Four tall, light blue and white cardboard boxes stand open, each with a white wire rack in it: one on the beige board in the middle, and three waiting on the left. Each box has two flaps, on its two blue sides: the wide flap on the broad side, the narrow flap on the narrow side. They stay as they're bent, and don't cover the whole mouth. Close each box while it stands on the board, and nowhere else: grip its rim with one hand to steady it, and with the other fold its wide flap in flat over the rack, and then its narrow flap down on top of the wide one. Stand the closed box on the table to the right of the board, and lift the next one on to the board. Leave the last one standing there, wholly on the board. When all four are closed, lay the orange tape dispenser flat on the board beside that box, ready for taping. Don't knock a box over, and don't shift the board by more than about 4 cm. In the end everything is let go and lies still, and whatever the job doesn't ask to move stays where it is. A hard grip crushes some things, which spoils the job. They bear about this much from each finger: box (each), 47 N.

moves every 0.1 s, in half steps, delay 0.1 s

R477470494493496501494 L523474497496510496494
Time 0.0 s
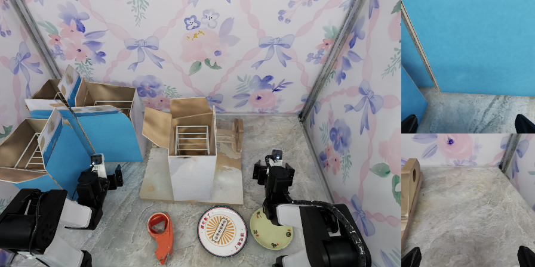C550 R576695378523533591597491479095 L415703377488532594599504511095

R455440488489490503494 L544448493490520490494
R434400484484488504488 L572412491487534484488
R422380484482486507488 L592398491483542477488
R424398474472490505488 L603418480469548477488
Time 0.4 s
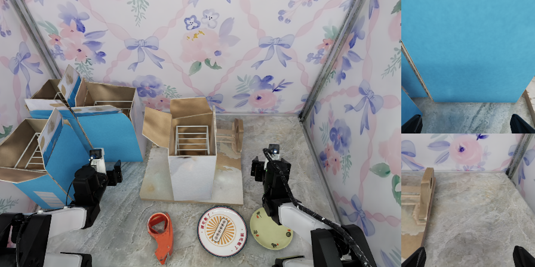C550 R566678378515533593599492487080 L422686378501529596600499499080

R427424463465492504488 L606442468458550477488
R430436457463492503488 L606446463456552478488
R431430456465494501488 L608438461458552477488
R432418457472496503488 L608426459461552477488
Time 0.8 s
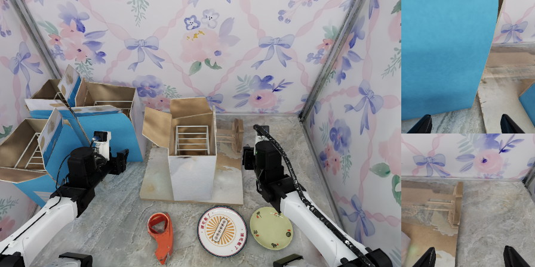C550 R551662375505545589600494497062 L438671377527540588596488476063

R431412458476498501488 L608416459465550476488
R430422460479502501488 L606416460465550476488
R430426463480504500488 L604422460463550477488
R424430465480504500488 L597428461465548478488
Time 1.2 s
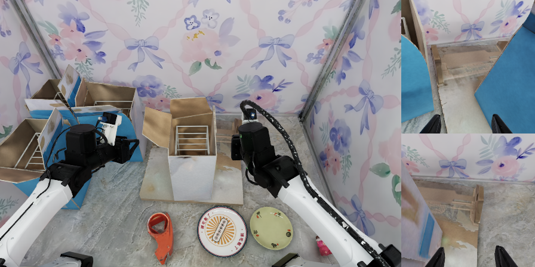C550 R535644371497550586600498505044 L453654374551545573586474456045

R420432467480506500488 L589428460468546479488
R442466473480510500488 L561458465476532484488
R468498479482512496491 L534484472482520490488
R494520483483514494495 L516502476486510494488
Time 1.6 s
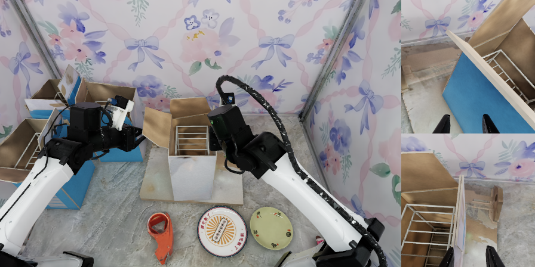C550 R520635368494557582600500507027 L463645371566547559575463446028

R500514489489512494500 L510500485492506494488
R494502491493508499500 L509492492496506496488
R493494493497508500500 L507490493499504496490
R490492496497506500500 L507490496500504497492
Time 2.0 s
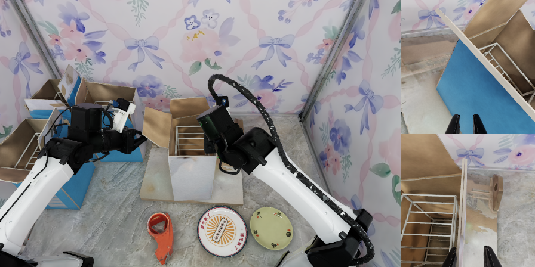C550 R519638367498562578600499504026 L464646370567549555574460446011

R489494497497506500500 L504490499501502499495
R492496497499506499500 L503492500
R497494497500506500500 L500494500
R501492499 L500500500
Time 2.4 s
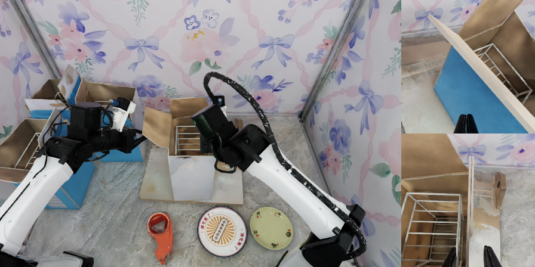C550 R516639366498564577600499504026 L465644369568548555573460445003

R506488500503506500500
R504488501504506499500
R504490501504504499500
R504490501
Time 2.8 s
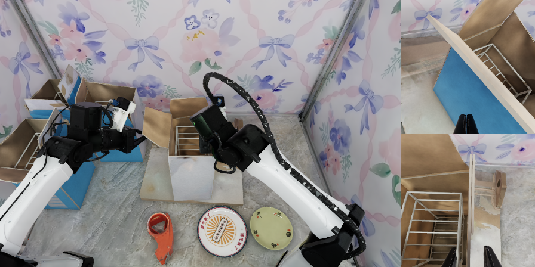C550 R517639366498564577600499503026 L465645369568548555573459445003

R504492501
R503492500
R501496499
hold
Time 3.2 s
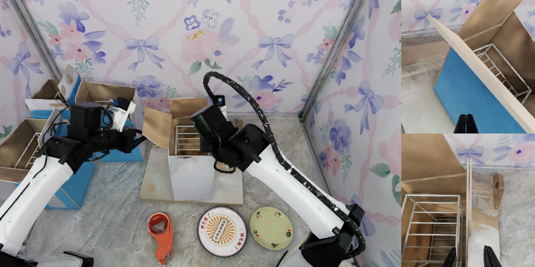C550 R517637366500562578600499502026 L465645369568548555573459445003

hold
hold
hold
R496522501494500500504
R493542501489500500500
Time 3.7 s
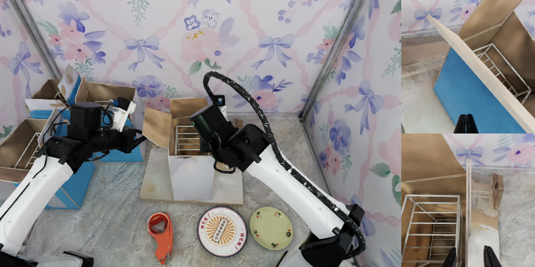C550 R517637366500562578600499501027 L465645369568548555573459445003

R492554500486498500500
R492564500484498498500
R494552500487496501500
R494538500491496503500
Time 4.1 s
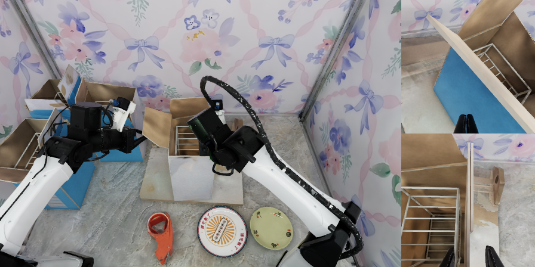C550 R517644366502567575600496502029 L465645369568548555573459445003

R493524501494498506494
R494516503497498506494
R497510503499498507488
R497512503497498506488
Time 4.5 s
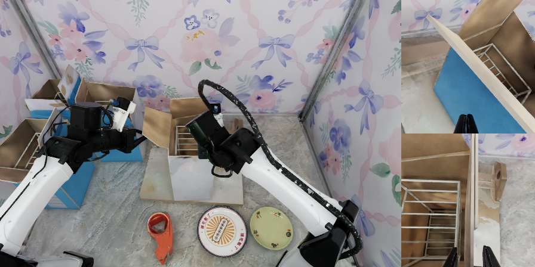C550 R516646366501568574600496502020 L465645369568548555573459445003

R499508501497498506489 L507476507500502503500
R499504501500498506492 L513450513497504506500
R499502501500498506494 L531430517497508511500
R497500500500498506495 L541428513496512518500
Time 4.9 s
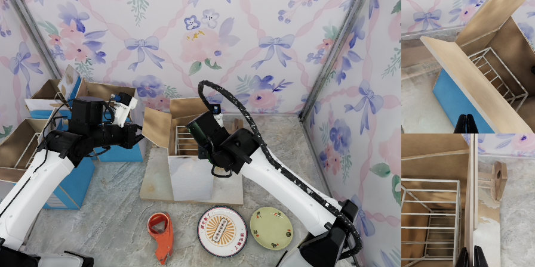C550 R517647366502568573600496501003 L467637372568549554573461444003

R494500500499496504500 L531464500493510518500
R496500499 L538488499488508523500
L548504498486508528500
R499500499499496501504 L542502500488508523500
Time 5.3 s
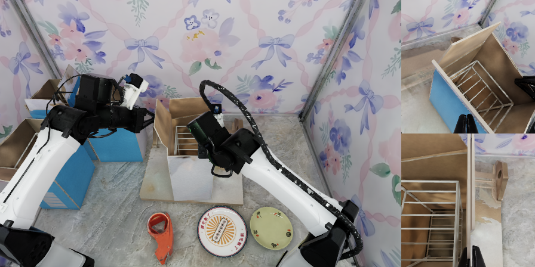C550 R516647366501568574600498501003 L476629374568555549572466440003

R499500499 L548518500490508524500
L547536496488506525500
L537530500493504521500
L542548498491508523500
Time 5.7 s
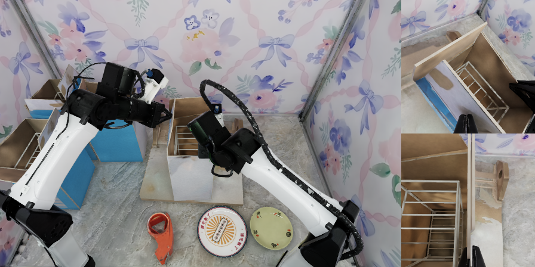C550 R516647366500568573600498502003 L487630375565562543571470436003

L537562500493508524500
L527548504497506520500
L525562503497506520500
L523568503497508520500
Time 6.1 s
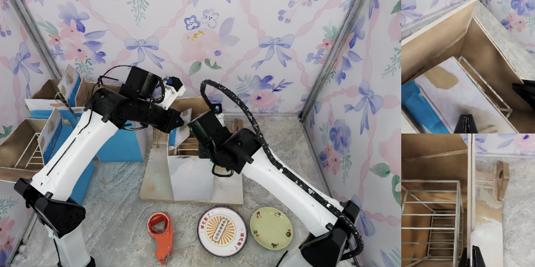C550 R516647366500568573600498502003 L493638375560570538571475435003

L516558504497506517500
L515570507497508517500
L511578509498508518500
L490542521504510507500
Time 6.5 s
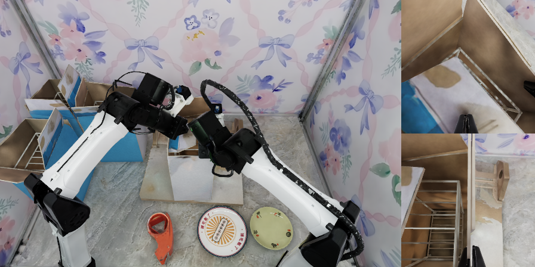C550 R516647366499568573600498502003 L495647374555576534571479433003

L470496538513512493500
L471480537511510489500
L461464541513512485500
L463450536516518479500
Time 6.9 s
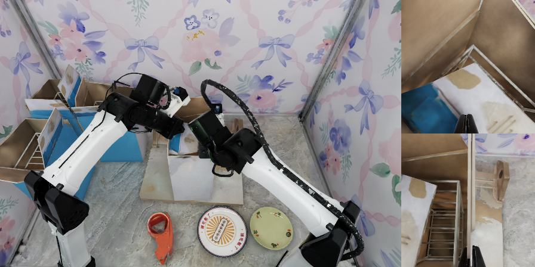C550 R516647366499568573600499502003 L490648379557574536569480430003

L466444531516520479500
L460438542517518475500
L464436544519522473500
L473448538516522476500
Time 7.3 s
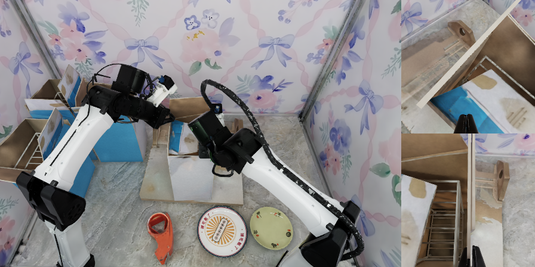C550 R516647366499568573600499502003 L482639386566564538564479426003

L484458552516524473500
L497466562516526470500
L505474548514522475500
L526484550516520476500
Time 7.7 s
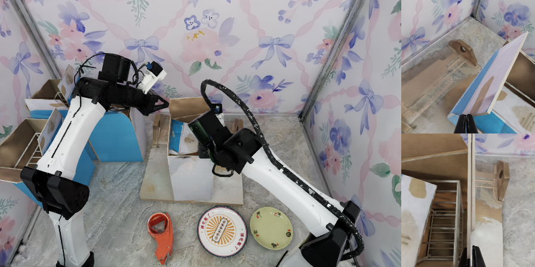C550 R516647366499568573600499502003 L479635397575554538556477421003

L548484548517522475500
L545482543517518478500
L538488499506510494500
L530488448494502508500
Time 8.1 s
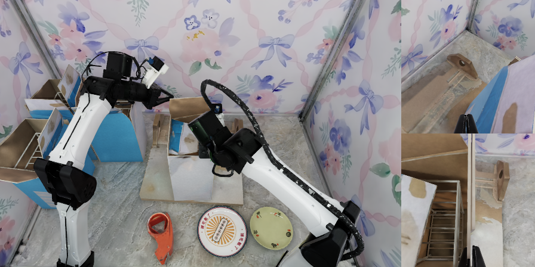C550 R516647366499568573600499502003 L483636403581546536550477417003

L523482438494498511500
L515492424490492518500
L505502419488488525500
L499512428487486524500
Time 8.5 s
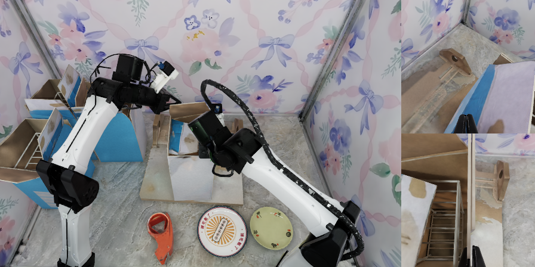C550 R516647366499568573600499502003 L489636394577554534552478418003

L508536436484486527500
L506560446481484530500
L503558460483484525500
L504562470484484527500
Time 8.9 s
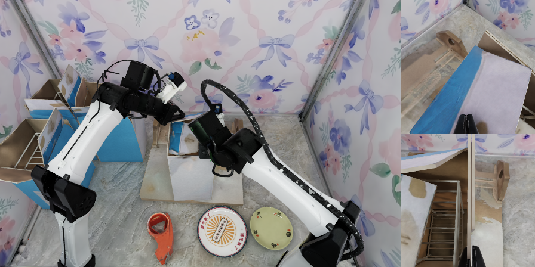C550 R516647366499568573600499502003 L493644385567567532558479421003

L503554483487484524500
L499542490490486518500
L490518490491490514500
L480500491491494508500
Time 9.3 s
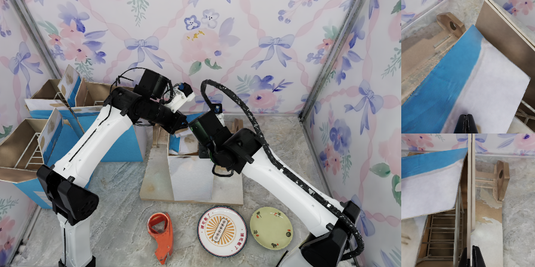C550 R516647366499568573600499502003 L495648382560573533564482425003

L480488491493496507500
L482484490494496503500
L486490489493498504500
L485496490493498504500
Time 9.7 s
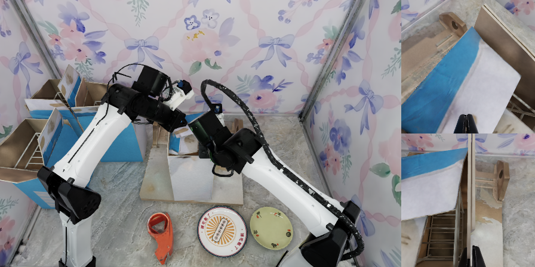C550 R516647366499568573600499502003 L494644381559574534564483425003

L486494491494498503500
L486496491493498504500
L486496494493498504500
L487494496494498503500
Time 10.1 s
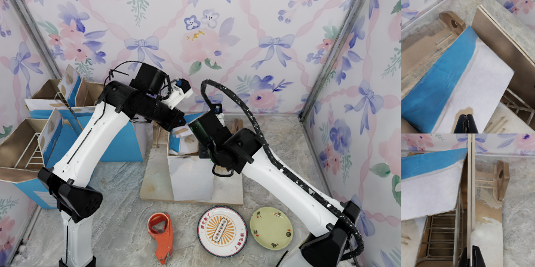C550 R516647366499568573600499502003 L493641380558574534564483426003

L487504496493498504500
L487512496493498504500
L490514499494498503500
L492514500494498503500
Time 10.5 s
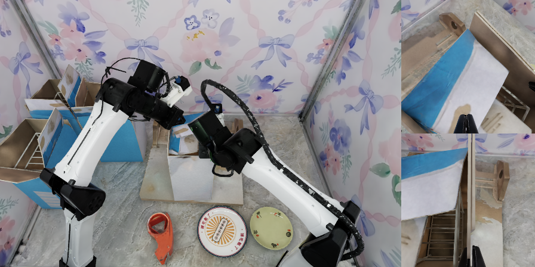C550 R516647366499568573600499502003 L492640380558574533565483426003

L490512501
L490504501
L491504503
L494504500
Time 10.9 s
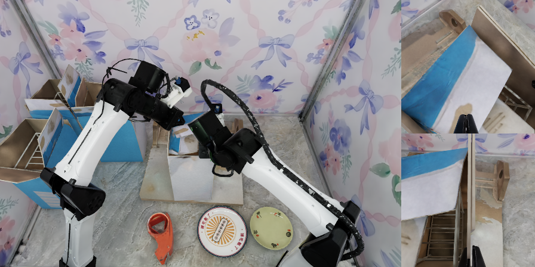C550 R516647366499568573600499502003 L492641380557575533565482426003

L496504499
hold
hold
hold
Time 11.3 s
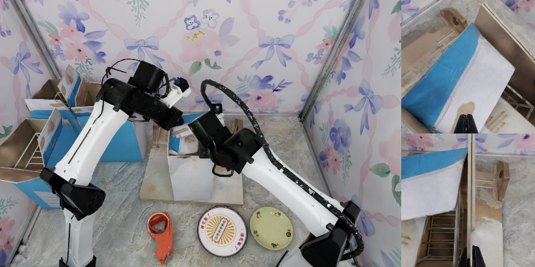C550 R516647366499568573600499502003 L491642380557576532566482427003

hold
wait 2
L501496499
L501496499
L481486521507488499523
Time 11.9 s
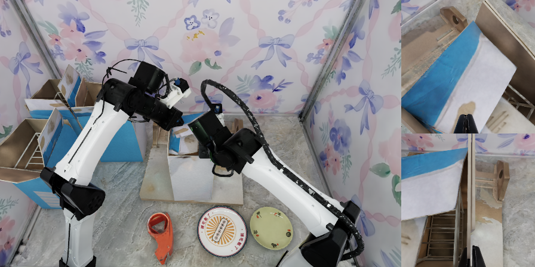C550 R516647366499568573600499502003 L491642380557576532566482427003

L463476545511474497523
L463476545514474497513
L456466555520472497500
L453462560523470497500
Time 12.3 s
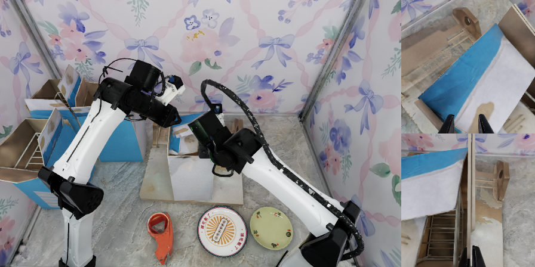C550 R516647366499568573600499502003 L486643385552576538573483434025

L453458563525470497500
R500496500 L444460572525468497500
R500490500 L441460572527468499500
R500484500 L440460576527468499500
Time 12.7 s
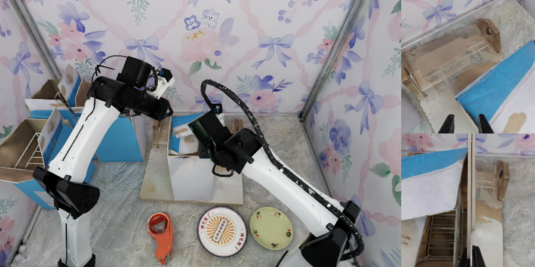C550 R516647366499568573600499502003 L478640394545573551582488445025

R499478501 L437464576527468502500
R497470506 L436468577527466502500
R496468510 L437474576524466502500
R494462511506502503500 L436486577520464503500
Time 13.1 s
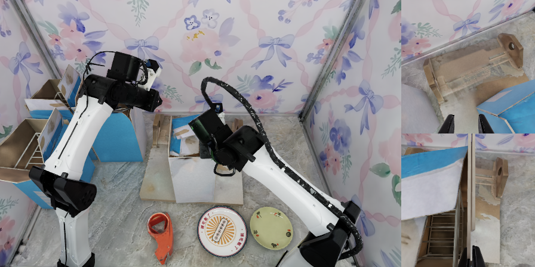C550 R517645364500571571600496504003 L467638404535569564590494457025

R493456513508504506500 L431496576517460503500
R491454514510504507500 L441502569514464503500
R491458517513504507500 L443514567510464504500
R491462517514504509500 L449524562507464504500
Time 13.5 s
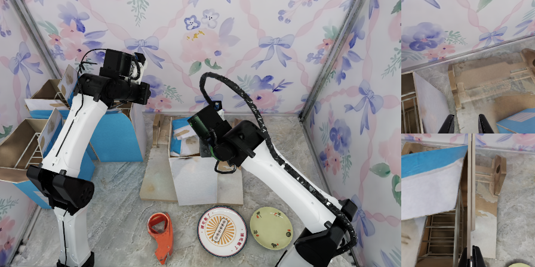C550 R518644364501573568600494505003 L457637411522565572596497473025

R490464521515504510500 L450528558504466504500
R488466523517506511500 L461520546506472503500
R488466523517506511500 L467516541506476503500
R488466523517506511500 L473514535506478503500
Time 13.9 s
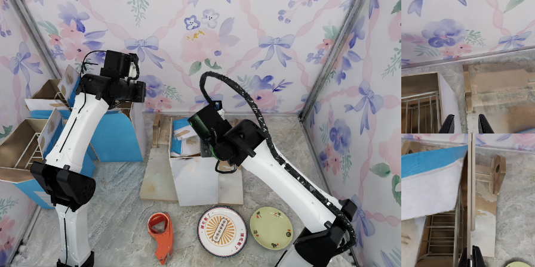C550 R518644363501573568600494505003 L451640416511566574599499486025

R490466521515504510500 L476518535503480503500
R490466521515504510500 L479520532501482501500
R491466520515506510500 L479518530501484501500
R491468517514506511500 L480512525503484503500
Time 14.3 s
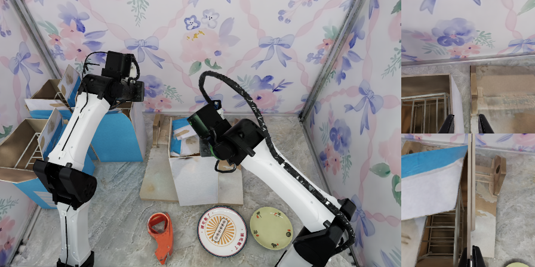C550 R517643364501573568600493505003 L448643419506567574600499493025

R493470515514506511500 L480506522503484503500
R493476513511504511500 L481508524503486503500
R493482510510504510500 L484510521503488503500
R494486506506502509500 L487512515500492503500
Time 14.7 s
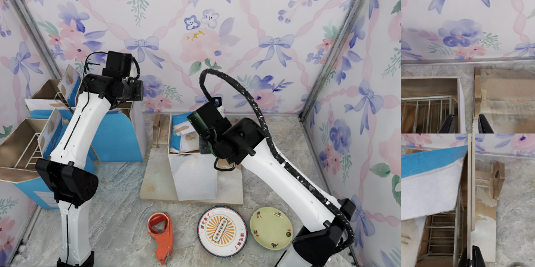C550 R517641366501570571600495503003 L446643420502566575600499498025

R497490503504502507500 L490510513500494503500
R500494500 L494510511500494503500
R501496499 L496510513
R501498496 L496510513
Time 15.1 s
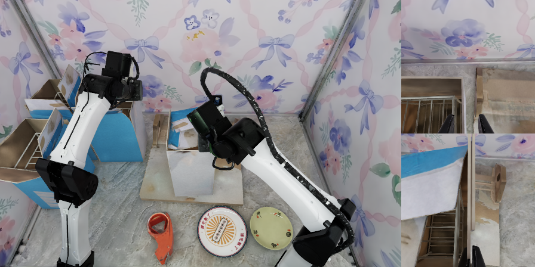C550 R516640366500569573600498502002 L445643420501566575600499500025

R501498496 L499508510
R503498497 L499504504
R503498497
R503498497 L500492500
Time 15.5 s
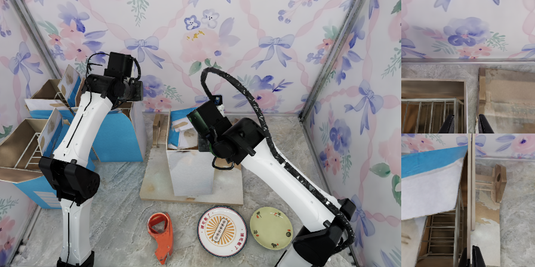C550 R516640367500569573600498502002 L445645422498567574600501502025

R503500497 L503494500
hold
L503504500
L503506500
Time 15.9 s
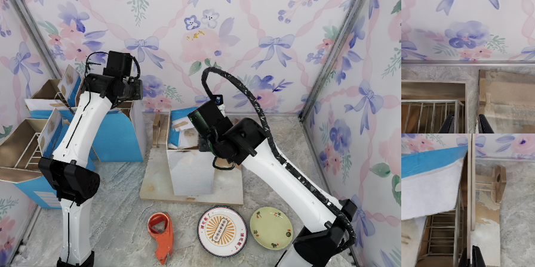C550 R516639366499568573600499502002 L445644422498566575600500502025

R499506499 L501506501
R497508500 L500504500
R497506500
R497504500
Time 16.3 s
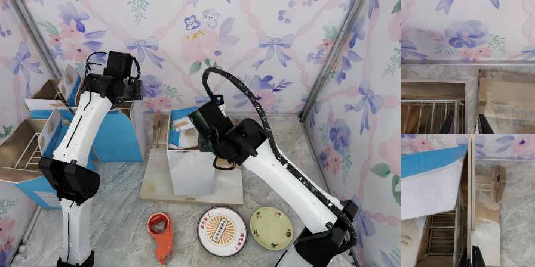C550 R517639366500568573600499502002 L445644422498566575600501502025

R499504501
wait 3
R514494500497494497500 L500522500494502500505
R530486499496490499500 L499542499489502500505
R554478498496486499500 L499550499486502500500
R579468495497486500500 L499538499489502497500
R578466491499486501500 L499524501493500496500
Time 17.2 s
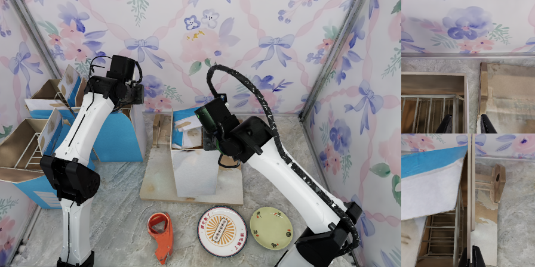C550 R523638367498570572600499505002 L445650421498571571600502501029

R574468489499484501500 L497522500494500497500
R567478491497482503500 L499520501
R558490491494480503500 L499518501
R559496492494478503500 L500506503500500497494
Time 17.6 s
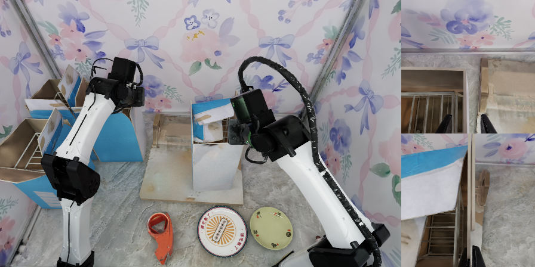C550 R538632367497568573600500505002 L445654421498573568600502501029

R561492493497476503500 L500502503503500497494
R554492492497474506500 L500496506504500496488
R552490493500474506500 L499492504504500496488
R552492493500472508500 L500480506507500496489
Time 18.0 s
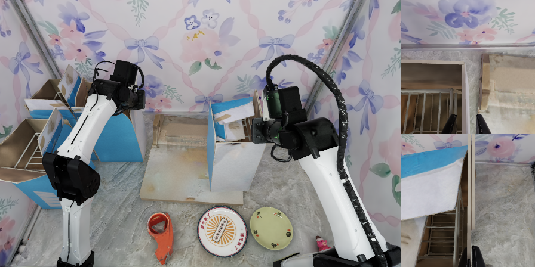C550 R554630367497569573600499505002 L445657421498574567600502501015

R545496492500470508500 L496482504507500499492
R544498493500470511500 L494482503507500499493
R541502493500470511500 L496482501506502500495
R540504495501468513500 L499486501504504499495
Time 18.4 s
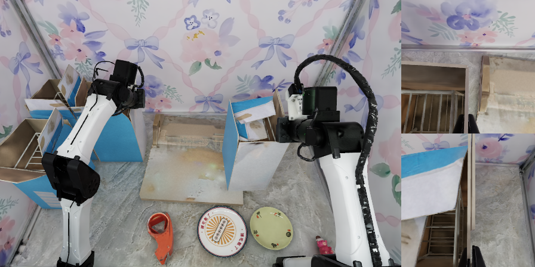C550 R570630367496568573600500505002 L444656421497574568600501503003

R510506493501468513500 L500486503
R507506499500470514500 L500486503
R513508507501474516500 L500484503
R525508512503476520500 L500484503504502499504
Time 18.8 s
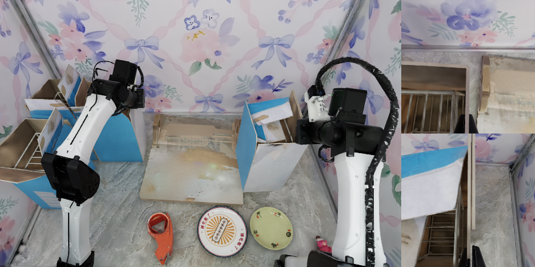C550 R580630366496568574600499506002 L444656421497574567600501503003

R524512516500478517500 L500484503
R524516533500482517500 L500480500
R522514545500484517500 L499474496
R528508554504488518500 L497470491
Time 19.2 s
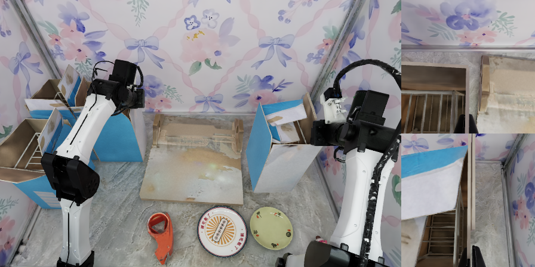C550 R592634368499570571600500502002 L444656421498574567600501502003

R518496550508486517500 L497470491
R512494561510492516500 L497462486
R505496574510494516500 L496456482
R508502588508498517500 L495450477506498500500
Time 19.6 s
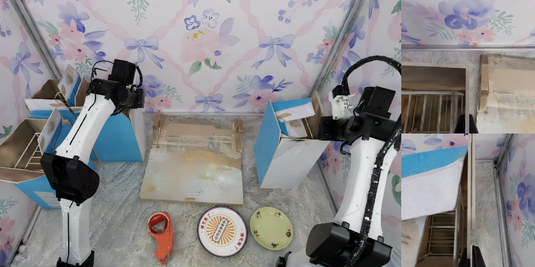C550 R600635375502569572600500497002 L444656421500574567600500501003

R504506578507500516500 L496448476506498500500
R492508583506500514500 L496442473507498501500
R479506588504502513500 L493434470508496500500
R472504597504502513500 L492428469510496501500
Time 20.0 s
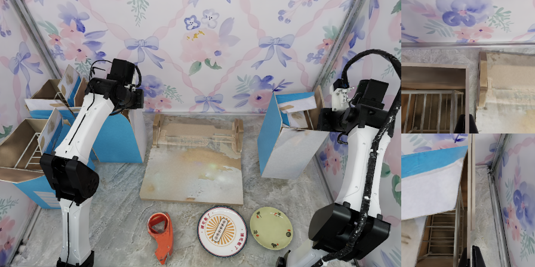C550 R604638386506570571600501491002 L445656419501576565600500499003

R468508604506500514500 L492430472511494503500
R469512603504500513500 L492432477513494502500
R469514597504500513500 L490432484516492502500
R469514597506500511500 L490432484516492502500
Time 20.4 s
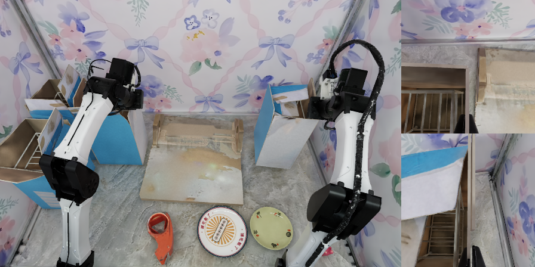C550 R601641401508570571599501488002 L445655417502577564600499498003

R467514597507498510500 L490432484516492502500
R471508579507496510500 L490432484516492502500
R473508569508494509500 L490436487517494503500
R474508559508492509500 L489442494517494503500
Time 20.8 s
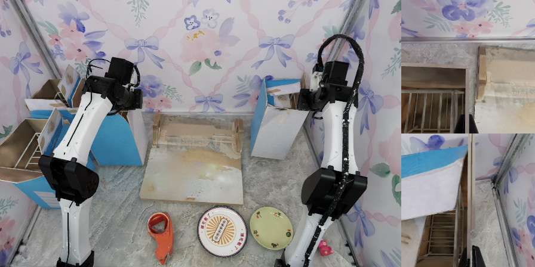C550 R599645413510570571599501485002 L444653415502577563600498500003

R476506544510490507500 L490454501516496504500
R476506535511488509500 L494476508510496504500
R476506524510488510500 L498500513504498504500
R476510518507488510500 L504512513
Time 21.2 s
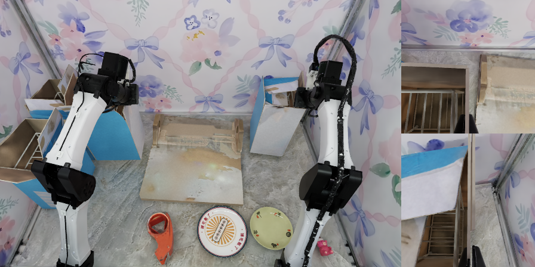C550 R600648417511568572599500485002 L442645414499573569600499503003

R474508511507488510500 L506516511
R473502510508488509500 L506516511
R473498507510490510500 L504516513
R473502501507488510500 L503516511
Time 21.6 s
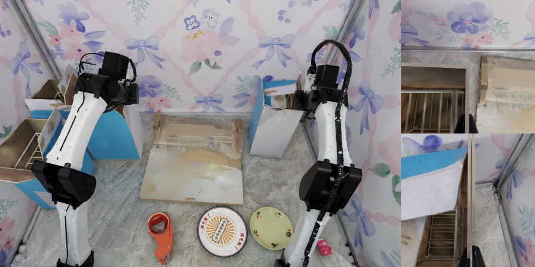C550 R600651418511568573599500485003 L443645414498572569600500503003

R473530490491490511500 L501516510
R473558479477490511500 L501518507
R476580470467490510500 L503518506
R478600463458492508500 L500512503
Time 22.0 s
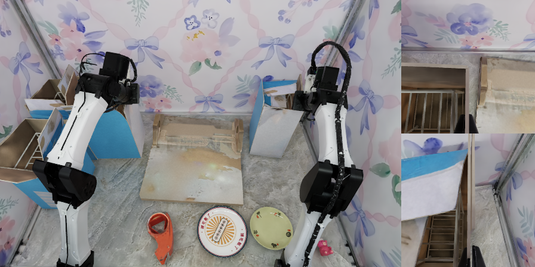C550 R600651418511567574599500485003 L443646416498572569600500503003

R479592464460492508524 L500508500
R482584467463492508524 L500504500
R480572472466492508516
R480560474470492507500
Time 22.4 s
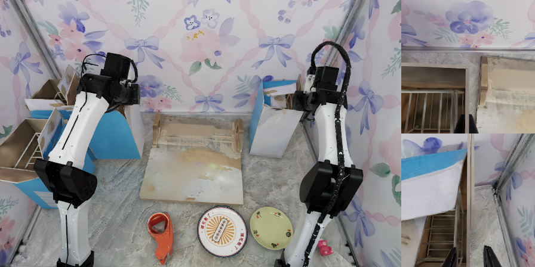C550 R600650418512566574599500485025 L443647416498573569600500502003

R483538480479494507500
R485532481482494507500
R485526484486494506500
R485520487487494504500
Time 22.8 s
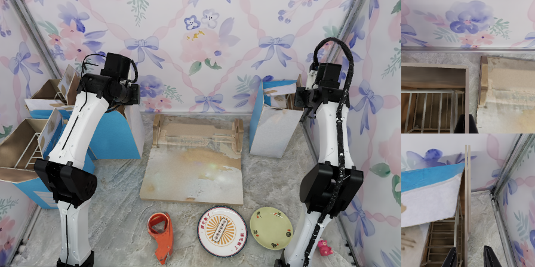C550 R600646419513563577599499484025 L443647416498573569600500502003

R486520486487494504500
R485526484484492504500
R482530481480492505500
R480536480479492507500
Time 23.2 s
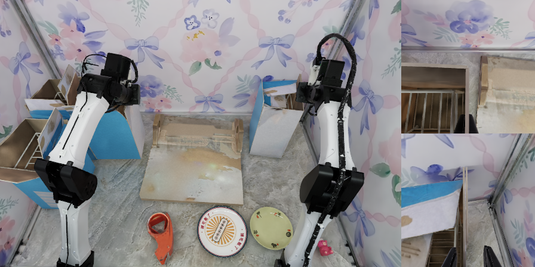C550 R601639420515557581598499482025 L443647416498573569600500502003

R482542479476492507500 L500498497
R482560479472490508500
R482564479470490507500
R482566479470490507500
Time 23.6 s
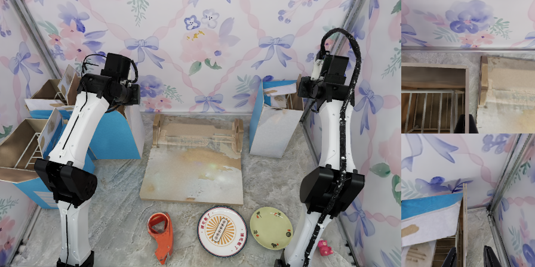C550 R601633420516552584598499482025 L443647416498573569600500502003

R482572479467490507500
R482578479466490508500
R482580479466490508500
R482588481465490507500
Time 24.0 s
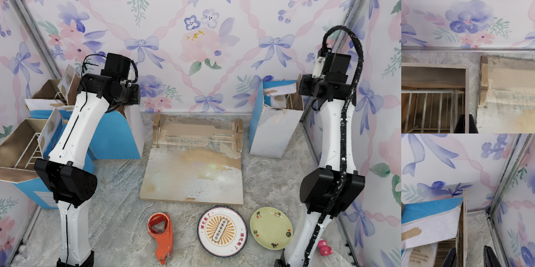C550 R601630420516550585598499482025 L443647416498573569600500502003

R482592481463490508500
R482594481463490508500
R485590481465492507500
R485582484469492508500
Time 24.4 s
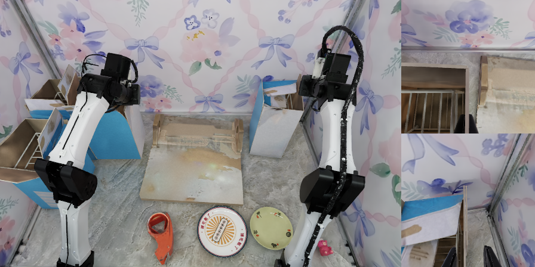C550 R601632419515553583598499483025 L443647416499573569600500502003

R487574487473494507500
R489560489477496505500
R493542487482498504500
R494524491489498503500
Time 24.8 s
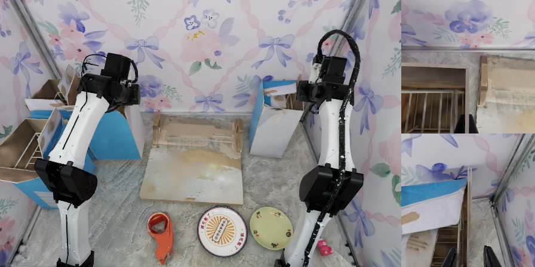C550 R600640418512562578599500485025 L443647416499573569600500502003

R497510494
R499494499
R500488500
R500488500
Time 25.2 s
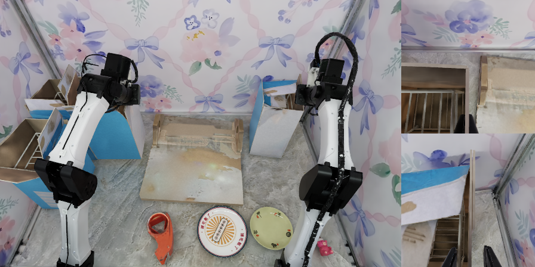C550 R599643417511565575599500486026 L443647416499573568600500502003

R500488500
R500488500
R500488500
R500488500
R500488500
R500488500 L500496497
R500488500
R500488500
R500488500 L499496499
R500488500 L499496499
R500490500 L499496499
R500492500 L500496500
R501496499 L501494499
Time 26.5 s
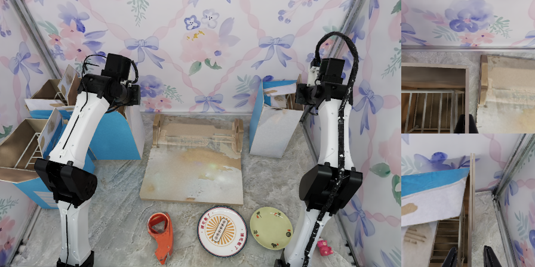C550 R599642418511564576599500486025 L443648416499573568600500502003

L500494500
L500494500
L500494500
L500494500
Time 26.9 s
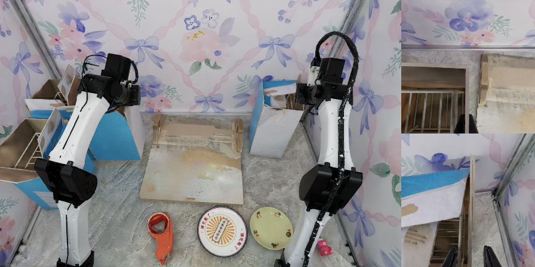C550 R599642418511564576599500486026 L443648416498574568600500502003

L500492503
L499494501
L499488476500490503500
L498484452496480504500
L502478425494474506500
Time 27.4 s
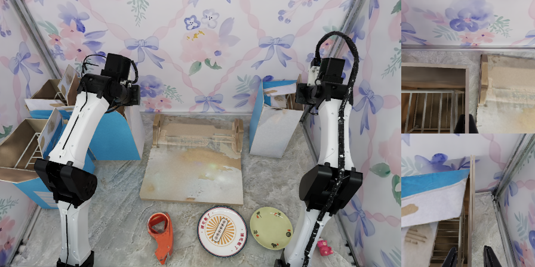C550 R599641418511564576599500486026 L444646414497573568600500504003

L506478407491474508500
L504484404491474508500
L506494410490480510500
R500504500 L511506417489484511500
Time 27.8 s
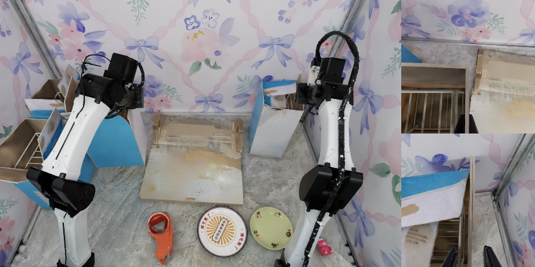C550 R599641418511564576599500486026 L449638400494573568600499509003

L518512421487488513500
L509520446489490514500
L517520452490498513500
R500504500 L526518452493506513500
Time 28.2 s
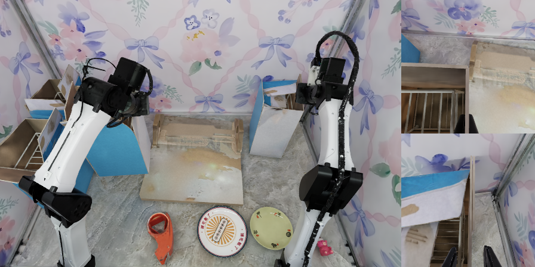C550 R599641418511564576599500486026 L456635390496573568600499507003

L536514445493512513500
R500504500 L529514455494510511500
L539512462496520510500
L547520468496528510500
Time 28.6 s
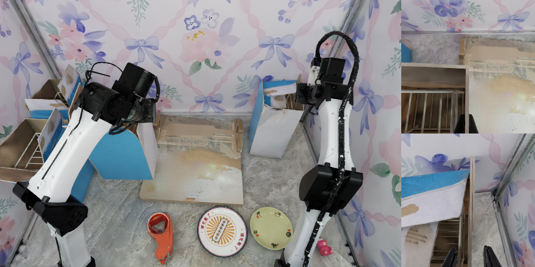C550 R599641418511564576599500486026 L463632381502573569600500498003

L544526476496526510500
L561524479499536507500
L577522478500544503500
L585520478500552503500
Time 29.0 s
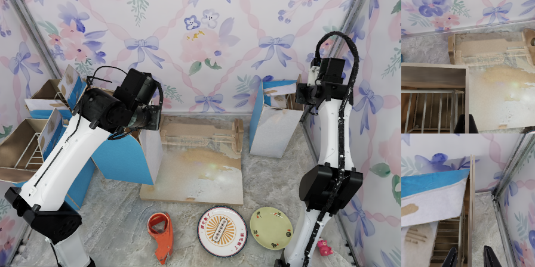C550 R599641418511564576599500486026 L470633376512573568598502482003

L589520480501556501500
L591520481503558500500
L589522480503560500500
L589520480503562497500
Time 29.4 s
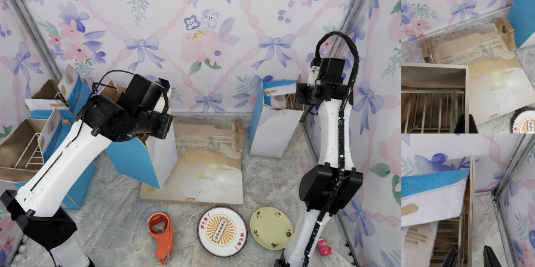C550 R599641418511564576599500486026 L481634371529573562590501456003

L592516480504562496500
L595512480506562494500
L598510480507564493500
L605514492509564492500
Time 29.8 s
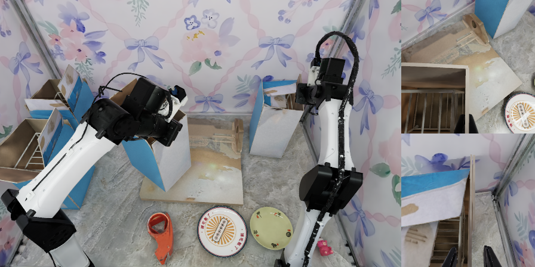C550 R599641418511564576599500486026 L491635366546572552574500433003

L607522507509562492500
L593540523507546493500
L576552532506530492500
L553546529504518493500
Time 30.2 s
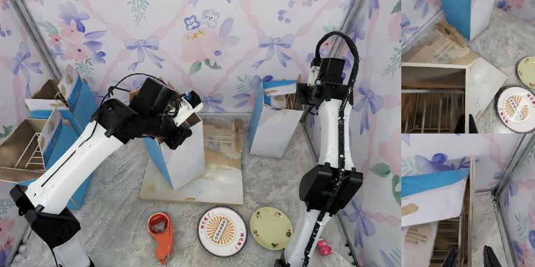C550 R599641418511564576599500486026 L500638365558571541557501418003

L537540523503510494500
L530526519504506493500
L530522519506506492500
L528518517506506492500
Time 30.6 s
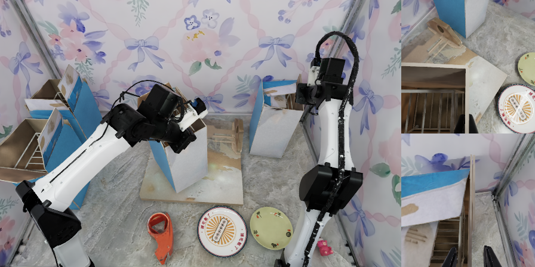C550 R599641418511564576599500486026 L501645366557573538556500417003

L524512516507504490500
L524506513507504487500
L524506513507504487500
L517520503496504493500
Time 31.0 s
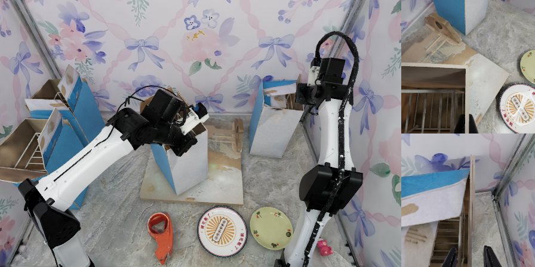C550 R599641418511564576599500486026 L502649366557573538555500417003

L510534493487504498500
L507548487479502501500
L502566482473500504500
L503556486476500504523
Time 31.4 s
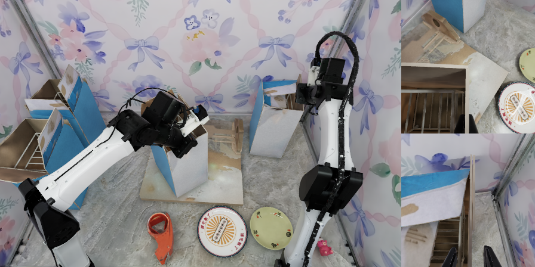C550 R599641418511564576599500486026 L502650365557574536555499416003

L501548490479498504523
L501542493482498504516
L501540496482498504500
L501506504489498503500
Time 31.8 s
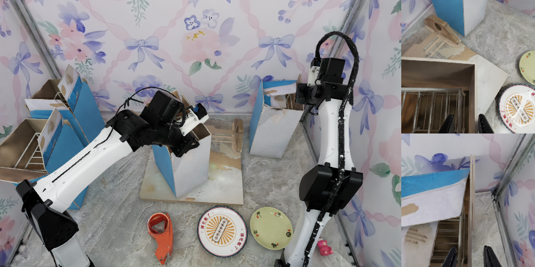C550 R599641418511564576599500486026 L502647366558571539555500416025

L501474513496496501500
L500474508493496504500
L501510501480498511500
L504576499464500521500
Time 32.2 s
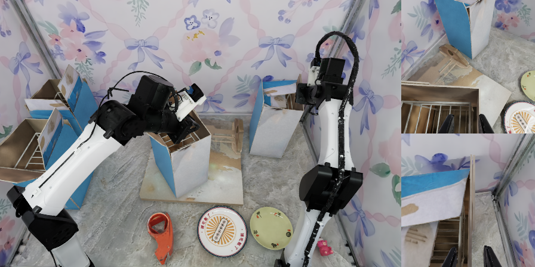C550 R599641418511564576599500486026 L502624367565557550556508418025

L508620500457500525500
L510638499456500526500
L509630497459500524500
L510622499460500522500
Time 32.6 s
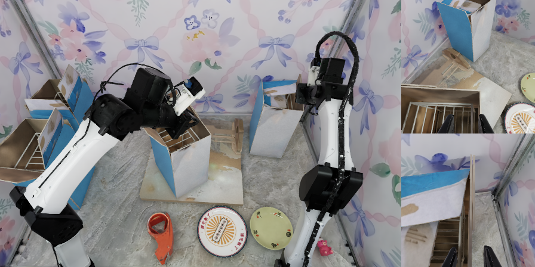C550 R599641418511564576599500486026 L501624368564559550557508418025

L513620499460500519500
L511610500464500518500
L507582496472500514500
L503540494483500506500
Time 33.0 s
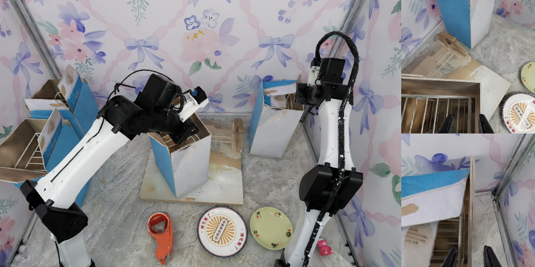C550 R599641418511564576599500486026 L502639368557571541556503417025

L501504493493500499500
L501490496
L500488500
L500488500
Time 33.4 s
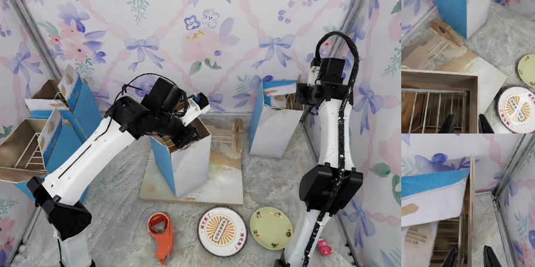C550 R599641418511564576599500486026 L503641367556573538556499417025

L499488501
L499488501
L499488501
L500488500
L500490500
L500492500
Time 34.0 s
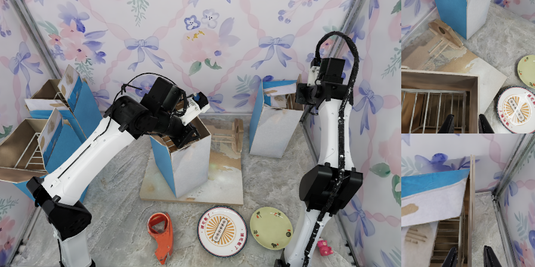C550 R599641418511564576599500486026 L502640367557573538557499418025

L500494500
L500494500
L500496500
L500496500
L500496500
hold
R472496488500492500500 L500482500504500496500
R444492480500484500500 L500468500506500494500
R432486474501482499500 L501462501506500494500
R418472474504476499500 L500458500504500493500
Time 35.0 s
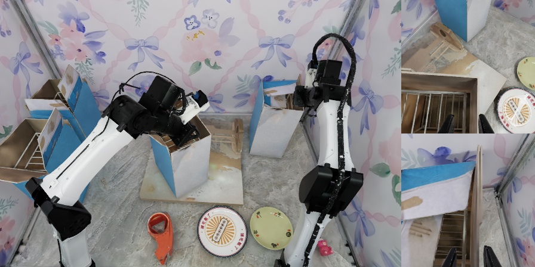C550 R594643415508566575599500490026 L503635368559569541557500418025

R417470472506474500500 L500474500501502496500
R413476471503474500500 L501490499496502499500
R434486478501480501500 L501508501493502501500
R431488478501480501500 L494516489491496508494
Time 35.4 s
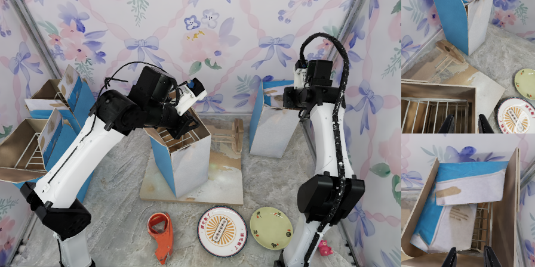C550 R581639411500564577600499501026 L502625367564563545556502417025

R428492473500478503500 L487526479490490513494
R415490468499476501500 L479520467490486515488
R429486477501480501500 L480514472493486513489
R430486474500480503500 L465506459496482513491
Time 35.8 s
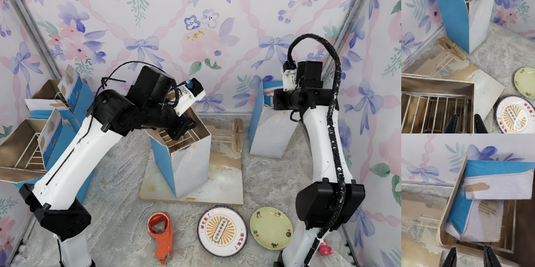C550 R570637407493564577599499510026 L501626364560566545559501419011

R430494468497480503500 L451502450498476513495
R417498464497478503500 L440506439498472516500
R431500470496482501500 L451510456497476514500
R432498468497484503500 L447522468496476510500
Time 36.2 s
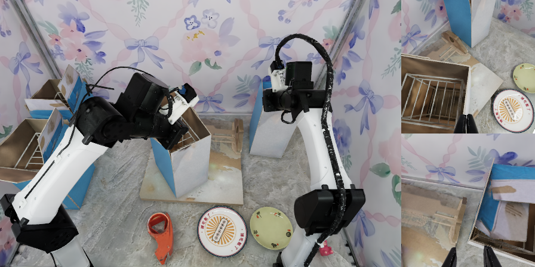C550 R559635403486563576598499519026 L494621354555566551565505424003

R432496468496486504500 L442540475491476508500
R418498463494484503500 L437548470491476506500
R437498470494488503500 L453526481496480501500
R441500468494490503500 L453518490500482494500
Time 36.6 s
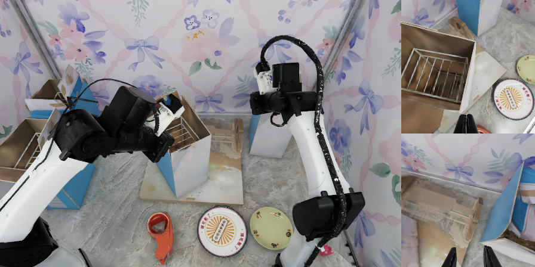C550 R546634399478563574596499529026 L484626347549569553572504430003

R442500467494492503500 L453524495500482492500
R428498461496492504500 L442542492497482491500
R442500467494494503500 L458528500499486493500
R444502468494494503500 L460522517499486490500
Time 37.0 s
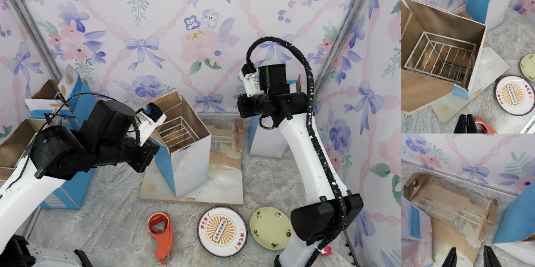C550 R535633394472563572593500536026 L474629344547567557577501436003

R444504471494494503500 L460526534497486489500
R431504467494492503500 L447544543494484489500
R444504471496494501500 L466536531496490493500
R445506473496494501500 L476526538499494493500
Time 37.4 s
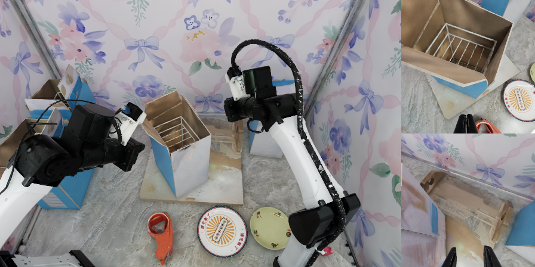C550 R524633390467563570591502542026 L464632349543565562584495446003

R446508474497494500500 L480522548500496494500
R441510474497494500500 L473532558497494494500
R442512475497492500500 L477532554497494497500
R456512484500494500500 L490528544
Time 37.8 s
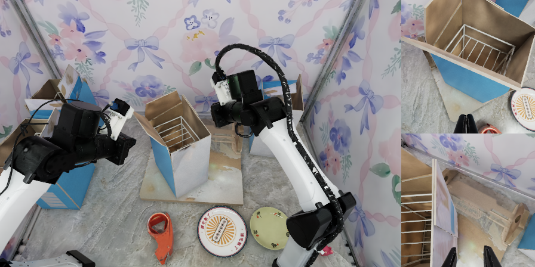C550 R515634385463564567588501547026 L458634355542563565587492451003

R469516494 L498526541497502500500
R475514497500498500500 L500528540496500501500
R476506498501498501500 L501532535
R480502500504498501500 L500530531494500500500
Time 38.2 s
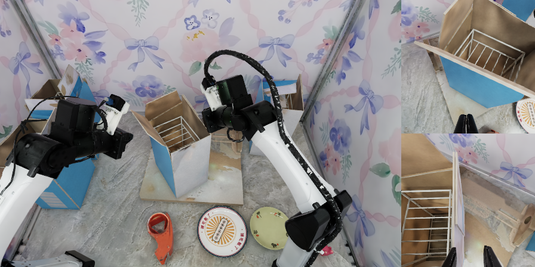C550 R510636383462565566587501550026 L456634360542562566587492452003

R480506500 L500530528
R482508498501498501500 L500530528
R482502498 L501530527494500503500
R483500500504498501500 L501530527494500503500
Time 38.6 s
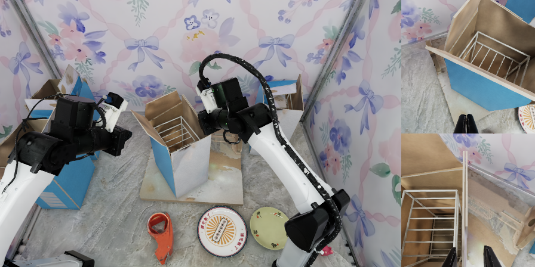C550 R507638383461565565586500552026 L455634362542561567588491453003

R487500501 L503530523494500503500
R493498501 L503528520494500503500
R497494503 L504528516494502503500
R499494501 L506530514494502503500
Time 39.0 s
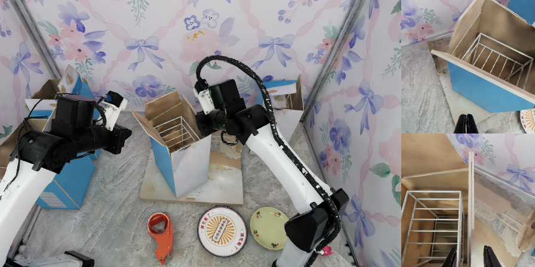C550 R506639383460564566585500552026 L455634363542561567588491454003

R499496501 L504530513491502503500
R499496501 L504530513491502503500
R499496501 L504524510494502503500
L503516506
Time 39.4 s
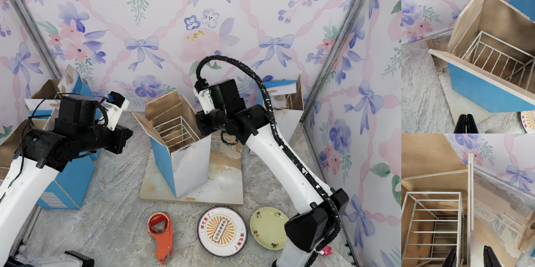C550 R506638383460564566585500552026 L455638365541563566588490454003

L501504501
hold
hold
R499518501496500499500
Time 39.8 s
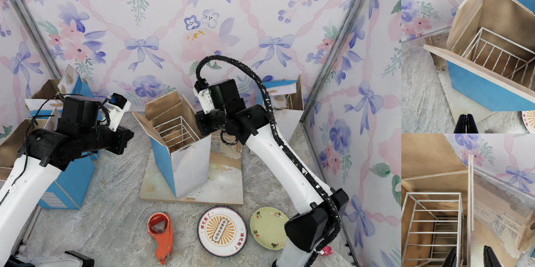C550 R506638383460563566585499552026 L455638365541564565588491453003

R494540503490500496500
R494552506489500494500
R493558507487500493500
R494552508489500494500
R494546508492500497500
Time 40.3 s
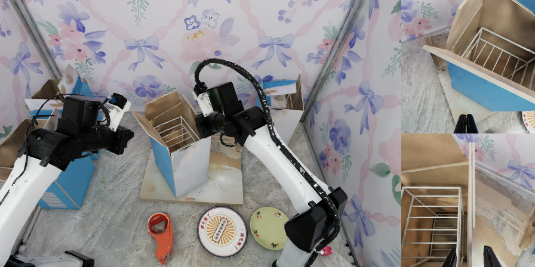C550 R506642383461566564585499552026 L455639365541564565588491453003

R494542508492500497494
R494536508494500497494
R494524508496500499488
R494524508496500499489
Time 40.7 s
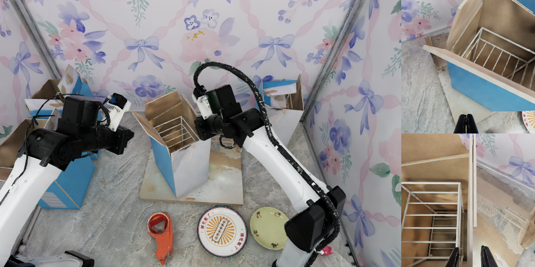C550 R506645383462567564585499552017 L455639365541564565588491453003

R496522507496500499491 L523482503496498499500
R497522506494500497494 L547464507492498497500
R497520506494500497495 L564456516483494497500
R496516504493500499500 L564464516473490498500
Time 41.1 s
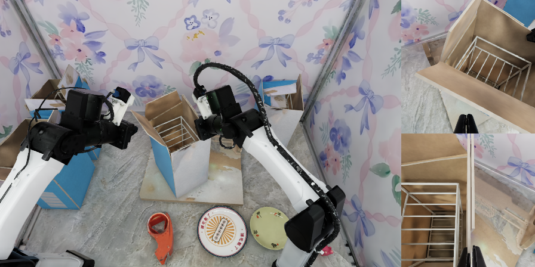C550 R506645383463567564586499551003 L463631368545562564586488450003

R496516504494498500500 L538488510470486501500
R494514503 L540514509465484504500
R494516503 L545532506460484505500
R494516503494498500504 L542534503466486505500
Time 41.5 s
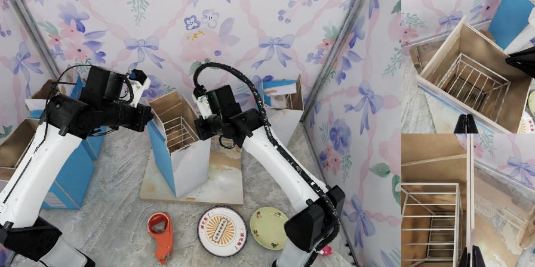C550 R506645383463567564586499551003 L473626373545567559587481455003

R496516501 L541558502466486505500
R496516501 L537574497465486507500
R496516501 L531560497472488505500
R496514501 L531570497473488504500
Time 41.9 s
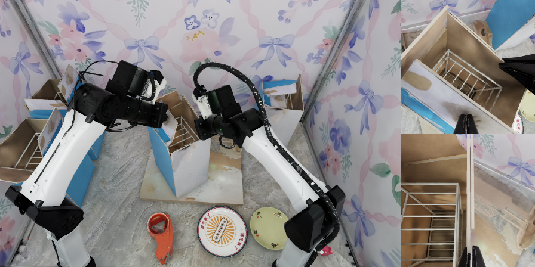C550 R506645383462567564586499552003 L482633375543574551588476460003

R496514501 L527582493472488503500
R496514501 L521574490476488504500
R496514501 L521578490477490503500
R496514501 L521580490479490498500
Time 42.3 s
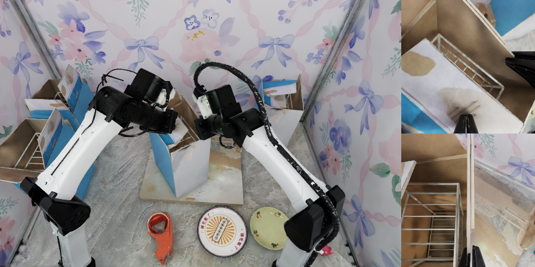C550 R506645384462567564586499552003 L486643374541580543590472466003

R496514501 L490550499487490498500
R496514501 L459498504500490494500
R496514501 L450478504503494494500
R496514501 L432462505507494496500
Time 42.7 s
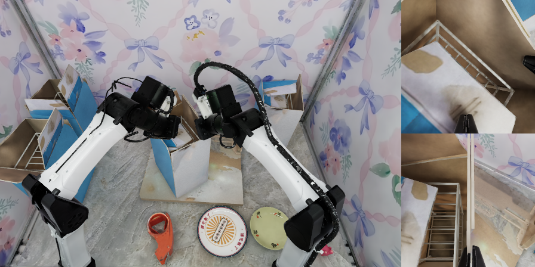C550 R506645384462567564586499552003 L484648376540582542591470472003

R496514501 L429448502511496494500
R496514501 L431444498513500493500
R496514501 L428444501514500494500
R496514501 L428446506514502494500
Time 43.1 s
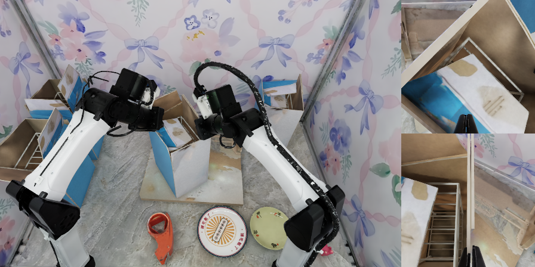C550 R506645384462567564586499552002 L472641380541577548591468474003

R496514501 L433450509513502496500
R496514501 L443458525514502494500
R496514501 L452466539514502494500
R496514501 L463478545511504494500
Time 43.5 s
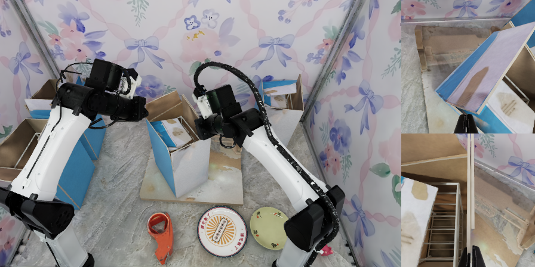C550 R506645384462567564586499552002 L461634385542572555591467473003

R496514501 L485488565513504493500
R496514501 L506500578511504494500
R496514501 L518506569510504496500
R496514501 L531504523501502501500
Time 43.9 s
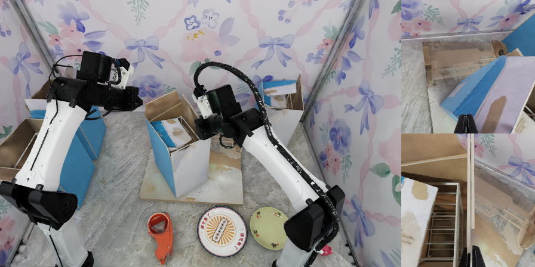C550 R506645384462567564586499552002 L459633397545567560589466471003

R496514501 L540498475493500504500
R496514501 L550500442487496510500
R496514501 L559518428479494513500
R496514501 L549552433472490517500
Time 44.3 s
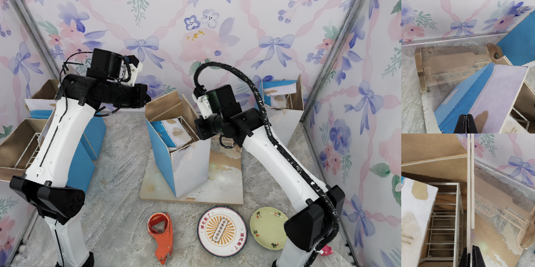C550 R506645384462567564586499552002 L469632393545568558589467468003

R496514501 L537566438472488520500
R496514501 L526582455473486518500
R496514501 L522594462473486521500
R496514501 L513586476477486517500
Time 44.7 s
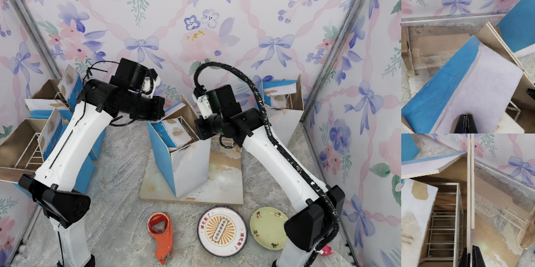C550 R506645384462567564586499552002 L477643385539578548592470473003

R496514501 L509566489486488514500
R496514501 L500546497491490508500
R496514501 L492514494496492507500
R496514501 L490496490496492507500
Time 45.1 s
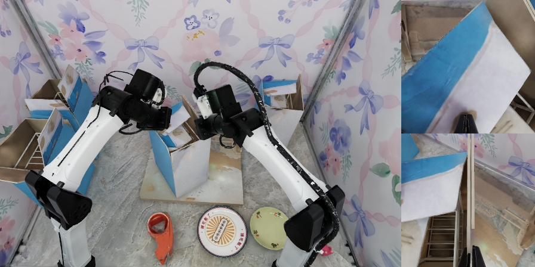C550 R506645384462567564586499552002 L479648384536582546593472477003

R496514501 L487488487496494507500
R496514501 L487484484496494507500
R496514501 L485496479491496508500
R496514501 L485504479490496510500
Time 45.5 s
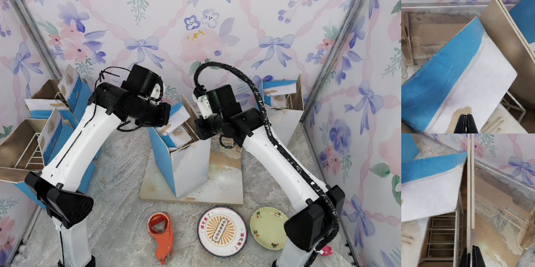C550 R506645384462567564586499552002 L478642384536579549593471477003

R496514501 L486510480489496511500
R496514501 L487510482489496511500
R496514501 L487508482490496510500
R496514501 L489510480490496510500
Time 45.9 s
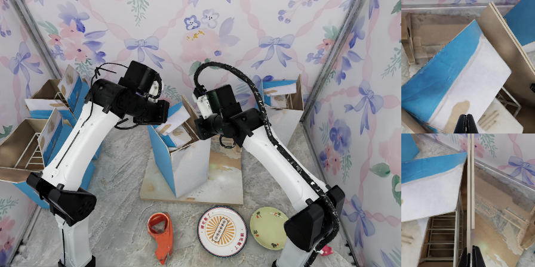C550 R506645384462567564586499552002 L478640383536580548593472477003

R496514501 L489514480490496510500
R496514501 L490518484490496510500
R496514501 L490522487490496510500
R496514501 L492522489490496510500
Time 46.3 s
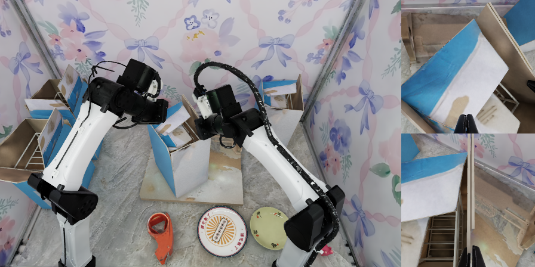C550 R506645384462567564586499552002 L477639382535580548593472478003

R496514501 L493522490491496508500
R496514501 L493520490491496508500
R496514501 L494518491493498507500
R496514501 L494514494494498506500
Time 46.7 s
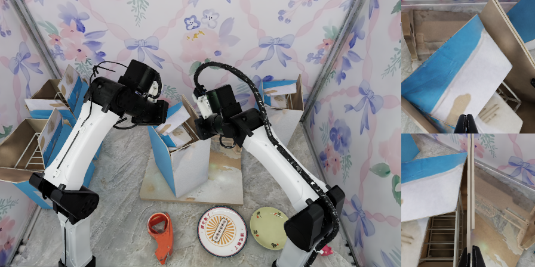C550 R506645384462567564585499552002 L477641381533582546594474479003

R496514501 L497508497
R497514503
R496514501
R496514501
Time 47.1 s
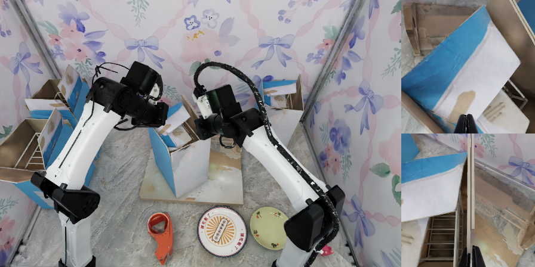C550 R506645384462567564585499552002 L476642381531584545595475480003

R496514501
R496514501 L476480498507498504534
R496514501 L452462494514494509534
R496514501 L439454492517492511520
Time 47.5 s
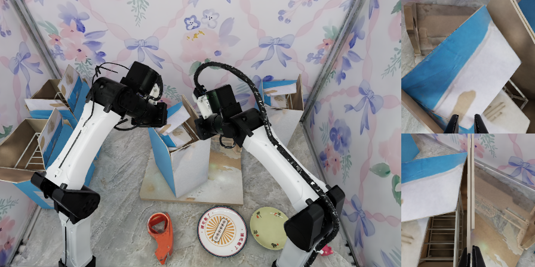C550 R506645384462567564585499552002 L475642381529584545595477481035

R496508501 L424442485521492513500
R496504501 L410430482524492513500
R496498501 L401428479525492514500
L424446482518496513500
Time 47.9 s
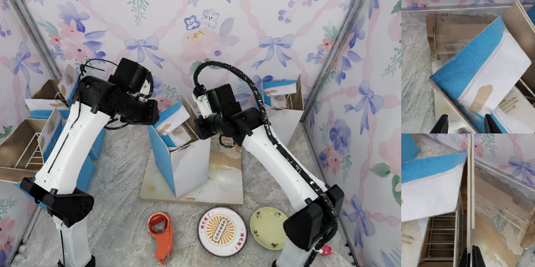C550 R505645384462568563585499552002 L465634380523581555597484484036

R499494499 L425458481515496513500
R499486499 L422464481514496514500
R500480497 L410458479517496514500
R500482494 L428456481517496509500
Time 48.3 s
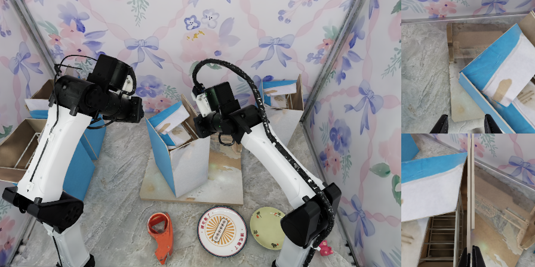C550 R505645385463569562585499552002 L454630378516579559599490486036

R501476493 L427456480518498507500
R503470492 L425460481518500507500
R504462490 L414460484520498509500
R506464489 L439458490520500506500
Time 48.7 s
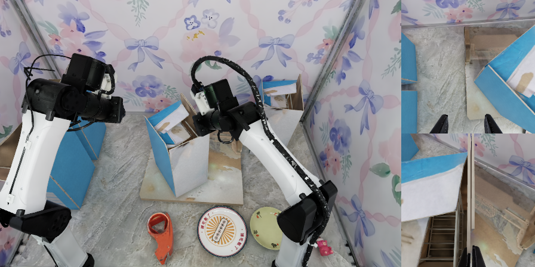C550 R504644386463570562585499552002 L441626375509577564599496491036

R506464486 L445456487520504503500
R507466485 L439460487520504503500
R507466485 L421462485520502503500
R507466485 L442464487518504502500
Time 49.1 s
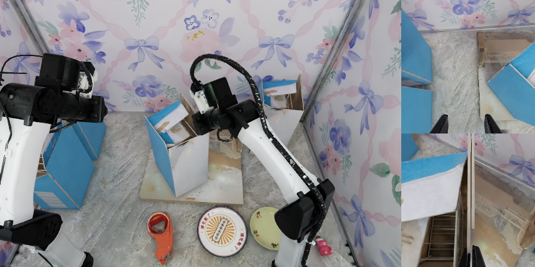C550 R504644386463570561586499552003 L429623373505574568600499494036

R507466485 L449462485521508502500
R506466486 L446466485518510502500
R504466490506500503500 L431468484518508502500
R501466493507500504500 L452466488518508502500
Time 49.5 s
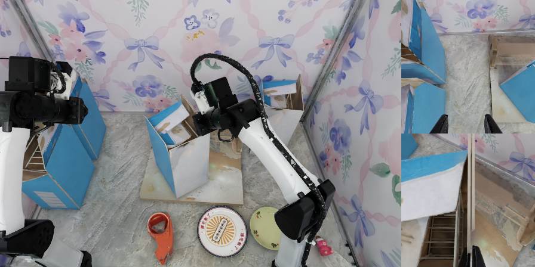C550 R505644384464572560586500552003 L416620371502570571600500497036

R500468497508500506500 L456472487518512502500
R497470500511500506500 L452474485518512502500
R496470501511500506500 L431476484518510502500
R497470503511500506500 L453474490517510503500
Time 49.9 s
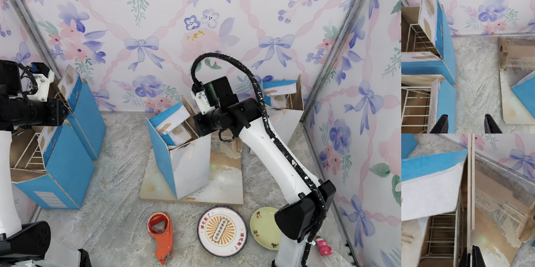C550 R505644384465573559586499552002 L404620368500568573600500500036

R497472503510500507500 L460478491516514504500
R499472504510500507500 L456484490516514504500
R499476507508500506500 L435490488514510503500
R497480508507502507500 L453490493513508504500
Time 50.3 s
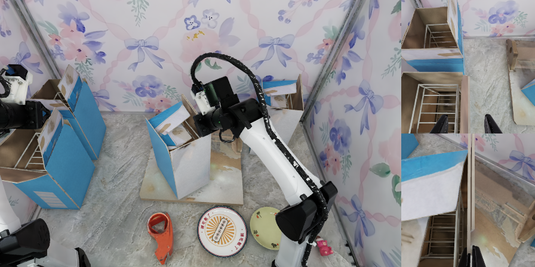C550 R506642383464572560585499552002 L393620366498567574600501501036

R494486511506502506500 L460496497511512506500
R494490511506502506500 L453506501508510506500
R494490511504502504500 L434516498506506506500
R496494510 L446510502506506506500
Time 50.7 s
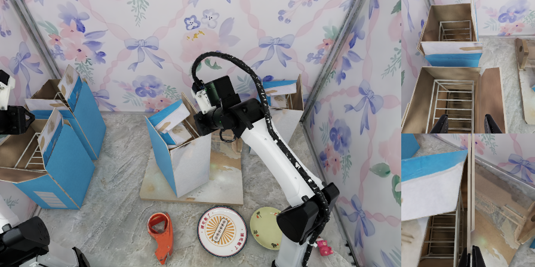C550 R505641383463570561585499552002 L383622363496566575600503503036

R497496506 L452518505503508506500
L449524505501508504500
L434532501500504506500
L449524505501504504500
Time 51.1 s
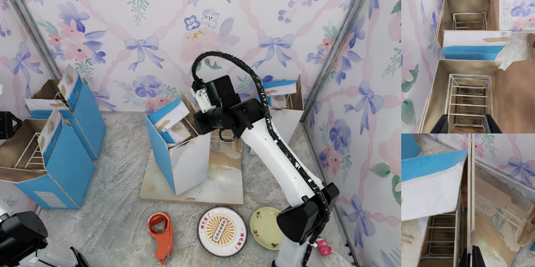C550 R505640384463569562585499552002 L373627362494569572600504505036

L455528508500506506500
L460526508500506506500
L455530505499502507500
L456532504499502507500
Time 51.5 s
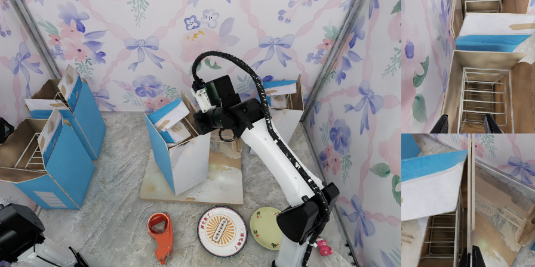C550 R505640384463569562586499552002 L366633362492572569600505506036

L463524505500502506500
R500504503 L467518504501500507500
R500508503 L470514504501500507500
R500508500 L475514503500500506500
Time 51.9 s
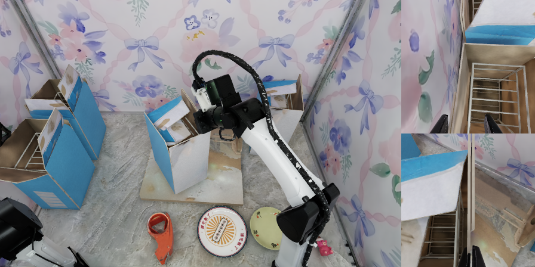C550 R505639384463569562586499552002 L362637362491574567600506506036

R500508500 L476510504500500506500
R500508500 L477512503
R500508500 L477512503500500506500
R499508501 L479512501
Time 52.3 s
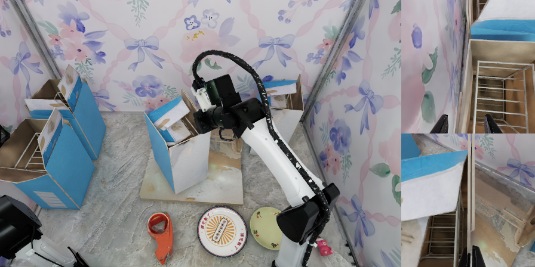C550 R505639384463569562586499552002 L360639362490575565600507507036

R500508500 L482508501
R500508500 L484504501
R500506500 L489500503
R500508500 L491500503
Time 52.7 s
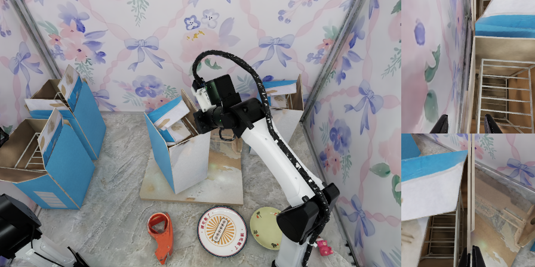C550 R505639384463569562586499552002 L359640362489576565599507507036

R500506500 L491500503
R500506500 L491500503
R500506500 L494498503
R500504500 L497496503
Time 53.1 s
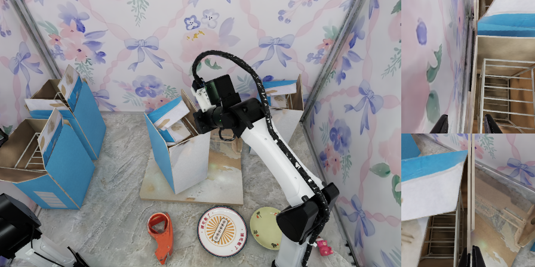C550 R505640384463569562586499552002 L357641362488575565599509508036

L501496501
L504496501
L506496500
L506496500
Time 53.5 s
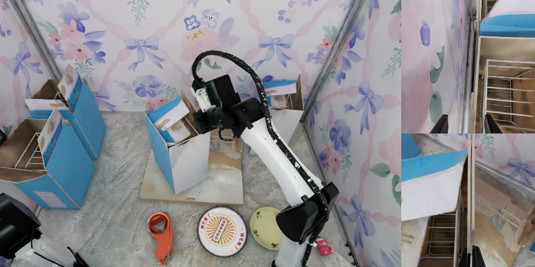C550 R505640384463569562586499552002 L357641362488575565599509507036

L506496500
L503496500
hold
hold
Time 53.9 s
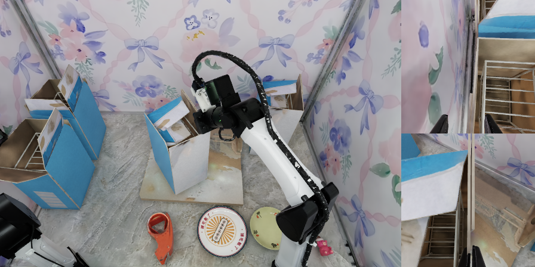C550 R505640384463569562586499552002 L357640363489574566599509507036

hold
R526494495499510499500 L504518513
R551486492497520500500 L507536527500502497500
R577478481497528500500 L508544534
R594468470499532499500 L505534537501502499500
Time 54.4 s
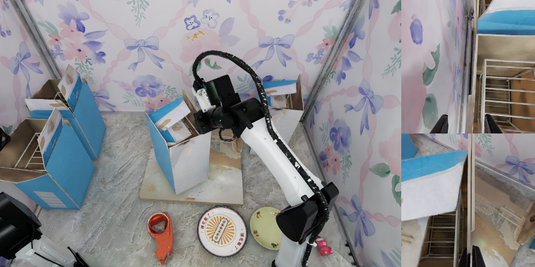C550 R507641384467571562588500547002 L358646364492576565600506505036

R602456461501534499500 L501522533
R606444454504532501500 L496514521
R605442453506528503500 L494512514
R598450454506524503500 L493508507
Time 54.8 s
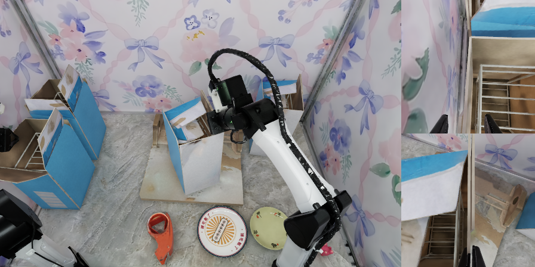C550 R521637380477571566594499534002 L359649368493575566600506504036

R598460454503522500500 L494506506499498501494
R598468454501518499500 L497506503499498501494
R589474457500516500500 L499506504499498501488
R589478454500512500500 L497506503499498501488
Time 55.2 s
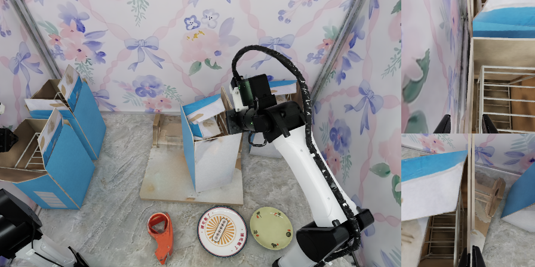C550 R535632376484571569597499523002 L358649368493575566600506504028

R588478453501506501500 L497508503499498501488
R575480454 L497506503499498501488
R574482453 L500506503499498501490
R570486451503490503500 L500504503499498501492
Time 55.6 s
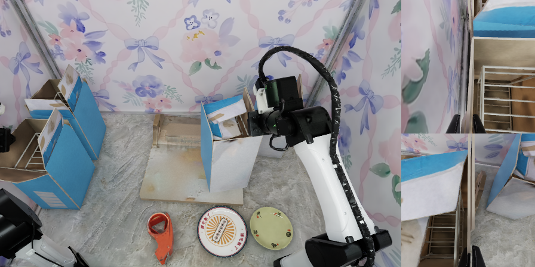C550 R550630372489570570599499516002 L358650368492574566600507504010

R560492455501488504500 L501504501499498499494
R558496454500486503500 L499502501497498500495
R557498455501484504500 L496502501499498501495
R550500457500482506500 L496500501499498501495
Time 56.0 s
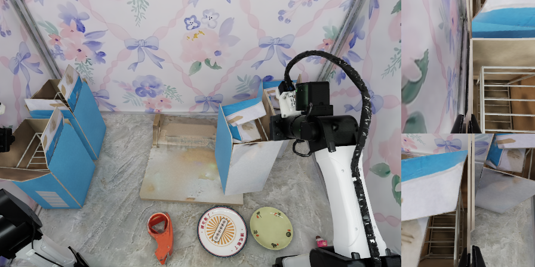C550 R562630368490570571599499514002 L359650368493574566600506504007

R553504457500484506500 L499500501499498501504
R550504457500484508500 L501500499
R546508458499484510500 L504500499
R547510459499486510500 L510484501501498501500
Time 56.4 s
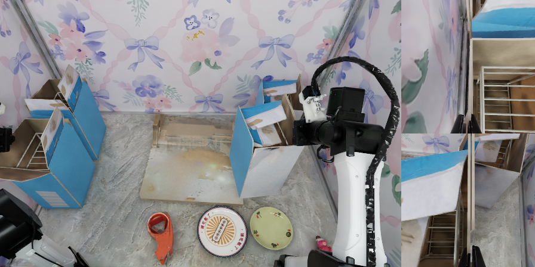C550 R579630364493570571599500510002 L359650368493574566600506504007

R544512462500486511500 L516470502506500503500
R543516464501488513500 L521458504510500501500
R543518469501490513500 L533444502511502500500
R541520473500494514500 L540430500514502497500
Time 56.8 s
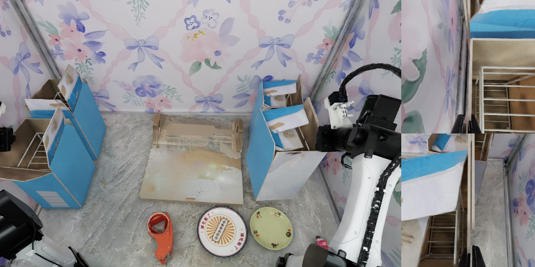C550 R594631360498569572600499504002 L360649368493575566600505505007

R541520479501494516500 L547418499516502496500
R517520489500490517500 L540422500517502497500
R520528495500494517500 L538430496517500497500
R527530496501498518500 L541438493516500496500
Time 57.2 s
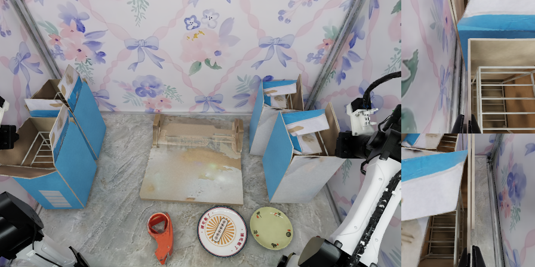C550 R606633356504569572600498497002 L364647368495576565600502504006

R542530495504502518500 L544440490514500494500
R533524499504500516500 L541440490516500496500
R535524502504500513500 L535448490513500496500
R537528503506502514500 L528456489511500497500
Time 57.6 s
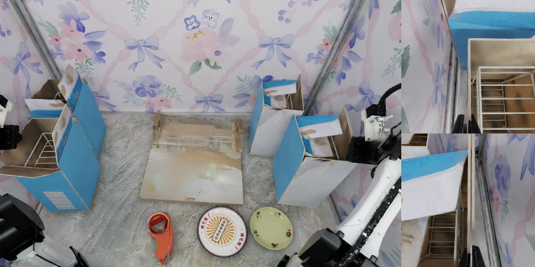C550 R616636355509569572599499488002 L368646367497578563600500505006

R547534499506506514500 L526464489507500499500
R557544495504508516500 L523462492510500499500
R559546498504510516500 L523458495511500500500
R533534502506502514500 L520454497513502499500
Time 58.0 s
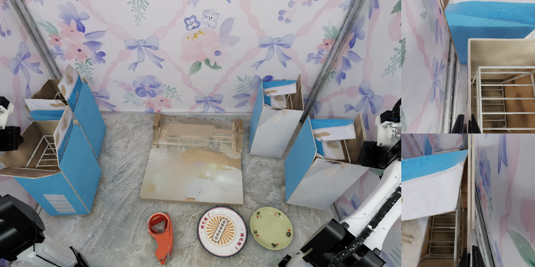C550 R628641353516569571597500478002 L368648365497580560600500506006

R513534504506498514500 L520454500516502499500
R500536503504496516500 L520452500516502499500
R487538501503494517500 L518452502517502500500
R480534500504494518500 L518452502517502500500
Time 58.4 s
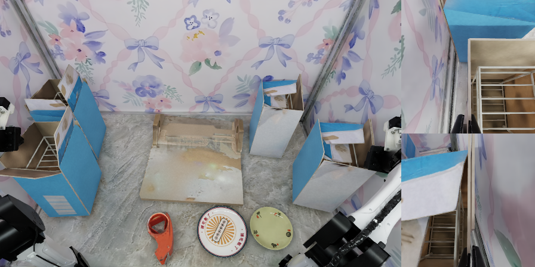C550 R633646353519569570597500474002 L368647365496580560600500506006

R476530501504492516500 L517458503516502499500
R473524501504492516500 L513468507511504497500
R473520501506492514500 L507486507507502496500
R470522501506492514500 L501500507
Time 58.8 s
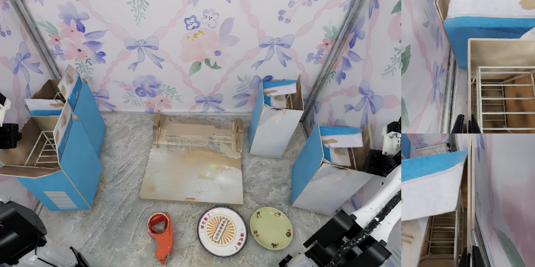C550 R634649353519569570596501474002 L371641365496575566600500505006

R469528500504490516500 L499510504
R469532500503490517500 L496510504
R466548491493492521500 L494510503
R463564483486494525500 L494510503
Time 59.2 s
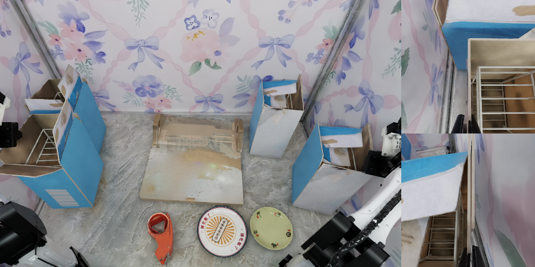C550 R634649353520567571596500474003 L371640365497575566600499505006

R466574477477496525500 L494510503
R469586471474496525500 L497510503
R471578473476496524524 L497510503
R472570474477498522524 L497510503
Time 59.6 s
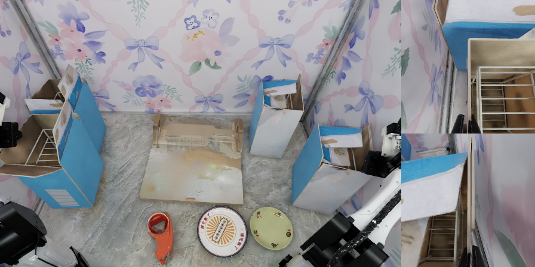C550 R634650353520567572596500474010 L371641365497575566600499505006

R473558479479496521516 L496506504
R475548480481498518500 L496504504
R479524484484498515500 L496500501
R482504487489498511500 L496498501
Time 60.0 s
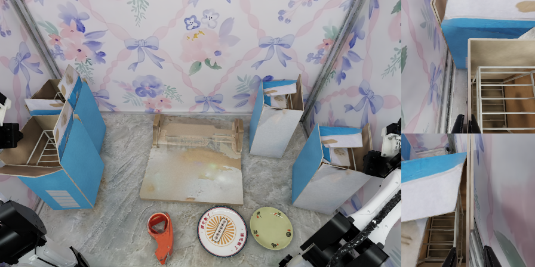C550 R634649353520566572596499473026 L371642365498576565600498506006

R485494487490498510500
R482508487489498514500
R479526487484498518500
R476544484483498522500
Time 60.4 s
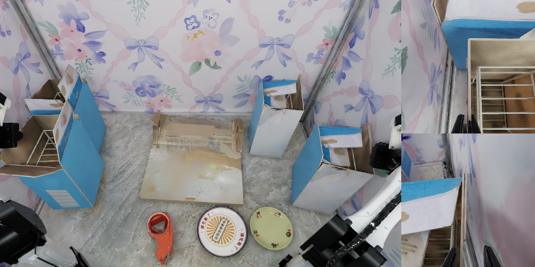C550 R636638354526559576596493473026 L371642365498576565600498505006

R476550484480498525500
R475554483479498527500
R475548483479496527500
R473550481476496527500
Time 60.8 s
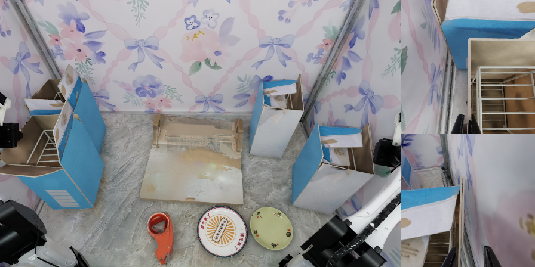C550 R637635355528557577596492472026 L371642365498576565600498506006

R472556480476496529500
R470560481476496529500
R470564481474496531500
R472568480476496529500
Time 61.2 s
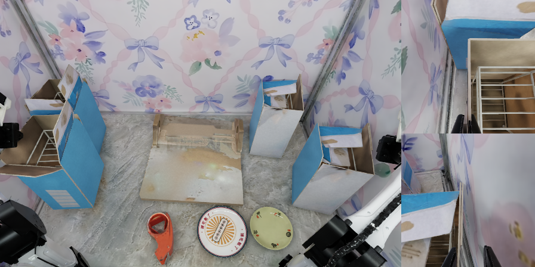C550 R637631355528557577596492472026 L371642365498576565600498505006

R473572481476496529500
R472576480476496529500
R473576481476496529500
R472574483476496529500
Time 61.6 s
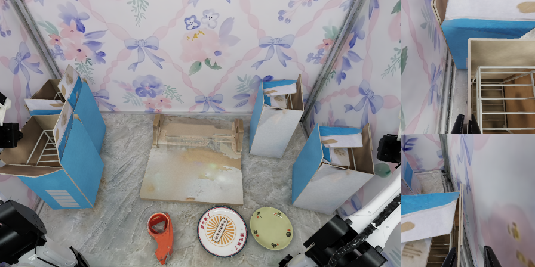C550 R637632355527558577596493472026 L371642365498576565600498505006

R472570483476496527500
R473558481480496522500
R473542481484496518500
R476532484489498514500
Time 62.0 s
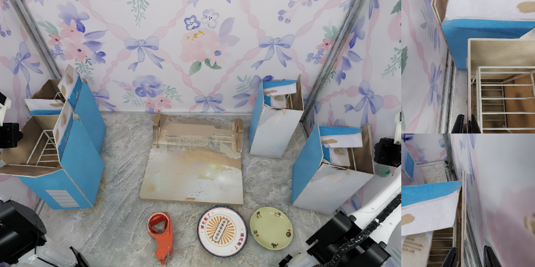C550 R635637354522565573596498473026 L371642365498576565600498505006

R480524489491498511500
R487516493494500508500
R493504496
hold
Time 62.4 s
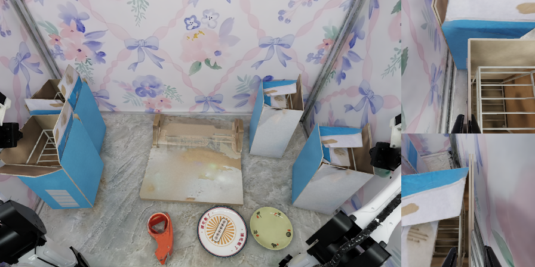C550 R633641352518569570596502474026 L371642365498576565600499505006

hold
R501496501
R501496501
R501496501
R501496501
R501496501
R501496501
R501496501
R501496501
R501496501
R501496501
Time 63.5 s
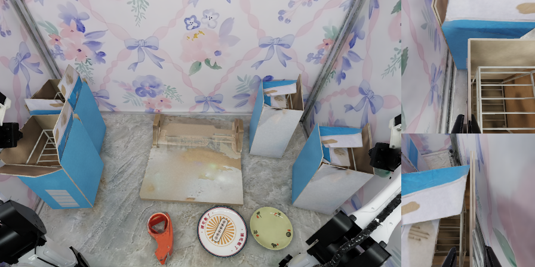C550 R633641352518569570596502474026 L371642365498576565600499505006

hold
hold
hold
L514494497497494500500
L528486495494488497500
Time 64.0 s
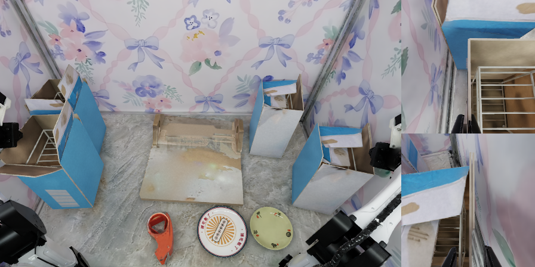C550 R633640352518568571596502474026 L371642365497576565600499506006

L554478495496486499500
L576470492497484497500
L571474486500484497500
L572470482501484499500
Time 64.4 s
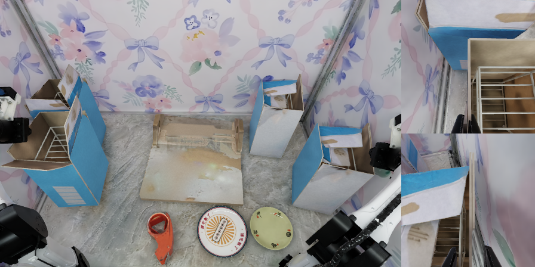C550 R633640352518568571596502474026 L381639368496577564600500507006

L571470484503482500500
L564478488501482501500
L568480495503484503500
L565480498504482501500
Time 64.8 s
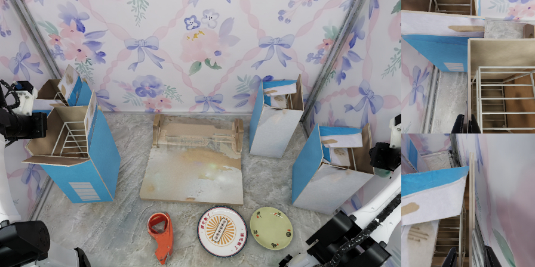C550 R633640352518568571596502474026 L394635369495576565600500508006

L559478501507482504500
L559476503508482503500
L559472506511482503500
L558468508513482504500
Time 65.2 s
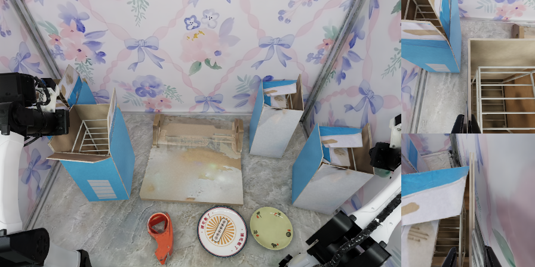C550 R633640352518568571596502474026 L409634371495576564600500507006

L559466512516482504500
L558468516516482504500
L556472523516482504500
L556478529514482503500
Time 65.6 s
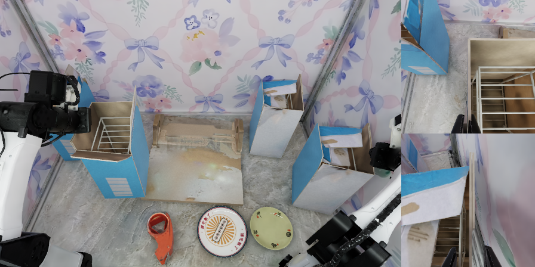C550 R633640352518568571596502474026 L422632371496575566600501506006

L556482532513482502500
L555482530513482502500
L558482530514484503500
L558482530516484502500
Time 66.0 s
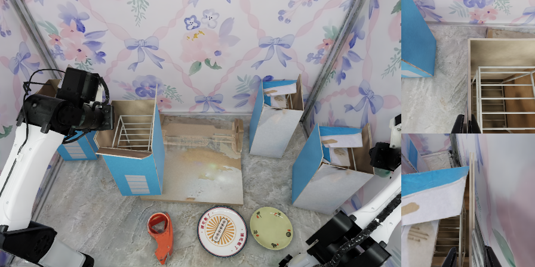C550 R633640352518568571596502474026 L438633375498575566600500504006

L558482530516484502500
L558482530516484502500
L559482532517486503500
L556482532517486503500
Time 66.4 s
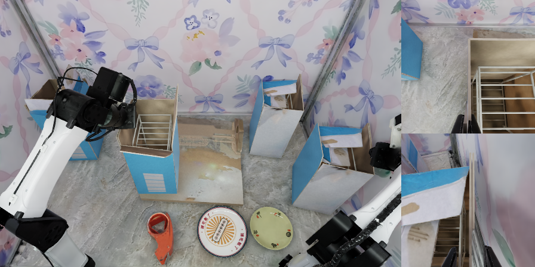C550 R633640352518568571596502474026 L453634378499575566600500501006

L556484534518486502500
L556484537520488500500
L538480533520486500500
L524484530520488500500
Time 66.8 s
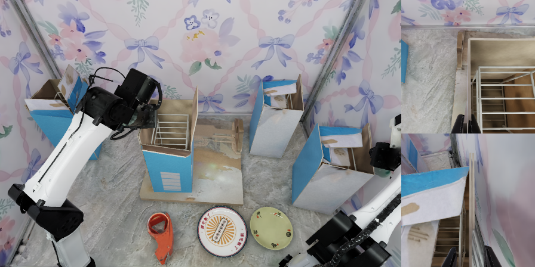C550 R633640352518568571596502473026 L466636380502575566600499498006

L514486528523488500500
R470494504500498500494 L500486525523486500500
R442488507499498501494 L494486525521486502500
R428484506499498501488 L487474521523486500500
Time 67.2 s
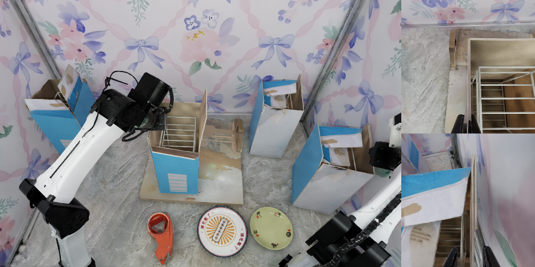C550 R630639354517567572597502476020 L470641381502576565600500497006

R422492501494502506489 L484468521524486499500
R425508498490504510491 L484470521524486499500
R424520499486504514495 L483470517524486499500
R448528495484506513500 L481462515525486497500
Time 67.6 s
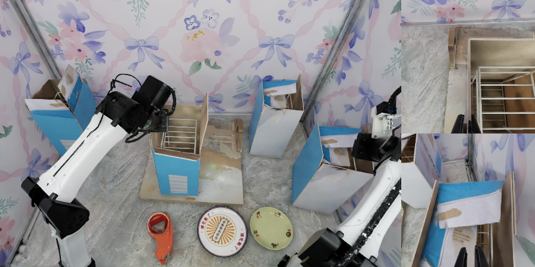C550 R614633357513565575598502481004 L471644382501576565600501497006

R449528494484508513500 L480458514527486496500
R443526497484508513500 L479458513527488496500
R428524501483504514500 L479460513525488497500
R448522495486506511500 L481460515524488496500
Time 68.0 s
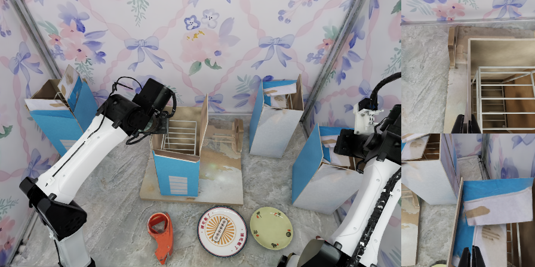C550 R602633359507568573599507484002 L470645382501576565600501498006

R451522495486506511500 L481462515523488497500
R446518500486506511500 L483466517523488497500
R428516504487502513500 L481470515523488497500
R449514500489504511500 L483470517523488497500
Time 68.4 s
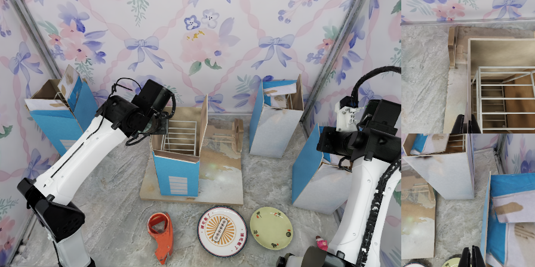C550 R590634360499572570598513488002 L470645381501575566600500498006

R453512501490506510500 L480480514517488503500
R449510502489506511500 L477492508511490509500
R431510506489502511500 L473504504506490514500
R450512507490504510500 L473506504504490516500
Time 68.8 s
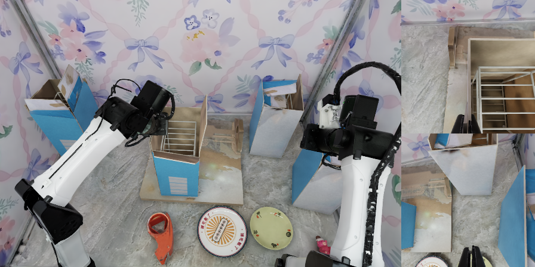C550 R578634361491573568598520492002 L470645381501575566600500498006

R455518508489506508500 L472518500501492518500
R450520512487506510500 L470528496496494521500
R433520518487502510500 L469540491491494525500
R453520518489504508500 L469542491491494525500
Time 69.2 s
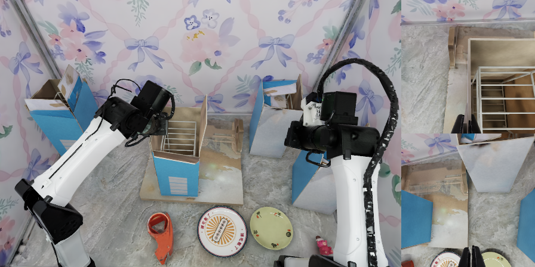C550 R566634362483573566596526495002 L470645381501575566600500498006

R456520518487506507500 L472538491491494525520
R450518521490506507500 L472536491493494524520
R432516525490504507500 L473532493491496523513
R452518522491506506500 L472532491491494523500
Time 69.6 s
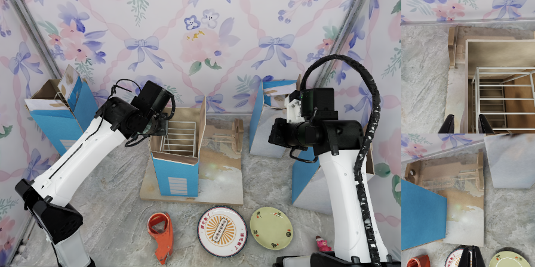C550 R554635363476575562595532497002 L470645381501575566600500497025

R455514528493508504500 L473528493493494521500
R450512529496508504500 L473526493493496521500
R430510532496504504500 L476524493493496518500
R449512531497504503500 L476526493491496520500
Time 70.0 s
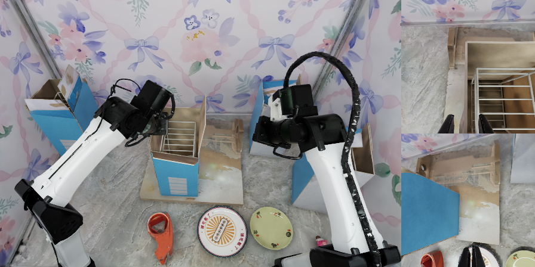C550 R543635365470576558593537499002 L470644381502575567600499498025

R450512535497506503500 L480512494493496515500
R447510535499508501500 L485502493493496513500
R429508536500506503500 L487498493493498510500
R445510532499506501500 L485518490489498514500
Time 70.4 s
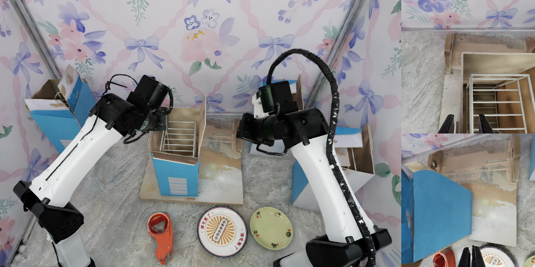C550 R531635367466575556591541501002 L472636382507571570600493497025

R456512535499508501500 L482536504486496520500
R463510534500508500500 L479548518486496525500
R460508531501506499500 L479550527486494525500
R464510529500506497500 L476552524487494527500
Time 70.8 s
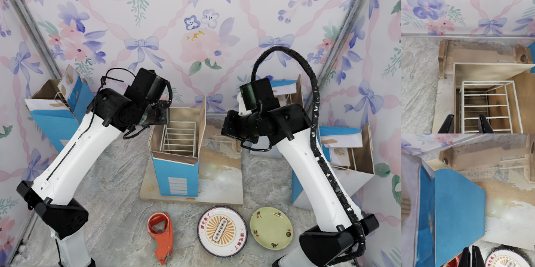C550 R522635368462575554590544501002 L474634384510570571599490496025

R476512529501508496500 L470548518487494527500
R490514527500508494500 L469546517487496527500
R501514524501508493500 L469546517487496527500
R507514521501508493500 L469550517487496527500
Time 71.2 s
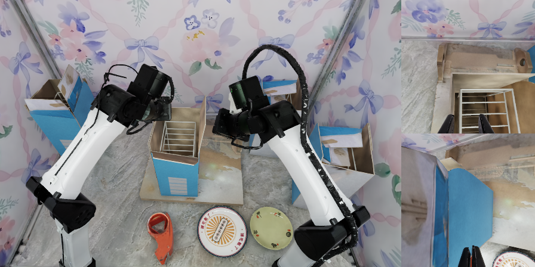C550 R518635370461575554589546501002 L475632388511568572599489496025

R508514520501508493500 L470554515486496528500
R508514520501508493500 L470552515486496528500
R508514520501506493500 L470550518487496527500
R506514517501506493500 L469554511484494527500
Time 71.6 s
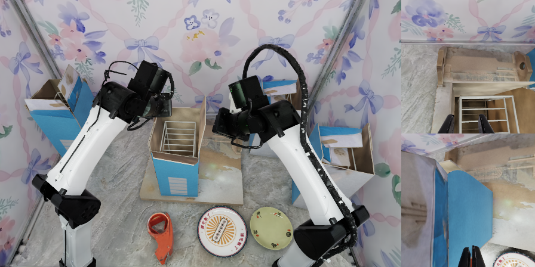C550 R519635370463575555589545499002 L475632391511568573599489495025

R503512514500504494500 L469556505484494527500
R503508509 L470556501484494527500
R501504501 L470558498484496527500
L469556497484496527500
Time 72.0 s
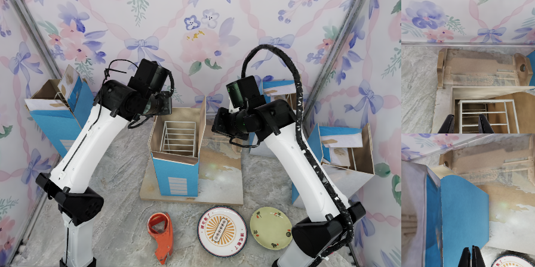C550 R519637372466576556591542497002 L475632392510568573599489496025

L469556497484494527500
L470550498486494525500
L477538500490494518500
L483524500493496513500
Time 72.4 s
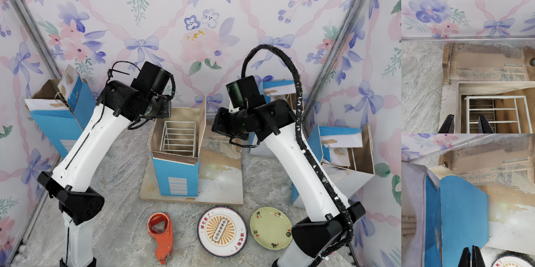C550 R519637372466576556591542497002 L472638391504572569600498497025

L489510500499498507500
L494498500
L500494500
L503486500
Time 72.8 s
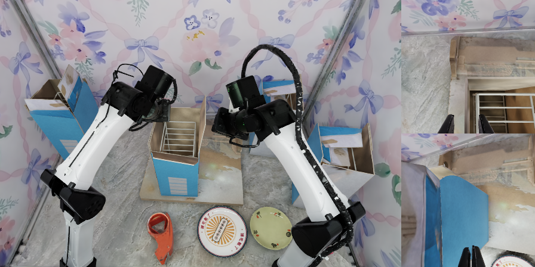C550 R519637372466576556591542497002 L470641391499575566600503498025

L503482500504500496500
L503482500504500496500
L503482500504500496500
L503494500
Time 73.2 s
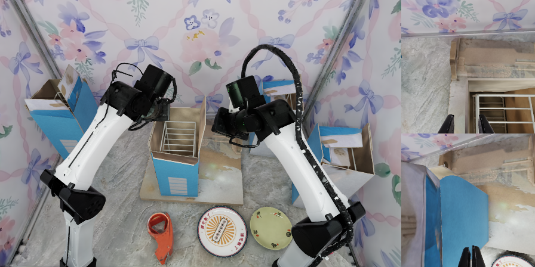C550 R519637372466576556591542497002 L470639391500573568600502498025

hold
hold
hold
L503504500
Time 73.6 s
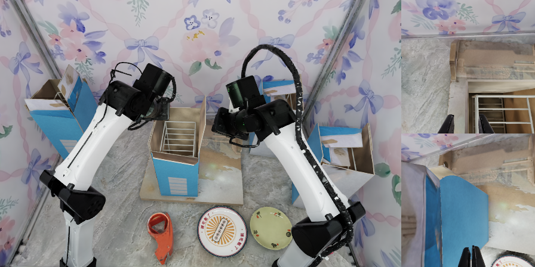C550 R519637372466576556591542497002 L470638391501573569600501498025

L501506499
L501508499
L501508499
L503508500
L500508500
L501506501
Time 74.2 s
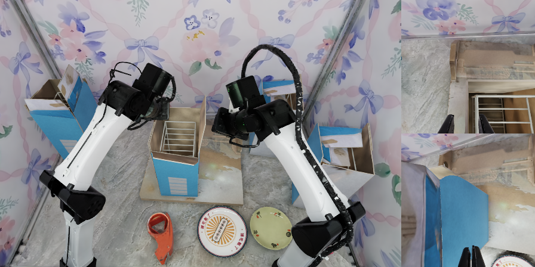C550 R519637372466576556591542497002 L470638391500573568600501498025

L501504501
L503504500
hold
hold
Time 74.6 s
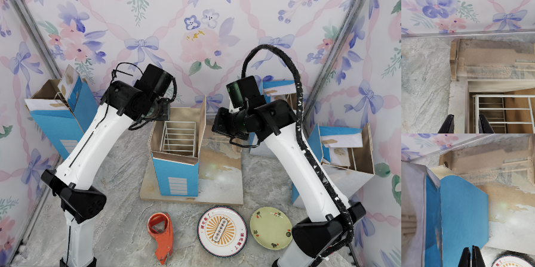C550 R519637372466576556591542497002 L471639392500574568600502498025

L500496500
L503512514499502499505
L504528530496502499505
L507540538496504499500
L507544547496504499500
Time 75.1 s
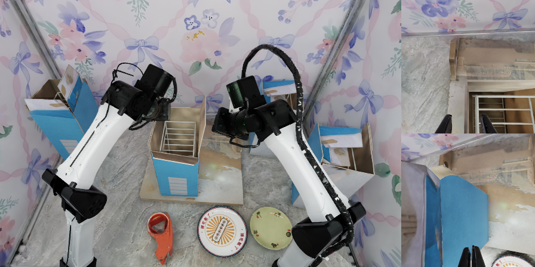C550 R519637372466576556591542497002 L470642393500575566600502498029

L508532534
L508520523
L507512513501504499494
L506506509503504497494
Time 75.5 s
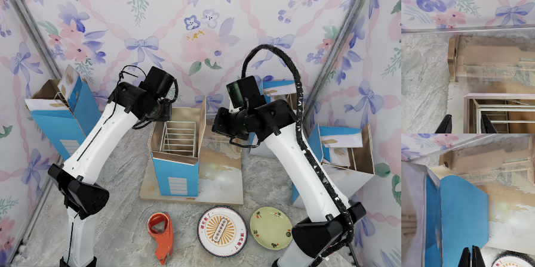C550 R519637372466576556591542497002 L471648397499577564600502498028

L503494509504504496488
L501494507504504496488
R477490491 L499486504506504497489
R456480484 L500484503506502497492
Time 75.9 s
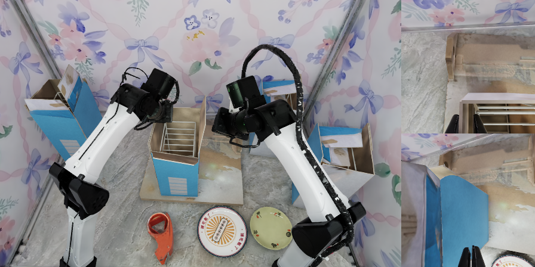C550 R519637372466576556591542498002 L471650397500577563600502498012

R432468480497498503500 L501482501506504497493
R425468489496498504500 L503480500506504497495
R450492501492502500500 L503480500506502497495
R450520501489504497500 L506482500504502496500
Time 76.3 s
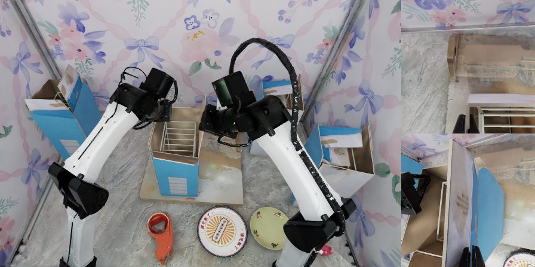C550 R506629368459573555588547504002 L471649398500577563600502497004

R445536498489504497500 L501482501506500497500
R453532501493502499500 L499482501
R450544507494502500500 L499484501
R450554515496502501500 L499484501504500499504
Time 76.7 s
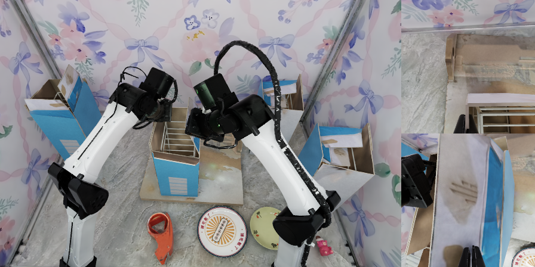C550 R499633365459576550589546503002 L471649398501577563600501496003

R457548517 L499484501
R457550514501500504500 L499484501
R460554519504502507500 L499486501
R470544518504502507500 L499488501
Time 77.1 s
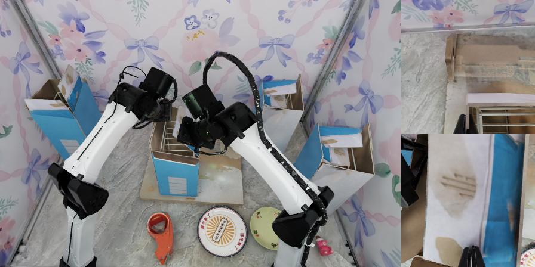C550 R494645364461580545590544501002 L471648398501577564600502496003

R474534517507502510500 L500490503
R477524517510500516500 L500492503
R501506499511500514500 L500492503
R523492483510502513500 L500492503
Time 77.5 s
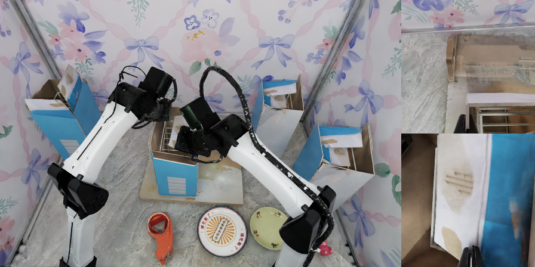C550 R492650365457576548588548503002 L471648397501577564600502496003

R531488480507502507500 L500492503
R547476468507502507500 L501492501
R553460468511504509500 L503494503
R554458467513504510500 L503496503
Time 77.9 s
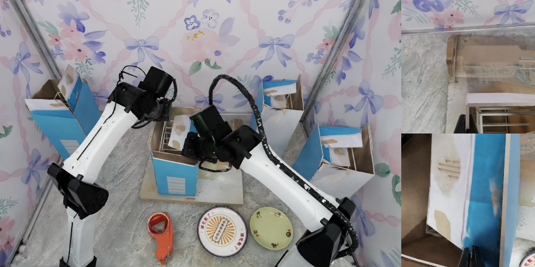C550 R499649358455574550587550504002 L471648398501577564600502496003

R553462457514504511500 L501496501
R549476450514504511500
R541488451513504510500 L504498501
R509492452515506510500
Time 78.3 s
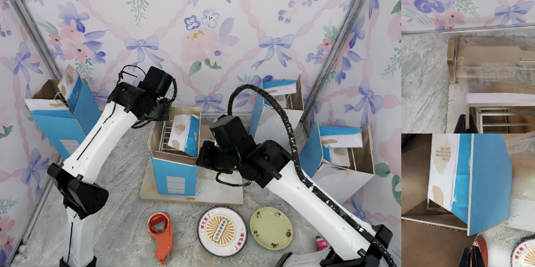C550 R508645348452569554584554506002 L470648398501577564600503496003

R475494449517508511500
R461498457515508510500
R452498468515514510500
R449492477518518513500
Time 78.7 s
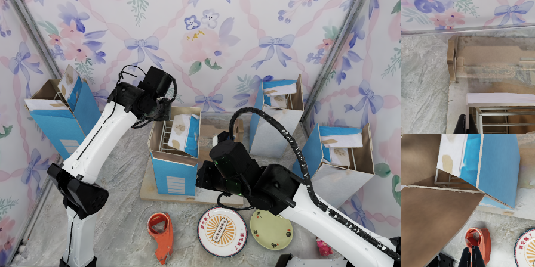C550 R503646336448565556582556512002 L470648398501577564600503496003

R453490484515518513500
R480464522514518506500
R502438559513520499500
R507440561510516496500
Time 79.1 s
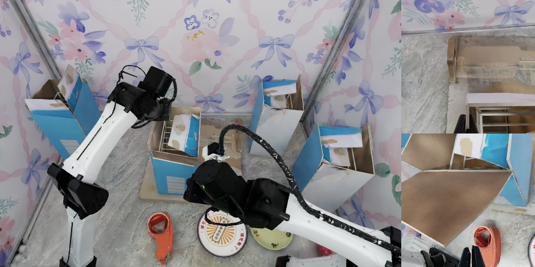C550 R497644333448560561581558512002 L470648398501577564600503496003

R509446567510512490500
R512464569507508482500
R509476567506506480500
R504488572504502479500
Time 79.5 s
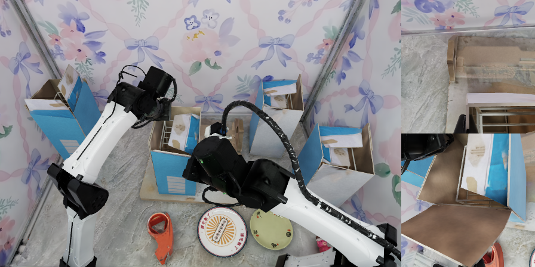C550 R498634344454558567583555509002 L471647398501576565600501497003

R501500575503500477500
R497502568504500482500
R492516569504500482500 L497502497
R489528572506498480500 L497504497
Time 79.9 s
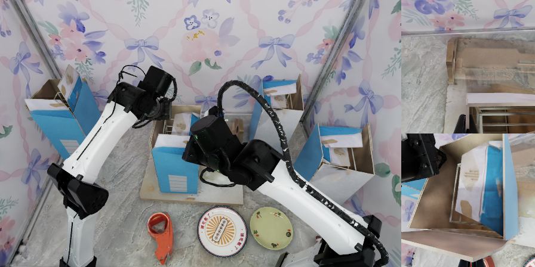C550 R499635353460562568588548508002 L471647398501576565600501497003

R488522565504498484500 L499504499
R484536566507500485500 L500502497
R475544561509500486500 L500502497
R478536552510500490500 L499502499
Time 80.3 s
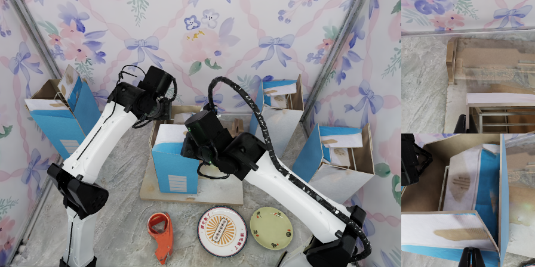C550 R498641360465564568591540509002 L471647398501576565600501497003

R480556548509504486500 L497502497
R483562539510504485500 L497502497
R486550534509506486500
R493518527507506490500
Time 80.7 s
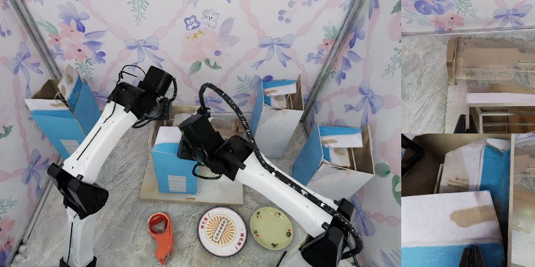C550 R496648364468564570593535510002 L470647398501576565600502497003

R497496520506504492500
R498488516504504493500
R500480511503504494500
R500476508503502494500
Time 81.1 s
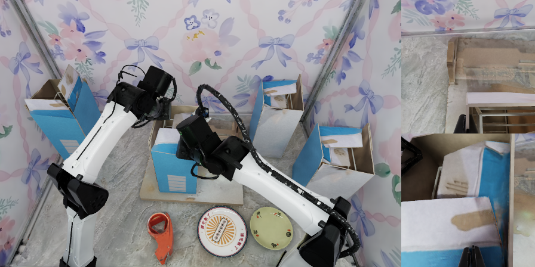C550 R496647365470564571593534509002 L470647398501576565600502497003

R501480507503502494500
R500486508501502493500
R500490508500504492500
R500488508501504493500
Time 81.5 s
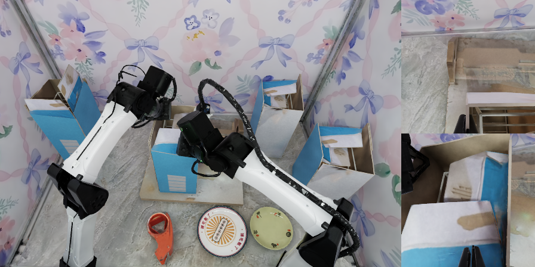C550 R496643364469563571593535509002 L470647398501576565600502497003

R500492508501504493500
R501498507501504493500
R499500510500502494500
R498502513
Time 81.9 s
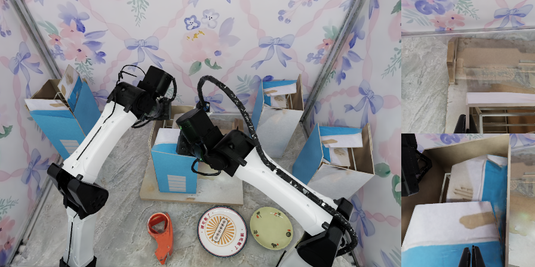C550 R496641363470564571594534509002 L470647398501576565600502497003

R498502513
R497504514
R497504514
R498502513
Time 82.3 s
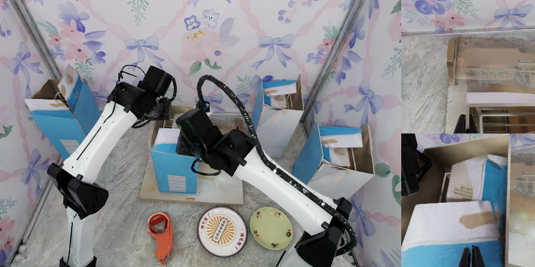C550 R496641364470564571594533509002 L470647398501576565600502497003

R500500508
R503496506
R503496503
hold
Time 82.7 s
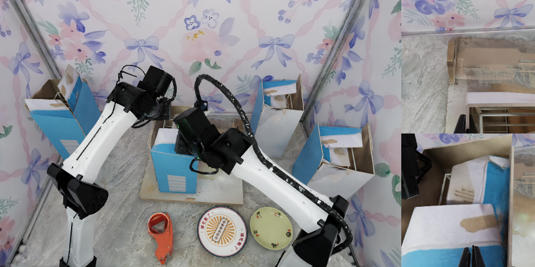C550 R495641365471564571594532509002 L470647398501576565600502497003

hold
hold
hold
L494518500496498507522
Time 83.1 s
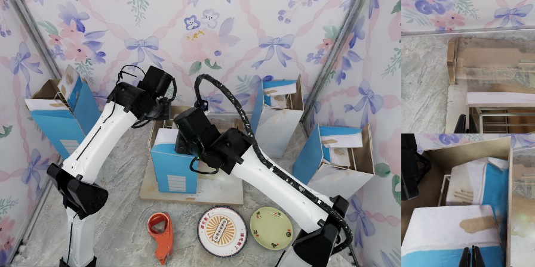C550 R495641365471564571594532509002 L470647398501576565600502497003

L487534501491496511521
L489534503491498511514
L490542504489498514500
L491528508497498514500
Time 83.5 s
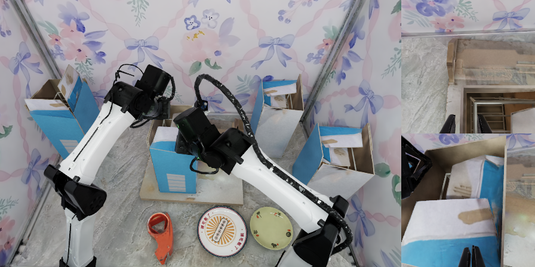C550 R495641365471564571594532509002 L470645397502575566600500497023

L493510510503498514500
L493490510511498514500
L491474511518498513500
R473492501509506494524 L463474517518496513500
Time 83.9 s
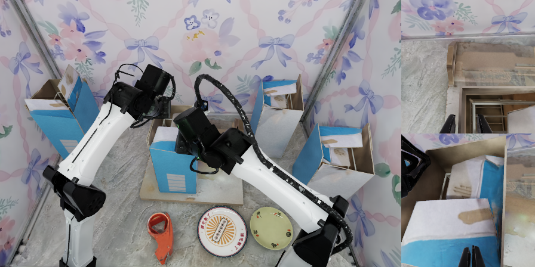C550 R495641365471564571594532509002 L471641397503571570600499497023

R445482504517510489524 L435482525513494513500
R442480504517510489513 L436500529506494514500
R443482502518512487500 L423510536504492516500
R459482507518516487500 L419524535501494516500
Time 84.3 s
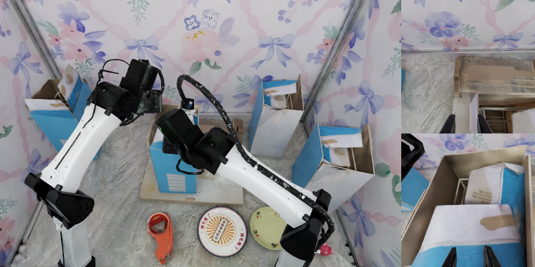C550 R485639365476560576596525511025 L462633398501563577600499500023

R455472508523518486500 L413524532500496514500
R466482503517514489500 L433518529500498511500
R473488501517516486500 L438512531501500510500
R479492501517516483500 L436516532501502510500
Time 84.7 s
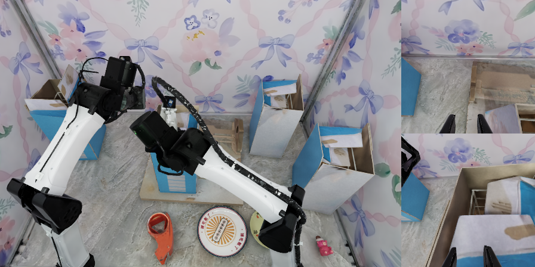C550 R477636366483553583598519508025 L450630400497560580600500504023

R469486503521518485500 L423522533499500510500
R476494498516514487500 L435526531499500510500
R483500500516514485500 L436520532500502508500
R490502501517516483500 L435522531499504507500
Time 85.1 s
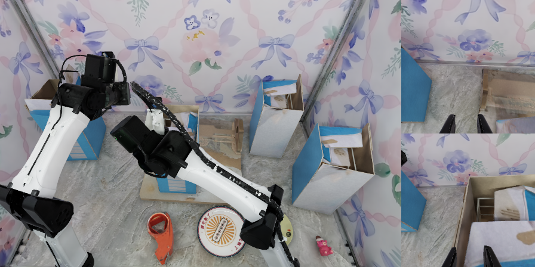C550 R472634367491546588599513504025 L438628402495557582600500506023

R487496501521516482500 L422518535499504507500
R487500498517514483500 L435522531496502507500
R490504499519512482500 L438522531496504507500
R494502500520514480500 L438522531497506506500
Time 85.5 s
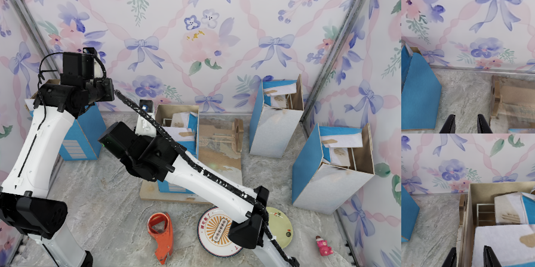C550 R469634367499538592600506499025 L427626404494554584600500508023

R493502501523516480500 L426518533499506504500
R489502500519512485500 L432520531499502504500
R489504500513508490500 L435518531499504504500
R496498499507506496500 L435516533499506504500
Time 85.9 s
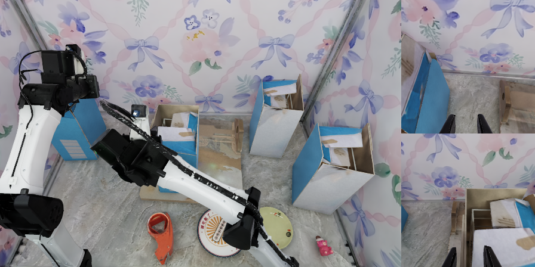C550 R468635367506531595600497494025 L415624406493551586600499509023

R499494499506504500500 L423512536500508503500
R497496497 L432516536499506504500
R497504497 L433528543496506504500
R496506496 L432542550493508504500
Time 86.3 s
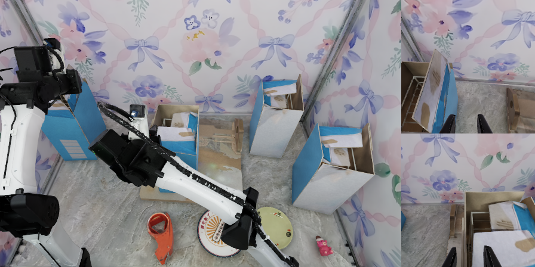C550 R468633367508529595600498492025 L404618406493546589600498509023

R494506497 L418546553493508501500
R496508499 L426548547493504501500
R496508501 L427548549493504501500
R499508501 L427550552493506501500
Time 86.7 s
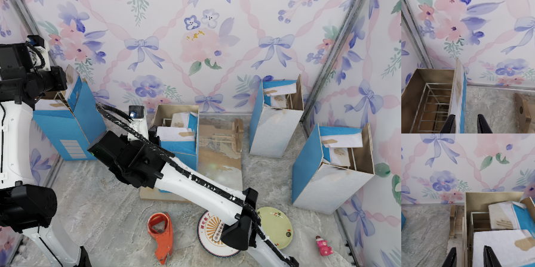C550 R468633367508528596600498492025 L393617409493544589600497509023

R499504501 L413552557496506501500
L423560547492504500500
L425570552493506501500
L427572557494508503500
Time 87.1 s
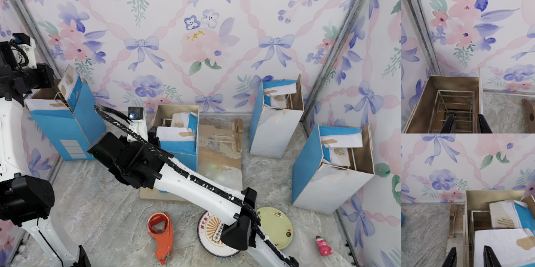C550 R467634367508528595600497492025 L382618412494542591600497509023

L426572559496506504500
L424586563496504504500
L436598566494504506500
L456604552493504504500
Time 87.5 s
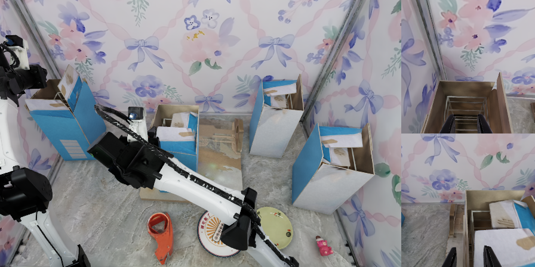C550 R467634367508528595600497492025 L374621417494539592600498507023

L467614538490504501500
L473612512486502500500
L477582486489502503500
L482546464494502506500
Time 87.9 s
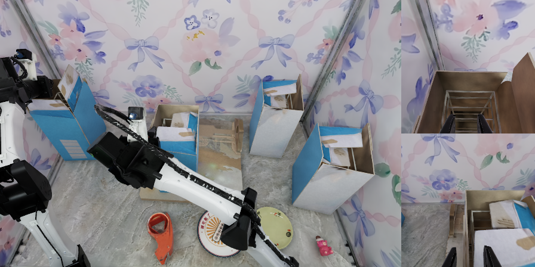C550 R467634367508528595600497492025 L372638419496546589600496506023

L483530455494502508500
L482542456489502506500
L481564460483502503500
L476560473479502501500
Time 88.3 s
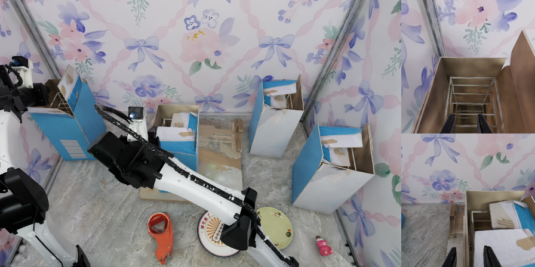C550 R467634367508528596600497492025 L372636410495545589600498507023

L475546480477502500500
L468522490477502500500
L462510498477502497500
L465534507476504496500
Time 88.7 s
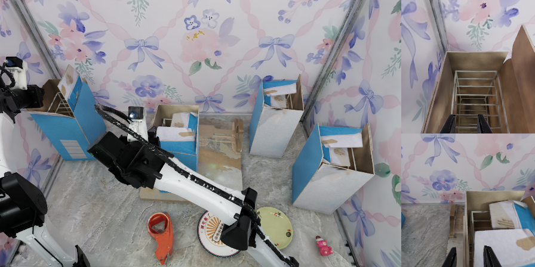C550 R467634367508528596600497492025 L370628407493545589600502507023

L460578508469502491500
L459606510465504490500
L455604511468502490500
L455590511472502491500
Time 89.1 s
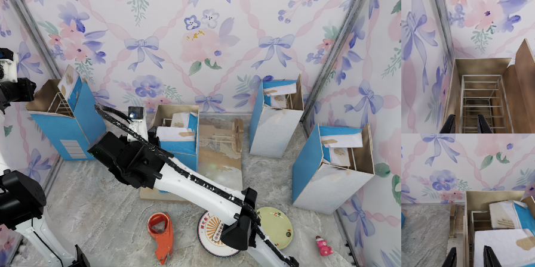C550 R467634367508528596600497492025 L366629407493549587600502507023

L466582508476502493500
L470576510479504493500
L470578510477504491500
L466576511479504493500
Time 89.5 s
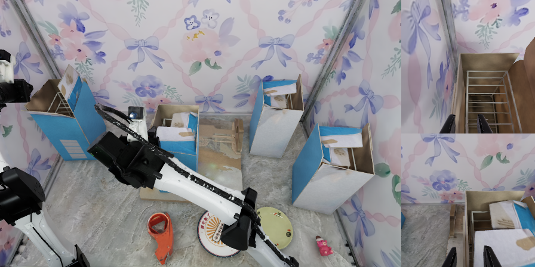C550 R467634367508528596600497492025 L363629407494552585600501507023

L462580512476502493500
L465584510476502493500
L472582511477502491500
L479584507477502491500
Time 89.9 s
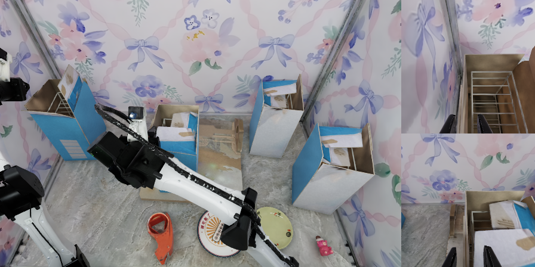C550 R467634367508528596600497492025 L360630407493553584600502507023

L480580508480502491500
L480576511482502493500
L480574511482502493500
L482570510485502493500
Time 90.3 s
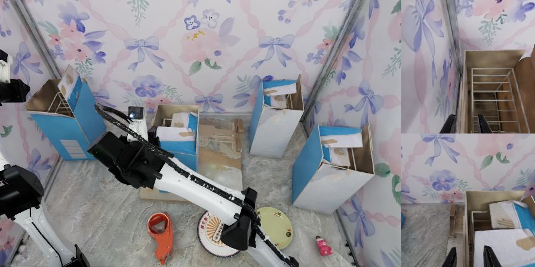C550 R467634367508528596600497492025 L360633407494556583600501506023

L487554507489502494500
L494528503494502497500
L500508503
L500502503
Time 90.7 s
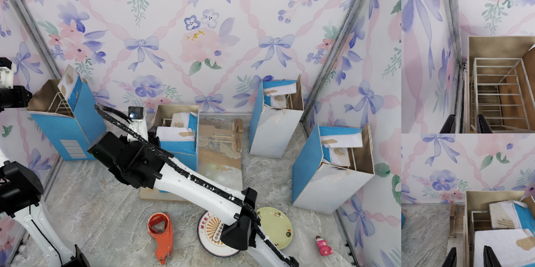C550 R467634367508528596600497492025 L358639408496560580600499505023

L500502503
hold
L500496500
L500494500
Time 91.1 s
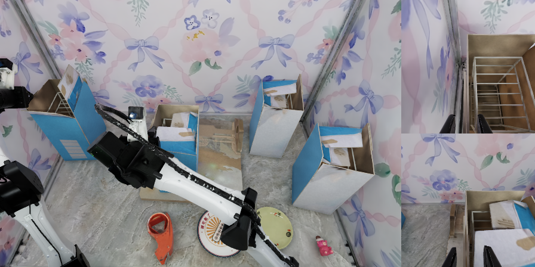C550 R467634367508528596600498492025 L358640408497561580600499505023

L500494500
L500494500
L500494500
L500494500
L500496500
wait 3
R499508504
R497516508500498500500
R494532517500496500500
R494538520501492501500
R500518523503492509500
R503494523507494516500
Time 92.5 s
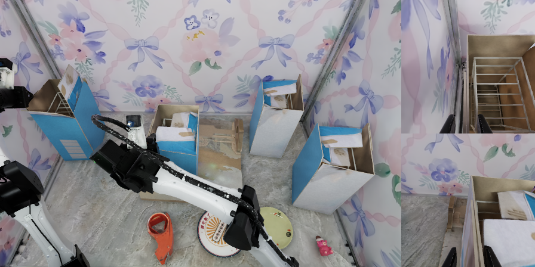C550 R466644368507530595600492496025 L358640408497560580600499505023

R504494518506496514500
R503500511504498510500
R504502507501498507494
R504504507501498504494 L501496499
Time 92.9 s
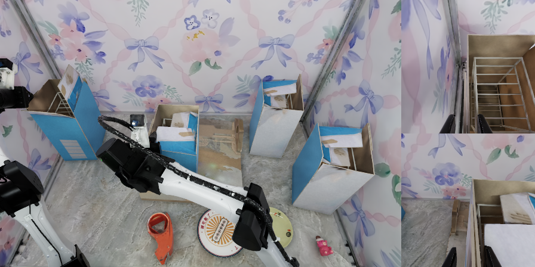C550 R466643370504528596600496497023 L358640408497561580600499505023

R504506507500498503488 L501496499
R503506506500500503489 L501496499
R503506506497500503491 L501496499
R501506504497498503494 L501496499
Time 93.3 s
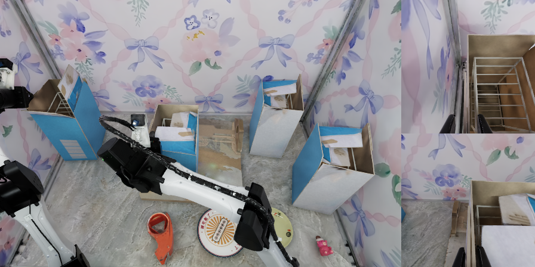C550 R466643370504528596600496497008 L358640408497561580600499505023

R501504504497498503495 L501496499
R501504504499500501495 L501496499
R503496503499500501495 L501496499
R504488504499500501504 L501496499
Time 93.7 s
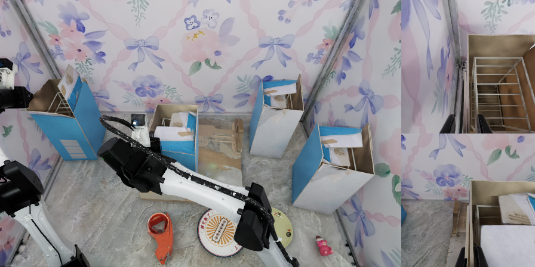C550 R466643370503528596600498497007 L358640408497561580600499505023

R503476503 L501496499
R501466504 L501496499
R499458499 L501496499
R501450496
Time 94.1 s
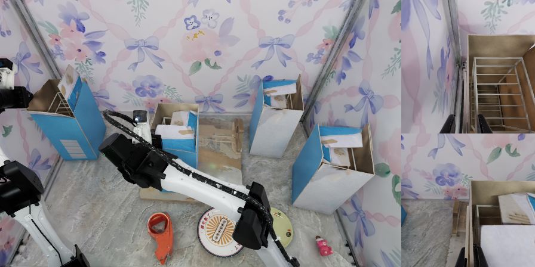C550 R467642372503531595600498497007 L358640408497560580600499505023

R504454493
R507456493507502499500
R510458493508504500500
R510458493510504501500
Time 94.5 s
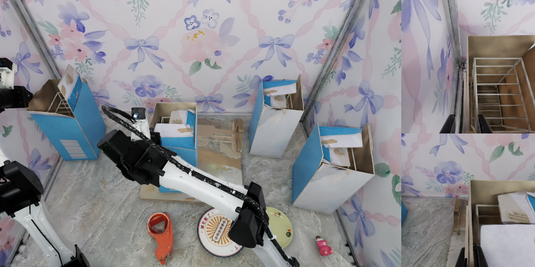C550 R466642372502533594600497499006 L358640408497560580600499505023

R509458494510504501500
R509458494510504501500
R509458494510504501500
R509460494510506501500
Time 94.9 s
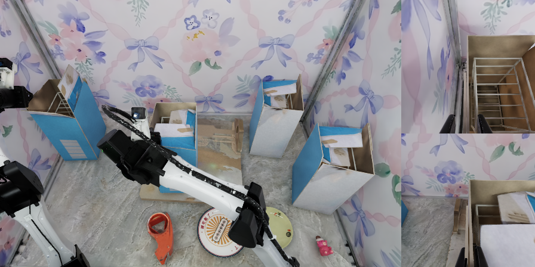C550 R466641372502533594600497499006 L358640408497560580600499505023

R509466497510506501500
R511476500508506500500
R513488504507508499500
R513490504506508500500
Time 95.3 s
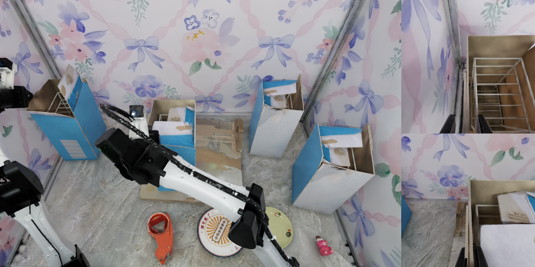C550 R465637371501531595600498500006 L358640408497560580600499505023

R510492504504506501500
R506496503
R503498503
hold
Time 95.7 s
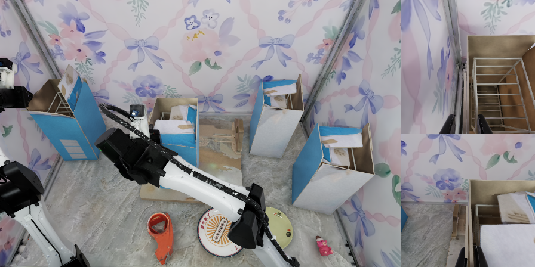C550 R466636371504529596600498497006 L358640408497560580600499505023

hold
hold
hold
hold
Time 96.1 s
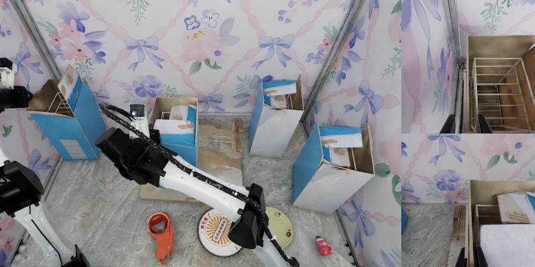C550 R466637371504529596600498497006 L358640408497560580600499505023

hold
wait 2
R510486496501496504500 L500522511499500499507
R520474495501494507500 L498546524497500497507
R547462491501492507500 L497556528
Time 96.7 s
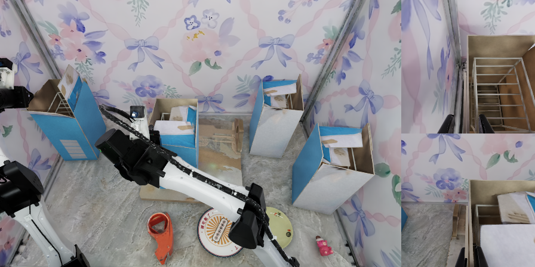C550 R467639371504529596600496497006 L358642408497561579600498505029

R568442486503492509500 L496550530
R579434487503492511500 L494536528501500501500
R586436491504494510500 L493520521
R582450492501492507500 L493514515
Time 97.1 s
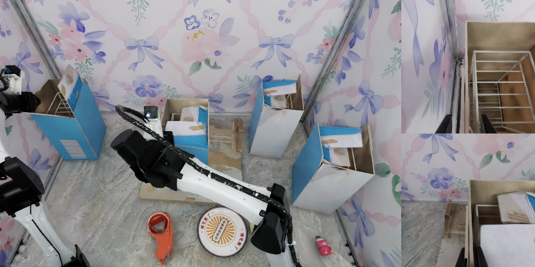C550 R480633369504528596600498497006 L358648411498562578600497504029

R575468491499490504500 L494520511
R569476491497488503500 L496518507499498501494
R567480491499486504500 L497510506500498503494
R564478491499484504500 L497502506501498501488
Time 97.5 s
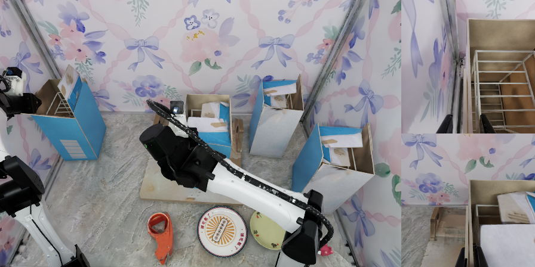C550 R496629367504528596600497496006 L358651412498563578600497505024

R564476493500482506500 L497504506501498501488
R562476495501482507500 L499502504501498501489
R558478496503480509500 L499504504501498501492
R557482498503478509500 L500502503501498501493
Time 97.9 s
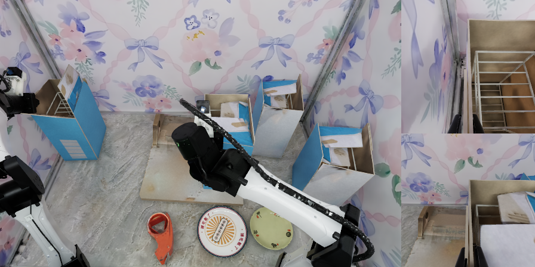C550 R511627366503529596600497497006 L358651412498562578600497505008

R552482499503476509500 L499504504501500501495
R547482502504476510500 L500504503500500500495
R545480503507478510500 L500502503500500497495
R544478505508478511500 L500502503500500497495
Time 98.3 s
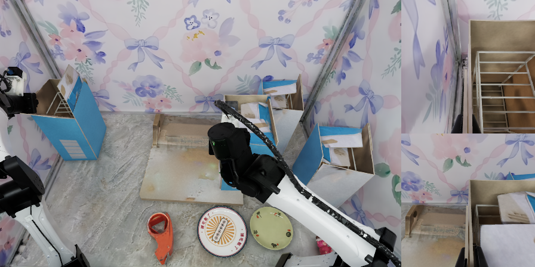C550 R527627365503529596600498498006 L357651412497562578600499505007

R542478506511480511500 L500500503500500497504
R515474507513478513500
R514474511514484514500 L501490501
R520472517517488514500 L503478497503500500500
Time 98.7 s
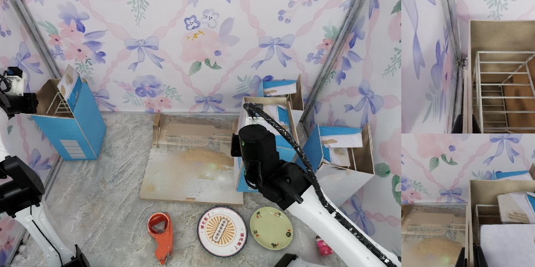C550 R540629365505529595600497495006 L357651412497562578600499505007

R534474520520494517500 L504468496
R527468519520494517500 L504466496
R522480520520502514500 L506458492
R515494527520506514500 L509452492508502500500
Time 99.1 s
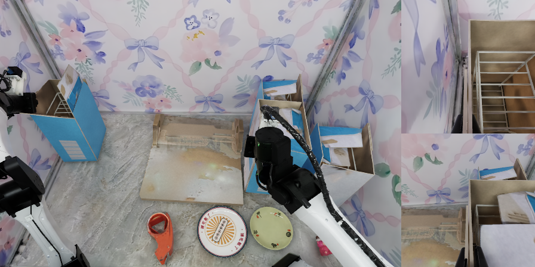C550 R552632366513528595599499487006 L358650411496564577600499506007

R510502530520508514500 L509450494510502501500
R501510527517504514500 L509440492511502500500
R500510525515502513500 L514430486511502500500
R490498521517496514500 L513430487511502500500
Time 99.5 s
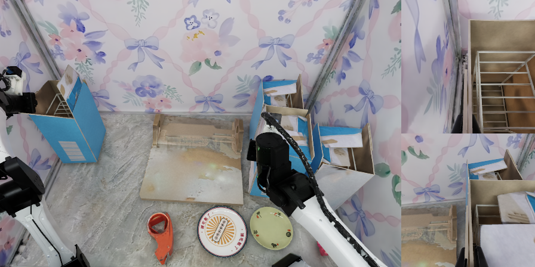C550 R555641367520530593598497480006 L358649409496566575600498507007

R481486518517492514500 L511436497516504502500
R477474517518492516500 L506438506518504504500
R477468517521490516500 L504438510521504504500
R477470517521490516500 L506438511521504504500
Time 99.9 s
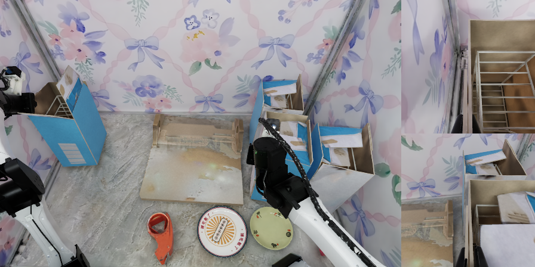C550 R556645368521531593598497479006 L359649407497568574600498507007

R479476515520490514500 L506438511521504504500
R479478515520490514500 L506440511520504503500
R477478517518490513500 L506442511518504504500
R476498515507490513500 L506450511517504503500
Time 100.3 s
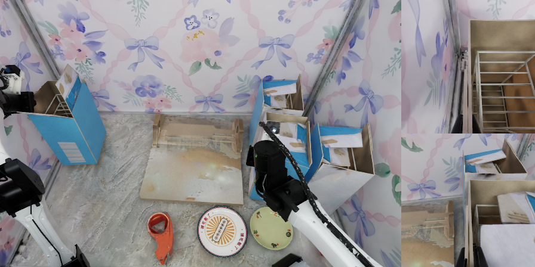C550 R556647367521529594598498479006 L359645408495565576600499507007

R473516512496488510500 L506472509511504500500
R473536510489488508500 L503490506506504500500
R476554507482488507500 L501496501
R476546507483488506520
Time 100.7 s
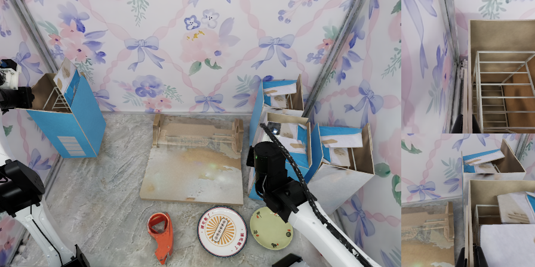C550 R556647367521528593598499478006 L360642409497562579600498505007

R476540507484488504520
R479534507486488503514
R479526507487488504500
R483506506489490503500
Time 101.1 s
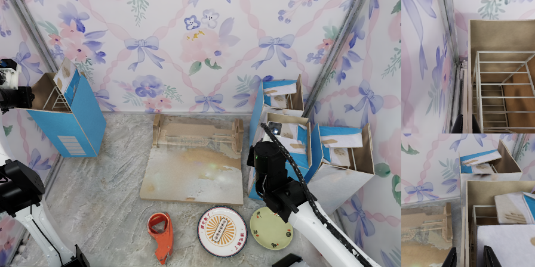C550 R558647367523528593597499476026 L360641409497561579600498505007

R484490507491492503500
R484484507493492501500
R484492507492490500500
R482510507489490500500
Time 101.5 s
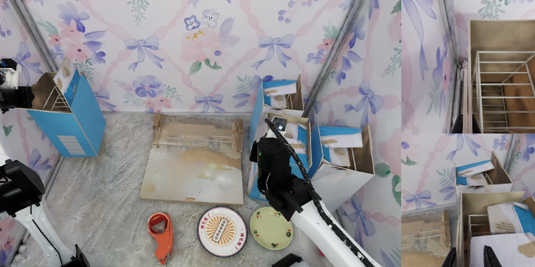C550 R559639367526524594596500473026 L360641409497561579600499505007

R479512507487488501500
R476514510484486501500
R472516511483484503500
R470518512483484503500
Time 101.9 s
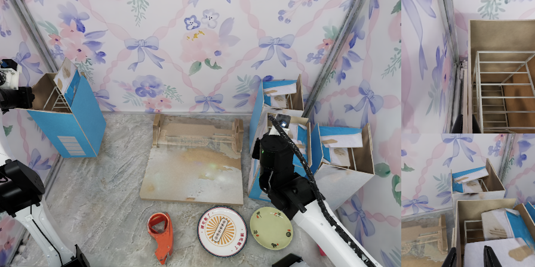C550 R561635366529521593596500471026 L360642409497561579600499504007

R467526515482484501500
R466530517482482501500
R464534518480482503500
R464540518480482503500
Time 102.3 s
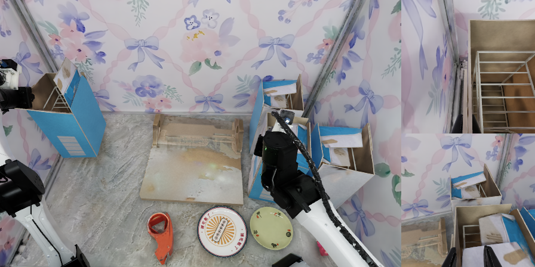C550 R561631365529521593595500470026 L360642409497561579600499504007

R463544519480482503500
R463548519480482503500
R463548519480482503500
R463546519480482503500
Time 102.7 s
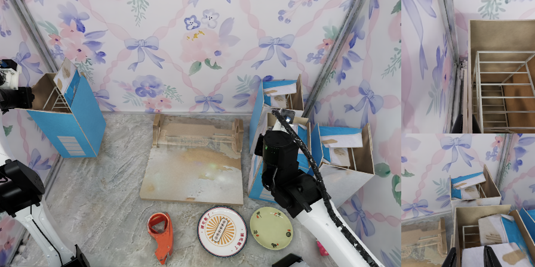C550 R561632366529522593595499470026 L360642409497561579600499504007

R463542517483482503500
R469528511489482506500
R474512505496484507500
R482504504499488507500
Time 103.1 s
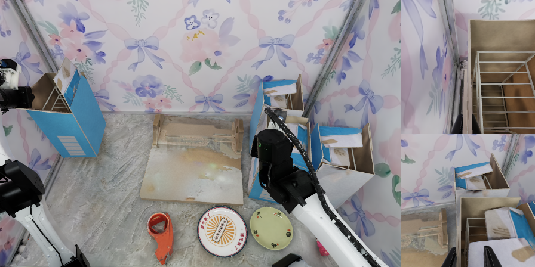C550 R558637367525529592597497475026 L360641409497561579600499504007

R486500503500492506500
R493498501
hold
hold
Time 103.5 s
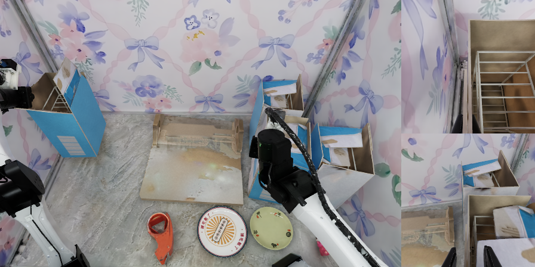C550 R556637368521530593598499478026 L360641409497561579600499504007

hold
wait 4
L507490496503498500500
L516480490507496501500
L538476473506496500500
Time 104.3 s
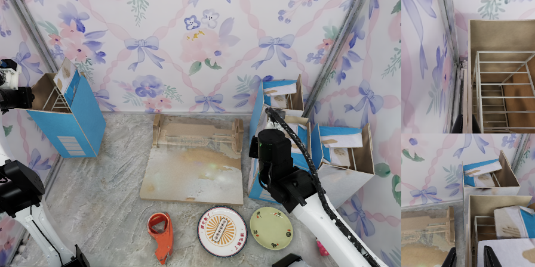C550 R556637368521530593598499479026 L360642408497561579600499505007

L558472462507498501500
L563470461507500501500
L571476464
L571484467504500499500
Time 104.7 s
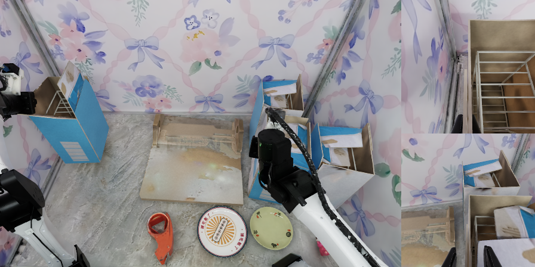C550 R556637368521530593598499479026 L370638399496561579600499505007

L567496465
L544500479
L543502481499494499500
L545500478497494500500
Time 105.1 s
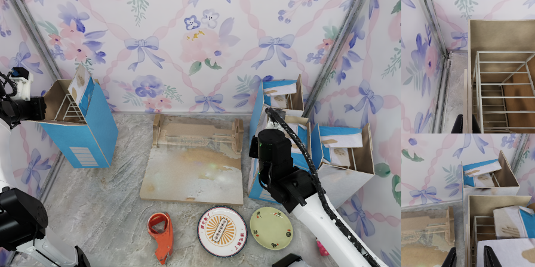C550 R557637368521530593598499478026 L380636392498560580600499504007

L557506467496492499500
L570504460496492499500
L574502458497492497500
L567502462496490499500
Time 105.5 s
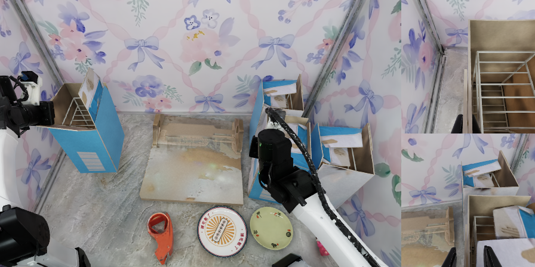C550 R557637368521530593598499478026 L392635385496560580600500504007

L563506467496486499500
L560508469494482500500
L553512474494480500500
L555510479497480500500
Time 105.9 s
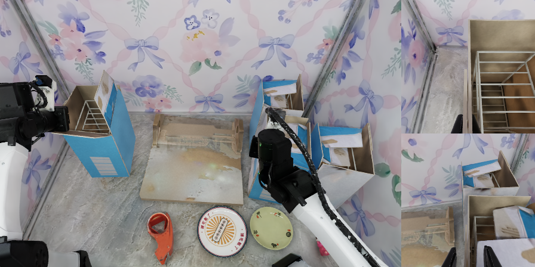C550 R557637368521530593598499478026 L406633378496559580600500505007

L555506485500478500500
L554504489501478501500
L557500498503478503500
L557500503504476501500
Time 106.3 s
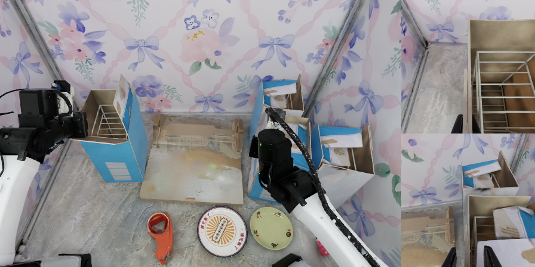C550 R557637368521529593598499478026 L420633373496559581600500505007

L558500508506476503500
L531500512506476503500
L531500517506476503500
L537502523506476506500
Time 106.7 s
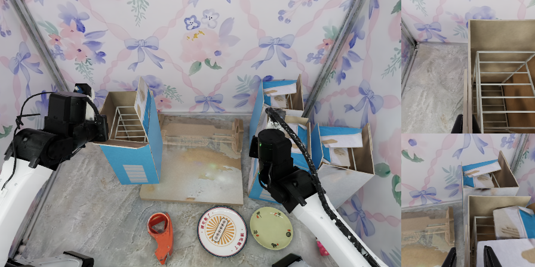C550 R557637368521529593598499478026 L433632371498558581600497505007

L551502526506476509500
L545502529504480507500
L549498533507482504500
L551490532510482504500
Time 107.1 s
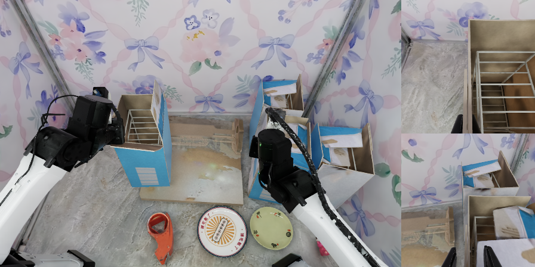C550 R557637368521529593598499478026 L444635370498560580600499504007

L558484533513480507500
L549484533513480507500
L552490533513482504500
L553494534511482506500
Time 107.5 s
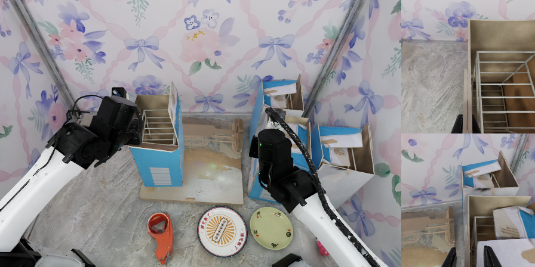C550 R557637368521529593598499478026 L456636371500559580600498502007

L551492534513482507500
L548498534514484509500
L541506530513486507500
L521506530514486509500
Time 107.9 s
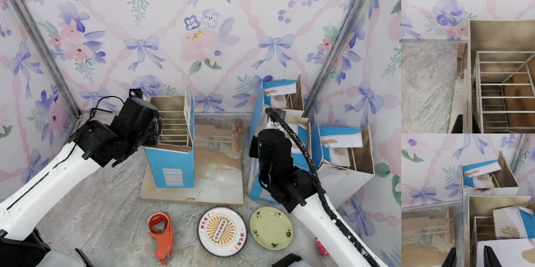C550 R557637368521529593598499478026 L466638371501560580600498500007

L508504534514484509500
L498506535515482507500
L495512535514482509500
R500482500 L494516531514482509500
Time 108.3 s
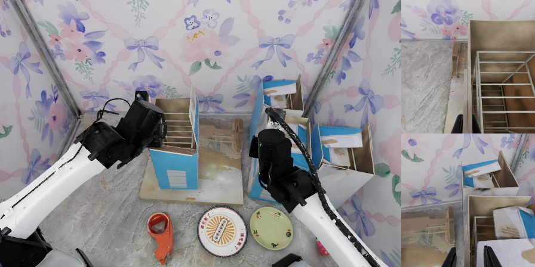C550 R557637368521529593598499478026 L468640372502560580600498499007

R500466500 L493514530514482509500
R500450500 L491508528515482507500
R499456501494500497500 L490502527517482506500
R479488504480492500494 L483514520510484516500
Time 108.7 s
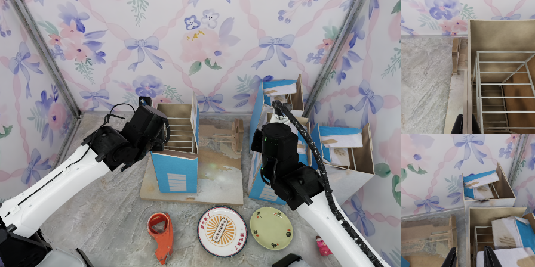C550 R557625368520525595597504478026 L468645372501562579600500499007

R459514504469484503494 L476530510500488525500
R435540505459474510488 L475542500491492531500
R421554505453466515489 L473562493483494537500
R404564502452462517491 L475556494484494535520
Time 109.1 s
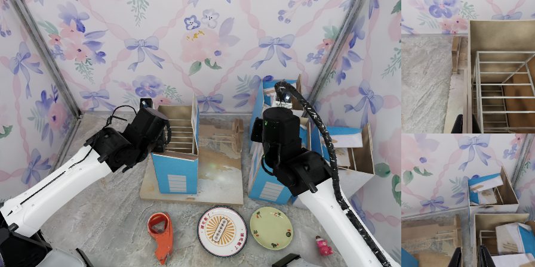C550 R552622370514534593598506483011 L468646372501562579600500499007

R393564499453462518495 L476550496486494534520
R407560494459470515500 L477548494486496534513
R408556492462472515500 L479546496484496532500
R408552492462474515500 L480542494486496531500
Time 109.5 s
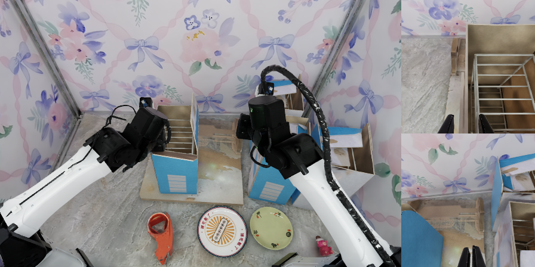C550 R539625371496549587599512497003 L469645373502560580600498499025

R408546495465474515500 L480544494486496531500
R407548494462472515500 L489524497488498523500
R411550492460470517500 L497502497491498514500
R427544488465474512500 L499500499491500514500
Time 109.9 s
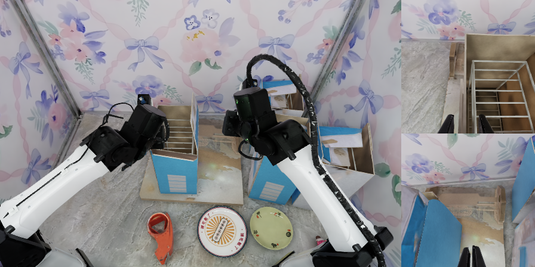C550 R527627373482558580598521506003 L470639373505557582600493499025

R425544487462472515500 L496510507486498523500
R422544484457468517500 L493530515477498531500
R436540484465474512500 L493548544473496538500
R458542483470482507500 L492578564466496545500
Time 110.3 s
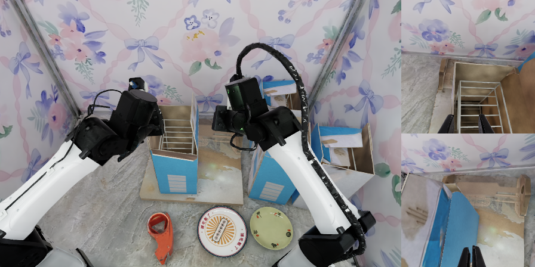C550 R517628374468564570594530515003 L472622375512548587598481496025

R479542479477488503500 L488606568461496549500
R486532483483492500500 L488622559456500549500
R487528487486494500500 L488626545453502546500
R489528489487496498500 L487622538453502543500
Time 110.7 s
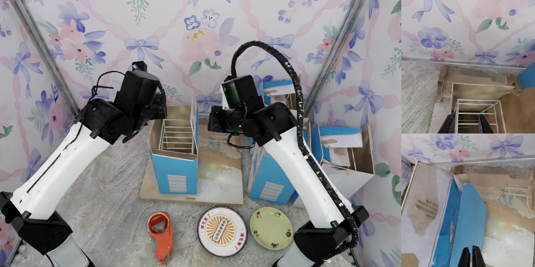C550 R515630373465567565593532516003 L472622387510551585599483498025

R493524493490496499500 L488626531454502542500
R494520497493498499500 L487630524454502542500
R499514499 L486632520456502543500
R499510499 L486630517456500543500
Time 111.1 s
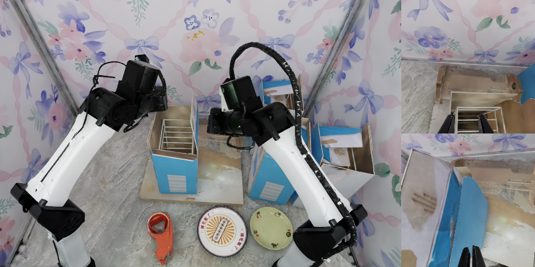C550 R515632372464570562593533516003 L473622391512554583599483497025

R500508500 L486628517457500542500
R500508500 L486628517457500542500
R501508501 L483630517457500542500
R501504501 L483628511459500541500
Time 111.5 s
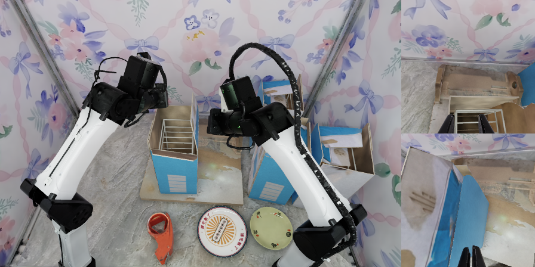C550 R515633372465570562593533516003 L473623394513556582599483496025

L483628506459498541500
L483626500461498541500
L484624501461498541500
L482624501461498541500
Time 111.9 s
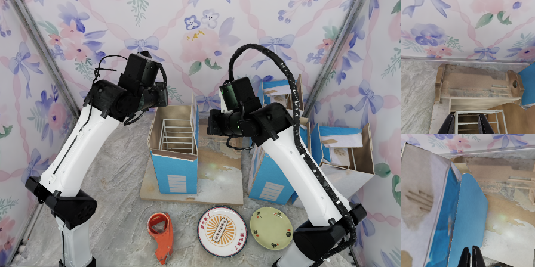C550 R515633372465571562593533516003 L473623395513557581599484496025

L482624501461498541500
L482616501464498538500
L480592497471496531500
L479562490479496524500
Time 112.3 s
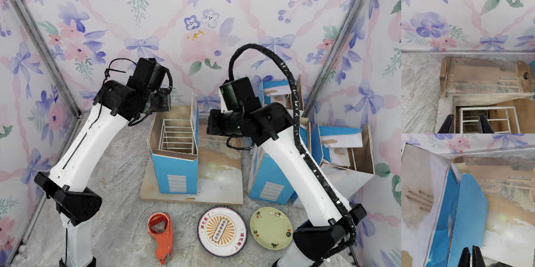C550 R515633372465571562593533516003 L473634396507566575600494496025

L480538486484496515500
L486524486490498510500
L493516490493500504500
L497510494
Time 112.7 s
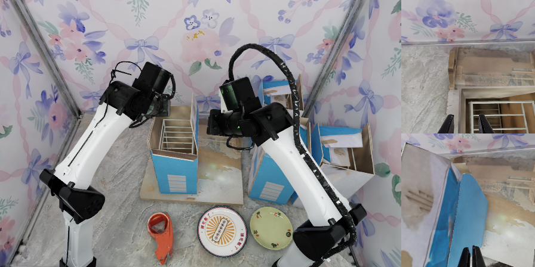C550 R515633372465571561593533516003 L471639395501571571600501498025

L499500496
L500496497
L501494499
L501492499
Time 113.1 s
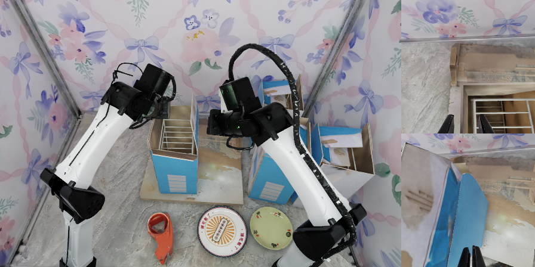C550 R515633372465571562593533516003 L470641395500572570600502498025

L503488497
L501488499
L504488499
L504488499
L501488499
L501488499
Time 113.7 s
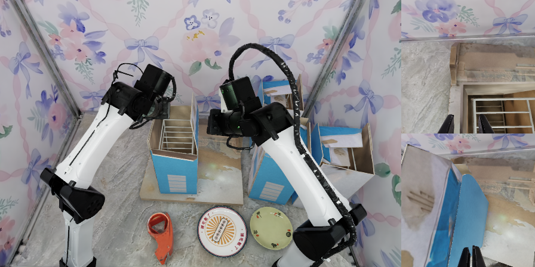C550 R515633372465570562593533516003 L470641395500572569600502498025

L501488499
L501492501
L503498503
hold
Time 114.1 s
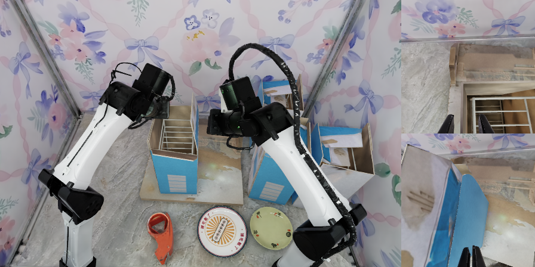C550 R515633372465570562593533516003 L470639394501571570600501498025

hold
hold
hold
hold
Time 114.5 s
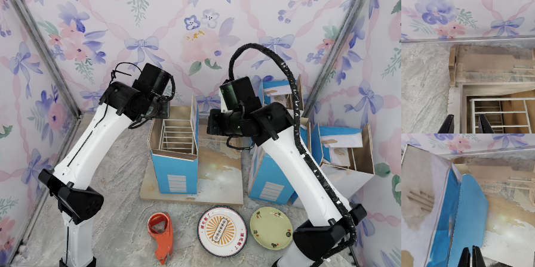C550 R515633372465570562593533516003 L470639395502571570600500497025

L498518513496500501500
L497534525490500501500
L497546534487500501500
L500562540482500504500
L504570524482502507500
L507564510483502508500
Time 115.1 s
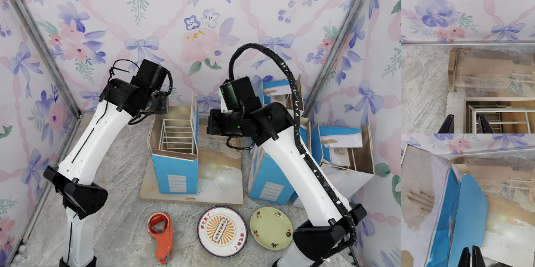C550 R515633372465570562593533516003 L470641401502572570600497499025

L504552496486502508494
L503532497491502506494
L503528497493502504488
L504522499494502503489
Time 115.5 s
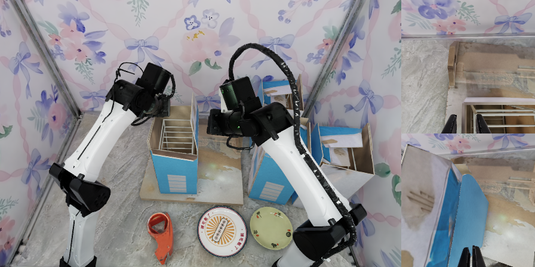C550 R515633372465570562593533516003 L470646400501575567600500499016

R472502497 L503516497497502503491
R446504494 L503510497497502503494
R419508489494494503500 L506508497497502503495
R412512488490490504500 L504506499
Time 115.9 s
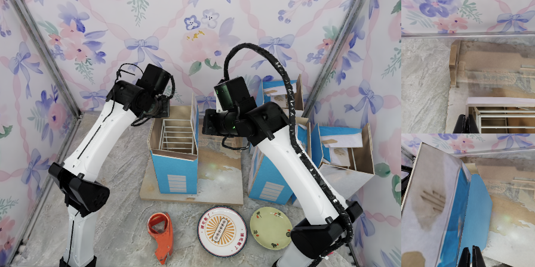C550 R507633371462570560592534519003 L469646401500575566600501500003

R445510492490494504500 L506504497
R453530490489494503500 L504506499
R452546485487492504500 L504506499
R455544485490492504500 L504506499497502500504
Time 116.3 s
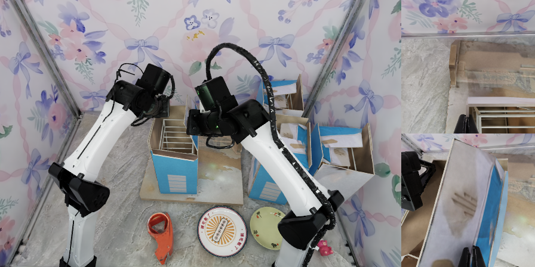C550 R499634371459571557591536521003 L469646400500575566600500499003

R451566490490490504500 L504506499
R452576497490488507500 L504506499
R460560497493490507500 L504504499
R468548495496490510500 L504506499
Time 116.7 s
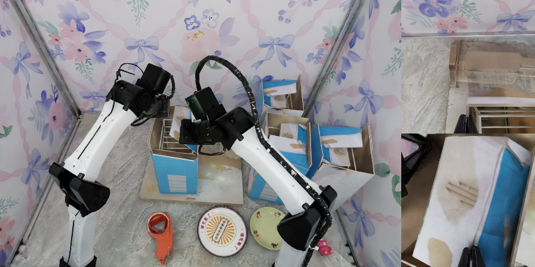C550 R493648370458576550591536522003 L469646401500575566600500499003

R469542497498490513500 L504504499
R499518482503492511500 L503504497
R530492468508494509500 L504504499
R540486464506494506500 L504504499
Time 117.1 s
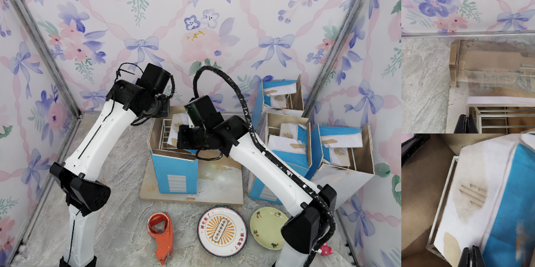C550 R492650369452571551588541525003 L469646401500575566600501499003

R554472452508494503500 L503504500
R561458454516496504500 L503504500
R567454451517496506500 L501504499
R561462440520498506500 L501504499
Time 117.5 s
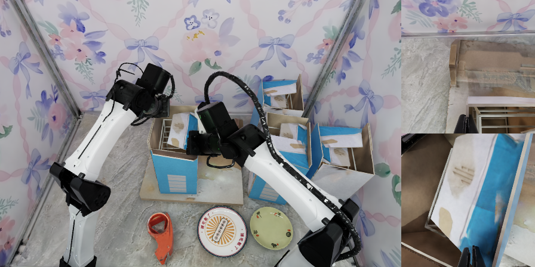C550 R500646362450569553587541528003 L469646401500575566600501499003

R554474433520498506500 L501504499
R546492430520498503500 L501504499
R515500429521498504500 L501504499
R482502431524500504500 L501504499
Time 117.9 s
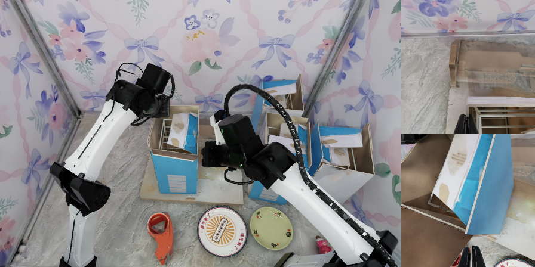C550 R508643350448563558585542532003 L469646401500575566600501499003

R468504442523502506500 L501504499
R458504454523508506500
R456502464523512509500 L501504499
R461498471520514509500
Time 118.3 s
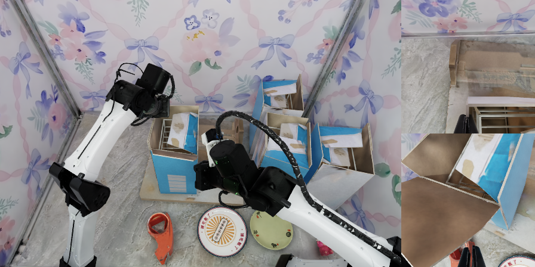C550 R499646339444557560583538541003 L469646401500575566600500499003

R487470510514518503500
R508442545509524497500
R514432574503524492500
R519440582500522486500
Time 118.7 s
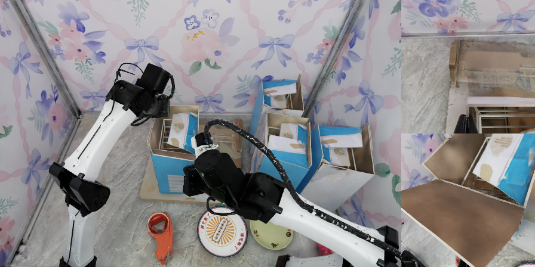C550 R495638342447553566585538538003 L469646401500575566600500499003

R522476557497516483500
R518504555495512480500
R514516560493510476500
R509512552495508480500
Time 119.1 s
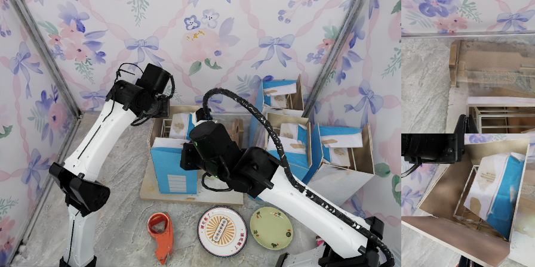C550 R495634353456557570590533529003 L469646401500575566600500499003

R507526558496508482500
R501538555495508480500
R500532545496506484500
R495546547494508483500
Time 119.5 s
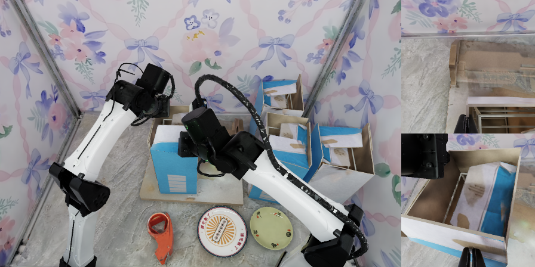C550 R494637363464561570593528524003 L469646401500575566600500499003

R494558540496510482500
R497546531497510486500
R497554525499512484500
R497550520500512486500
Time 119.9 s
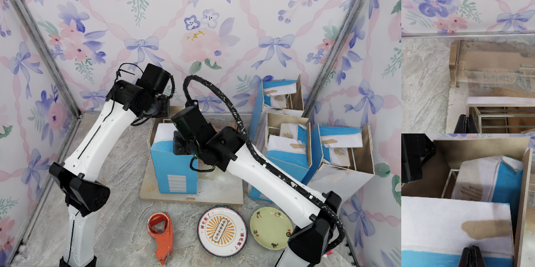C550 R492646367471567569596521520003 L469646401500575566600500499003

R498540516500512489500
R503518509500510492500
R506498500500508494500
R507490496499506493500
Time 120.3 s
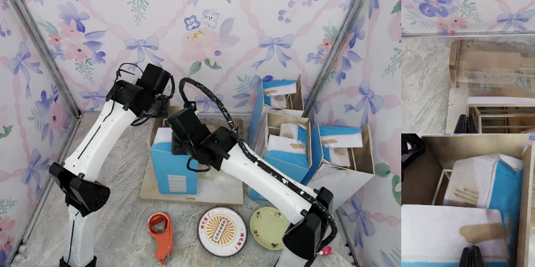C550 R492648370475567570597519517003 L469646401500575566600501499003

R509484492500504494500
R510482490500504494500
R511488489499504493500
R510490490499504493500
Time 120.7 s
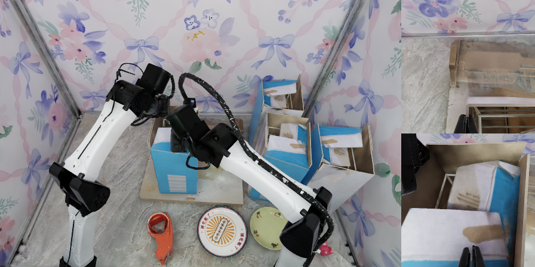C550 R492644369475566571597519517003 L469646401500575566600501499003

R510492490499502493500
R509494492499502493500
R509498492499502493500
R507502493499502493500
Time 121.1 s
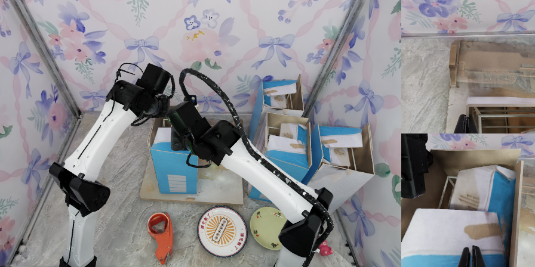C550 R492641368475566571597519517003 L469646401500575566600501499003

R506508494499504493500
R504508496499504493500
R504506496500504494500
R506506497
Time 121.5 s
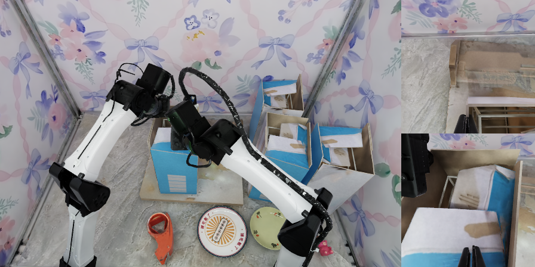C550 R492641368476567570597518516003 L469646401500575566600501499003

R506504497
R504504499
R504504499
hold
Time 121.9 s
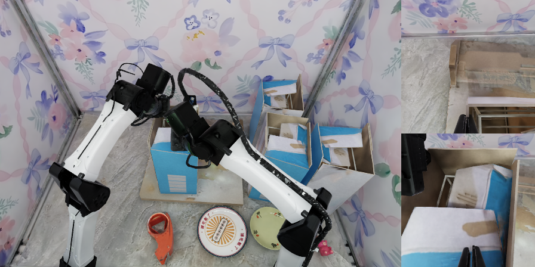C550 R493641368478567571598516515003 L469646401500575566600501499003

hold
hold
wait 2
R497506469489498497540 L493484504506498500522
R496508439480496494540 L484466507513494499522
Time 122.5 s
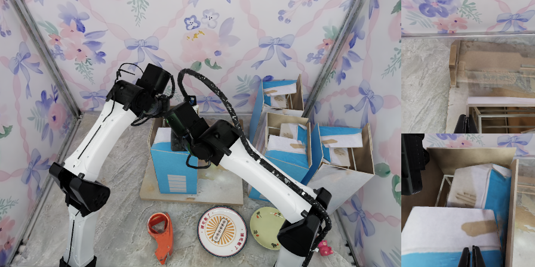C550 R493642367479568570598516515020 L469647400500575566600501499009

R495506426477494494540 L479454510516492499514
R494516422477496494540 L470452515517490497500
R495534421476498493540 L469448517517490497500
R491544414475498491520 L469448517517490497500
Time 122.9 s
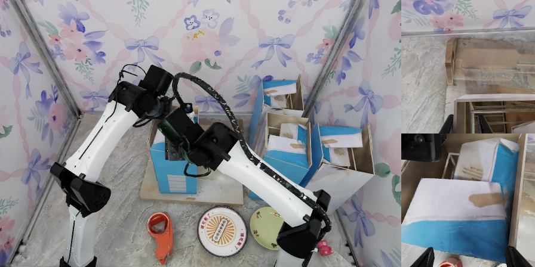C550 R491643356479575563598514516085 L471647399502576565600500497023

R493534436480498494505 L470450515517490497500
R495544443483500494500 L469444514518490499500
R493554448483500494500 L469438514524490499500
R488566436483500494500 L469426514527490499500
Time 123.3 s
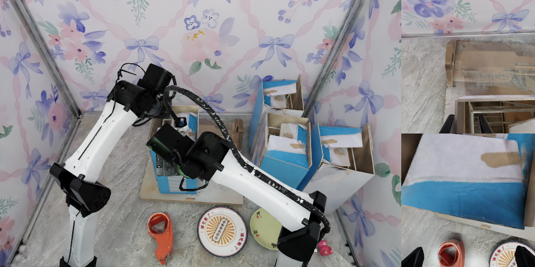C550 R489651346482581556598510516090 L471645399502575566600499497023

R489540449489500500500 L466428517527488499500
R489536455490500501500 L466408514534488497500
R485536459490502504500 L466396514538488496500
R479548450489500503500 L466386511541488496500
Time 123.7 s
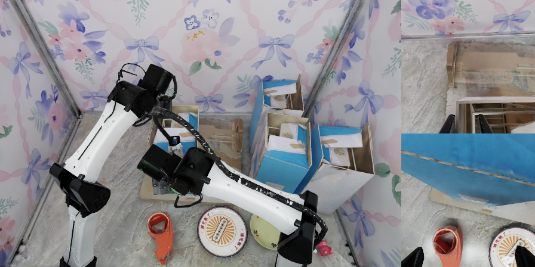C550 R487661338487585551598506516090 L471644400501573568600501497023

R482532459491500506500 L466394511538488496500
R479536459490500504500 L452408502531490497500
R478542457486500503500 L441422494525490497500
R474558447480498500500 L429426485523490497500
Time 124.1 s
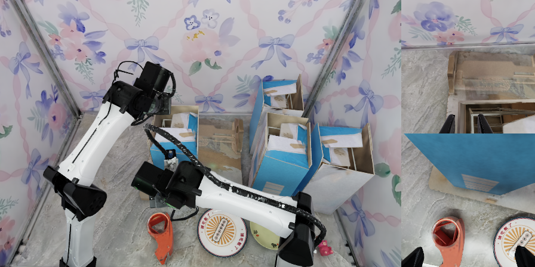C550 R485668332487587548598505517090 L470640399502569572600501496023

R478550457482498498500 L439422492526490495500
R475560457477496494500 L427424488526490495500
R475566455475496491500 L417430481526492495500
R474578445470494490500 L406440469521492496500
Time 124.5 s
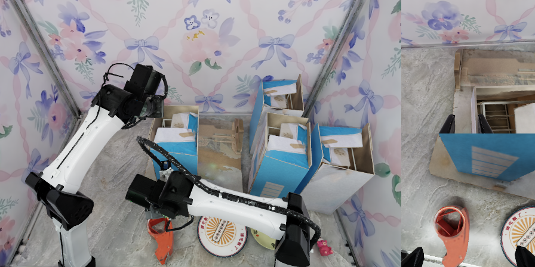C550 R482675326489591541598504518090 L464639394501569573600503497023

R479562453475496491500 L422430481524492493500
R482564450473496490500 L425426481526494492500
R481564449472496491500 L424436477524496493500
R479576442466494488500 L410450465520496497500
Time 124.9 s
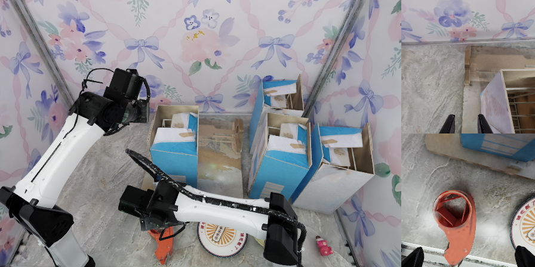C550 R478685320493595530598501520090 L454637388501568573600502497023

R483560452473496490500 L427442477521496496500
R488560459476496493500 L430438474521496496500
R488558465479498496500 L428442473521498496500
R488566465477498494500 L414454461518498499500
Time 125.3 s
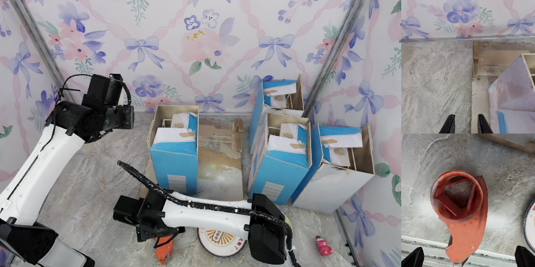C550 R476694314496598521598499522090 L445637381502568573600501496023

R490554470482498493500 L430450471518496499500
R496536476487498496500 L434450470518500499500
R499516482490498499500 L438462468516502499500
R502506487493500499500 L431476467511502500500
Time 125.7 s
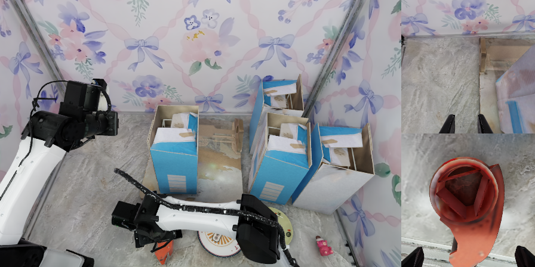C550 R474700312498599516597498522090 L435637375503568573600500495023

R501504490493500499500 L439468470514500500500
R501504490493500499500 L452464474514502500500
R503504492 L459468478511502500500
R504502493 L462470481511500500500
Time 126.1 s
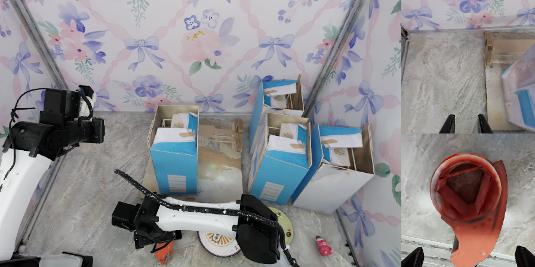C550 R474700311498599514597499522090 L428638370505568573600500494023

R504502496 L463472483510500501500
R504502499 L466472483510500501500
R504502499 L468470484510498501500
L469470483513498502500
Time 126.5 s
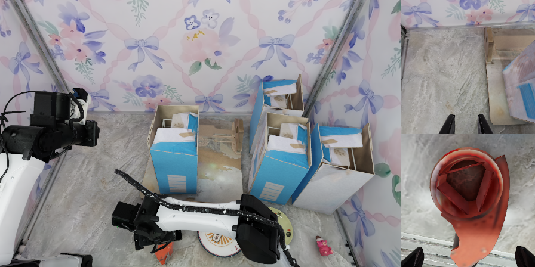C550 R474700311498599513597499522090 L425638368507570572600499492023

L469472483513498502500
L469470486513496502500
L473466493513496502500
L480466497513496502500
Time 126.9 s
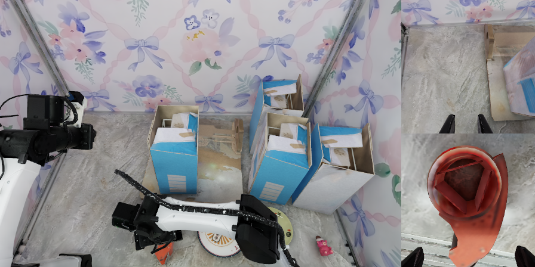C550 R475701311499599513597498522090 L424639366508570571600498491023

L480466497511494503500
L479466498513494504500
L479464498514492503500
L480464500514494503500
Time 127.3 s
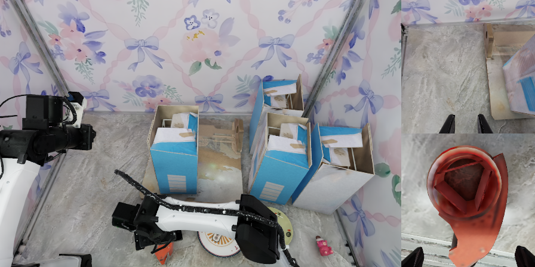C550 R475701311499599513597498522090 L423639366508570571600498491023

L486468500513494502500
L490474504510496501500
L496484507507498501500
L497492508
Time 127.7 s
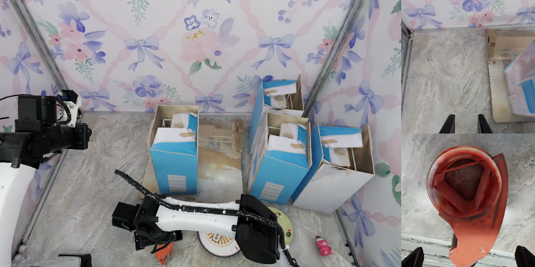C550 R475701311499599513597498522090 L422636365507567574600498492023

L497496506
L499498504
hold
hold
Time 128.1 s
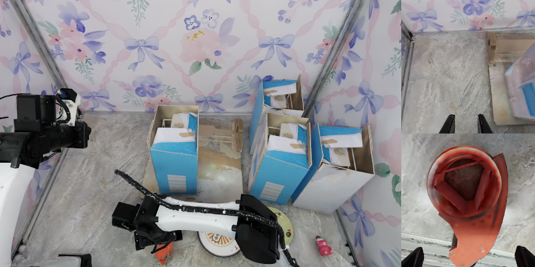C550 R475701311499599513597498522090 L422635366506566575600499493023

hold
hold
R499512510490492499500
R498526518480486494500
R498554518476484493500
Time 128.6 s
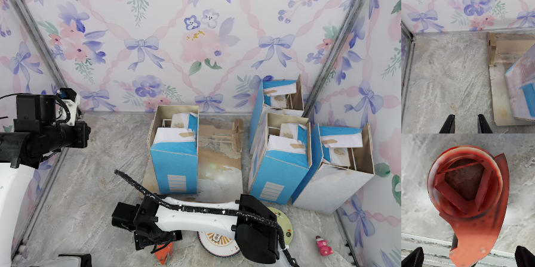C550 R474702311499599510597498525090 L422635366506566575600499493023

R503574517476484493500
R504574504483486497500
R500568497487490501500
R499548496491492503500
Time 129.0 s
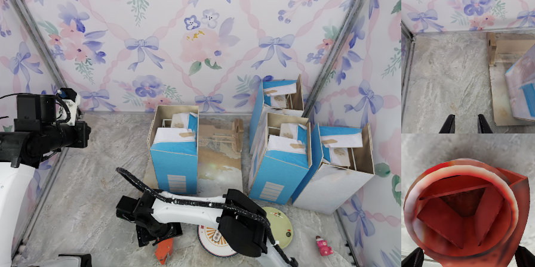C550 R475712314504600502596495528090 L422635366506566575600499493023

R494532497494494506500
R496520499496496504500
R501516499
R503512500496498501460
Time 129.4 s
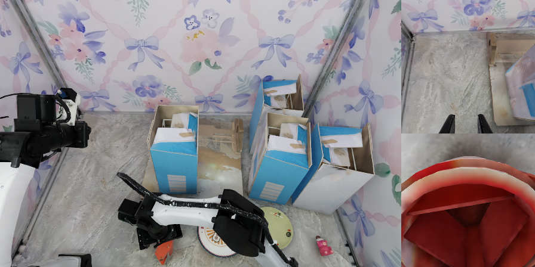C550 R474715314502600501595498530090 L422635366506566575600499493023

R504512499496498501460
R506510497496498501460
R506510497494498500460
R507508499496498499460
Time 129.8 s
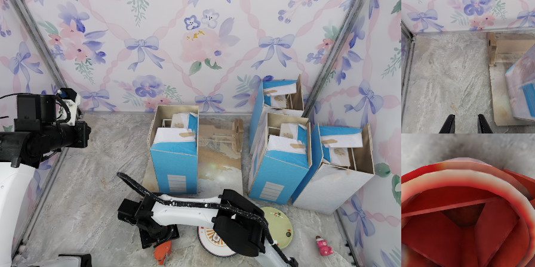C550 R474715314502600502595498530072 L422635366506566575600499493023

R506508497
R506494497
R506480497
R506448497
R504418499
R500424500
R506446500
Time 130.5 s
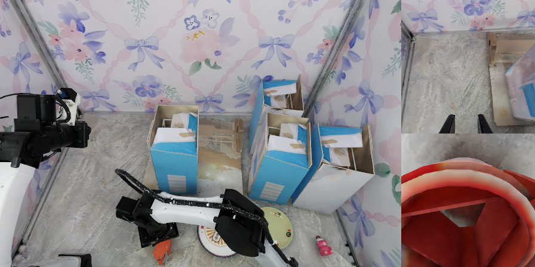C550 R473709314502600501595498530072 L422635366506566575600499493023

R514470497
R511474497
R507474499
R503474500
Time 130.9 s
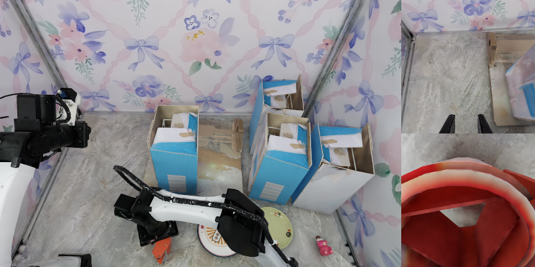C550 R474708313504600499595496530072 L422635366506566575600499493023

R501476501
R497476500501498507490
R496478501501500507490
R497486503
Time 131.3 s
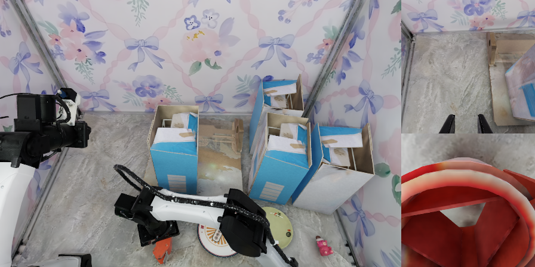C550 R474705313503600499595498531072 L422635366506566575600499493023

hold
R500506500
R500506500
R500506500
R501506501
R500506500
R500506500
R500506500
R500506500
R500506500
R500506500
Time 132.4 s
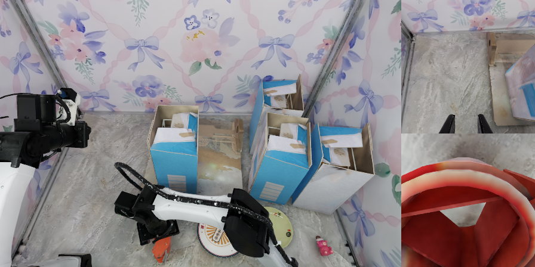C550 R474704313501600500595499531072 L422635366506566575600499493023

R500506500
R503504500
R503504500
R503504500
hold
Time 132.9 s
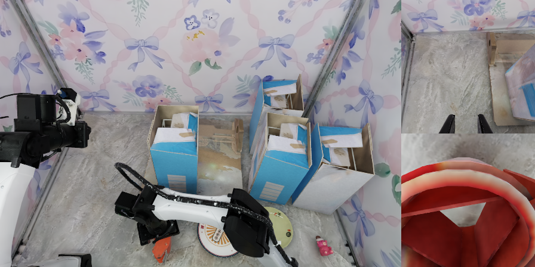C550 R474705313501600500595499531072 L422635366506566575600499493023

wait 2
R518492502
R537482503
R562470506
R573448509
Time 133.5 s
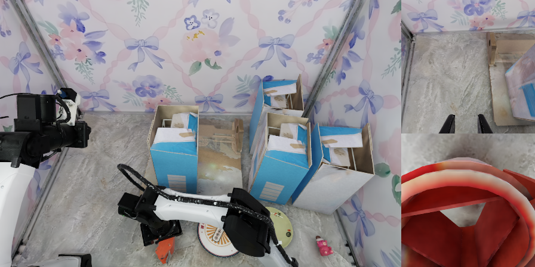C550 R480707313505600498595496530072 L422635366506566575600499493023

R571438509504500507490
R572444511504500507490
R576454509
R585462509500500500490
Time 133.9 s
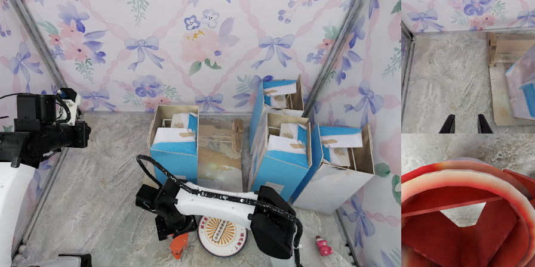C550 R492699315502600499596499528072 L422635366506566575600499493023

R586464513
R589466513
R592470514500498500490
R590478518500498500490
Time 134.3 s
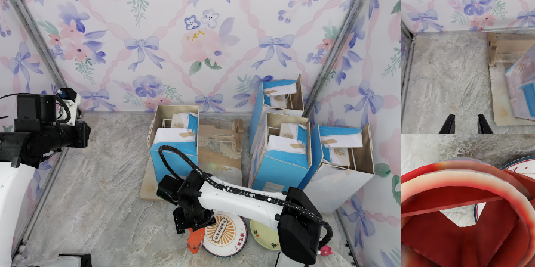C550 R505695318501600499597499525072 L422635366506566575600499493023

R590484523500498500490
R586490528500498497490
R575494539
R563496553499496499490
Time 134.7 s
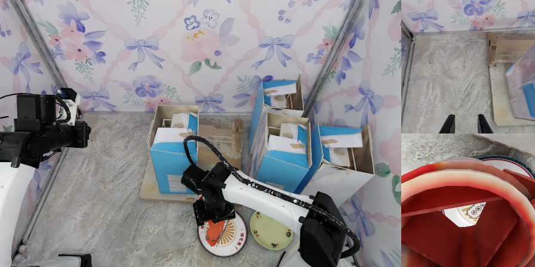C550 R519694324502600499598499521072 L422635366506566575600499493023

R556498560
R543502570500494500490
R528504574500492500490
R515506584500490500490
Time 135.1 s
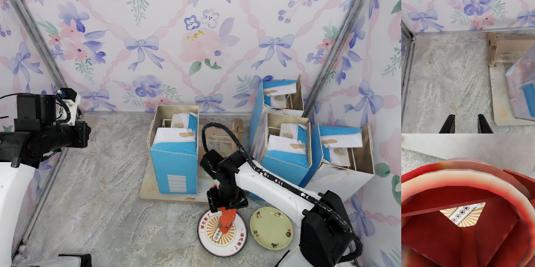C550 R528694334502600498598498518072 L422635366506566575600499493023

R502502593504490501490
R498502598504492501490
R492502598504492501490
R492508598504492501490
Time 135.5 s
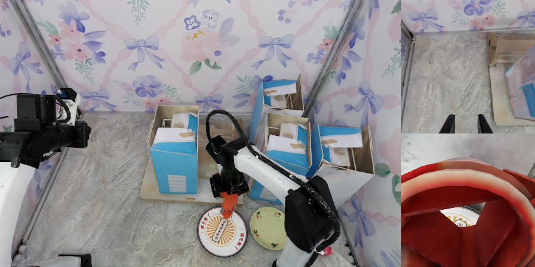C550 R530696349502600497598498519072 L422635366506566575600499493023

R495512595504494501490
R495514592503494500490
R495526589
R494536585
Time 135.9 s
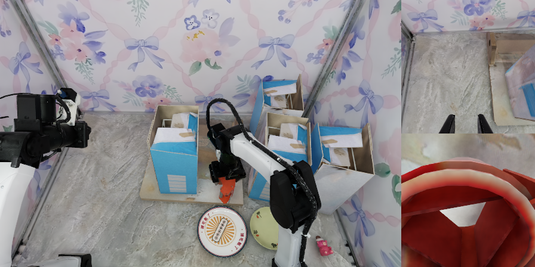C550 R529699363502600498598499519072 L422635366506566575600499493023

R497540571
R495544552
R494546540
R494538525
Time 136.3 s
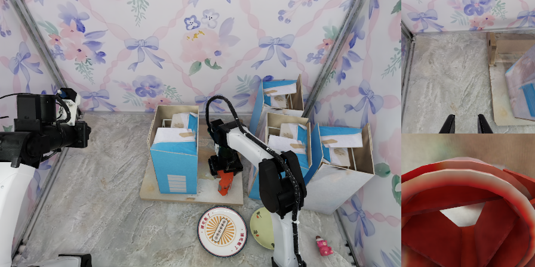C550 R529707371502600497598498520072 L422635366506566575600499493023

R494532517
R499530510
R500530506
R500524506
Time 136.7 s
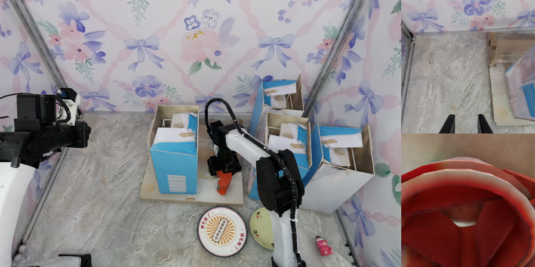C550 R529710373501600499598499520072 L422635366506566575600499493023

R500518503
R500512503499498499519
R501508501499498499519
R503504500499498499518
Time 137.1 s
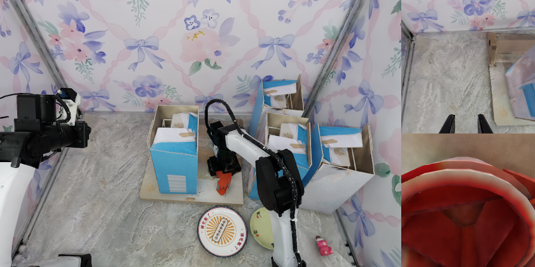C550 R529710373501600500598499520090 L422635366506566575600499493023

R503502500
R503464500
R501426499
R501388501
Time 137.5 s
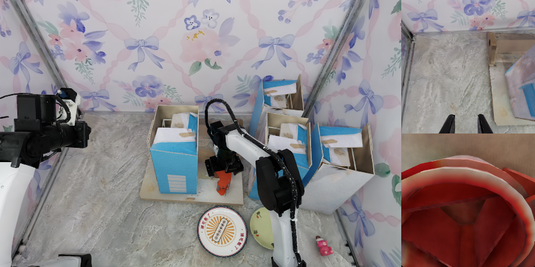C550 R529707374501600499598499520090 L422635366506566575600499493023

R503366497
R506404486494498497500
R512450475490498496500
R513490470487498493500
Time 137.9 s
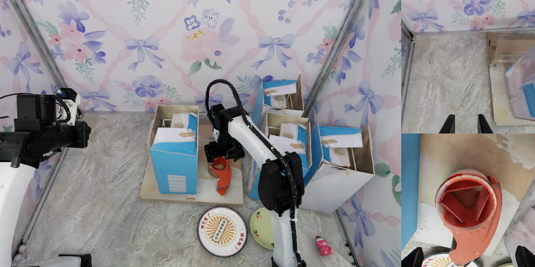C550 R527691376499600503598500520090 L422635366506566575600499493023

R510498479489498494500
R507498487494498497500
R504498493
hold
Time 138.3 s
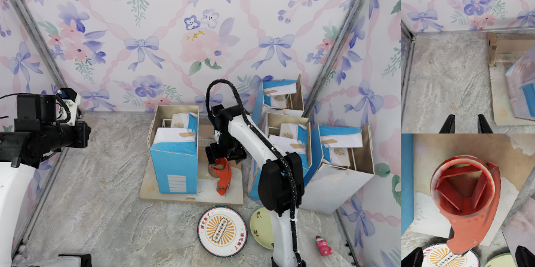C550 R529691374501600499598499521090 L422635366506566575600499493023

hold
hold
hold
hold
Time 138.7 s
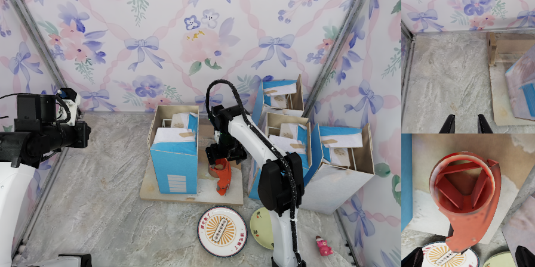C550 R529691373502600498598499521090 L422635366506566575600499493023

hold
hold
hold
hold
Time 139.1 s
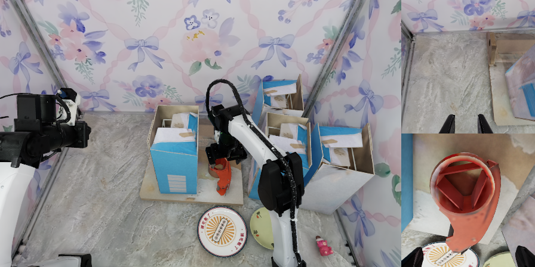C550 R529691374501600499598499521090 L422635366506566575600499493023

hold
hold
hold
hold
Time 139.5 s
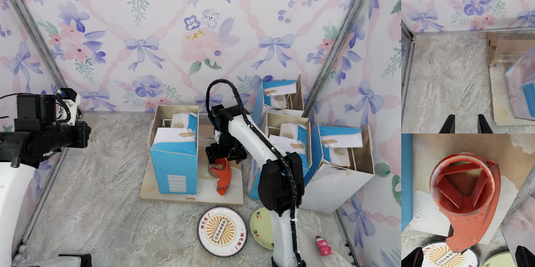C550 R529691374501600499598499521090 L422635366506566575600499493023

hold
hold
hold
hold
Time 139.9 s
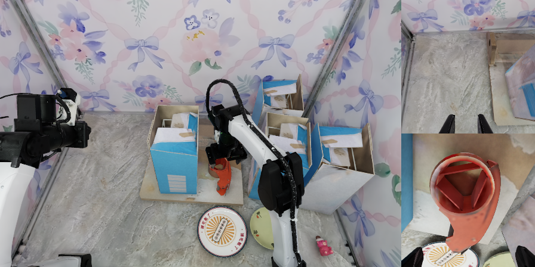C550 R529691374501600499598499521090 L422635366506566575600499493023

done
